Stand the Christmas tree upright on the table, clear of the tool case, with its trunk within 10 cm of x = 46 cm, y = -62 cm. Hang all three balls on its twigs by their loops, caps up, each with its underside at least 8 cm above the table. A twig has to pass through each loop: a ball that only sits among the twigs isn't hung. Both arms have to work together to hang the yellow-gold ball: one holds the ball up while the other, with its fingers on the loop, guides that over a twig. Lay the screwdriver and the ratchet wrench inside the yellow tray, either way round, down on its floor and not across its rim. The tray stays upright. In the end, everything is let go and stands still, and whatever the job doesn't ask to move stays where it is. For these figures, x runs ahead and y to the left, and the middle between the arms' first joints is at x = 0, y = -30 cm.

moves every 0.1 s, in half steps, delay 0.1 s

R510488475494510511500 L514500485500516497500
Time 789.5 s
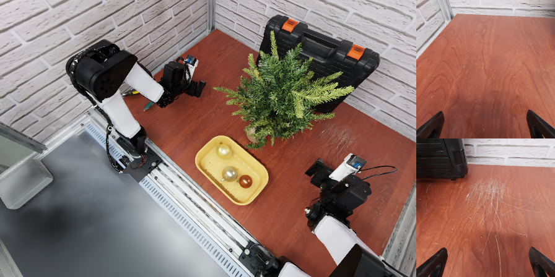C565 R606668304553542574582498442095 L487667411545549575586501448094

R519478449486520523500 L527500471500530494500
R525460428482528531500 L538500459501542492500
R525452419481532536500 L544492456502550487500
R510484435481524533500 L536486471505538488500
R495502427476522537500 L535484470506540489500
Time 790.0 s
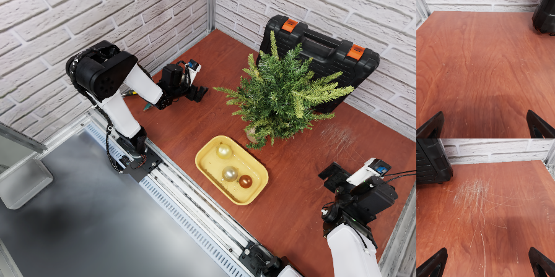C565 R611659292557555561572504430095 L494668404562548562572496431094

R487502421473524539500 L538488464506542489500
R491484429480522531500 L532492467505536490500
R491466429484524527500 L532494467505538490500
R483468419483526529500 L532494464505540490500
R481472421483524529500 L529492466505538490500
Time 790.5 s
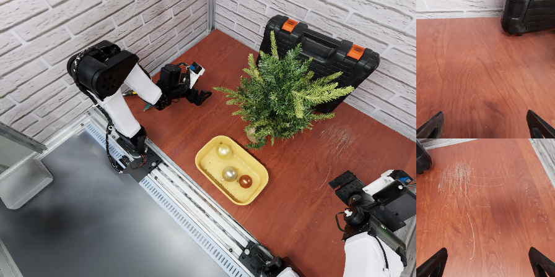C565 R610656281553570548561508421095 L500668399575545549558493419094

R476464418481526527500 L531492465505538490500
R470464414480526528500 L531490465505538488500
R466462413480526528500 L531490465505538488500
R462460411481526527500 L530488468505538488500
R455462409481526527500 L530484468507538486500
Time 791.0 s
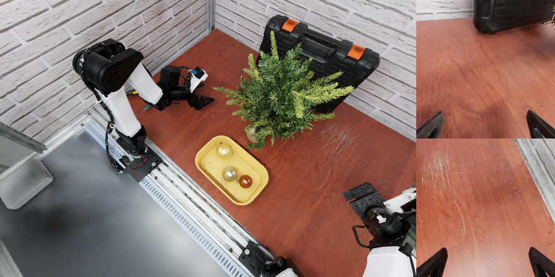C565 R607647267548581533547508412095 L505669391585542532539489409094

R449460409480526528500 L532482469508540485500
R459472432484520522500 L525482480508530488500
R456470435484520522500 L525482480508530488500
R451470429484522522500 L526482478508532488500
R449456417483526523500 L526486472508534488500
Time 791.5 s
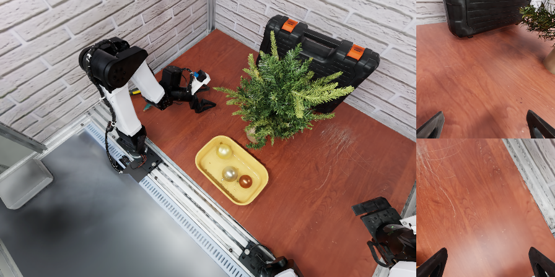C565 R601641254540589521534506406095 L510668385591537516522488403094

R459466435486520518500 L520488477506528489500
R453466435485520519500 L522488473506530489500
R446466430483520523500 L525488470507534486500
R443456420481526524500 L529488466507538486500
R454470439485518519500 L522490473505528488500
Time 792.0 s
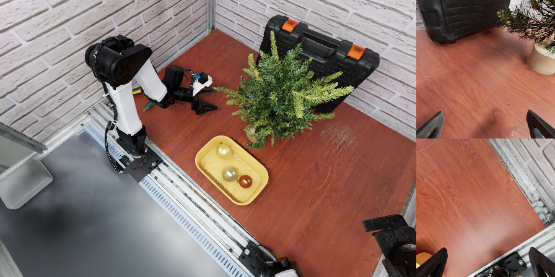C565 R595632242534594509520502402095 L514668381595532502506488401094

R463490464488510516500 L524490463507536486500
R473502481491502514500 L527492452505542485500
R482500486494502508500 L533492444505552482500
R489496488495502504500 L535494437504556480500
R492496491 L531496438501554480500
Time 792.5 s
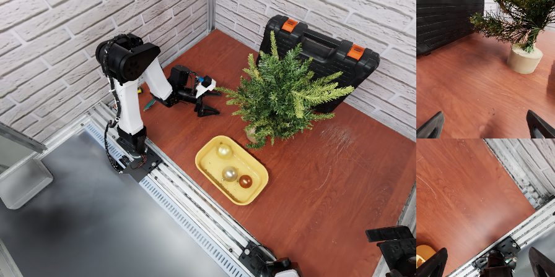C565 R591631238528596504516500401095 L521667372594524478479491403094

R495494491 L525498441498548483500
R498496494 L518498447498542486500
R499498496 L510498462498530489500
L508498469498526491500
L507502472496522493500
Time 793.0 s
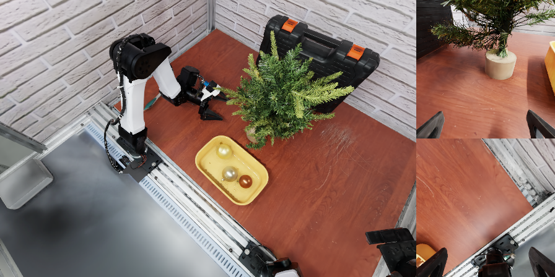C565 R590631237527596503515499401095 L524666365590518461462494408094

L510502472496524493500
L509502474496522493500
L509502474496522493500
L506502473496522493500
L504502478495518494500
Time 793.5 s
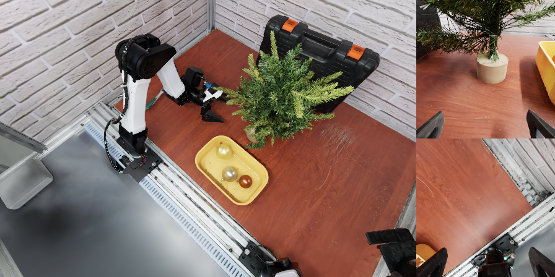C565 R590631237527596503515499401095 L527666361586515452451496413094

L501502483495514497500
L498502486496510498500
L498502489496508498500
L498500491496508498500
L498500491496508498500
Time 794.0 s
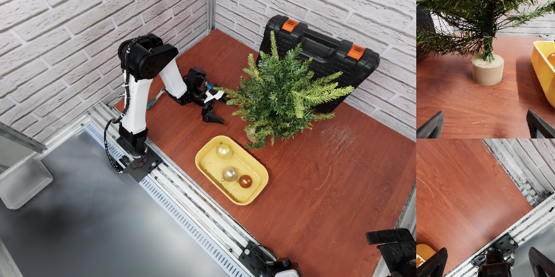C565 R590631237527596503515499401095 L527666360585514449449496414094

L499502493496506498500
L498502494
L499502496
hold
hold
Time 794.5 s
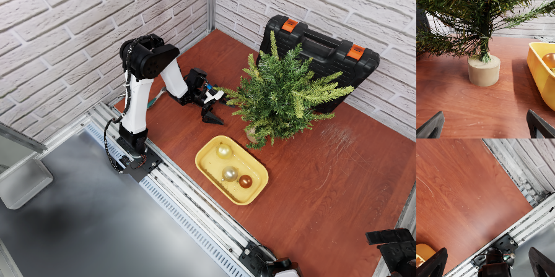C565 R590631237528596503515499401095 L527666359584512446447495416094

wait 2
L526502488
L554504474
L560506471
L570502476501492502500
L577494485504488499500
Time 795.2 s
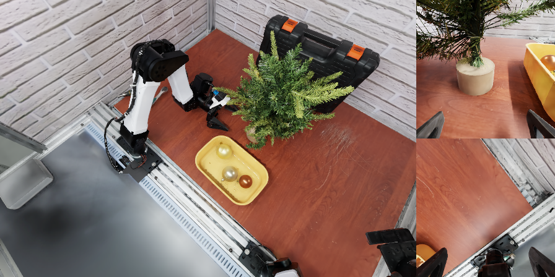C565 R591631237528596503515499401095 L535668350580512442442493419094

L565494496506488498500
L564498491504488499500
L562500491503486500500
L551502498502486499500
L547502496502488499500
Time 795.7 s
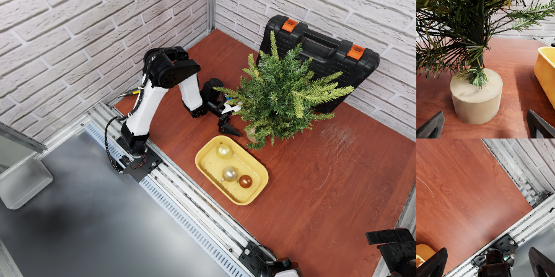C565 R591631237528596503515499401095 L546668344581513442443495418094

L543500500502488499500
L543498500502488499500
L535496504502490499500
L529500506502490499500
L526500509503490500500
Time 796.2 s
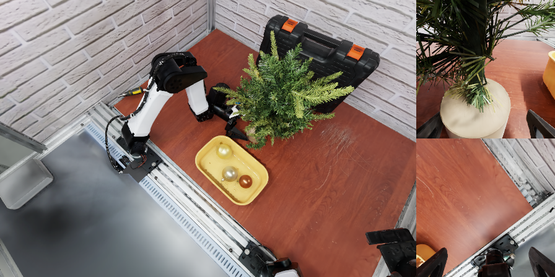C565 R591631237528596503515499401095 L551669342581513443443494418094

L527500506503490500500
L525500502503492500500
L524502503501492502500
L522506504501490502500
L518506508500490503500
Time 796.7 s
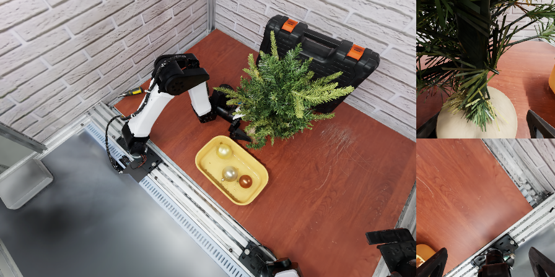C565 R591631237528596503515499401095 L555668340582513444444496417094

L514506509500490503500
L512502514500492500500
L510502515500492500500
L509502513500492500500
L508500512500492500500
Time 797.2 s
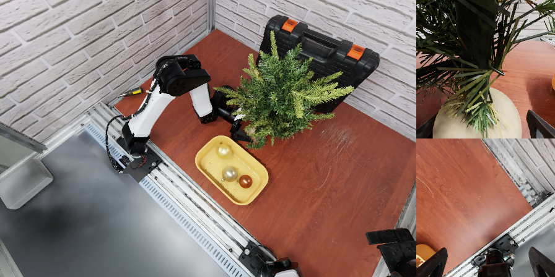C565 R591631237528596503515499401095 L555669340582513444445495417094

L508498512502494499500
L505498509
L502498506
hold
hold
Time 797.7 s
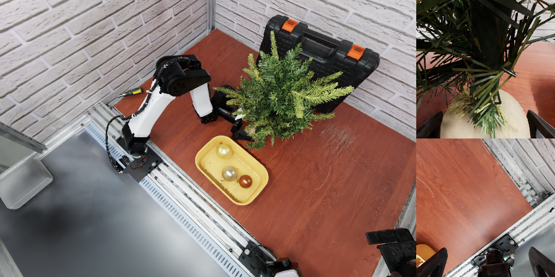C565 R591631237528596503515499401095 L556669341584513447447495415094

hold
hold
L499502498500500500492
L499502498500500500492
L500502500500500500484
L500500500500500500484
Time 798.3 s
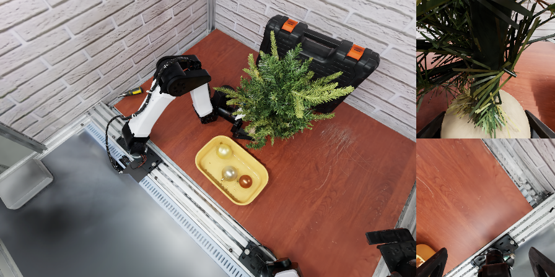C565 R591631237528596503515499401095 L556669341584513447447496415078

L500500500500500500484
L500500500500500500484
L500500500500500500492
L500500500500500500492
L500500500500500500492
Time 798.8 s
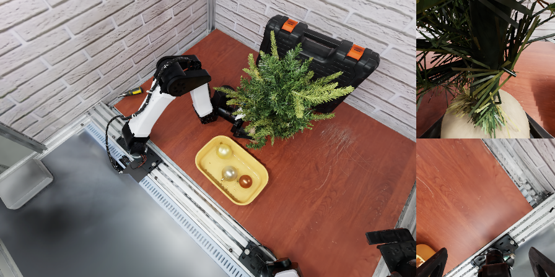C565 R591631237528596503515499401095 L556669341584513447447496415076

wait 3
L500476500
L502452499
L526442488
L552436478500498500490
L557434477503498495490
L571436472505498490490
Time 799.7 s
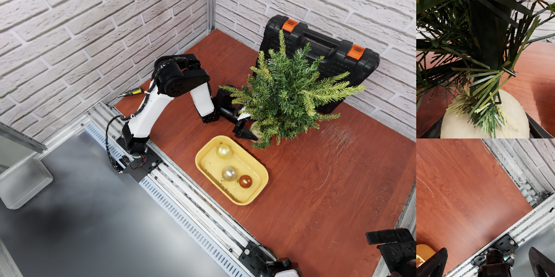C565 R591631237528596503515499401095 L561669338583517447448490415076

L577438475505498488490
L584438480505496485490
L591446476505496485490
L590460472504496489490
L584466474502496490490
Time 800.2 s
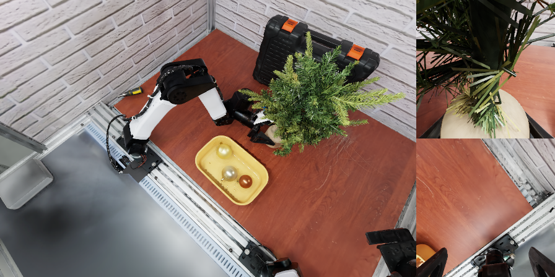C565 R591631237528596503515499401095 L575666332584517448449492414076

L585460473501496489490
L590452475502494487490
L588448476502494485490
L590444472504496483490
L591444471504496483490
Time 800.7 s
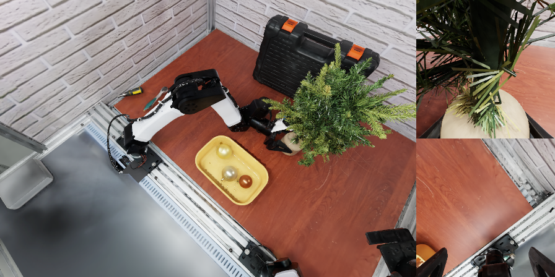C565 R591631237528596503515499401095 L590668326584519450451491413076

L588442473502496485490
L588440473502496485490
L588442470502496485490
L585442473502496485490
L587440469502496485490
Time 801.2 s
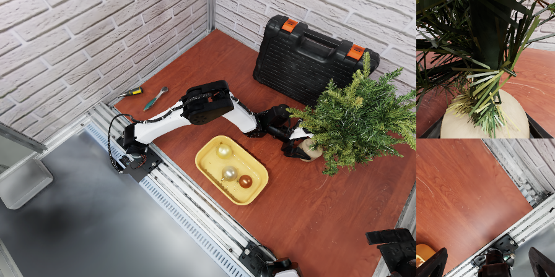C565 R591631237528596503515499401095 L608669319586519452453492412076

L583442470501496486490
L577442472501496486490
L558444481499496487490
L543454486499496487490
L533462492499498487490
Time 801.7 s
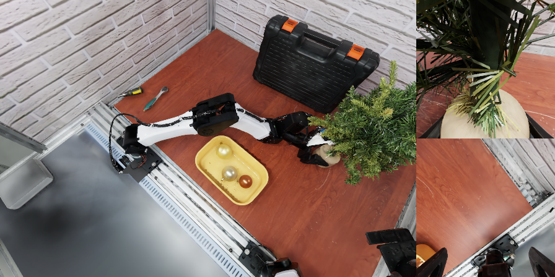C565 R591631237528596503515499401095 L619669314586519454454493411076

L529468493499498487490
L525474492501498489490
L519476491501500492490
L513482491501500492490
L509488492499500493490
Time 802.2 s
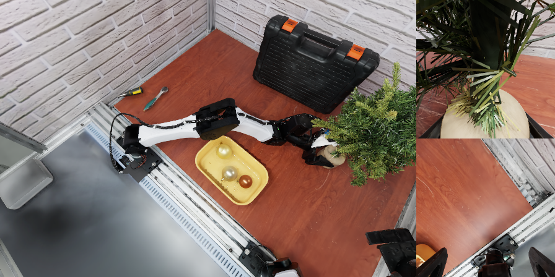C565 R591631237528596503515499401095 L622669314587517454455495411076

L508494493
L506498495
L505498493
L503498495
L503496495
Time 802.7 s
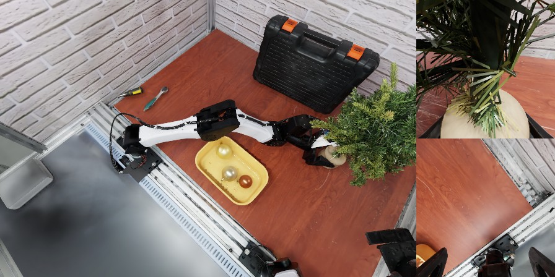C565 R591631237528596503515499401095 L623669314588515454455495411076

L503496495
L503496495
L503496495
L502496493
L502496496
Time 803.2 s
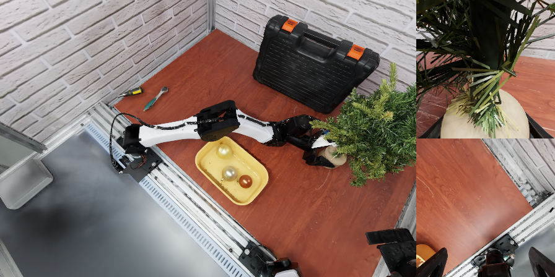C565 R591631237528596503515499401095 L623669314588514455455495411076

L500496497
hold
L500498497
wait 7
L499498498500500500518
L499498498500500500518
L500498500500500500513
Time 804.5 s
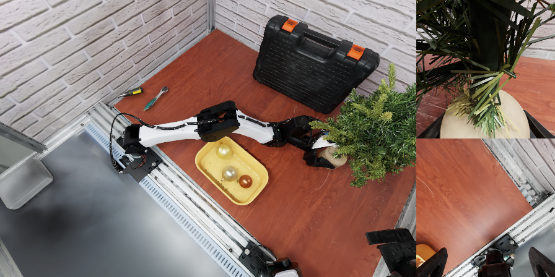C565 R591631237528596503515499401095 L623669313588514454455495411093

L500498506
L501498510
L501498510
L501498507
L500498506
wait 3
R491500514498484501500 L473496515
R481500524497468503500 L446494529
R483500523497470503500 L448488529
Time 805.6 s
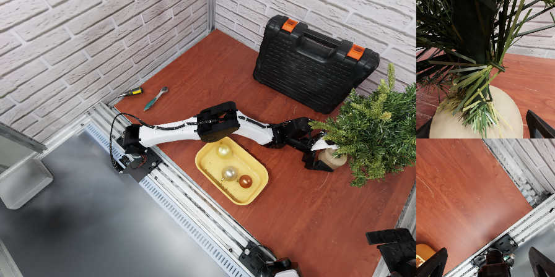C565 R590631238528596504520498402095 L619671312587515454454495411093

R479500521497468503500 L445474538
R477500523497466503500 L441470541
R476500524497464503500 L431468539500500497500
R474500525497462503500 L429468544498498504500
R476502524497462503500 L429466546499496508500
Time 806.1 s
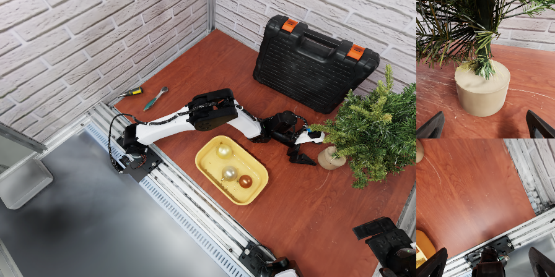C565 R586631243526596508542497409095 L605672322587519455456492411093

R474502525497462503500 L425466547499494511500
R480502517497472503500 L448464532501496507500
R480504517497472503500 L447462531501494510500
R480504517497470503500 L439466527502492517500
R477504523498464504500 L420474533501490526500
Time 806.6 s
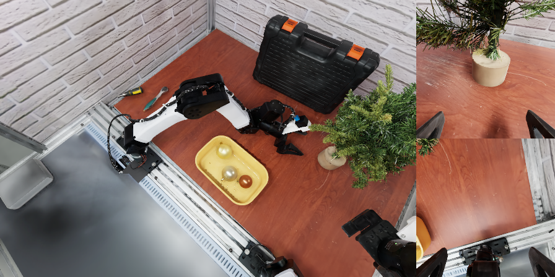C565 R583631246524596511556496417095 L594669328587526459461487409093

R482502519498472504500 L441474530503492519500
R482504519498472504500 L440472531506490519500
R480504520497470503500 L430480529507488526500
R479506524497464503500 L410484528508486533500
R482506519497472503500 L433482524508488525500
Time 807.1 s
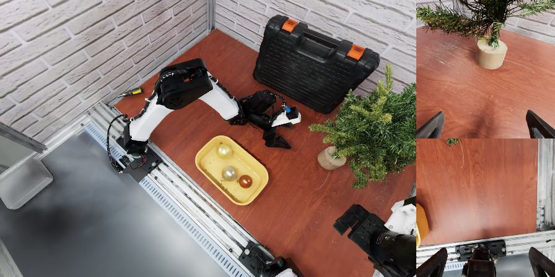C565 R581631249521597515570496429095 L582665334585539464469482407093

R482508519498472504500 L432482525508488525500
R482508521498470504500 L422492526507488529500
R479508524497464503500 L403496526506486534500
R483506520497472503500 L423494522505488527500
R484508522497472503500 L422490520507488526500
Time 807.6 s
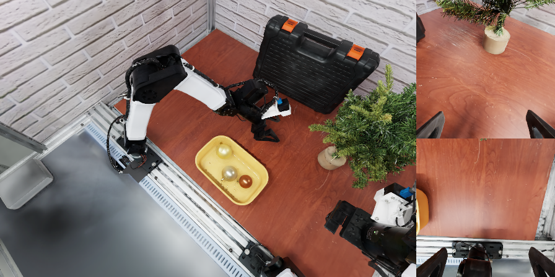C565 R577632252518597517582495443095 L569659339582550472479481404093

R484510522498470501500 L415496519508488530500
R480512526498464501500 L398498523508486536500
R486508520500472503500 L419496520507490529500
R486508523501472502500 L416496520507490529500
R484508524500470500500 L407506518505488533500
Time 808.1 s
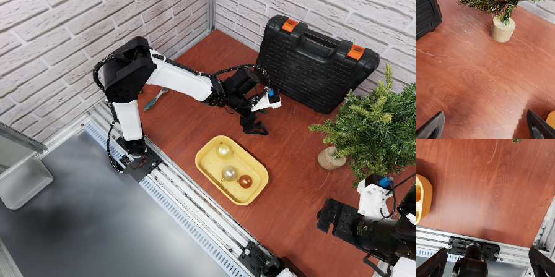C565 R574633255514597519591495459095 L556655343576562480489481402093

R480510528500464500500 L391504518505486536500
R486508523500472500500 L411502514504490529500
R486510523500472500500 L411500514504490529500
R481512524500470500500 L404506515502490533500
R478514527500464500500 L390502517503488537500
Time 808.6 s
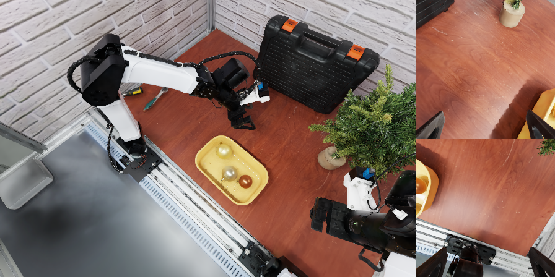C565 R572635257511597521596494474095 L544652347568572486499482402093

R483510523501472502500 L410502513504490529500
R483508523503472500500 L407500510504490529500
R480510523503470500500 L403502511504490531500
R476514527502464499500 L388498515505488536500
R480510520502472499500 L409498511504490529500
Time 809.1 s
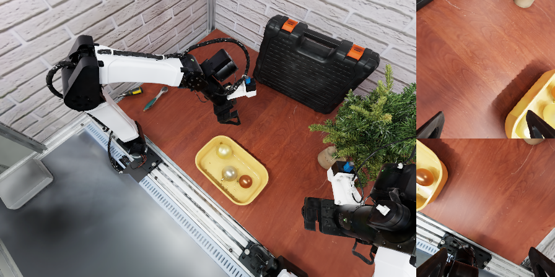C565 R568637260508597523599494492095 L529650351558581493510484402093

R479508521503470500493 L409494508504492529500
R479508521504470499493 L406490511504490529500
R474512525504464499500 L396482514504488531500
R479508521503472500500 L416482510505492524500
R479506521504472499491 L413482507504494526500
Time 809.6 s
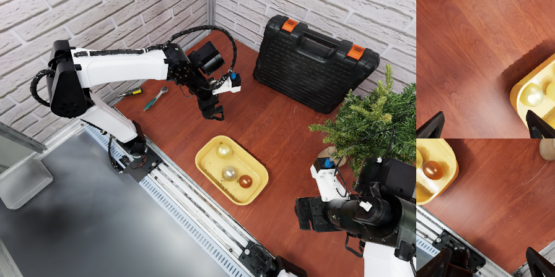C565 R565639263504597524599493511087 L513647355547588499521488403093

R476508521503470497491 L403488505504492529500
R470512524503464497495 L390484511505490533500
R478510517502472499500 L410484504504494526500
R479508518504472499493 L409482503504494529500
R477510520504470499493 L402484503502492530500
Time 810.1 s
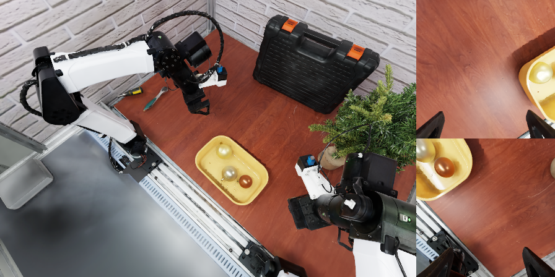C565 R562641266502597525596491526077 L500645358537593503528492404093

R470512524504464499500 L389482507502490533500
R476508518504472499500 L408484501502492527500
R470510524503466497500 L435492493500498521500
R463514527503458497500 L460500487499504517500
R454518532503448497500 L471502491498504513500
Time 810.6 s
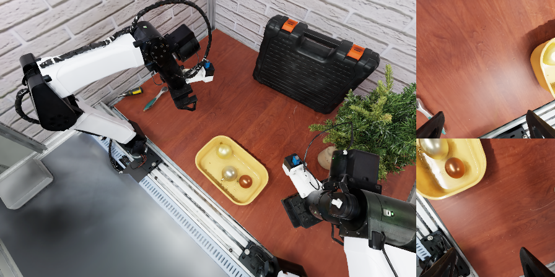C565 R557643269498596527588489545074 L488642360526596506535497406093

R455522534502446496500 L478500493499502508500
R452522537505444496500 L481500493499502508500
R451520538505444496500 L482498495501502507500
R449520536505444496500 L485498495500502506500
R448518538505444496500 L489498496
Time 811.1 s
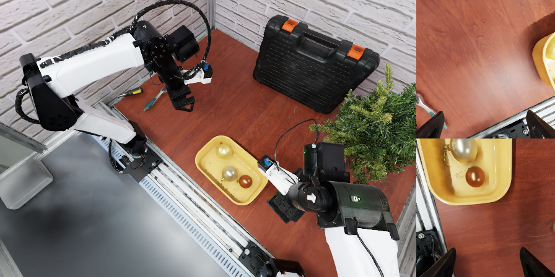C565 R550646274493596527568485572074 L486643359523597506534498406093

R446520539502444496500 L493498498
R446520539502444496500
R446522539502442496500
R445518540505442496500
R444516539506442498500
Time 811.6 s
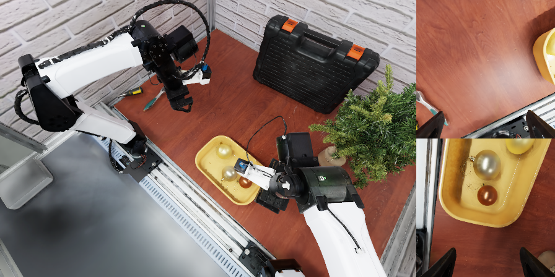C565 R542651281488597522538484591074 L485643359522597506534498406093

R442516540506442498500
R445516540506442498500
R446516542506442498500
R460506533507458499500
R463506530507460499500
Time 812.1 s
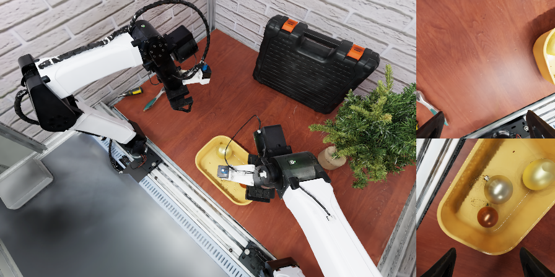C565 R534657287484597518506483598074 L485643359522597506534498406093

R464506526506462500500
R464510526504462499500
R472506519503472500500
R475502517504474502500
R475502517504476502500
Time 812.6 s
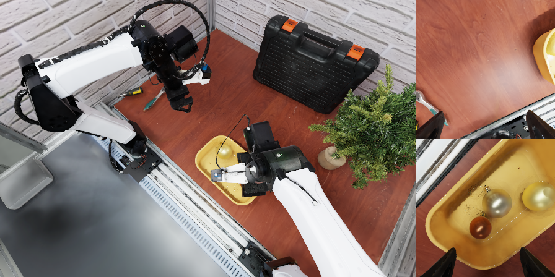C565 R531659290483597517489481598074 L485643359522597506534498406093

R472504517501476502500
R472506517501476502500
R473506515501476502500
R475504514501478502500
R478500511501482502500
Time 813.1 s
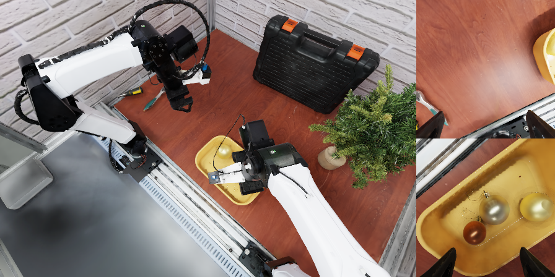C565 R529661292482597515477481595074 L485643359522597506534498406093

R481498509500488503500
R484496506500492503500
R486496505500494503500
R486498505500494503500
R486498505500494503500
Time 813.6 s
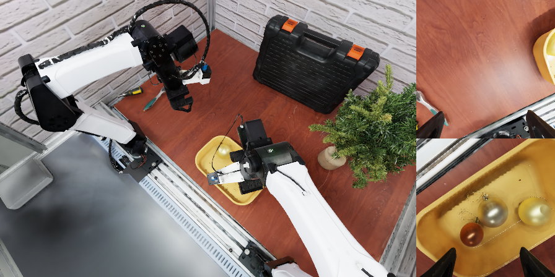C565 R528661293481597515473480594074 L485642359522597506534498406093

R489498502
R493498501
R497498500
hold
hold
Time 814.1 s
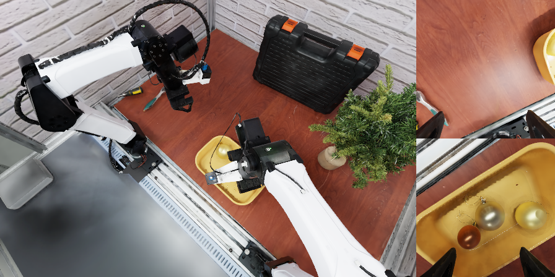C565 R526660294480597515472479594074 L485642359522597506534498406093

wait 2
R492530507503500500500
R486556512507498499500
R488558511507500499500
R489560512
R493550522509502498500
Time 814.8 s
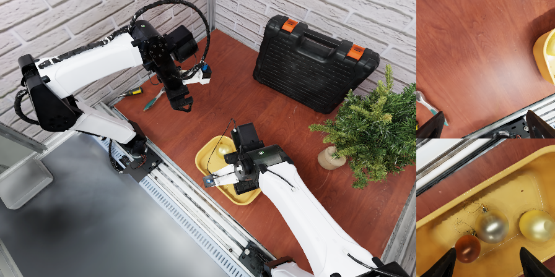C565 R524668294479597516469478593074 L485642359522597506534498406093

R494550521507504499500
R499548514506504498500
R502540511504506499500
R502534509503506497500
R504530507503506497500
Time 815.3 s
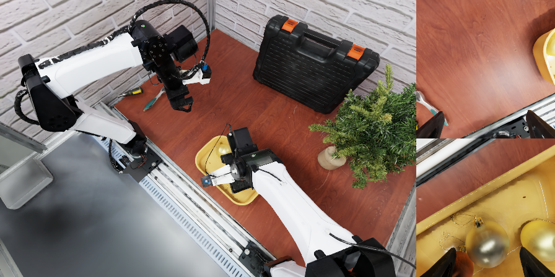C565 R522675298478596518469476592074 L485642359522597506534498406093

R503528503502506496500
R504526502500506497500
R506528500500506497500
R507530499499506496500
R509526498499506496500
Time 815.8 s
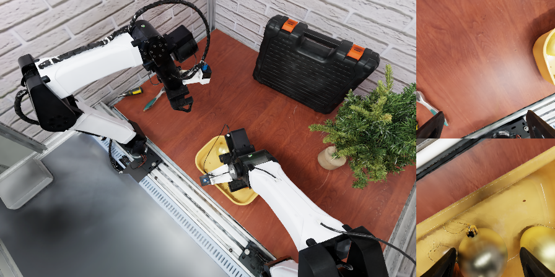C565 R521678299478596519469475592074 L485642359522597506534498406093

R509518498499506496500
R509514495499506496500
R510512494499506496500
R510512494499506496500
R510512494499506496500
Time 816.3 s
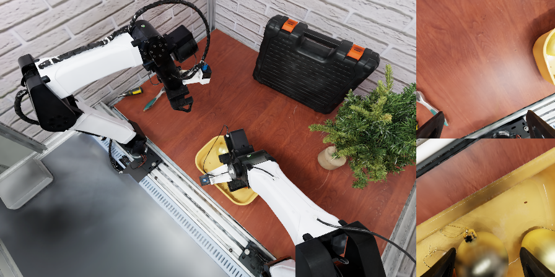C565 R521680299478596519469475592074 L485642359522597506534498406093

R510510494
R507506496
R504502499
hold
hold
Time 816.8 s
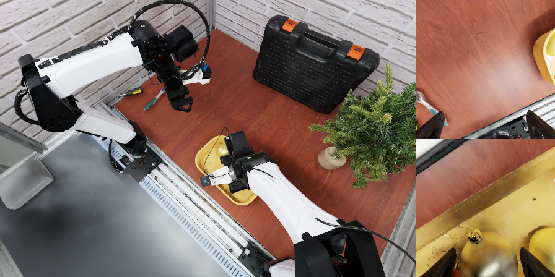C565 R522681298480596519471476593074 L485642359522597506534498406093

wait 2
R500500500500498500495
R500498500500498500495
R500498500500498500494
R500498500500498500494
R500498500500498500494
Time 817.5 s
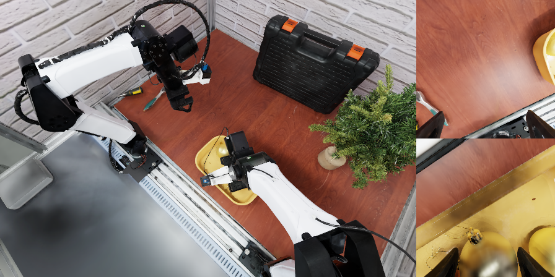C565 R522681298480596519471476593066 L485642359522597506534498406093

R500498500500500500494
R500498500500500500494
R500498500500500500494
R500500500500500500494
R500500500500500500494
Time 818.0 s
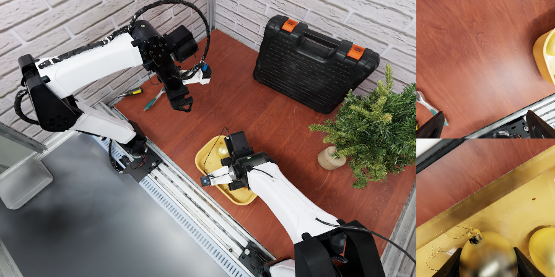C565 R522681298480596519471476593057 L485642359522597506534498406093

R500500500500500500494
R500500500500500500495
R500500500500500500495
R500500500500500500507
hold
hold
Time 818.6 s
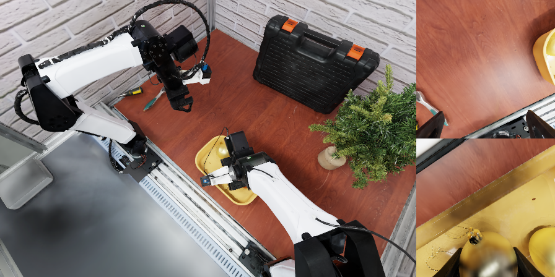C565 R522681298480596519471476593056 L485642359522597506534498406093

hold
R505454496503502503500
R509410492505506506500
R511398498513518515500
R512408505518528524500
R514446504516536531500
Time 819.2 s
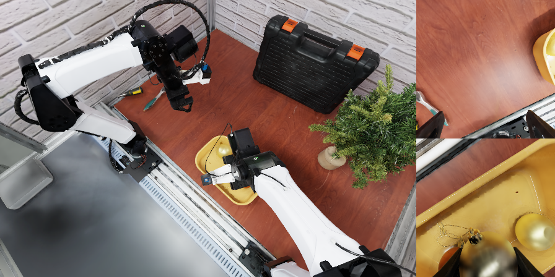C565 R524667299477593529479466592056 L485642359522597506534498406093

R513472502513538533500
R508480506518540535500
R505472517523540538500
R504466526527540540500
R505464530530542540500
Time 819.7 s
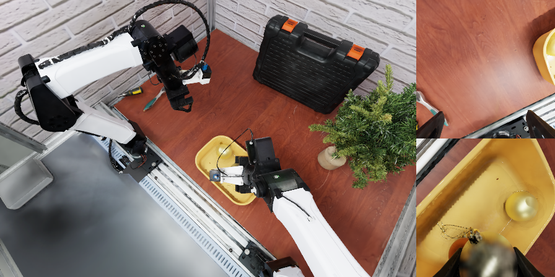C565 R527666297471586541505459591056 L485642359522597506534498406093

R506464532530542540500
R508464530530542540500
R511460533533542540500
R511458533533540540500
R513456533534540542500
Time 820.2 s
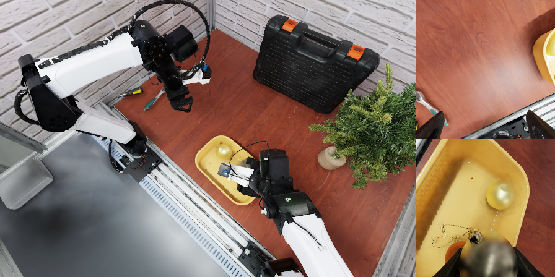C565 R530664299469574560536451579057 L485642359522597506534498406093

R515454535534540542500
R518452535536540541500
R518448535536540541500
R522446534537542542500
R529444533538544541500
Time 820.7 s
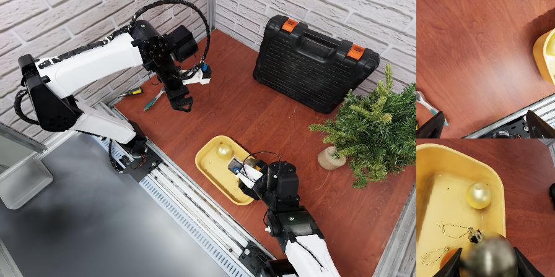C565 R532662301472557578566452558057 L485642359522597506534498406093

R533444532537544539500
R536440532537544539500
R536438532539542538500
R535440528536540535500
R532442525535534531500
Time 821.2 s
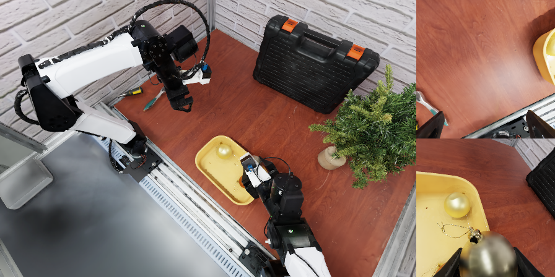C565 R536659304481543588584460538057 L485642359522597506534498406093

R530444522532530528500
R528446520530528525500
R529448517528528523500
R527448516530526522500
R522452513526520517500
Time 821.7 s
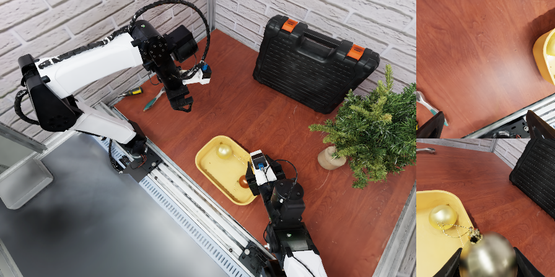C565 R540656306491533594593469520057 L485642359522597506534498406093

R515456511522514513500
R511458512521510508500
R509462511519508507500
R508466509517506507500
R507468508515506505500
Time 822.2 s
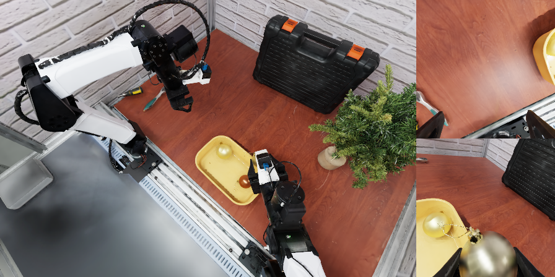C565 R541654307493529595594471516057 L485642359522597506534498406093

R507472508514504504500
R505478506510504502500
R503486503506502500500
R501494502
hold
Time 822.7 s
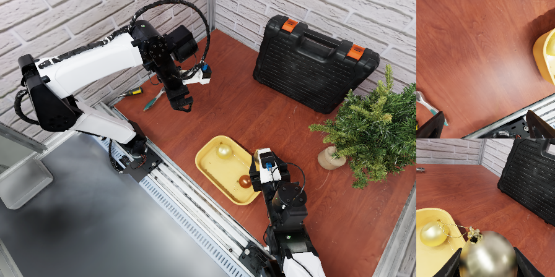C565 R542650308495523597595472512057 L485642359522597506534498406093

hold
R510494499506510510500
R521488500513520521500
R531484499518530530500
R537480500522534534500
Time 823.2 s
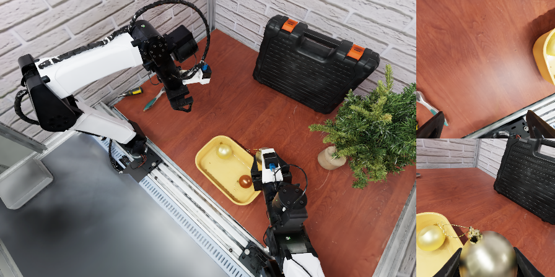C565 R545648309503518598598480501057 L485642359522597506534498406093

R543476500525536534500
R540476500526536536500
R540476497526536536500
R540476494527536537500
R543478491527536537500
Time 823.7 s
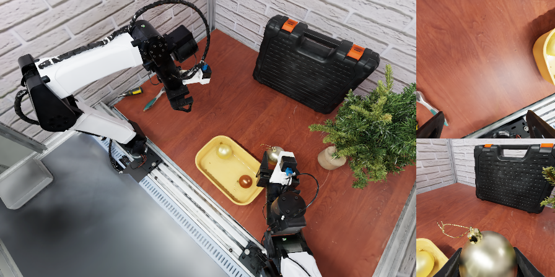C565 R553644309523506597597502477057 L485642359522597506534498406093

R543480489527536537500
R543482489527536537500
R543484486529536536500
R542488484529536536500
R542490482529536536500
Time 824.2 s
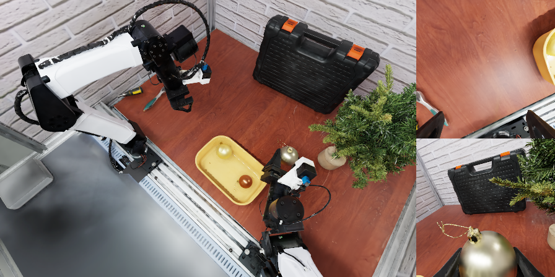C565 R560641308542498591588525460057 L485642359522597506534498406093

R542490479532536536500
R542492479532536536500
R541498477530536535500
R541498477530536535500
R541500477532536533500
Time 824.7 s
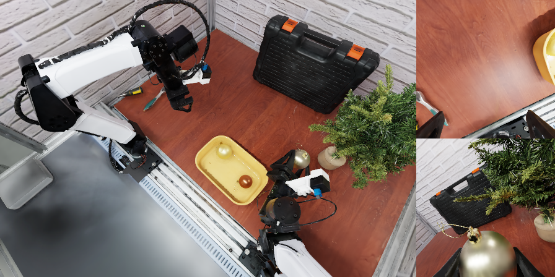C565 R569638305562493578570551449057 L485642359522597506534498406093

R540500479532534533500
R525498486524524524500
R522494489524522521500
R520496493521522518500
R520502496519520518500
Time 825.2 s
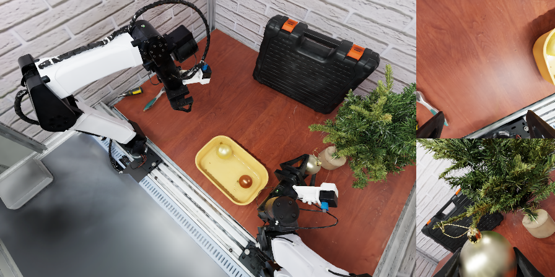C565 R576637301576492565551569449057 L485642359522597506534498406093

R514502498512514514500
R514502498511514512500
R513506499511514512500
R516508500511516512500
R516510500511516512500
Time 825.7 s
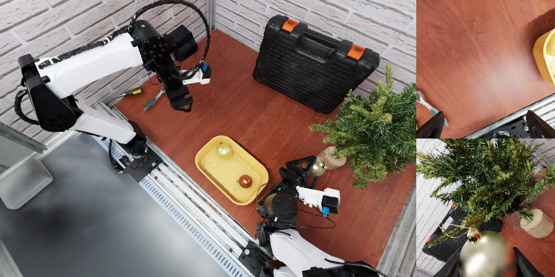C565 R579637300582493556539579453057 L485642359522597506534498406093

R511508501506512510500
R507506502502506506500
R503508503
R501508504493502498500
R501508504492502499500
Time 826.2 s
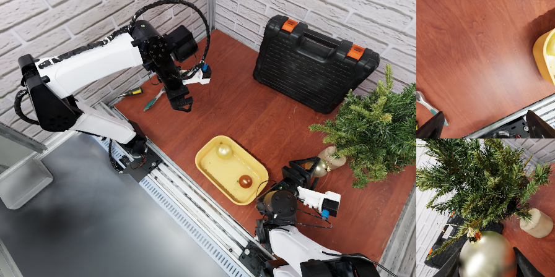C565 R580636299585493552533584457057 L485642359522597506534498406093

R501508504490500498500
R501508507490500498500
R500506506493500498500
R498502504
hold
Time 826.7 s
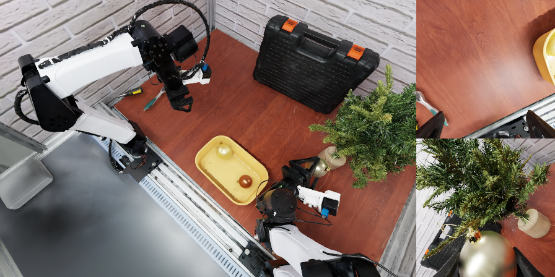C565 R581637300585495552533582454057 L485642359522597506534498406093

hold
hold
hold
hold
R505502503
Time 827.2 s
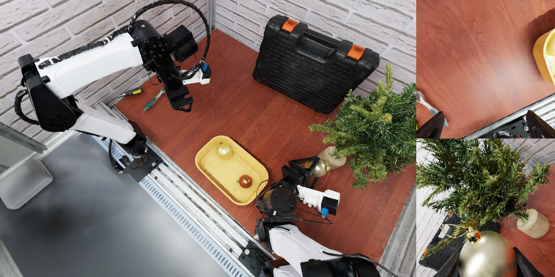C565 R581637300585495552533582453057 L485642359522597506534498406093

R511504504500500503500
R518504505
R519504510
R518498511
R516496512504496502500
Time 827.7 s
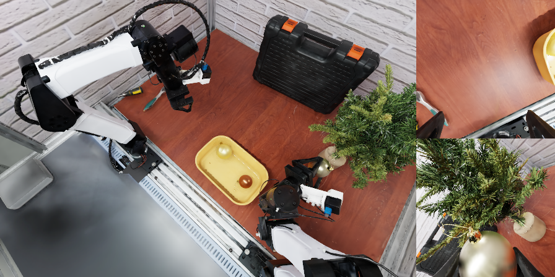C565 R585638300587496550532581450057 L485642359522597506534498406093

R518496514504494502500
R520496517504494502500
R523498520504494502500
R523500520504494502500
R515504517503494503500
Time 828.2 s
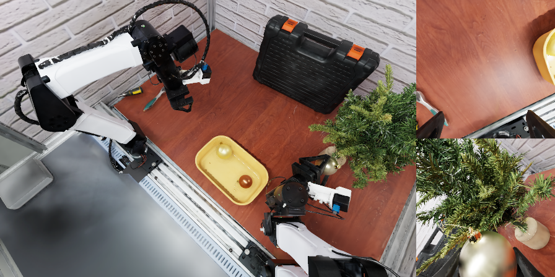C565 R590638301587496549532581450057 L485642359522597506534498406093

R512504516504494505500
R512502516505494503500
R516502515505496503500
R515504514
R512498514505496503500
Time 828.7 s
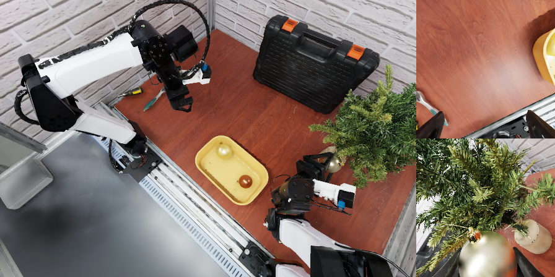C565 R593639303587497550532580450057 L485642359522597506534498406093

R508502512507496502500
R502506509505496503500
R500508506504496502500
R500498503508498501500
R501496502508498501500
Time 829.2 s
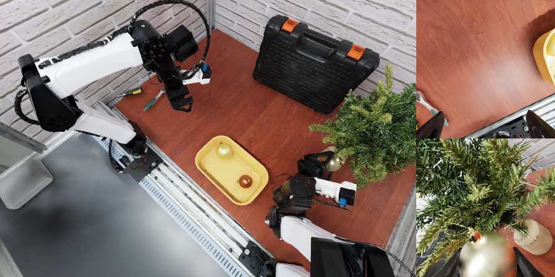C565 R594640304586498551532580449057 L485642359522597506534498406093

R501494502508498501500
R502492499508498501500
R500494500507498502500
R500496500507500502500
hold
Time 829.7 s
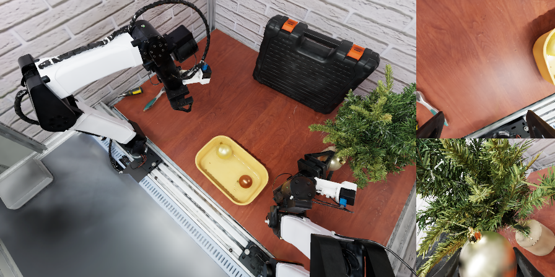C565 R594640305586496551532581452057 L485642359522597506534498406093

hold
hold
hold
hold
hold
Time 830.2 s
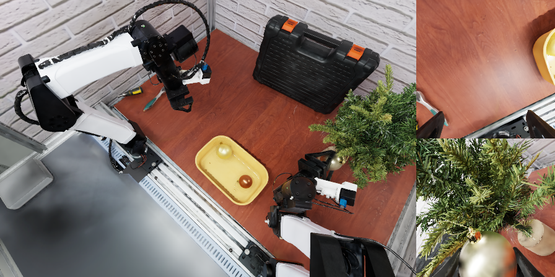C565 R594639305586496551532582453057 L485642359522597506534498406093

R499502498497500500517
R499502498497500500517
R500502500497498500510
hold
hold
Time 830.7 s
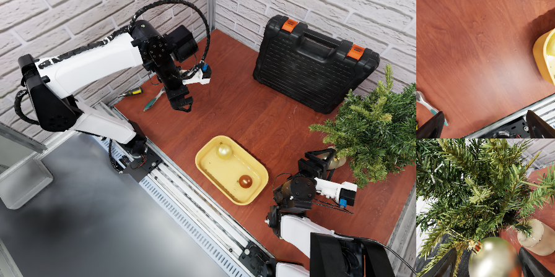C565 R594639305586496551532582453072 L485642359522597506534498406093

hold
hold
hold
hold
hold
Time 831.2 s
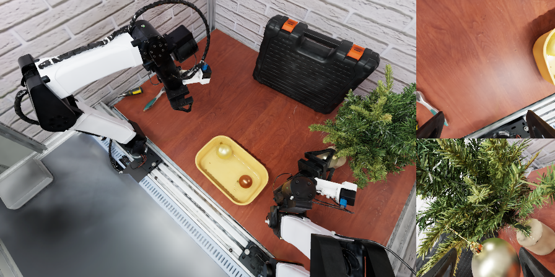C565 R594640305586497552532582452072 L485642359522597506534498406093

hold
hold
hold
hold
R474502483
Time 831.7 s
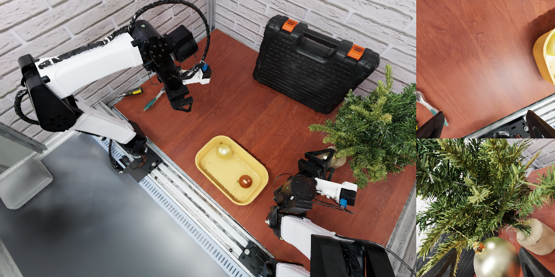C565 R594640304585497552532582452072 L485642359522597506534498406093

R448502468499498498500
R452500470
R457496479489494491500
R460498487478488484500
R456502496469480480500
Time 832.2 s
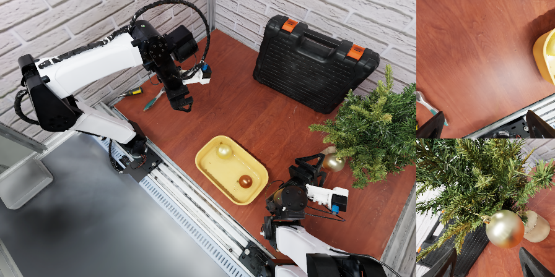C565 R584640300581496559539578451072 L485642359522597506534498406093

R457506506463474476500
R461514516458470473500
R456524523453466474500
R451528527452462473500
R448528529452460473500
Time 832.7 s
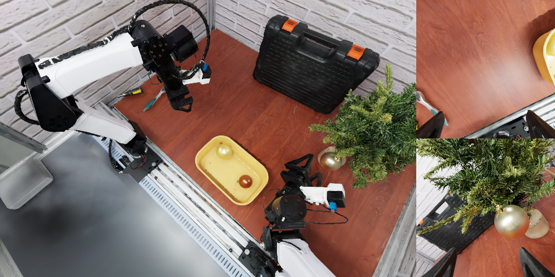C565 R577640302571498571556562445072 L485642359522597506534498406093

R447532528452460473500
R447534528454460471500
R447530528454460471500
R447526528457458472500
R449518526459458472500
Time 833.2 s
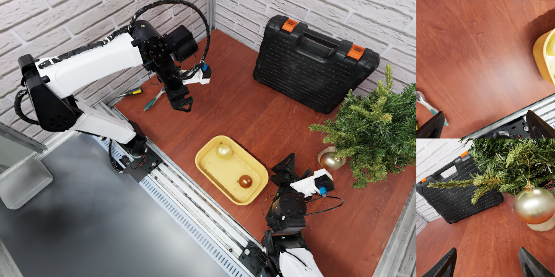C565 R567647305551511585579535449072 L485642359522597506534498406093

R449516526462458472500
R450516522462458472500
R451516519462458472500
R455512515463460474500
R458512513463460474500
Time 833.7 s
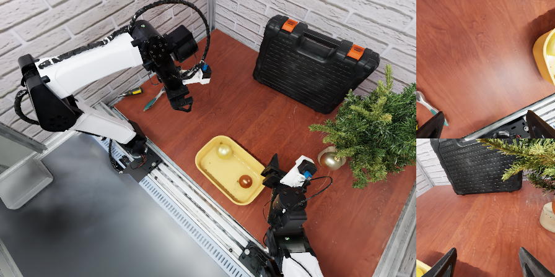C565 R558652306531525592593511466072 L485642359522597506534498406093

R460514509463460474500
R458514507465458472500
R459512504465458472495
R460508503466458474495
R463506500466458474494
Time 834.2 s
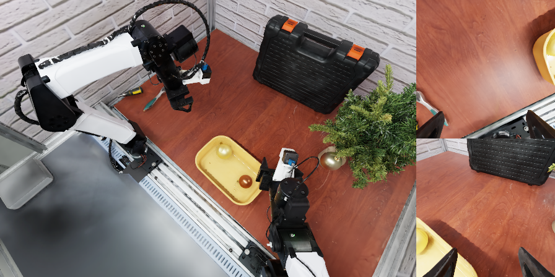C565 R552656305515541590599492487068 L485642359522597506534498406093

R463508498466458474495
R465512493465458475494
R464514492463458476500
R465512491463458476500
R467508489463458476500
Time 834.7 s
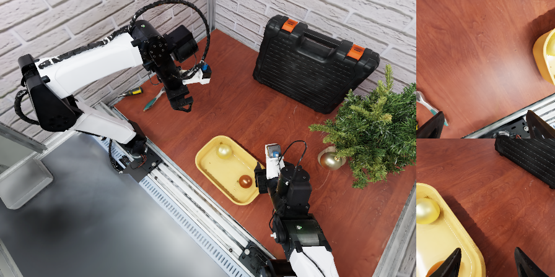C565 R547658303501558582596477514062 L485642359522597506534498406093

R465508488462456478500
R467508486463456479500
R467508484463456479500
R464510481463456479500
R464508481460456479500
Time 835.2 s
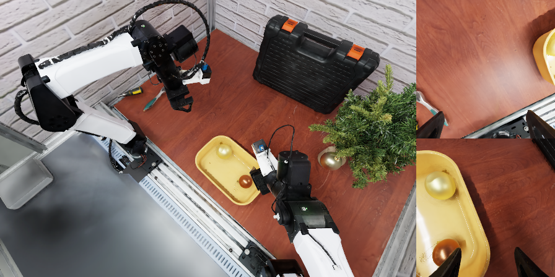C565 R542659299491576564584471545062 L485642359522597506534498406093

R466506479460456479500
R469506480460456479500
R470508475462456480500
R473508476459456480500
R475508474459456480500
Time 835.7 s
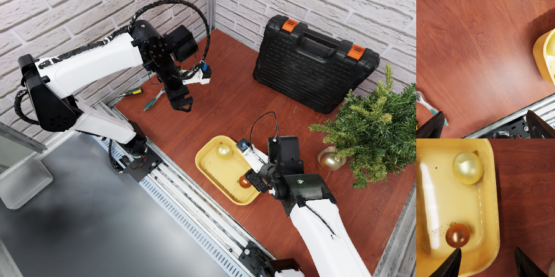C565 R539659297488589545568474569062 L485642359522597506534498406093

R476508476459456480500
R479508473459458477500
R482510470459458477500
R488510471459458475500
R492512470459458475500
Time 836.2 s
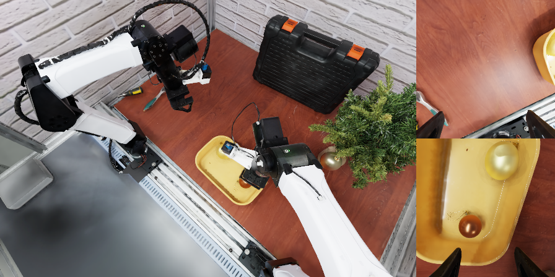C565 R535659294490597521545485588062 L485642359522597506534498406093

R493514471458458476500
R495514470458456476500
R495514470456456474500
R499508472467468481500
R503504476477480486500
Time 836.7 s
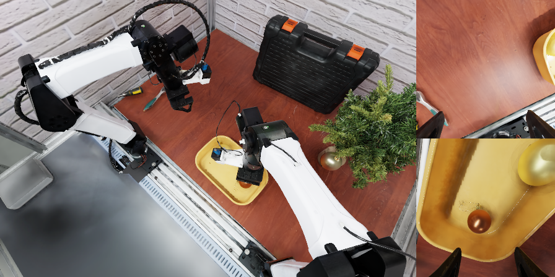C565 R534661292499600500521500598062 L485642359522597506534498406093

R507500478485490492500
R504498483489494494500
R502500487492496494500
R502500490492496494500
R501500492493496495500
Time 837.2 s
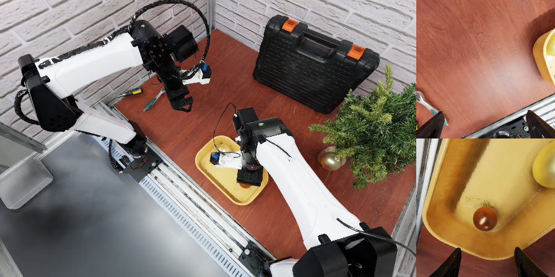C565 R535660290502600496517504598062 L485642359522597506534498406093

R500502494495498497500
R500502494
hold
hold
hold
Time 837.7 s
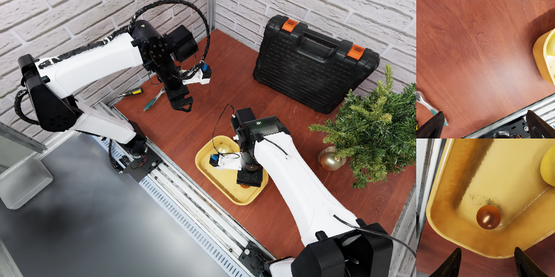C565 R535660289503600493516506598062 L485642359522597506534498406093

hold
R503530500502504499500
R507558499506508498500
R507560499506508498500
R508562503507508499500
R505554514510506499500
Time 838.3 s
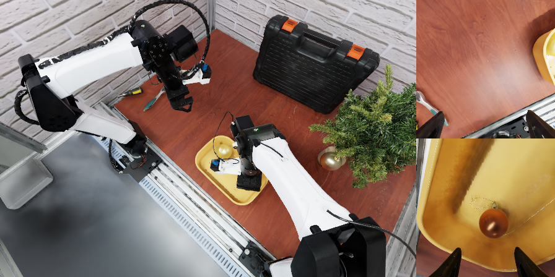C565 R536668287505600493517506598062 L485642359522597506534498406093

R506556510508506501500
R505552509507506499500
R505542509506506500500
R505536509506506500500
R505532506506506500500
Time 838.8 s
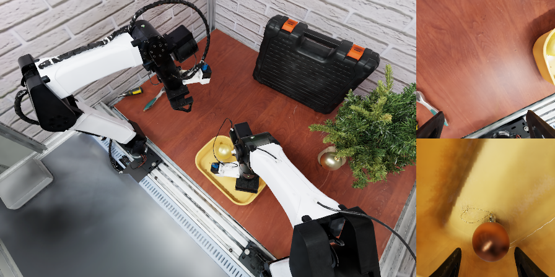C565 R536676288505600495518505598062 L485642359522597506534498406093

R504528502504506502500
R504526502503504500500
R507528502
R506530500
R507524499
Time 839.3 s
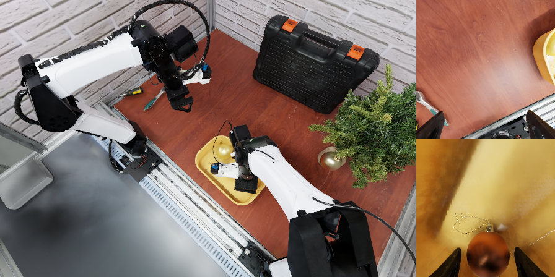C565 R536679288505600495518504598062 L485642359522597506534498406093

R507518499
R507512499
R506510498
R507510496
R507510496
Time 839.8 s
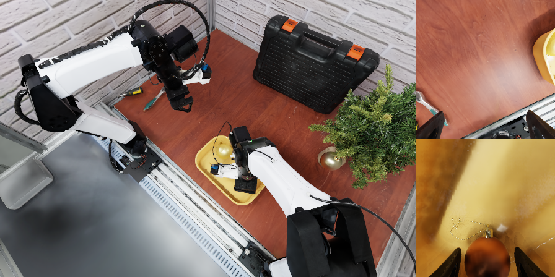C565 R536681288505600496518503598062 L485642359522597506534498406093

R506508498
R504502502
hold
hold
hold
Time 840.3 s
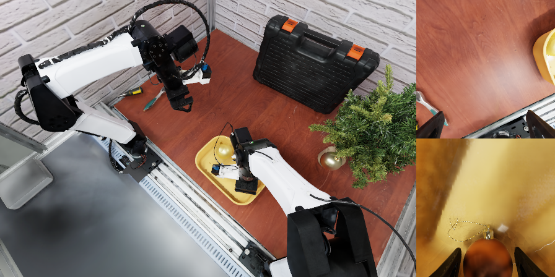C565 R537682288505600496519503598062 L485642359522597506534498406093

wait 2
R500500497500500500495
R500500497500500500495
R502500499500500500494
R498498501501500502494
R500498503501500502494
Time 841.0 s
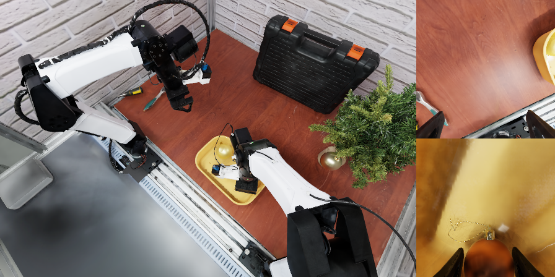C565 R537682288505600496519503598054 L485642359522597506534498406093

R498498501501500502494
R498498501501500502494
R498498501500500500494
R498498501500500500494
R498498501500500500495
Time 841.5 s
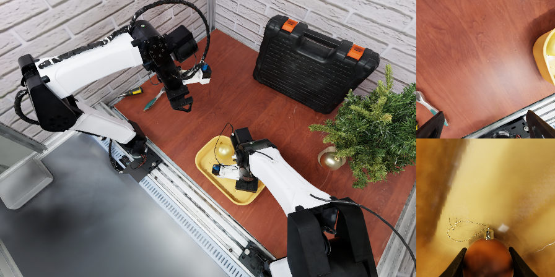C565 R537682288505600496520503598048 L485642359522597506534498406093

R498498501500500500495
R498498501500500500507
hold
hold
hold
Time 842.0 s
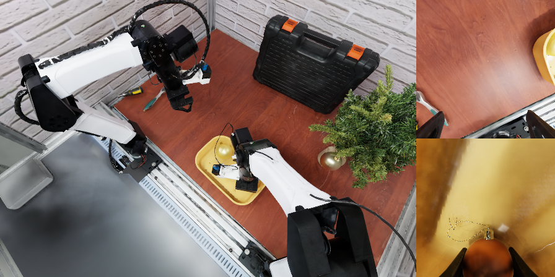C565 R537682288505600496520503598048 L485642359522597506534498406093

R498452501503504500500
R498406501506508500500
R507396499514522501500
R515410490520534501500
R523446475520544501500
R527468476517548501500
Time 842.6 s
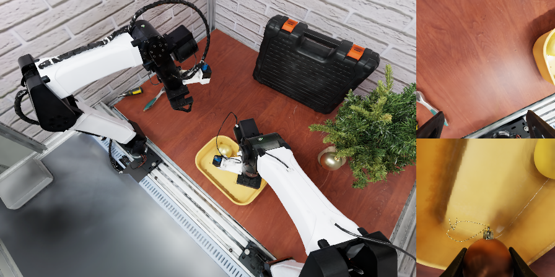C565 R537666289503600508535491593048 L485642359522597506534498406093

R530478479520550501500
R529478488523552501500
R527474492527552500500
R528472499528552502500
R528472502531552502500
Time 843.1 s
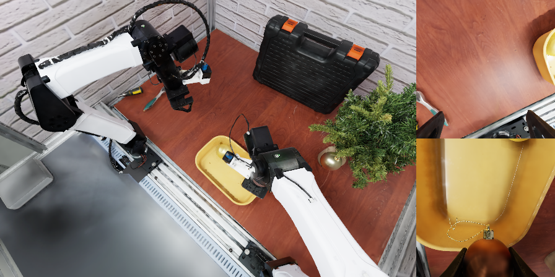C565 R541661285506598519559482579048 L485642359522597506534498406093

R531474502531554502500
R530474503532554504500
R532472506534554502500
R533472508534554502500
R532472509534554502500
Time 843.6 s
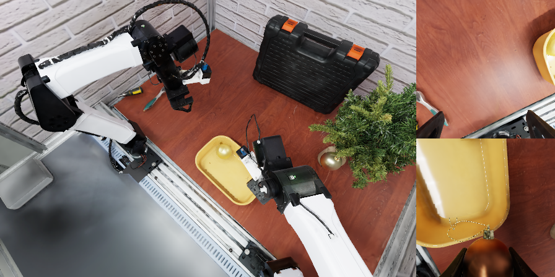C565 R545656284512594533580471553048 L485642359522597506534498406093

R533472511534554502500
R535470509537554502500
R535470509537554502500
R536466511537554502500
R535466512537554502500
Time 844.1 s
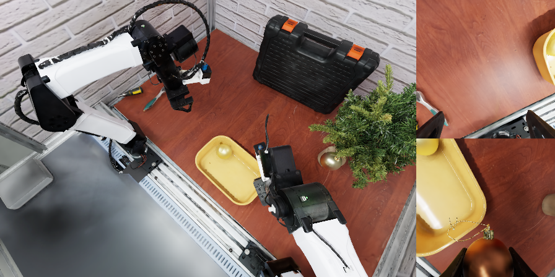C565 R550651284523587544593466517048 L485642359522597506534498406093

R536466511537554502500
R535466509538554501500
R536464508540554503500
R536464508540554503500
R536464508541554501500
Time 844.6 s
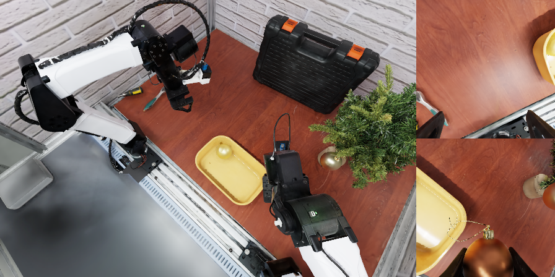C565 R555646284535579549594468485048 L485642359522597506534498406093

R536464508541554501500
R537462505541554501500
R538462504541554501500
R538460501541552501500
R540458500541552501500
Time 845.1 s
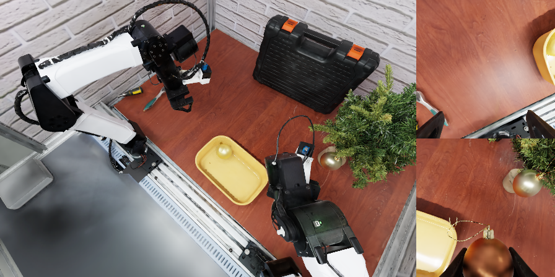C565 R560641285549571551584476452048 L485642359522597506534498406093

R540456497543554500500
R540454497543554500500
R540450497543554500500
R541446496544554499500
R541448496544554499500
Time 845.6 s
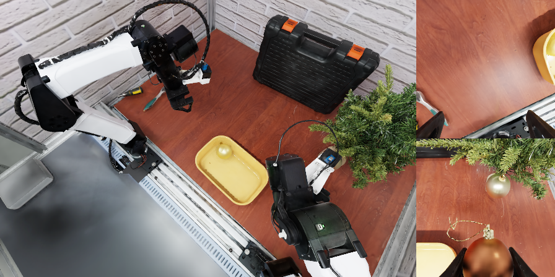C565 R566635284562562547566490426048 L485642359522597506534498406093

R543454494543554497500
R544456493540554497500
R544456493541552496500
R546456492541554496500
R546458492541554496500
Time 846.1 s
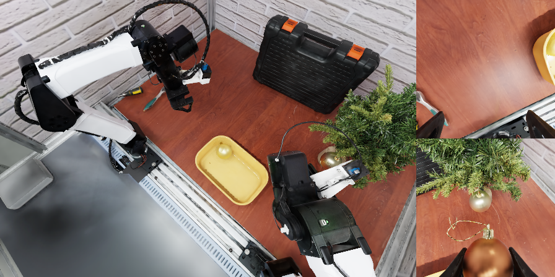C565 R574629284575554538539510408048 L485642359522597506534498406093

R544458493541554496500
R544462496541554496500
R544464496541552496500
R534472497532538494500
R531474499529536493500
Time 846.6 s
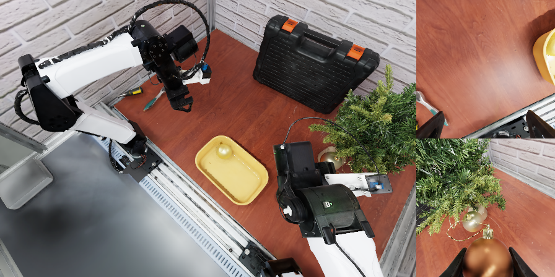C565 R580625284583550526513528405048 L485642359522597506534498406093

R530476501526534493500
R531476505525534492500
R530478503525532492500
R530478503525530492500
R530478503525530492500
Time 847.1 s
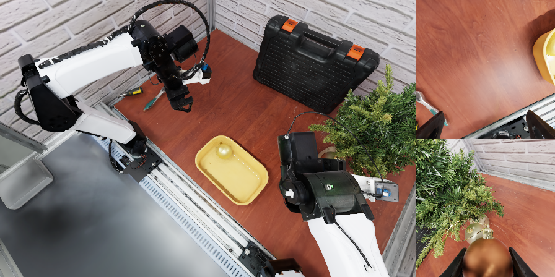C565 R585623285586549517495540408048 L485642359522597506534498406093

R527478503520528490500
R520480501513520491500
R516482500509512489500
R513482497505508490500
R511482498504506489500
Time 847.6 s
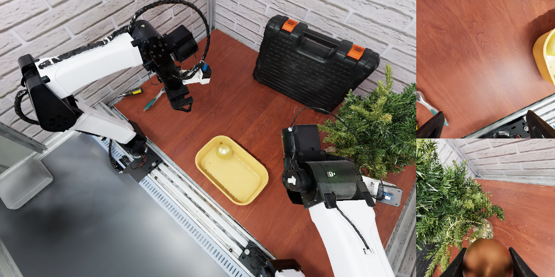C565 R587623285587548512486547413048 L485642359522597506534498406093

R511482498502504490500
R510482499502504490500
R510486499502504490500
R506490500502502493500
R504496502
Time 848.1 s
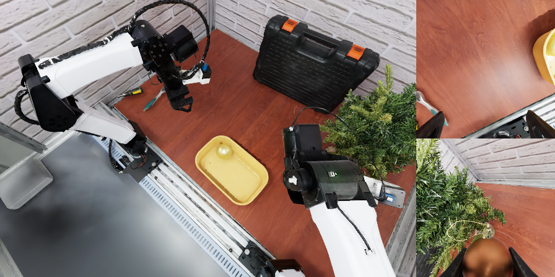C565 R588620285589545511486548414048 L485642359522597506534498406093

hold
hold
hold
hold
hold
R498512501497498503500
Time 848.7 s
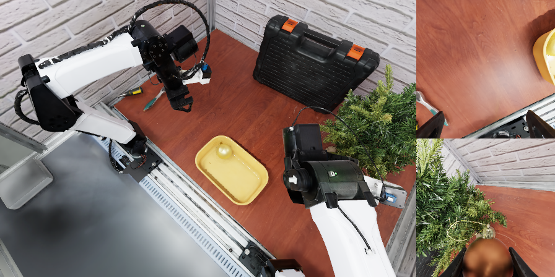C565 R589620285589544511486549414048 L485642359522597506534498406093

R497522503494498505500
R501526507493498504500
R505530509493496504500
R508530512494496505500
R506528513497496505500
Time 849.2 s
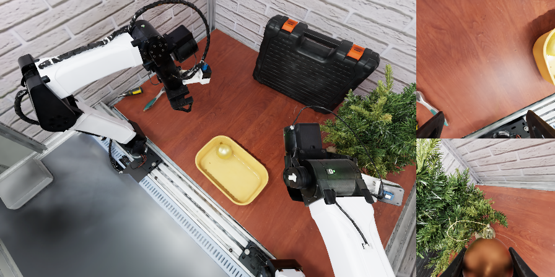C565 R591622286590543509486548413048 L485642359522597506534498406093

R505528517497496505500
R503532519497496505500
R500530516495496507500
R502528514498494507500
R502526514498494507500
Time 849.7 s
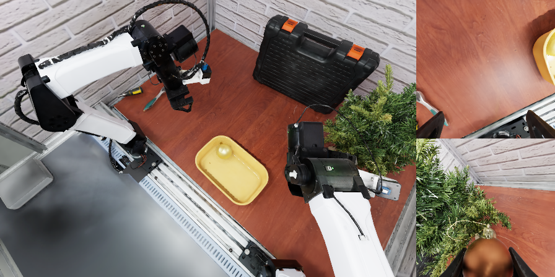C565 R592624288590543509486548413048 L485642359522597506534498406093

R505528514498494507500
R503524516498494507500
R500524516498494507500
R496524511497494508500
R494526508497496508500
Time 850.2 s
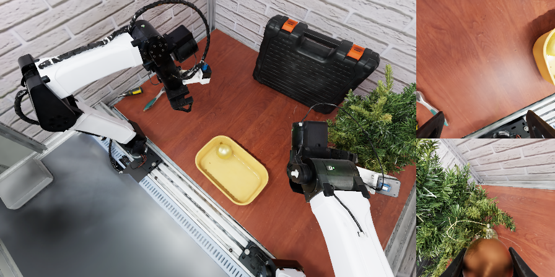C565 R594626290590543509486548413048 L485642359522597506534498406093

R494524505497496508500
R493524504498496507500
R494520502498496507500
R493520501498496507500
R494516502498496507500
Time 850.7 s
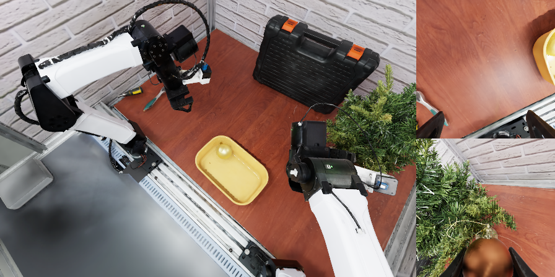C565 R594627290590543509486547413048 L485642359522597506534498406093

R494516502498496507500
R494514502497496505500
R496510501
R497506500
hold
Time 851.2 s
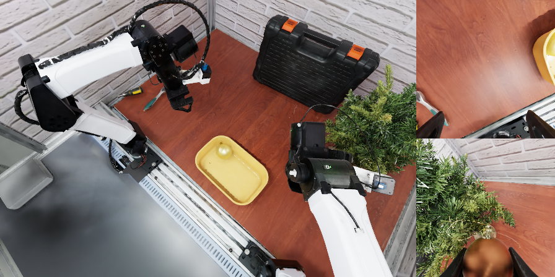C565 R593629290588546510486546412048 L485642359522597506534498406093

hold
hold
hold
hold
R500498500502500499516
R500498500502500499516
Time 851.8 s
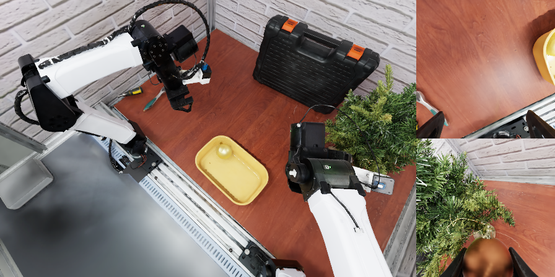C565 R593629291588546510487546412053 L485642359522597506534498406093

R500498500502500499511
R500496500
R500496500
R502496499
R502496499
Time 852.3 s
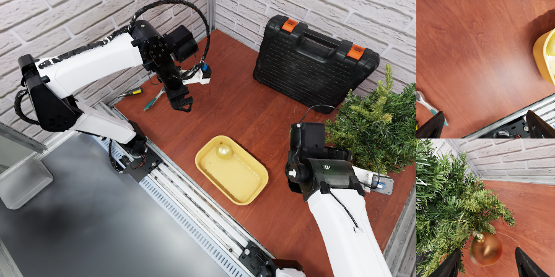C565 R593629291588546510487546412063 L485642359522597506534498406093

R502496499
hold
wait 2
R473484494 L511504488504516502500
R447470491 L520508477507530502500
R452468491 L520508480507528502500
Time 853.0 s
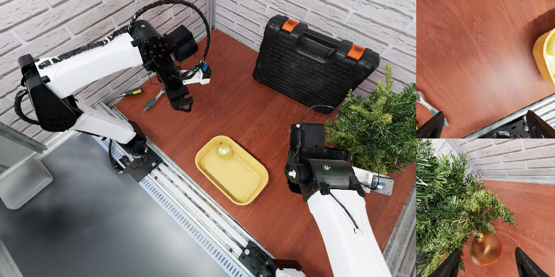C565 R589628291588546512488546412063 L487642358522597505529499404093

R462468490496496511500 L523512477508534503500
R470476487492490521500 L524516476510538505500
R470474497489478533500 L529520469512546505500
R470478502492470542500 L532522467514550507500
R470482505490464546500 L532522469514550507500
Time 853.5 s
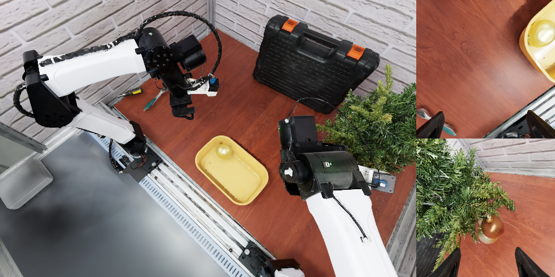C565 R582620291579557521490546412063 L493644349522597505501505400093

R470486508488460547500 L533522471514550507500
R467490513487456549500 L533522471514550507500
R464492516487454549500 L533522471515552505500
R461492516490452549500 L532522469514552504492
R456492517490450549500 L532522469514552504492
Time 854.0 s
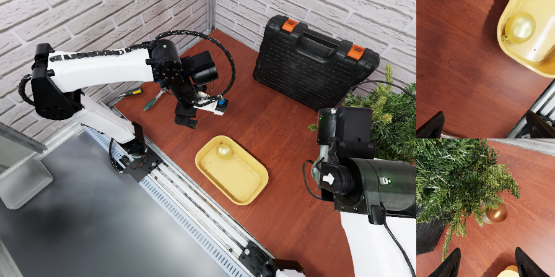C565 R578616292556576533498541409063 L500647340521598505469511406088

R461500516492460536500 L533524468515552505484
R465508515493470525500 L535524467515552505486
R472514511493482517500 L533522465515552505491
R482508510496490511500 L535520467515552502500
R489506509498494510500 L536518466515552502500
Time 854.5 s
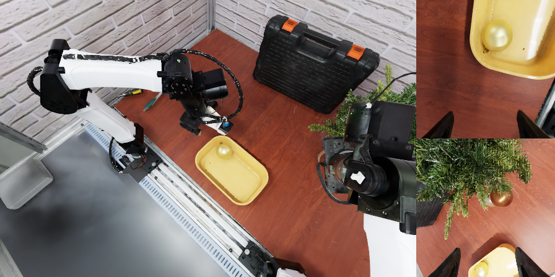C565 R574616293543583536505538408063 L505650332519598505442515420071

R492502509499496508500 L538516464514552501500
R494500508500498506500 L538514464514552501500
R497498505 L539510466514552501500
L533504477511538498500
L533504479511536498500
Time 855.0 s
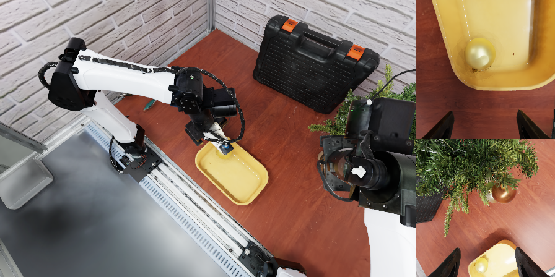C565 R573617294539584537506538408063 L510654322518598506419518444071

L528504481510532496500
L527506479510532499500
L524504485507526499500
L522504489507522499500
L522504489506522498500
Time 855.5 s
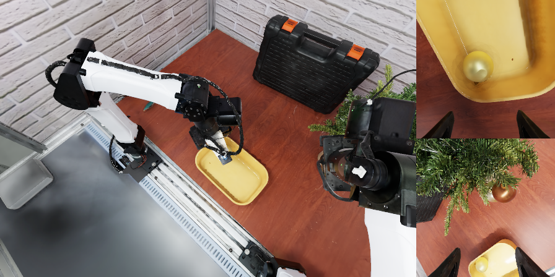C565 R573617294539584537506538408063 L513656319518598507412520458071

L522506486507524499500
L522506486507524499500
L521508487507524499500
L518504490506518498500
L515500492503512497500
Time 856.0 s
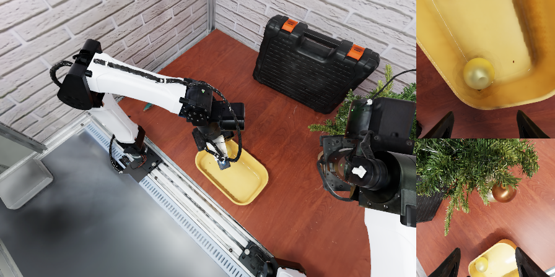C565 R573617294539584537506538408063 L514658316519598507407520468071

L512500495502508499500
L507500496
L507500496
L507500496
L507500496
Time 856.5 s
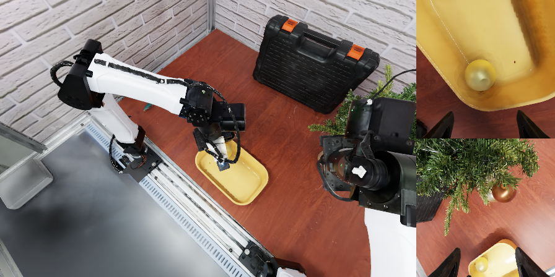C565 R573617294539584537506538408063 L515658316519598507407521471071

L506498498
L503498497
hold
hold
hold
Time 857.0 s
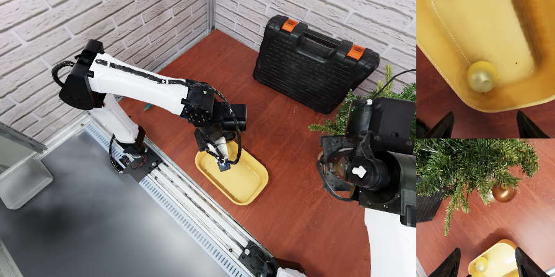C565 R573617294539584537506538408064 L516658315520598508407522472071

hold
L502510496503488492500
L505522493507478483500
L505532490510468478500
L502532496512460474500
L507514502507466475500
L512506505507466472495
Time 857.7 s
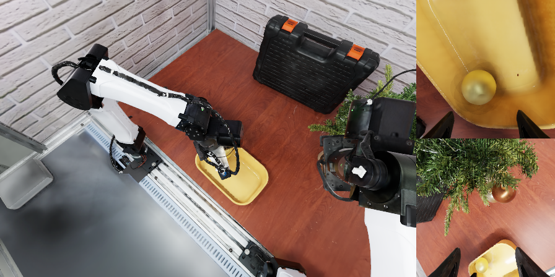C565 R573617294540584537506538408064 L516664313527595516413531463070

L511506506505466472495
L507510505506468473500
L502506506504474480500
L505504506504474480500
L505506506504474480500
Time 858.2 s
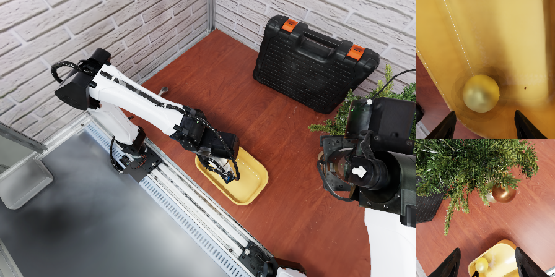C565 R573617294540584537505538408064 L518665313535591524422542454067

L501512504504474480500
L498516507505474482500
L499512508504478486500
L499508511503484492500
L498508513503488495500
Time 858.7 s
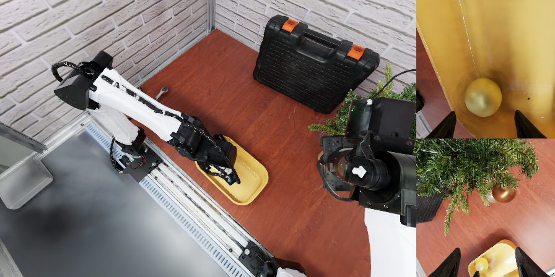C565 R573617294540584537505538408064 L519666312540587528430549448067

L495508512503490497500
L494508511502492499500
L492510509502494499500
L494510508
L495506507
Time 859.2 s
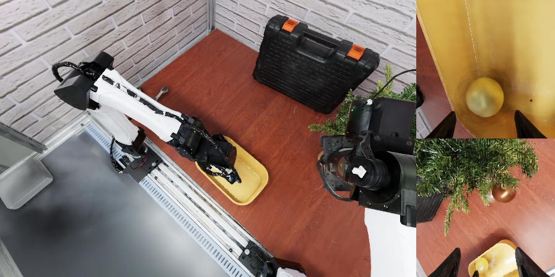C565 R573617294540584537505538408064 L519667314539587530432550447067

hold
hold
hold
hold
L505512506
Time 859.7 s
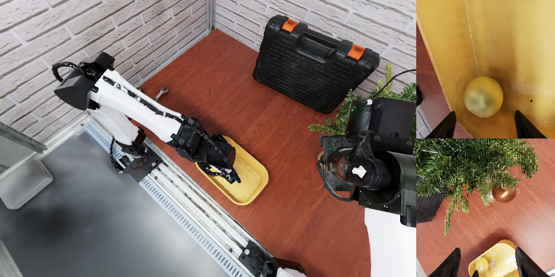C565 R573617294540584537505538408064 L519667314540586530432550446067

L509524511
L513530512
L511524509
L512520505
L514516504
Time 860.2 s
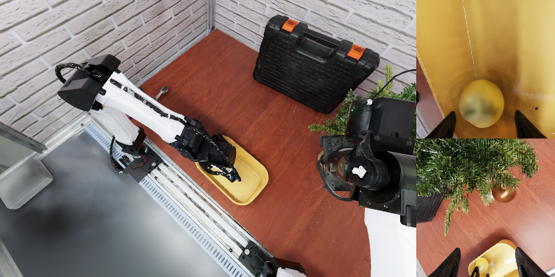C565 R573617294540584537505538408064 L520671316540586531433551445067

L512520505
L510520505
L510518502
L510518502
L510518502
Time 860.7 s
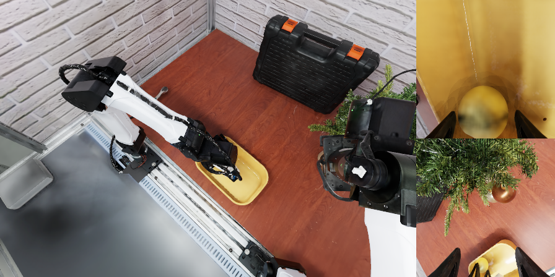C565 R573617294540584537505538408064 L522674317540586532434551445067

L506516500
L504512499
L503508497
L502506499
L500506500
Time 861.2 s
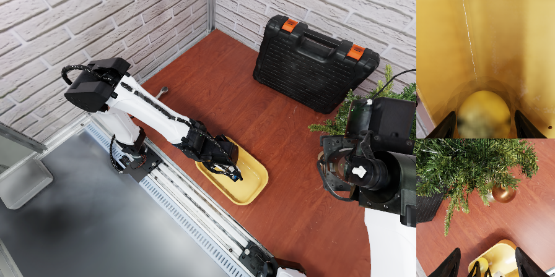C565 R573617294540584537505538408064 L523674317541586532434552446067

L499508498
L499506498
L499504498
hold
hold
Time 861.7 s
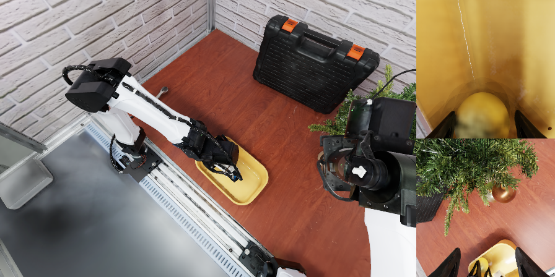C565 R573617294540584537505538408064 L522675317540587530432550446067

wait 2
L501502502
L500504503
L500504503500498500495
L500502503500498500495
L500500500500500500494
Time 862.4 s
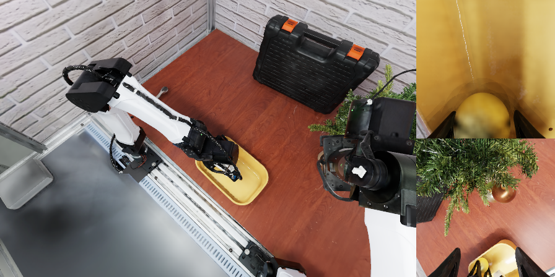C565 R573617294540584537505538408064 L522676318540587530432550446062

L500500500500500500494
L500500500500500500494
L502500499500500500494
L500500500500500500495
L502500499500500500495
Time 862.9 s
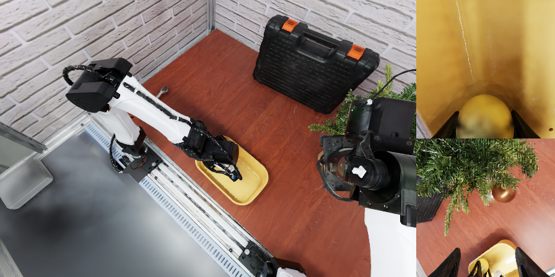C565 R573617294540584537505538408064 L522676318540587530432550446058

L502500499500500500507
hold
hold
hold
L496470495498498501500
L491442489496496501500
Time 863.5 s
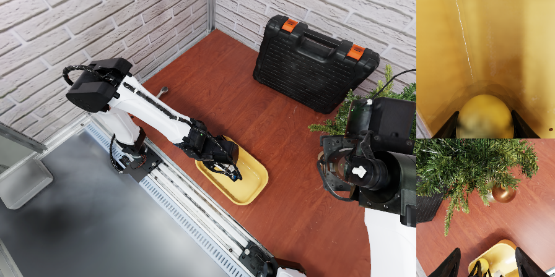C565 R573617294540584537505538408064 L522676318538587530431549446058

L487414485494494502500
L495408486481484503500
L499420487473476508500
L499446490465470515500
L498468494462466520500
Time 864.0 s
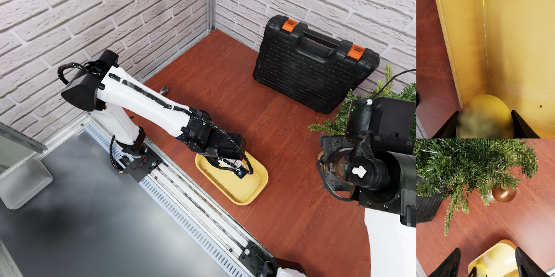C565 R573617294540584537505538408064 L525661315536590524436543436058

L496484493459466526500
L495486488459466526500
L498482486457466524500
L500478482456466523500
L501478480456466523500
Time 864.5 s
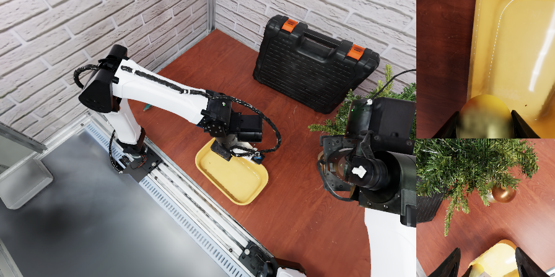C565 R573617294540584537505538408064 L530659317520598505450515415058

L501478480456466523500
L501476480454466524500
L503474479454466524500
L501474477454466524500
L502472475456468525500
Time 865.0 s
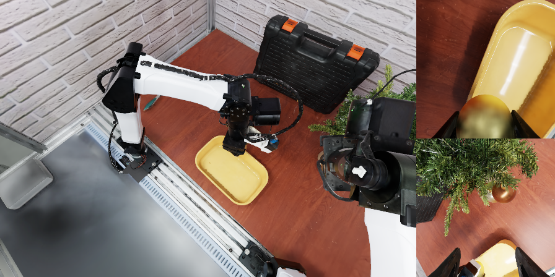C565 R573617294540584537505538408064 L534657316511598484469488406058

L500472473456468525500
L502470475453466525500
L500468476453466525500
L503466476454466527500
L504464475454466527500
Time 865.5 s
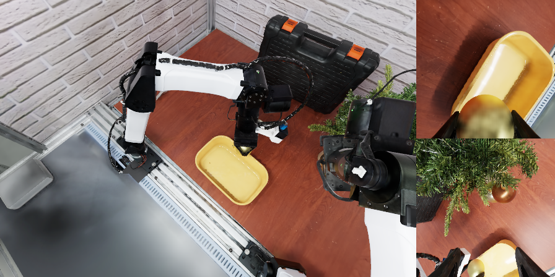C565 R573617294540584537505538408064 L538655315506593464489465407058

L505462472453466525500
L503462473453466528500
L507458475451466527500
L510458475451466527500
L509456476450466528500
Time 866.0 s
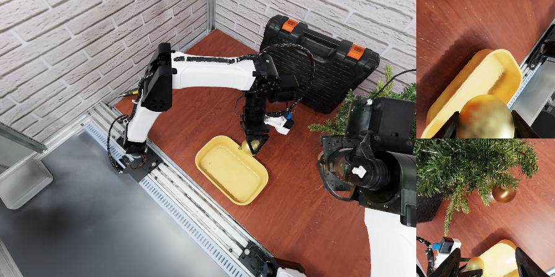C565 R573617294540584537505538408064 L542652314506582443512443419058

L511454477451468529500
L514452477450468528500
L516452478450468528500
L514450480450468531500
R475500517497488505500 L520448483450468531500
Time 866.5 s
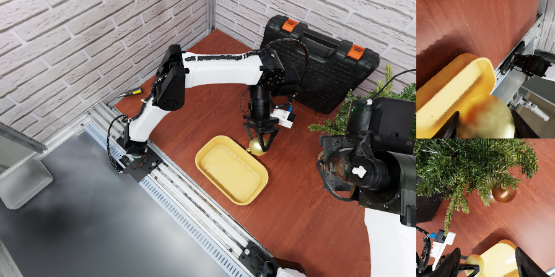C565 R573617294540584537505538408064 L546648312509566426535428440058

R450500534491478511500 L522446486448468529500
R429502546486468515495 L522446486447470531500
R415508545482464519495 L525444489447470531500
R438512520485472516494 L516454488460478524500
R442510513485474516494 L513454491462480523500
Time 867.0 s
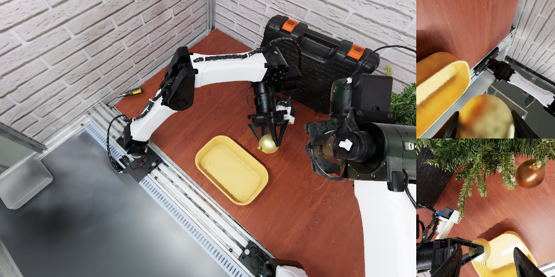C565 R563616304529588538516535408058 L551644311516548414554423467058

R444508509485474513494 L513456494463482522500
R441506515485474513494 L517458495465484520500
R451510508486478512494 L514464498470486518500
R459514502488480511494 L511466498473488515500
R463512500488482511494 L507466496475490514500
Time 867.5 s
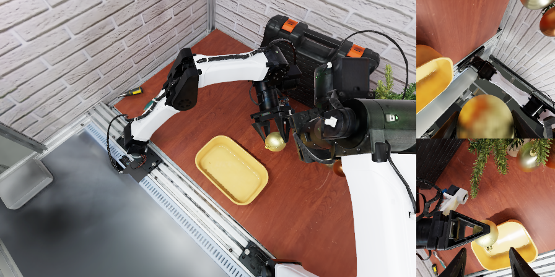C565 R555616307520591537524532408048 L554641310520538409563425482058

R463510503489480509494 L509466498475490511500
R466510503488482508494 L510470499477492510500
R469512498488484508494 L510472499480492510500
R469510498490484506494 L508474501480492510500
R472510498490484506495 L508474501481492509500
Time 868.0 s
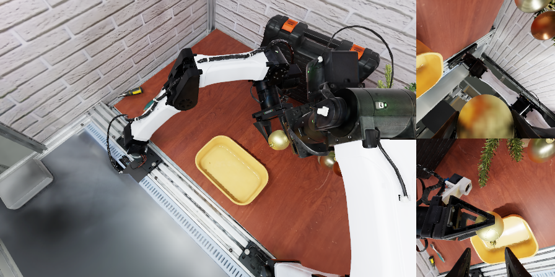C565 R550617310515592535529530409037 L556638310522531408568427492058

R473508497491484508500 L507474499483494507500
R478508496492488507500 L503478500484496506500
R481508490491490505500 L500480497487498506500
R485508489493492504500 L499482498488498505500
R485508489493492504500 L499484498488498505500
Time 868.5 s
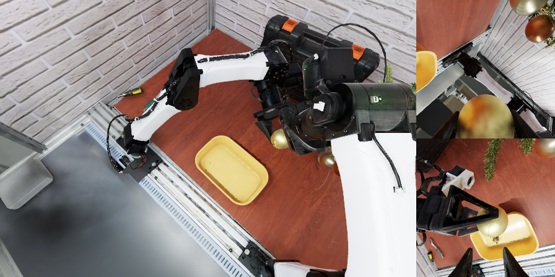C565 R549617311513593535531529410035 L557637310524528407569428495058

R485508489493492504500 L496482498490498504500
R485508489493492504500 L496486498491498505500
R489506491494494502500 L496490498494498502500
R493504495496496501500 L496492498
R497502497 L496496498
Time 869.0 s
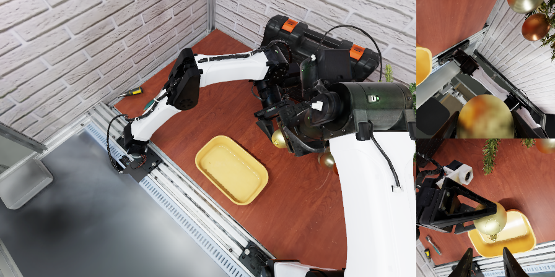C565 R547618309511594532534527410035 L556636309524524406571430500058

L497492500
L500490500
L500490500
L499490498
L497490500
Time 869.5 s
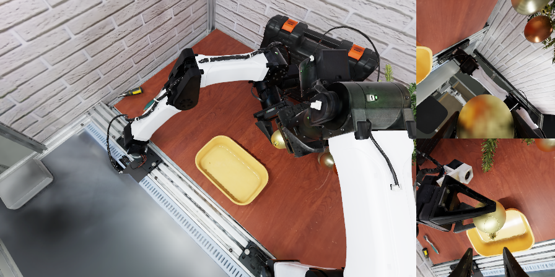C565 R547618309510594532534527410035 L556637309524524406571430500058

L497490500
L500492500
hold
hold
hold
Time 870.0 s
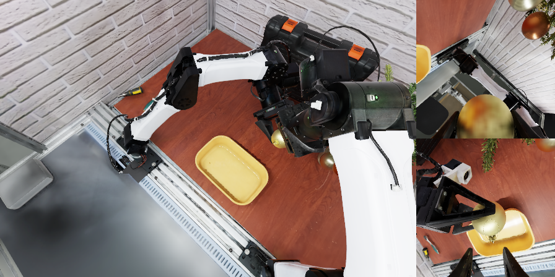C565 R547618309510594532534527410035 L556635309525524406570429500058

R503510500503488503500
R504522499504476505500
R504532499505470506500
R506524500508472506500
R501510504511476504500
R499504508511484504500
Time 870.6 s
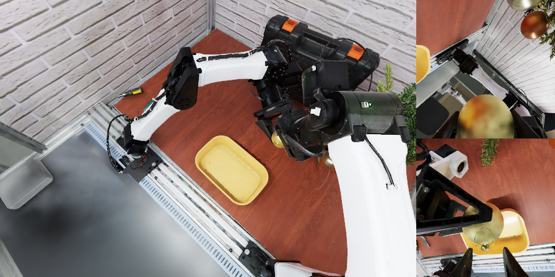C565 R547624308503595531546526415035 L556635309525524406570428500058

R499506508510490502500
R502508506507494502500 L500504500
R504508505507498502500 L500504500
R504508505507498502500 L500504500
R504506505507500502500 L499504498
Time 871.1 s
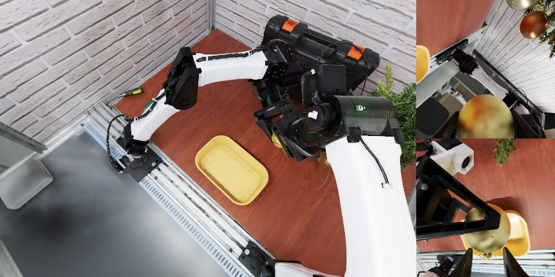C565 R546627309501595532550528418035 L556635309525524406569428500058

R504502502507500502500 L499504498
R506500500
R506498500
R506498500
R506498500
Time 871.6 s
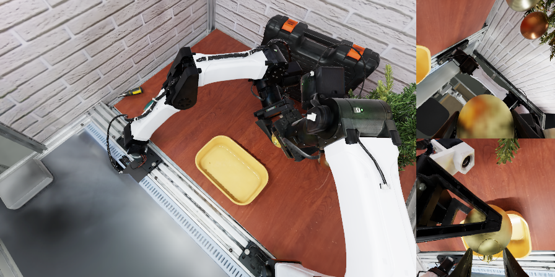C565 R546627309500594534550529418035 L556635309525525406570428499058

R506498500
R504498502
hold
hold
hold
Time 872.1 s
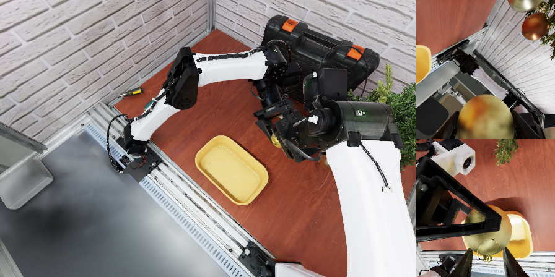C565 R546627310500594535550530419035 L556636309525525406570429500058

hold
hold
R502500499500500497495
R502500499499500498495
R500500500499500498495
R500502500499500498495
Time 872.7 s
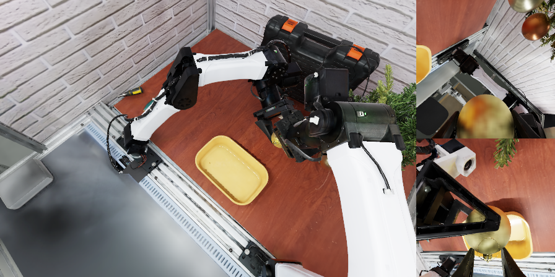C565 R546627310500594535550531419031 L556636309525525406570429500058

R500502500499500498495
R500502500499500498495
R500502500499500498495
R500502500499502498495
R502502499499502498495
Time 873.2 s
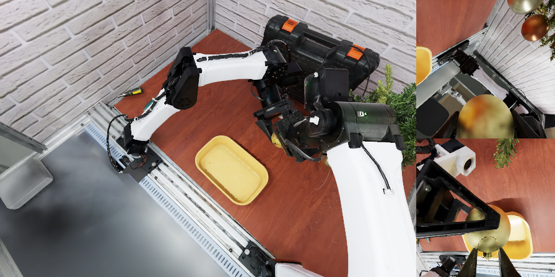C565 R547627310500593536550531419024 L556636310525525406570429500058

R503502500499502498495
R503502500500502500495
R503502500500502500509
hold
hold
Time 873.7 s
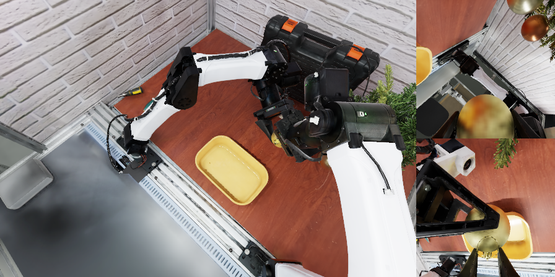C565 R547627310500593536550531419023 L556636310525525406570429500058

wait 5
R502496499 L498498501498500501500
R503492497500502497500 L501498502497500503500
R506492498502502496500 L503500503495500507500
R507492499502504493500 L504500502494500508500
R510494499503506492500 L507506505492498512500
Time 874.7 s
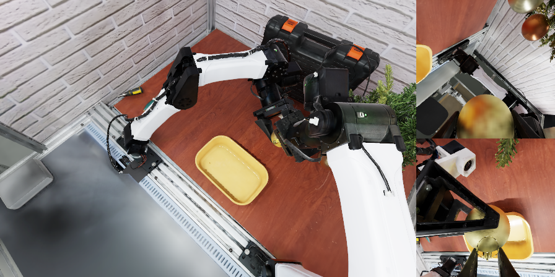C565 R547626310502593537549532419023 L556635310525525406571430500058

R511496501504508489500 L507512505489496518500
R515496502507510486500 L508514506486496523500
R520496504508512482500 L511518506484494527500
R521496506510512481500 L511520509482494531500
R521494506511512482500 L509522511482492534500
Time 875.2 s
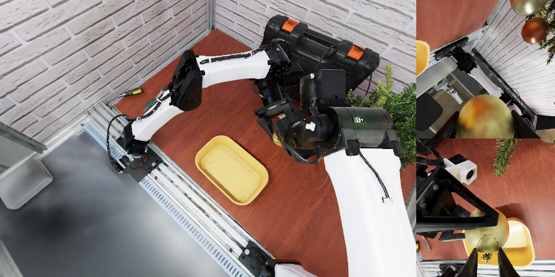C565 R549626311510591540548531418023 L557635310524523406577436504058

R524492506513514481500 L509522511483492536500
R521490506511514482500 L505524512483492539500
R520490504511514482500 L505524512483492539500
R520490504511514482500 L503524513483492541500
R517492504512514484500 L502526511481492546500
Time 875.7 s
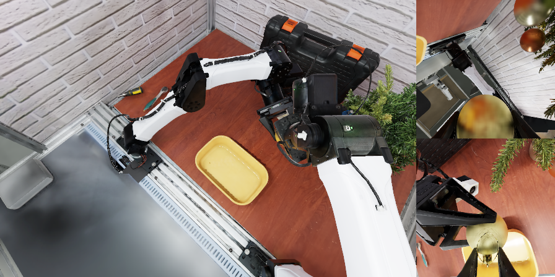C565 R552626313524586545546531417023 L558636311525519405583445511058

R515490502512514484500 L501526513483490547500
R515490502512514484500 L499526511481490548500
R515490502512514484500 L501526513481490548500
R514494501512512484500 L502528511481490546500
R514494501512512484500 L503528513483492544500
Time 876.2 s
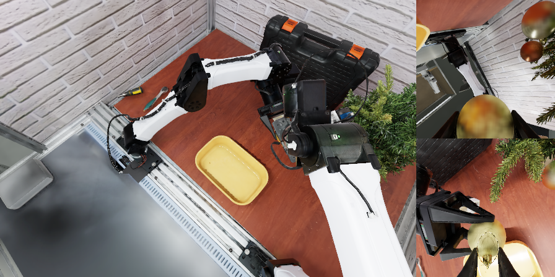C565 R555625315536579550543534416023 L557637312527517405591462518058

R516494500510512484500 L505530512483490541500
R514492501510512484500 L506526513485490540500
R511492501510512484500 L505528514485490540500
R511488504512512484500 L507520517494490532500
R510488502512510484500 L507518517495490531500
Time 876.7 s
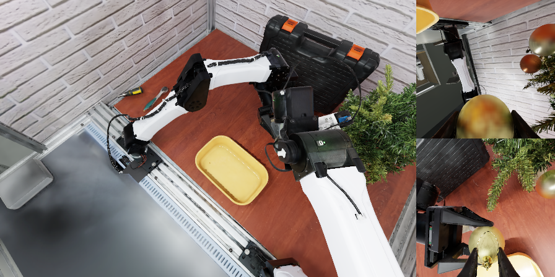C565 R558625316548571551539534415023 L557638312528513405596486526058

R510488502512510484500 L507518517497490530500
R510482502514508482500 L509512519498490525500
R507482502514508482500 L509512519498490525500
R507482502515508484500 L509512519497488527500
R507484502515508484500 L510512520498488528500
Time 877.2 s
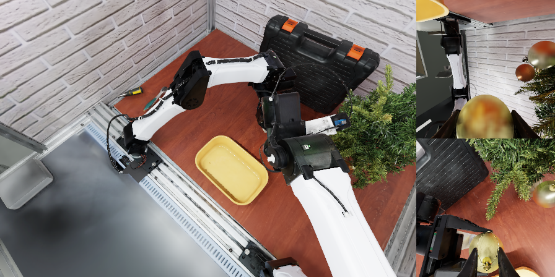C565 R561625317560561552537536414023 L556639312530513405595507531058

R508484503514510485500 L510510520500488527500
R508482503515510484500 L514508522500488524500
R503486503511506491500 L511510519502490517500
R500488503508502493500 L510512518505492512500
R498490501 L509512516507494505500
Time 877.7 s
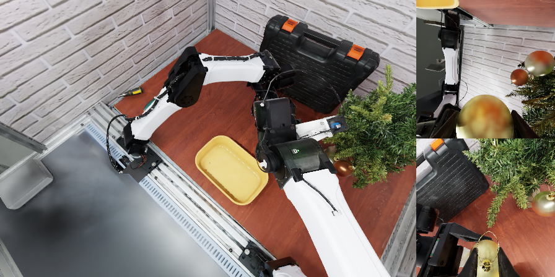C565 R564624318568552552536538415023 L556638313532513406592519534058

R496492501 L509514516507494502500
R493492501 L506516516507494502500
R493492501 L506514516508494501500
R494492500 L508514515508496501500
R494494500 L506514513508496501500
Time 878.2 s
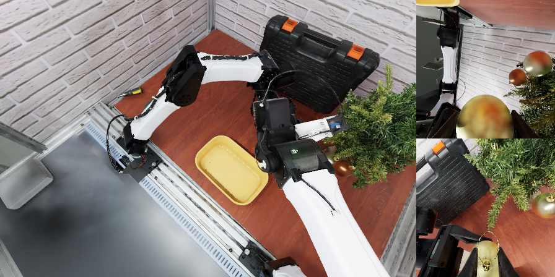C565 R564624318568551552536538415023 L556638313533513407592520535058

R496494498 L505512509507498499500
R497494497 L504512507506498500500
R499494498 L501510504
R500496497 L501510502
R502496499 L500508500
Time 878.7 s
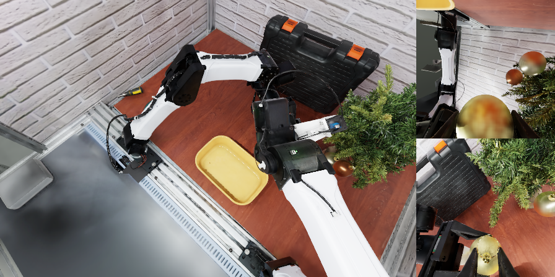C565 R562624318567552553537539415023 L557639315534515407591518537058

R503494497 L500508500
R503494497 L500506500
R504494499 L500506500
R504494499 L499506498
R504494499 L499504498
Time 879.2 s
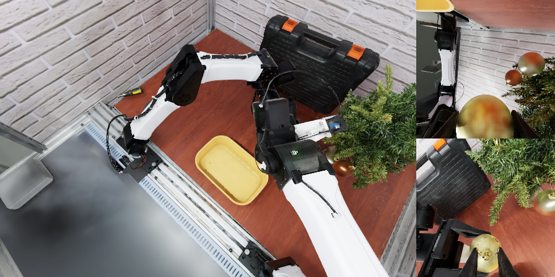C565 R562624318566553553537538415023 L557639315534516407591518537058

R503494500 L499504498
R503494500 L499504498
R504494499 L499504498
R503494500
R503494500
R503494500
R503494500
R503494500
R503494500
R512500505 L508508503
R521504508 L518512508
R523508511 L522516510
R525516513 L525524510
R522524513 L521534508497500505500
R522528513 L521538508495500507500
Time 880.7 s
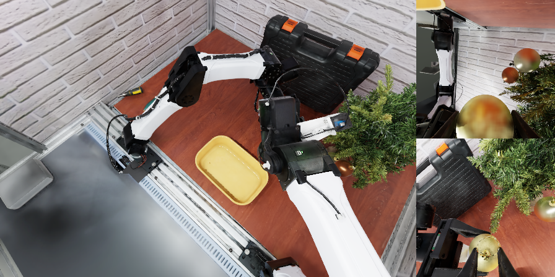C565 R565623319567551554538538416023 L560638316535517408591515537058

R522530513 L521538508495500507500
R522530513 L521538508495502507500
R522530513 L521538508495502507500
R519530513 L518538508495500507500
R512528511 L510538505495500507500
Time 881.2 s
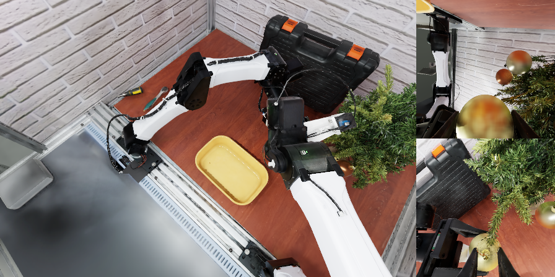C565 R569625320568551553538538416023 L564640318535517408592515537058

R513528512 L511538506495500507500
R516530512 L515538508497500505500
R519530513 L518540508497500505500
R512528511 L512538505495500507500
R508526509 L507536505495500507500
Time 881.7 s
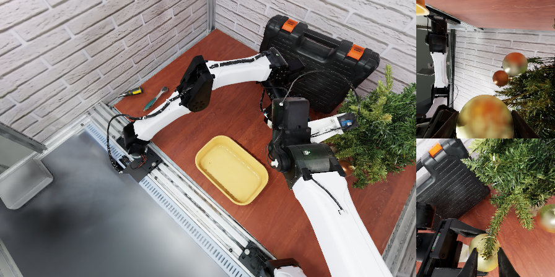C565 R571626321567551554538538416023 L566641318535517408592515537058

R507524508 L505534503495500507500
R505524509 L505534503495500507500
R505524509 L505534503495500507500
R507524508 L505534503495500507500
R505520509 L504530505497500505500
R504512507 L503520503
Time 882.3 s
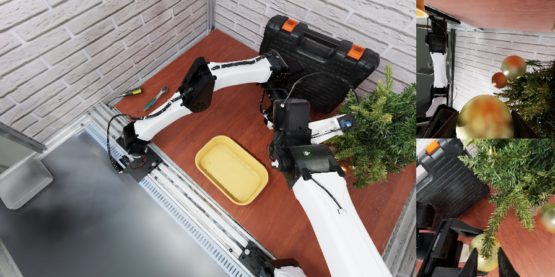C565 R571628321567552553538538416023 L566644318534515407591518537058

R502504506 L500512503
R500500506 L500506503
R500498506 L498504501
R500498503 L498504501
hold
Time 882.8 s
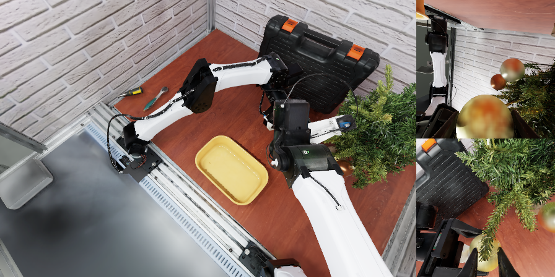C565 R572629322567552553538538416023 L567645319534515407591519537058

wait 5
R505502503 L506506500
R511504506503498500500 L511510504503498500500
R514506507 L514510504
R517506507 L517512504
R518502505 L520508504
R518502505 L521508503
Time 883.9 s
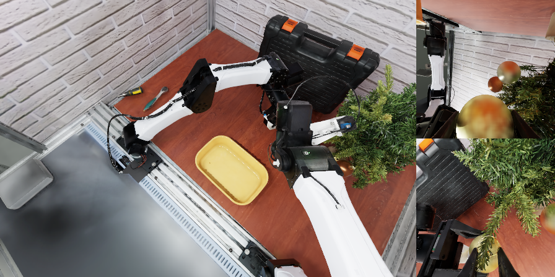C565 R574631322566552554538539416023 L568646320535517408591517538058

R515502505 L517508501
R508502503 L510508499495498504500
R504500502 L504506499497498505500
R503498500499498498522 L503502497
R504488502503498497522 L504492499
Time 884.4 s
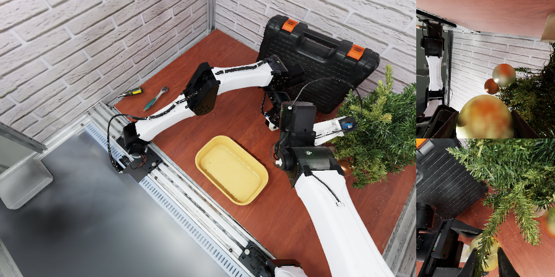C565 R576632323567552553537539416032 L570651320536518408590520539058

R498488501502496499512 L506474498
R486504499494492502500 L506448492491502487500
R485516498490492504500 L505446490490504485500
R486522496488492505500 L502446490491504487500
R489522496490494504500 L498450489491504489500
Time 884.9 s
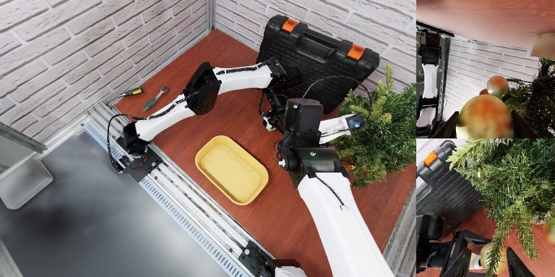C565 R578628323569548554537541417044 L571653322537522410589520541058

R490520498491494505500 L496460490491504492500
R492516499494496502500 L495472494493502495500
R493512501 L496478495
R496508501 L497484497
R496506501 L499492498
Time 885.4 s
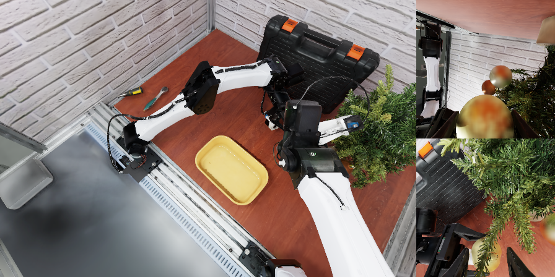C565 R577630323567551554538539416044 L570648321537517408590519540058

R498506501 L500504500
R498506501 L500512500
R500506500 L500512500
R500506500 L500510500
R500506500 L501508502
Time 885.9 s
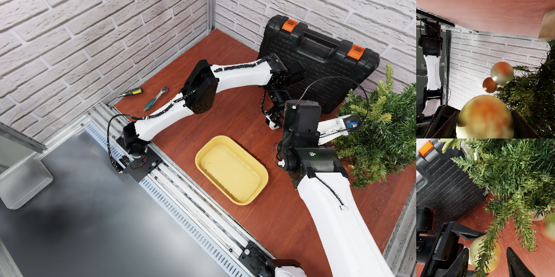C565 R576630323566551555538539416044 L570647321537516408590518539058

R500506500 L501506502
R500504500 L501504502
L501504502
L501504502
L501504502
L500506500
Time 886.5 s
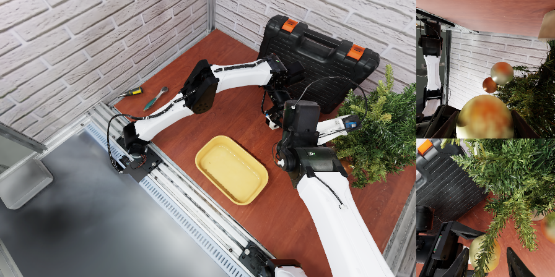C565 R576631323566551554538539416044 L571647321537516408590518539058

L500508500
L500510500
L500510500
R485486486 L500510500
R471472473 L500510500
R460460458 L504510502505500490500
R466448450503506500500 L508510503510500481500
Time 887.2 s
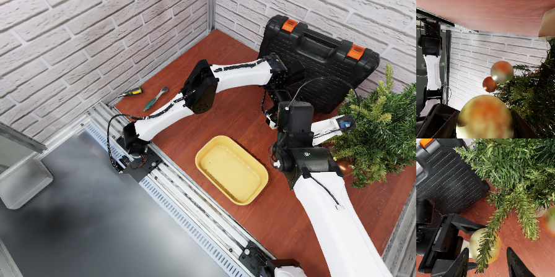C565 R570631320564553555542537417044 L571649321537516409590518540058

R482444455506508500500 L508508503511500477500
R490448461506510500500 L511490504513500470500
R492458464506510500500 L511474504514500467500
R491460465504508499500 L511462504515500466500
R494460468506508500500 L510456505514500467500
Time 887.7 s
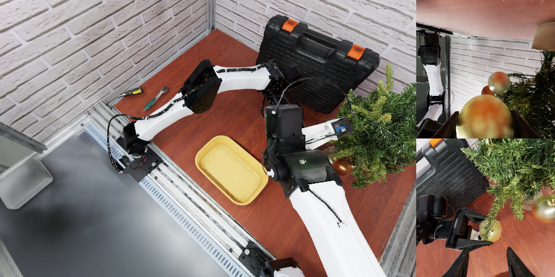C565 R565626316565553555541537416044 L572654321538517409591510540058

R499458472506508500500 L508458503512500471500
R502462475506508500500 L507462502510500475500
R503466479506506500500 L508466503514498467500
R505470482507506499500 L511466506520498459500
R508470485507506499500 L515462508525498449500
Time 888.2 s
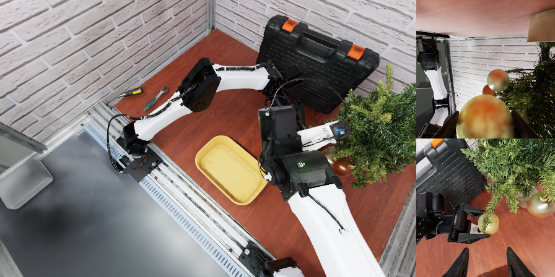C565 R563624314565553554540536416044 L573655322540517410591497540058

R509470486507506499500 L522456510528498444500
R509472489507504499500 L517458507523498453520
R509472489507504499500 L512460505517498464520
R508474491507504499500 L510460505512498474512
R506482495 L508462503508498479500
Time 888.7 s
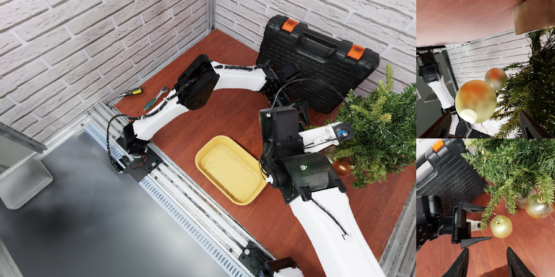C565 R564621313566551555539539416044 L576655323543518412589480540077

R503494497 L505460503507500483500
L504460502508500485500
L504462502505500488500
L504468502505500490500
L503480500502500493500
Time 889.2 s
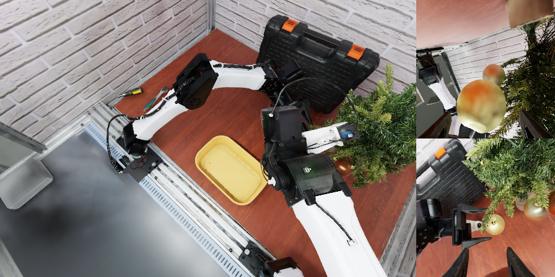C565 R565620312567551554538539416044 L577651323545517412588474539077

L501494502
L500504500
L500510500
L500510500
L500510500
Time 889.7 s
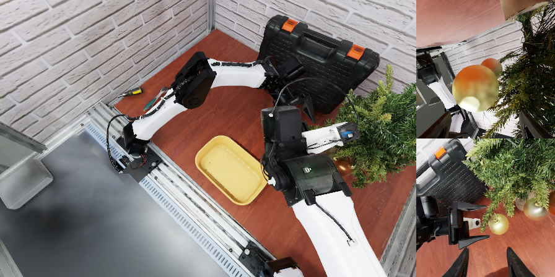C565 R565620312567551554538539416044 L577649324545517412587471539077

L500508500
L499508498
L499508498
L499510498
L500508500
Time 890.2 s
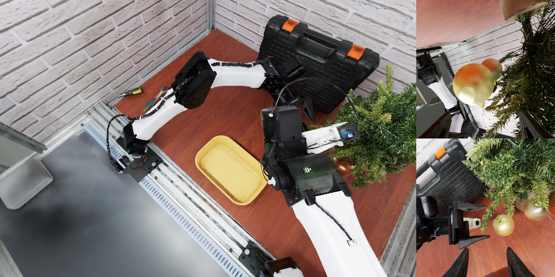C565 R565620312567551554538539416044 L577649324545517412587471539077

L500506500
L500504500
L500504500
L500504500
hold
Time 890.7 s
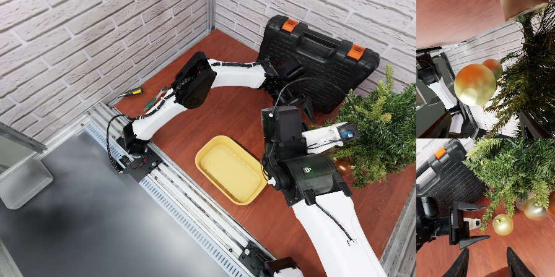C565 R565620312567551554538539416044 L577649324545517412587471539077

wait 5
R520502477494500508500 L490500516
R537504454488500513500 L481496536
R551506431482500519500 L476494548
R535502440485498513500 L477498544
R528508438482492516500 L466508546500500503500
R532516437479490518500 L455512540502502506500
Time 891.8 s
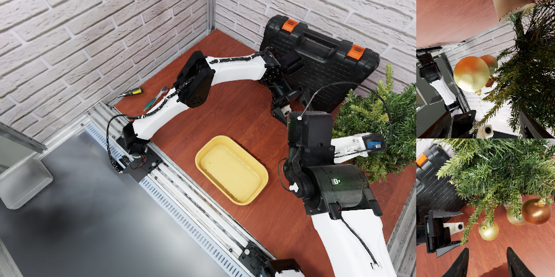C565 R574621303564560548532537412044 L574647332546518413587470540077

R543518425477490523500 L450506544505504503500
R525512441482490519500 L457506535
R515514441480486520500 L437516531509504508500
R515514439479486521500 L420524527516504512500
R529508424477488523500 L410524528526504512500
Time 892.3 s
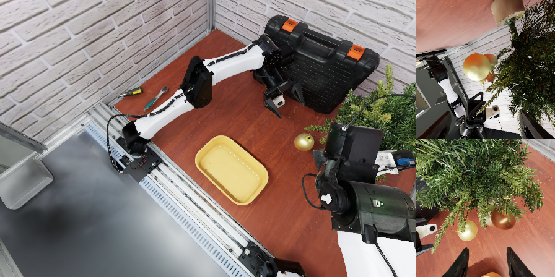C565 R582624291558571540526530408044 L568647339546522414587466537077

R514496443486488518500 L429518525522504507500
R504496441485486519500 L425496523530506501500
R503502434479486521500 L422478523536510492500
R513504417476492524500 L405482522539512495500
R503502439482490519500 L426480519533510495500
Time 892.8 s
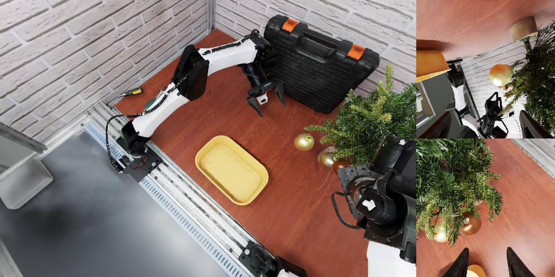C565 R590624277551581529520522404044 L554652345542537417589467531077

R493510440480488520500 L423490522531512496500
R492514433479490521500 L418498522533514498500
R498514416477494523500 L402506522537516502500
R491508438483492517500 L421496519530512501500
R484512439486490518500 L421492519531514499500
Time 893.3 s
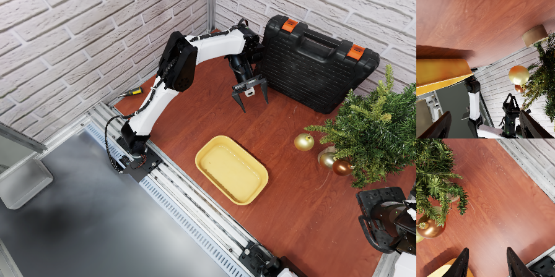C565 R593626261544589516515511402044 L540654351537550422591463520077

R483514435486490518500 L415496519531516499500
R488516417486494518500 L401504520534518502500
R483512438489492515500 L422498520528514499500
R478512439490490516500 L421496522531514499500
R477514435489490521500 L418500522531516499500
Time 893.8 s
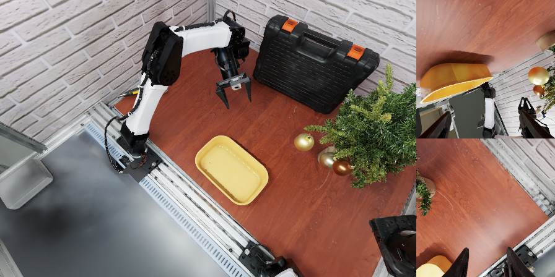C565 R593629248537593508513503401044 L526655356532562428592462509077

R481516418487494522500 L404504523534518502500
R478514442490490519500 L423500522528516499500
R479510476496486514500 L422502523530516498495
R479506500501484510500 L416504523531518499495
R481504506502488509500 L402506525533518501494
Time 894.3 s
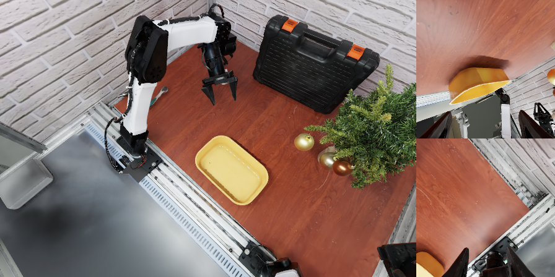C565 R593630236531595500511497401044 L512657360527572436593463498073

R483504507504492507500 L425500523528516499494
R484504506504494507500 L425502523530516501494
R485504508504494507500 L419506523531518502494
R487502506504496505500 L403508526532518504494
R491502505 L422502523528516502494
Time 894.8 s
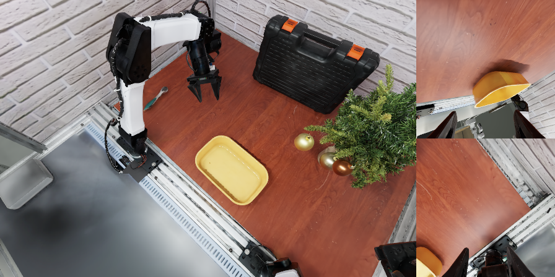C565 R591631237528596502514497401044 L498658366523581446593465487062

R496502501 L423500525528516502494
L418504524530518503494
L403506526532518504494
L422502520527516503494
L423502522530518503494
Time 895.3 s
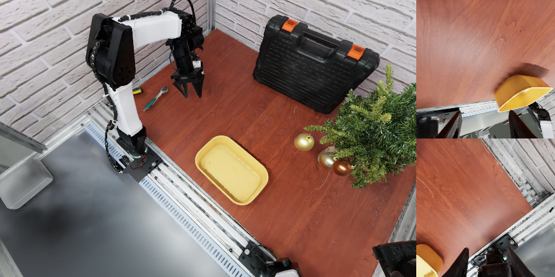C565 R591631237527596503515498401044 L483658372521589459592468477050

L418504524531520505494
L402508528532520506494
L423502522527518506494
L423504522528520507494
L419508523531522508494
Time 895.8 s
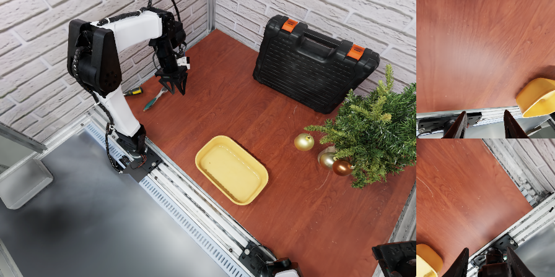C565 R590631237527596503515498401044 L469659377517594472591474467039

L402510525535520509494
L425504521528518507494
L428508524532522509494
L429514525532522509500
L419518523530520511500
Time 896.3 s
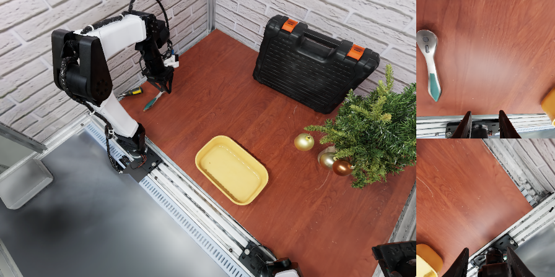C565 R590631237527596503515498401044 L457660381514598485589481458030

L436510521528518510500
L450510522526520509500
L458514518524518509500
L458514516522516507500
L464510516521514508500
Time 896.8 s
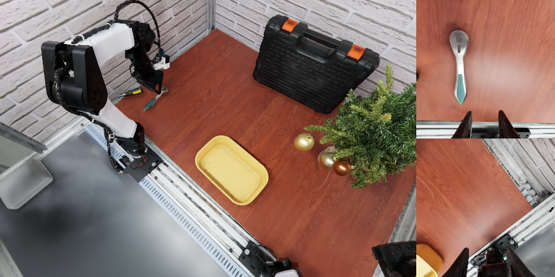C565 R590631237527596503515498401044 L448663384511599497587489451030

L468506515519512507500
L472506514517510507500
L472506511515510505500
L474506510514510507500
L474506510514510507500
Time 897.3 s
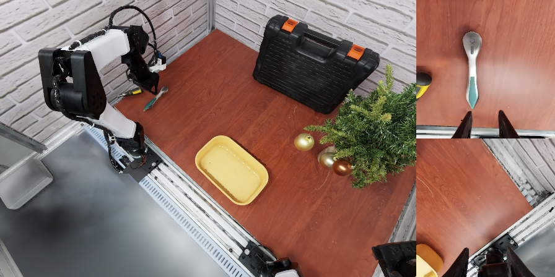C565 R591631237528596503515498401044 L444664386510599503585493447030

L478502508511508506500
L484498506511506506500
L488496505508504506500
L489498502507504505500
L489498499505504506500
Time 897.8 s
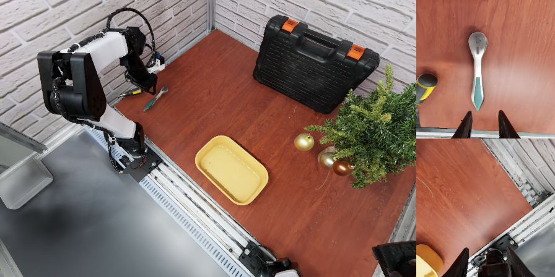C565 R591631237528596503515498401044 L443664387510599506584495446030

L489498499505504506500
L492498499504502505500
L493498501
L496500501
hold
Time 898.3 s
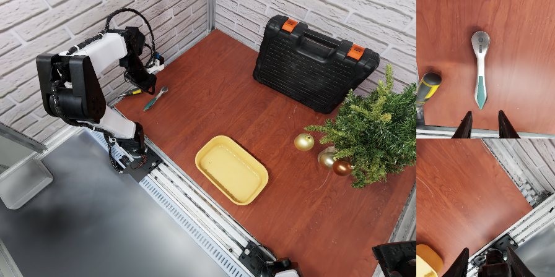C565 R591631237528596503515498401044 L442664387508599508583498445030

hold
hold
L502528509500502500500
L502552517
L502564520
L503562524
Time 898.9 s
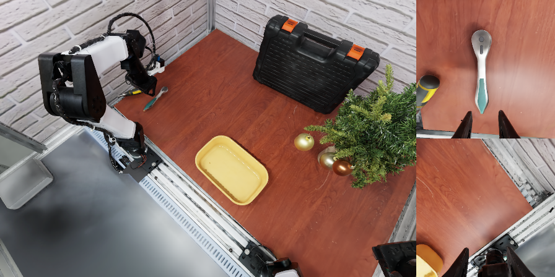C565 R591631237528596503515498401044 L442670387507600507583498444030

L503550524
L504540523504502499500
L505534517
L503530513
L504524510
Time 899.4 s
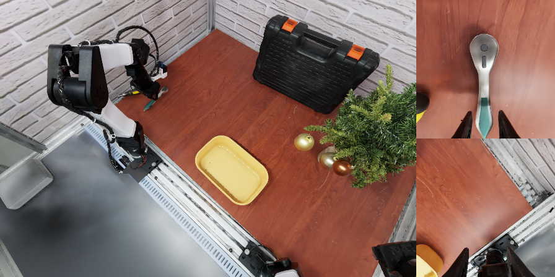C565 R591631237528596503515498401044 L442677390507599508582499443030

L504524507
L502524506
L503526503
L504526502
L503520503
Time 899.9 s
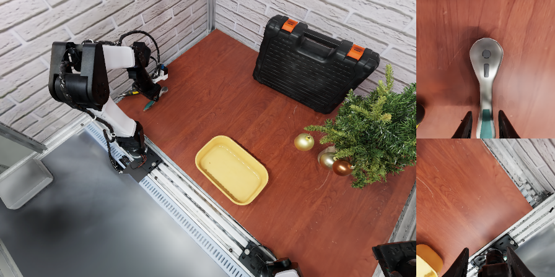C565 R591631237528596503515498401044 L442681390508599509582499443030

L504514502
L504508502
L503508500
L503508497
L503508497
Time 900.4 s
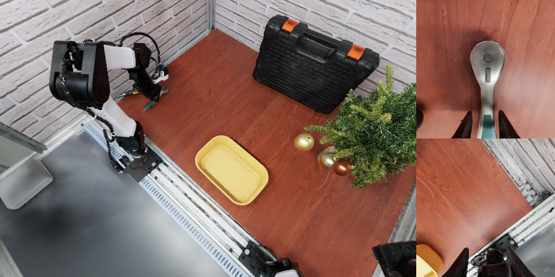C565 R591631237528596503515498401044 L442682391508599509582499443030

L503508497
L503504500
hold
hold
hold
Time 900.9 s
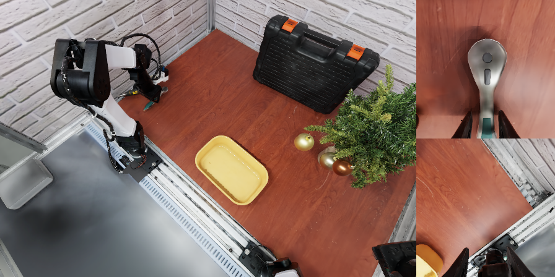C565 R591631237528596503515498401044 L442683391508599508582498443028

hold
L501498502500500500493
L501498502500500500493
L501498502500500500486
L501498502500500500486
L500498500500500500489
L501498502500500500493
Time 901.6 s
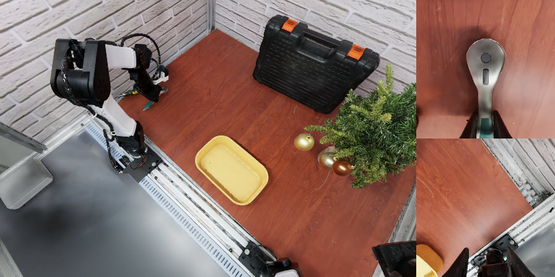C565 R591631237528596503515498401044 L442683391508599508582498443018

L501498502500500500493
L500498503500500500493
hold
hold
hold
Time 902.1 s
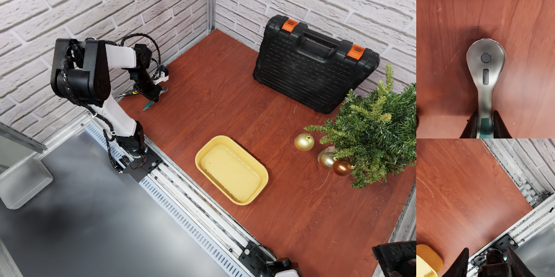C565 R591631237528596503515498401044 L442683391508599508582498443018

hold
L506454498500504500490
L510410494500508500490
L536398477500522500490
L554408453500536500490
L566444426494542502490
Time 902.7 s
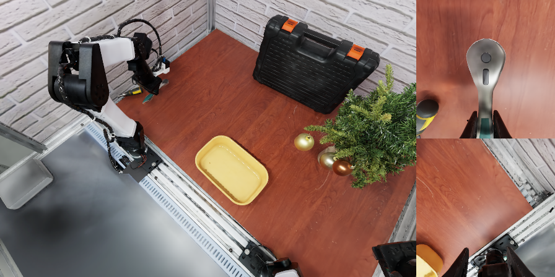C565 R591631237528596503515498401044 L448669392509599511577500436018

L562470416490542504490
L550480432491534502490
L549482441494532502490
L553482443496532501490
L553482448500530500490
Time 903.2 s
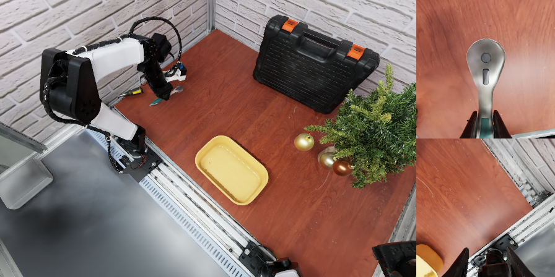C565 R591631237528596503515498401044 L464666378509600502555497417018

L554480450502528499490
L556480448502528499490
L551482452502524499490
L553484454499526498490
L554484453499526498490
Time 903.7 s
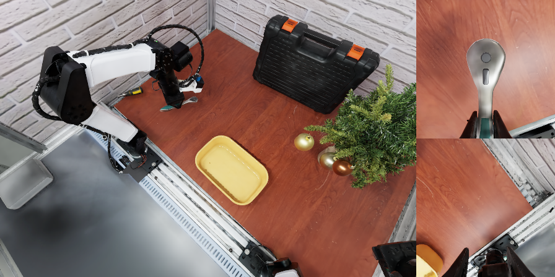C565 R591631237528596503515498401044 L477664366509600500533497406018

L548486458499524498490
L553490454497526500490
L553492451497528500490
L548492458497524500490
L553490454497528500490
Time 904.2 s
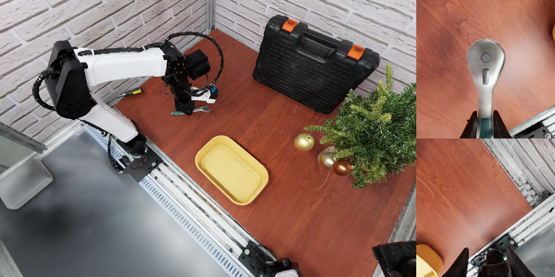C565 R591631237528596503515498401044 L491662355509600497509496400018

L556488451497528500490
L551488455497526500490
L551488450497528500490
L549488447497530500490
L544490450497528500490
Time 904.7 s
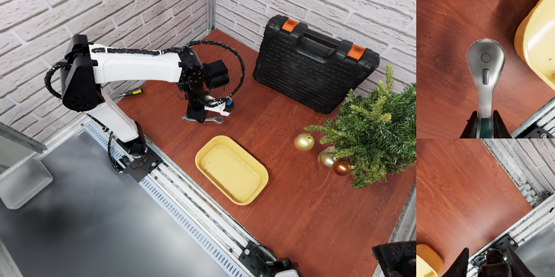C565 R591631237528596503515498401044 L503660345508600495490496401018

L546490444496530498490
L546490441497532500490
L546490441499532498490
L544492435499534498490
L541492432499534498490
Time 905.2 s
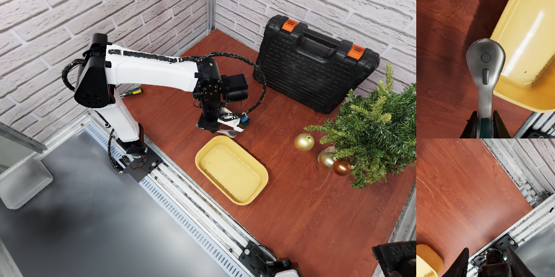C565 R591631237528596503515498401044 L514659332508599493469496405018

L540494436499532498490
L541496432499534498490
L541500432499534498490
L540500433500534497490
L538514434502534499490
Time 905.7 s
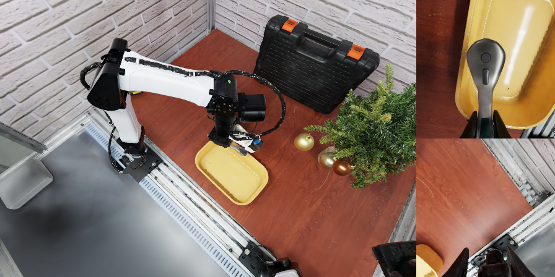C565 R591631237528596503515498401044 L524659316507599492448497415018

L539524439502534499490
L538530446503530497490
L529550466502522496490
L522558483500514494490
L514564495500508494490
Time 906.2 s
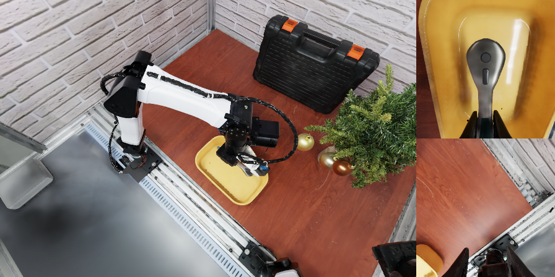C565 R591631237528596503515498401044 L529666304505599491434497425018

L507552499
L504546502
L507538502
L503540503
L501542504
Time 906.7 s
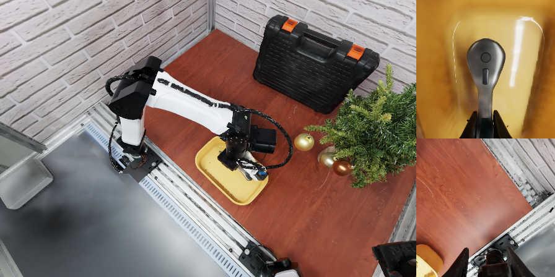C565 R591631237528596503515498401044 L530674304506599491433497426018

L500534506
L501528504
L498526504
L495528504
L494532505
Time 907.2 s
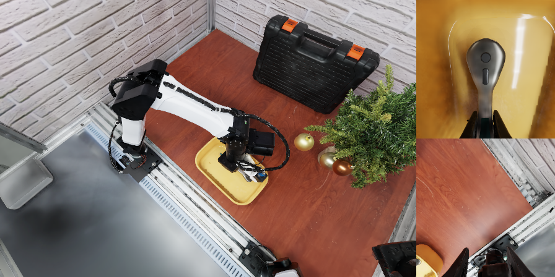C565 R591631237528596503515498401044 L530678304507599491433498426018

L494528505
L495522504
L495516504
L495512504
L494512505
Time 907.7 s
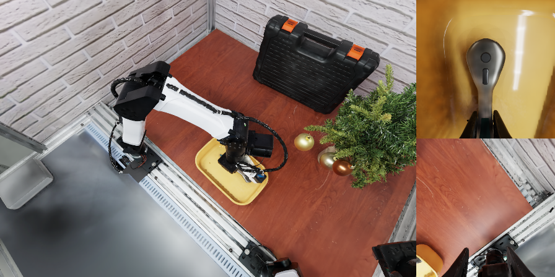C565 R591631237528596503515498401044 L531680304507599491433498426018

L492512507
L494510505
L495508504
L498504501
hold
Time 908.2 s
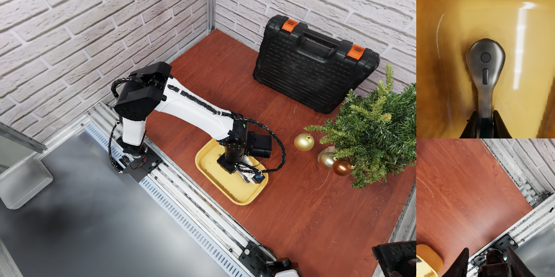C565 R591631237528596503515498401044 L530681304506599491432498427018

hold
hold
L500498500500500500514
L500498500500500500511
L500498500500500500508
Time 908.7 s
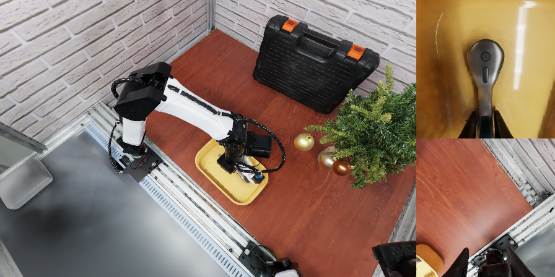C565 R591631237528596503515498401044 L530681304506599491432498427029

hold
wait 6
L501452502
L501404502
L486370518500492500500
L467354535501486502500
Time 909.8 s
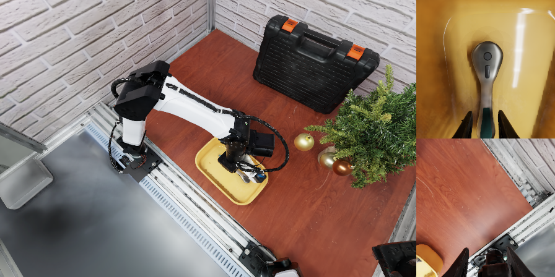C565 R591631237528596503515498401044 L532673304507599491432498427029

L436390554502478506500
L420432567505474512500
L415466570506472516500
L430486551505478514500
L434492550503478513500
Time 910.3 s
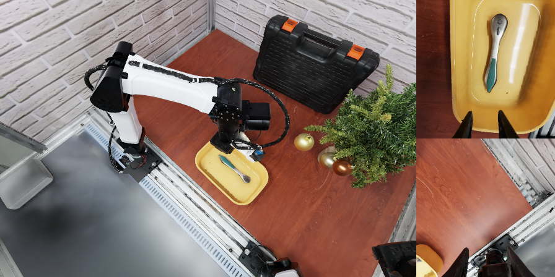C565 R591631237528596503515498401044 L522658316506600494442499418029

L434492552504478510500
L425492563504476510500
L442490549504480507500
L440492547504482507500
L436496548504482507500
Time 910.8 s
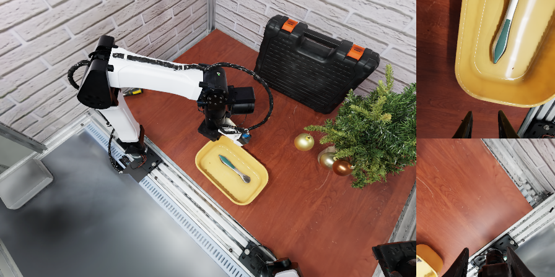C565 R591631237528596503515498401044 L512658327503600496453498412029

L422500560504480510500
L439496546504486507500
L439498543504488507500
L436500545504488507500
L423504557505482509500
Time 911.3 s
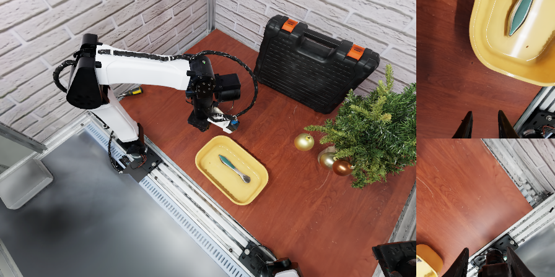C565 R591631237528596503515498401044 L501659339499600498464498407029

L439498543504488507500
L438498538504488507500
L435500541504488507500
L421502553505482509500
L437500537504488507500
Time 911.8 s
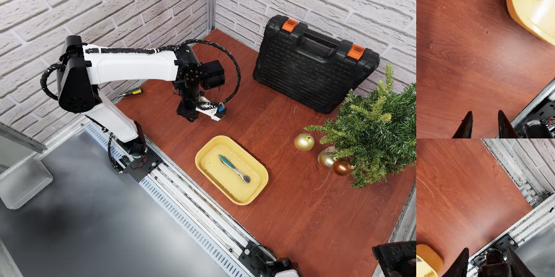C565 R591631237528596503515498401044 L489659351496600501477500403029

L438498536504490507511
L434500540502488509511
L420500551502484509506
L437498534502490509500
L437498531504492507500
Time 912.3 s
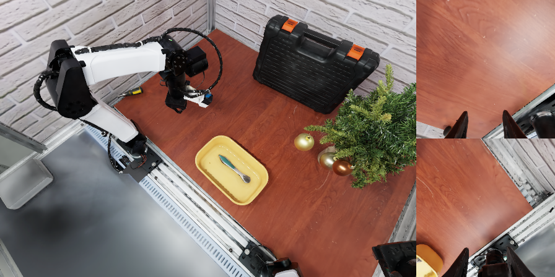C565 R591631237528596503515498401044 L477659363493600503490503401039

L434496534504490507500
L422496544504484507500
L441496533504488507500
L443498532504490507500
L438498536504490507500
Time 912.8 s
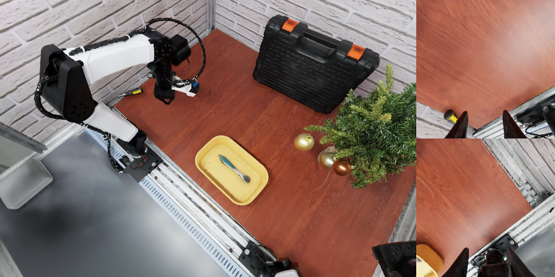C565 R591631237528596503515498401044 L466659371490599505500505400039

L426496546504484507500
L445496535504490505500
L448498538504492505500
L446498545505490503500
L434500555507484505500
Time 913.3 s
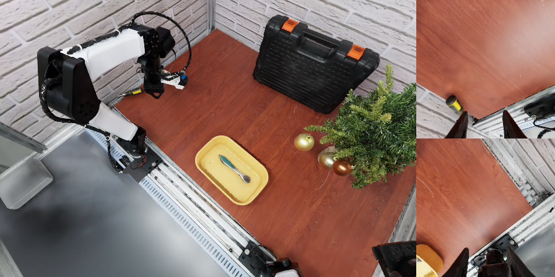C565 R591631237528596503515498401044 L451659380486599505514507401039

L452498545507490505500
L453498547507490505500
L446500550508488503500
L437504555508484503500
L450502546508488503500
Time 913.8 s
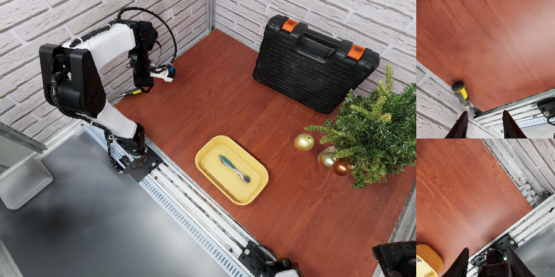C565 R591631237528596503515498401044 L438661389482598505525510404039

L460504543508492503500
L468506539508492503500
L466508537508490503500
L470506532507492505500
L475504530507492502500
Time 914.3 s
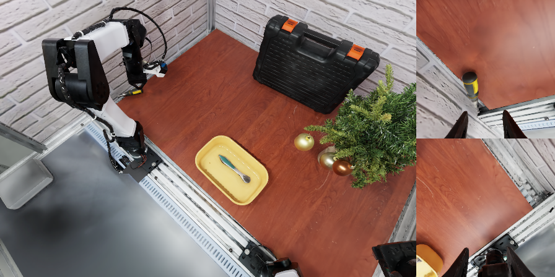C565 R591631237528596503515498401044 L432663394480598506530512405039

L480502526507494502500
L481500524504494502500
L484500522504494502500
L483500520504494502500
L482500519504494502500
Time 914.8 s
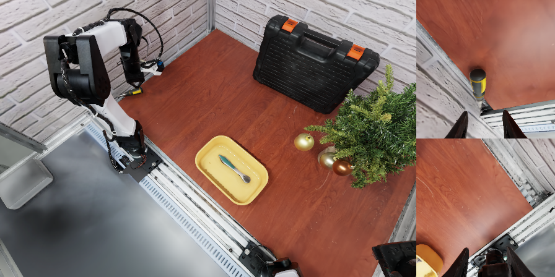C565 R591631237528596503515498401044 L428665397479598507534514407039

L485498516504496502500
L491498514
L496496511
L498496510
L497496508
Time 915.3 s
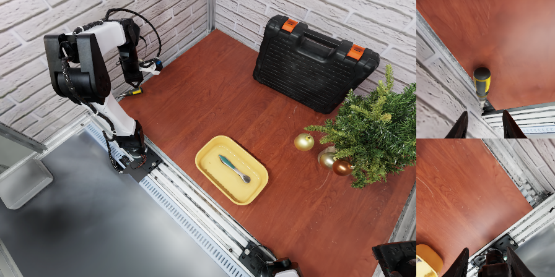C565 R591631237528596503515498401044 L427665398479598507535514407039

L497496508
L498496507
L498498504
hold
hold
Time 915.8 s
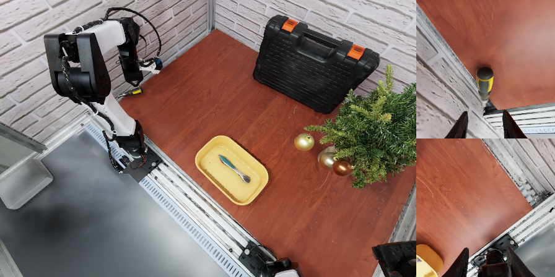C565 R591631237528596503515498401044 L427664399479597508535515408039

hold
L494528502
L490552506
L488566505
L490566501
L491554502500504500500
L493544504
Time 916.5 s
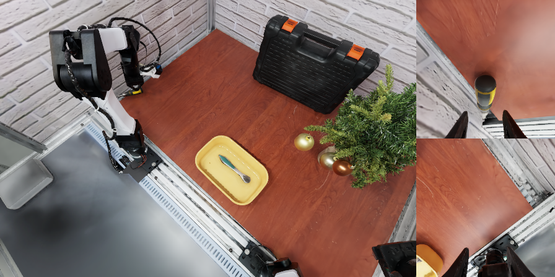C565 R591631237528596503515498401044 L424674400478597507536515408039

L496540501
L499534498
L499528496
L499526493
L498526491
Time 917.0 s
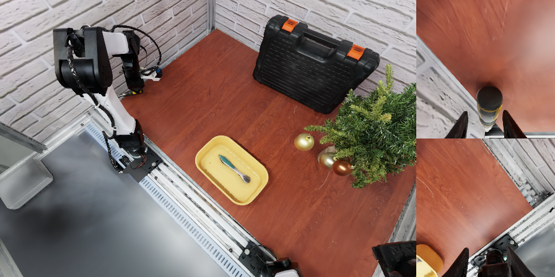C565 R591631237528596503515498401044 L423678402478597509535516408039

L498530489
L498530489
L501524489
L501518489
L502514487
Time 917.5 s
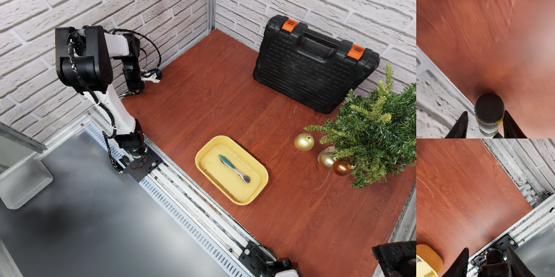C565 R591631237528596503515498401044 L423681402478597509535517408039

L502514487
L502512485
L502512485
L502510487
L502506493
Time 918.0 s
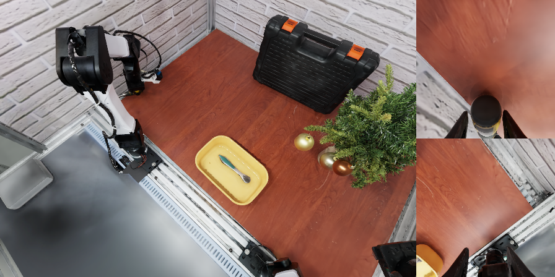C565 R591631237528596503515498401044 L423682401478597508535516407039

L502502496
L500502497
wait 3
L500500500500500500493
L500500500500500500493
L500500500500500500486
L500500500500500500486
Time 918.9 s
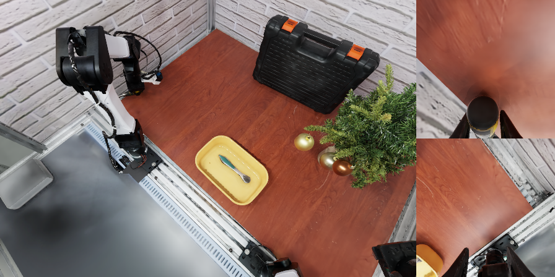C565 R591631237528596503515498401044 L423682401478597508534516407029

L500500497500500500486
L500500497500500500493
L500500497500500500493
L500500497500500500493
hold
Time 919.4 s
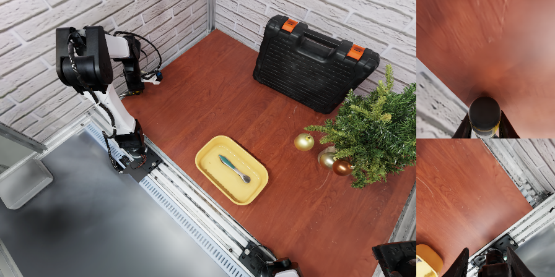C565 R591631237528596503515498401044 L423682401478597509534516407029

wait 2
L506456495
L512410489500504500490
L531398475497508500490
L550396475503512500490
L565418459499516498490
L546448462494510500490
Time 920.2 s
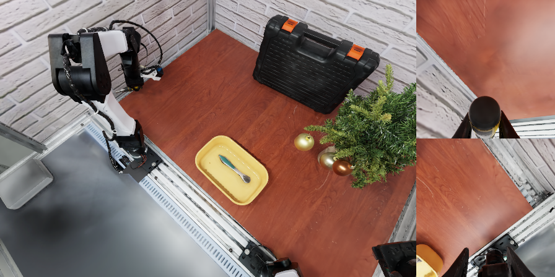C565 R591631237528596503515498401044 L429670396479597509527514405029

L547460459496506498490
L555464460499506498490
L568462453500508497490
L551468461
L547478453497502500490
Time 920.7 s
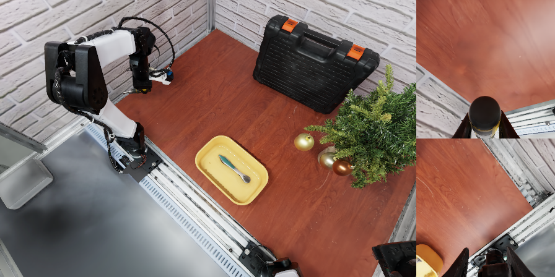C565 R591631237528596503515498401044 L442665387481598507518511402029

L550482448496502498490
L564482439496508498490
L547480453
L546482452499502498490
L550484448499502498490
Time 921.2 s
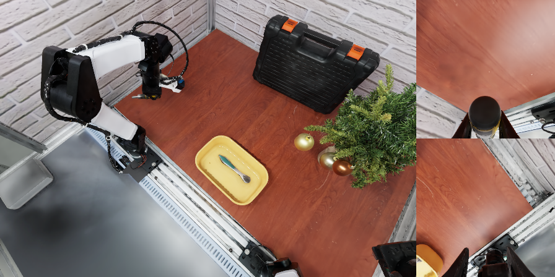C565 R591631237528596503515498401044 L452665378482598506511508401029

L561484436496506498490
L544484450
L542484450497498497490
L546482446497500497490
L559480437497506497490
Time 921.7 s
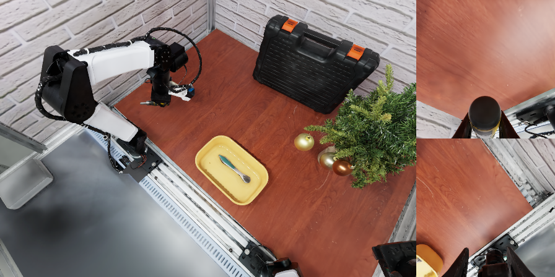C565 R591631237528596503515498401044 L463665368482598505502505400029

L544480450
L546478452499500496490
L550476451499500496490
L563474442499504496490
L551476458
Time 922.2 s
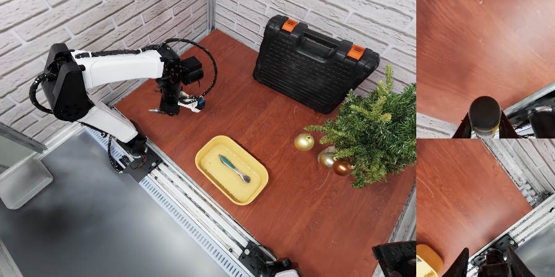C565 R591631237528596503515498401044 L473664356483598505492504400029

L550476456497498497490
L551474450497500497490
L562472437496506495490
L548476452
L547476451496500495490
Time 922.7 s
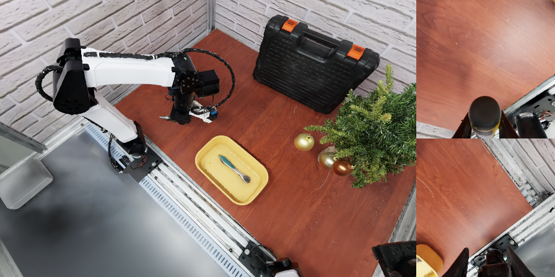C565 R591631237528596503515498401044 L484662345486599504484502401029

L550476445497502497490
L562472435497506497490
L549476449
L544476450497500497490
L546476444497502497490
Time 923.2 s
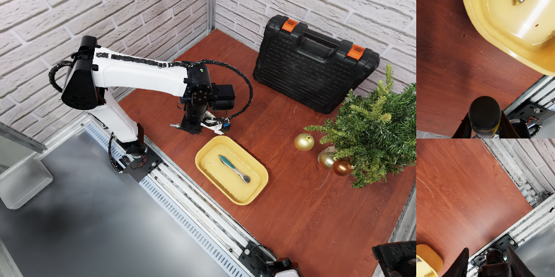C565 R591631237528596503515498401044 L494661335487599504478501402029

L557474431498506494490
L545478445496504495490
L543480446496502495490
L548480442496504495490
L560480429498508494490
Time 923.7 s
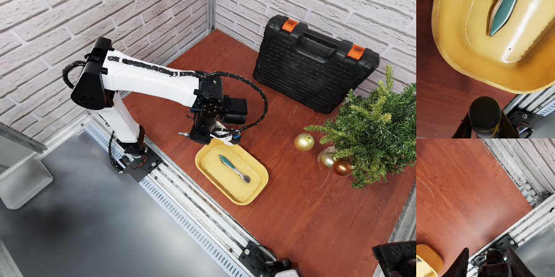C565 R591631237528596503515498401044 L504659323489599503470500404029

L546482441496506495490
L545484442496504495490
L548486439496504495490
L560488429498508494490
L545488442499506496490
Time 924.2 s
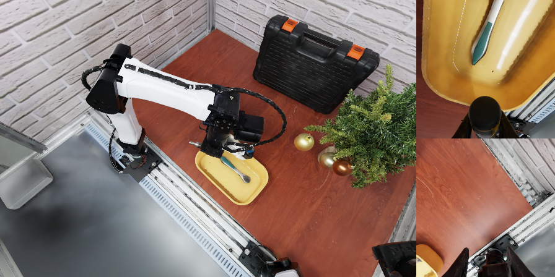C565 R591631237528596503515498401044 L514660310491600503463500407029

L542498445496506495490
L546508444496504495490
L557514437498506494490
L549538444496506493490
L534550460496502493490
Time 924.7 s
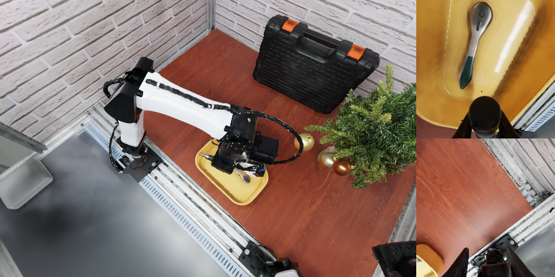C565 R591631237528596503515498401044 L521665301491600503457499410029

L524554476496500493490
L518538484498498494490
L518534487498498494490
L518530487498498494490
L514530488498498494490
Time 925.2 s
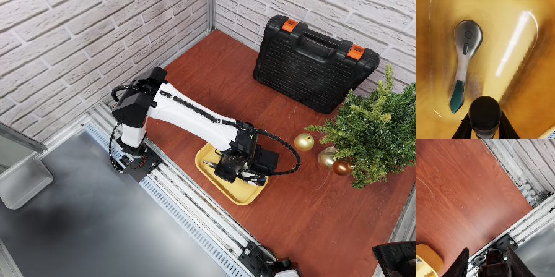C565 R591631237528596503515498401044 L522673300493600503456499410029

L511530488
L511520491
L512516489
L512514489
L509516489
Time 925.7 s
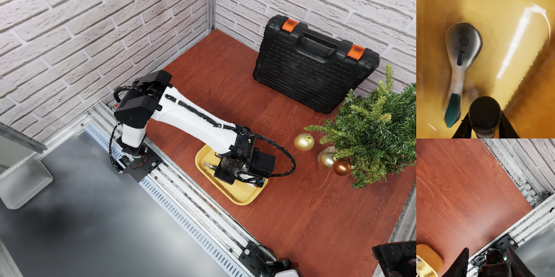C565 R591631237528596503515498401044 L522678300494600502456499410029

L508518491
L508516491
L508510491
L508504491
L508502491
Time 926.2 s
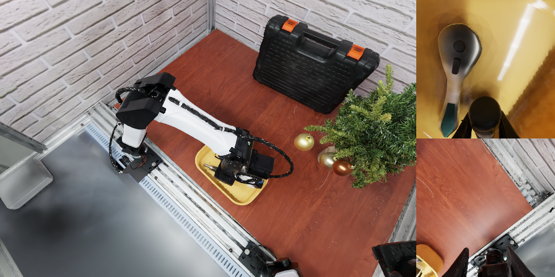C565 R591631237528596503515498401044 L522681299494600502457499410029

L508502491
L508502491
L509502492
L508502493
L508502493
L508500493
L505500493
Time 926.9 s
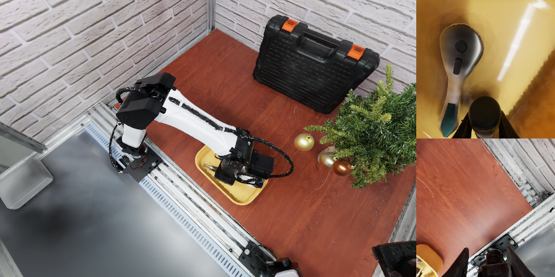C565 R591631237528596503515498401044 L522681300493600503458500409029

L505500493
L505498493
L505500496
L505498496
L505498496
L505498496
L503498497
L503498497
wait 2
L503498500500500500514
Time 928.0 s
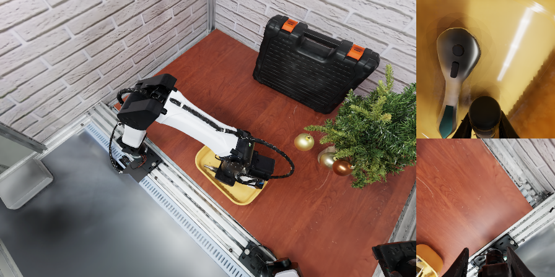C565 R591631237528596503515498401044 L523681299494600502458499409030

L503498500500500500513
L500498503501500502509
L489498509
L486498512504500505500
L486498512504500505500
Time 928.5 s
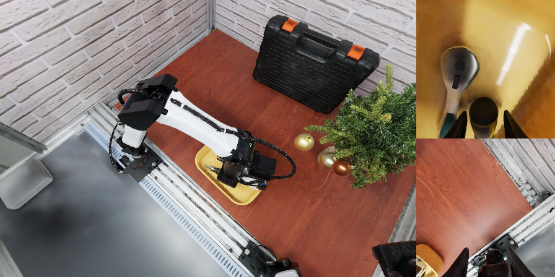C565 R591631237528596503515498401044 L525681297496600500458498409041

L487462509504500505500
L488426511504500505500
L492392507
L494372505
L485366508
L478366508
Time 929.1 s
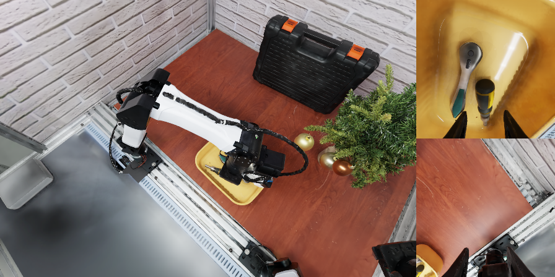C565 R591631237528596503515498401044 L527665297496600500458498409041

L474406510
L470446511502500506500
L470476511504500507500
L478484508
L487484506
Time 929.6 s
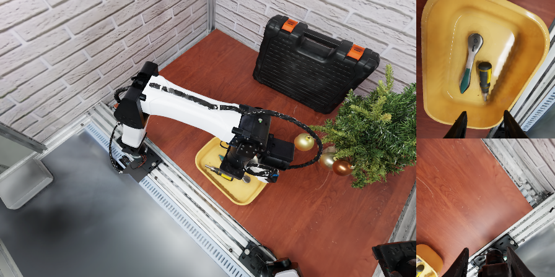C565 R591631237528596503515498401044 L524655298493600501458498409041

L493486504
L494486502
L497486503
L498490501
hold
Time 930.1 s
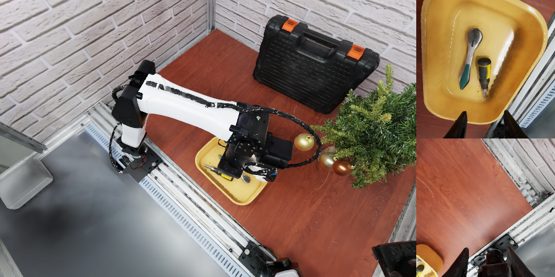C565 R591631237528596503515498401044 L524653298494600501458498409041

hold
hold
hold
hold
hold
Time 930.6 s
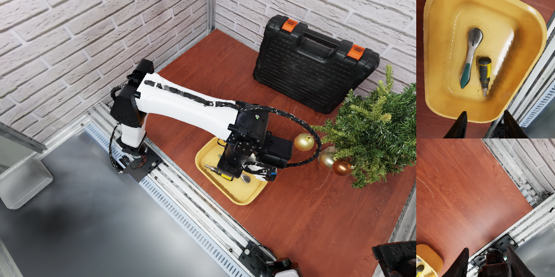C565 R591631237528596503515498401044 L524653298494600501458499409041

hold
hold
hold
hold
hold
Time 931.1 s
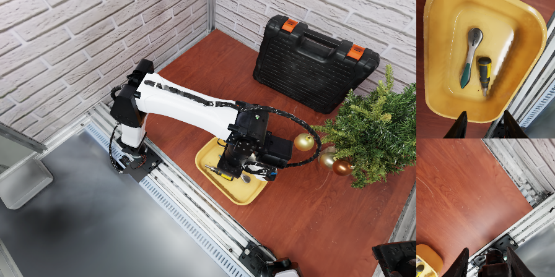C565 R591631237528596503515498401044 L524653298494600501458499409041

hold
hold
hold
hold
hold
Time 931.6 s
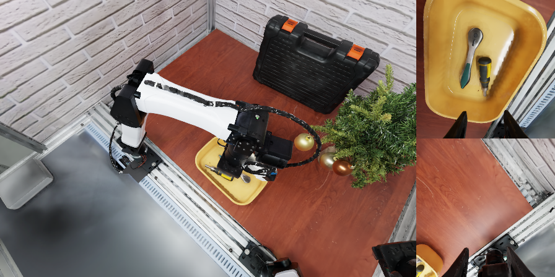C565 R591631237528596503515498401044 L524653298494600501458499409041

done
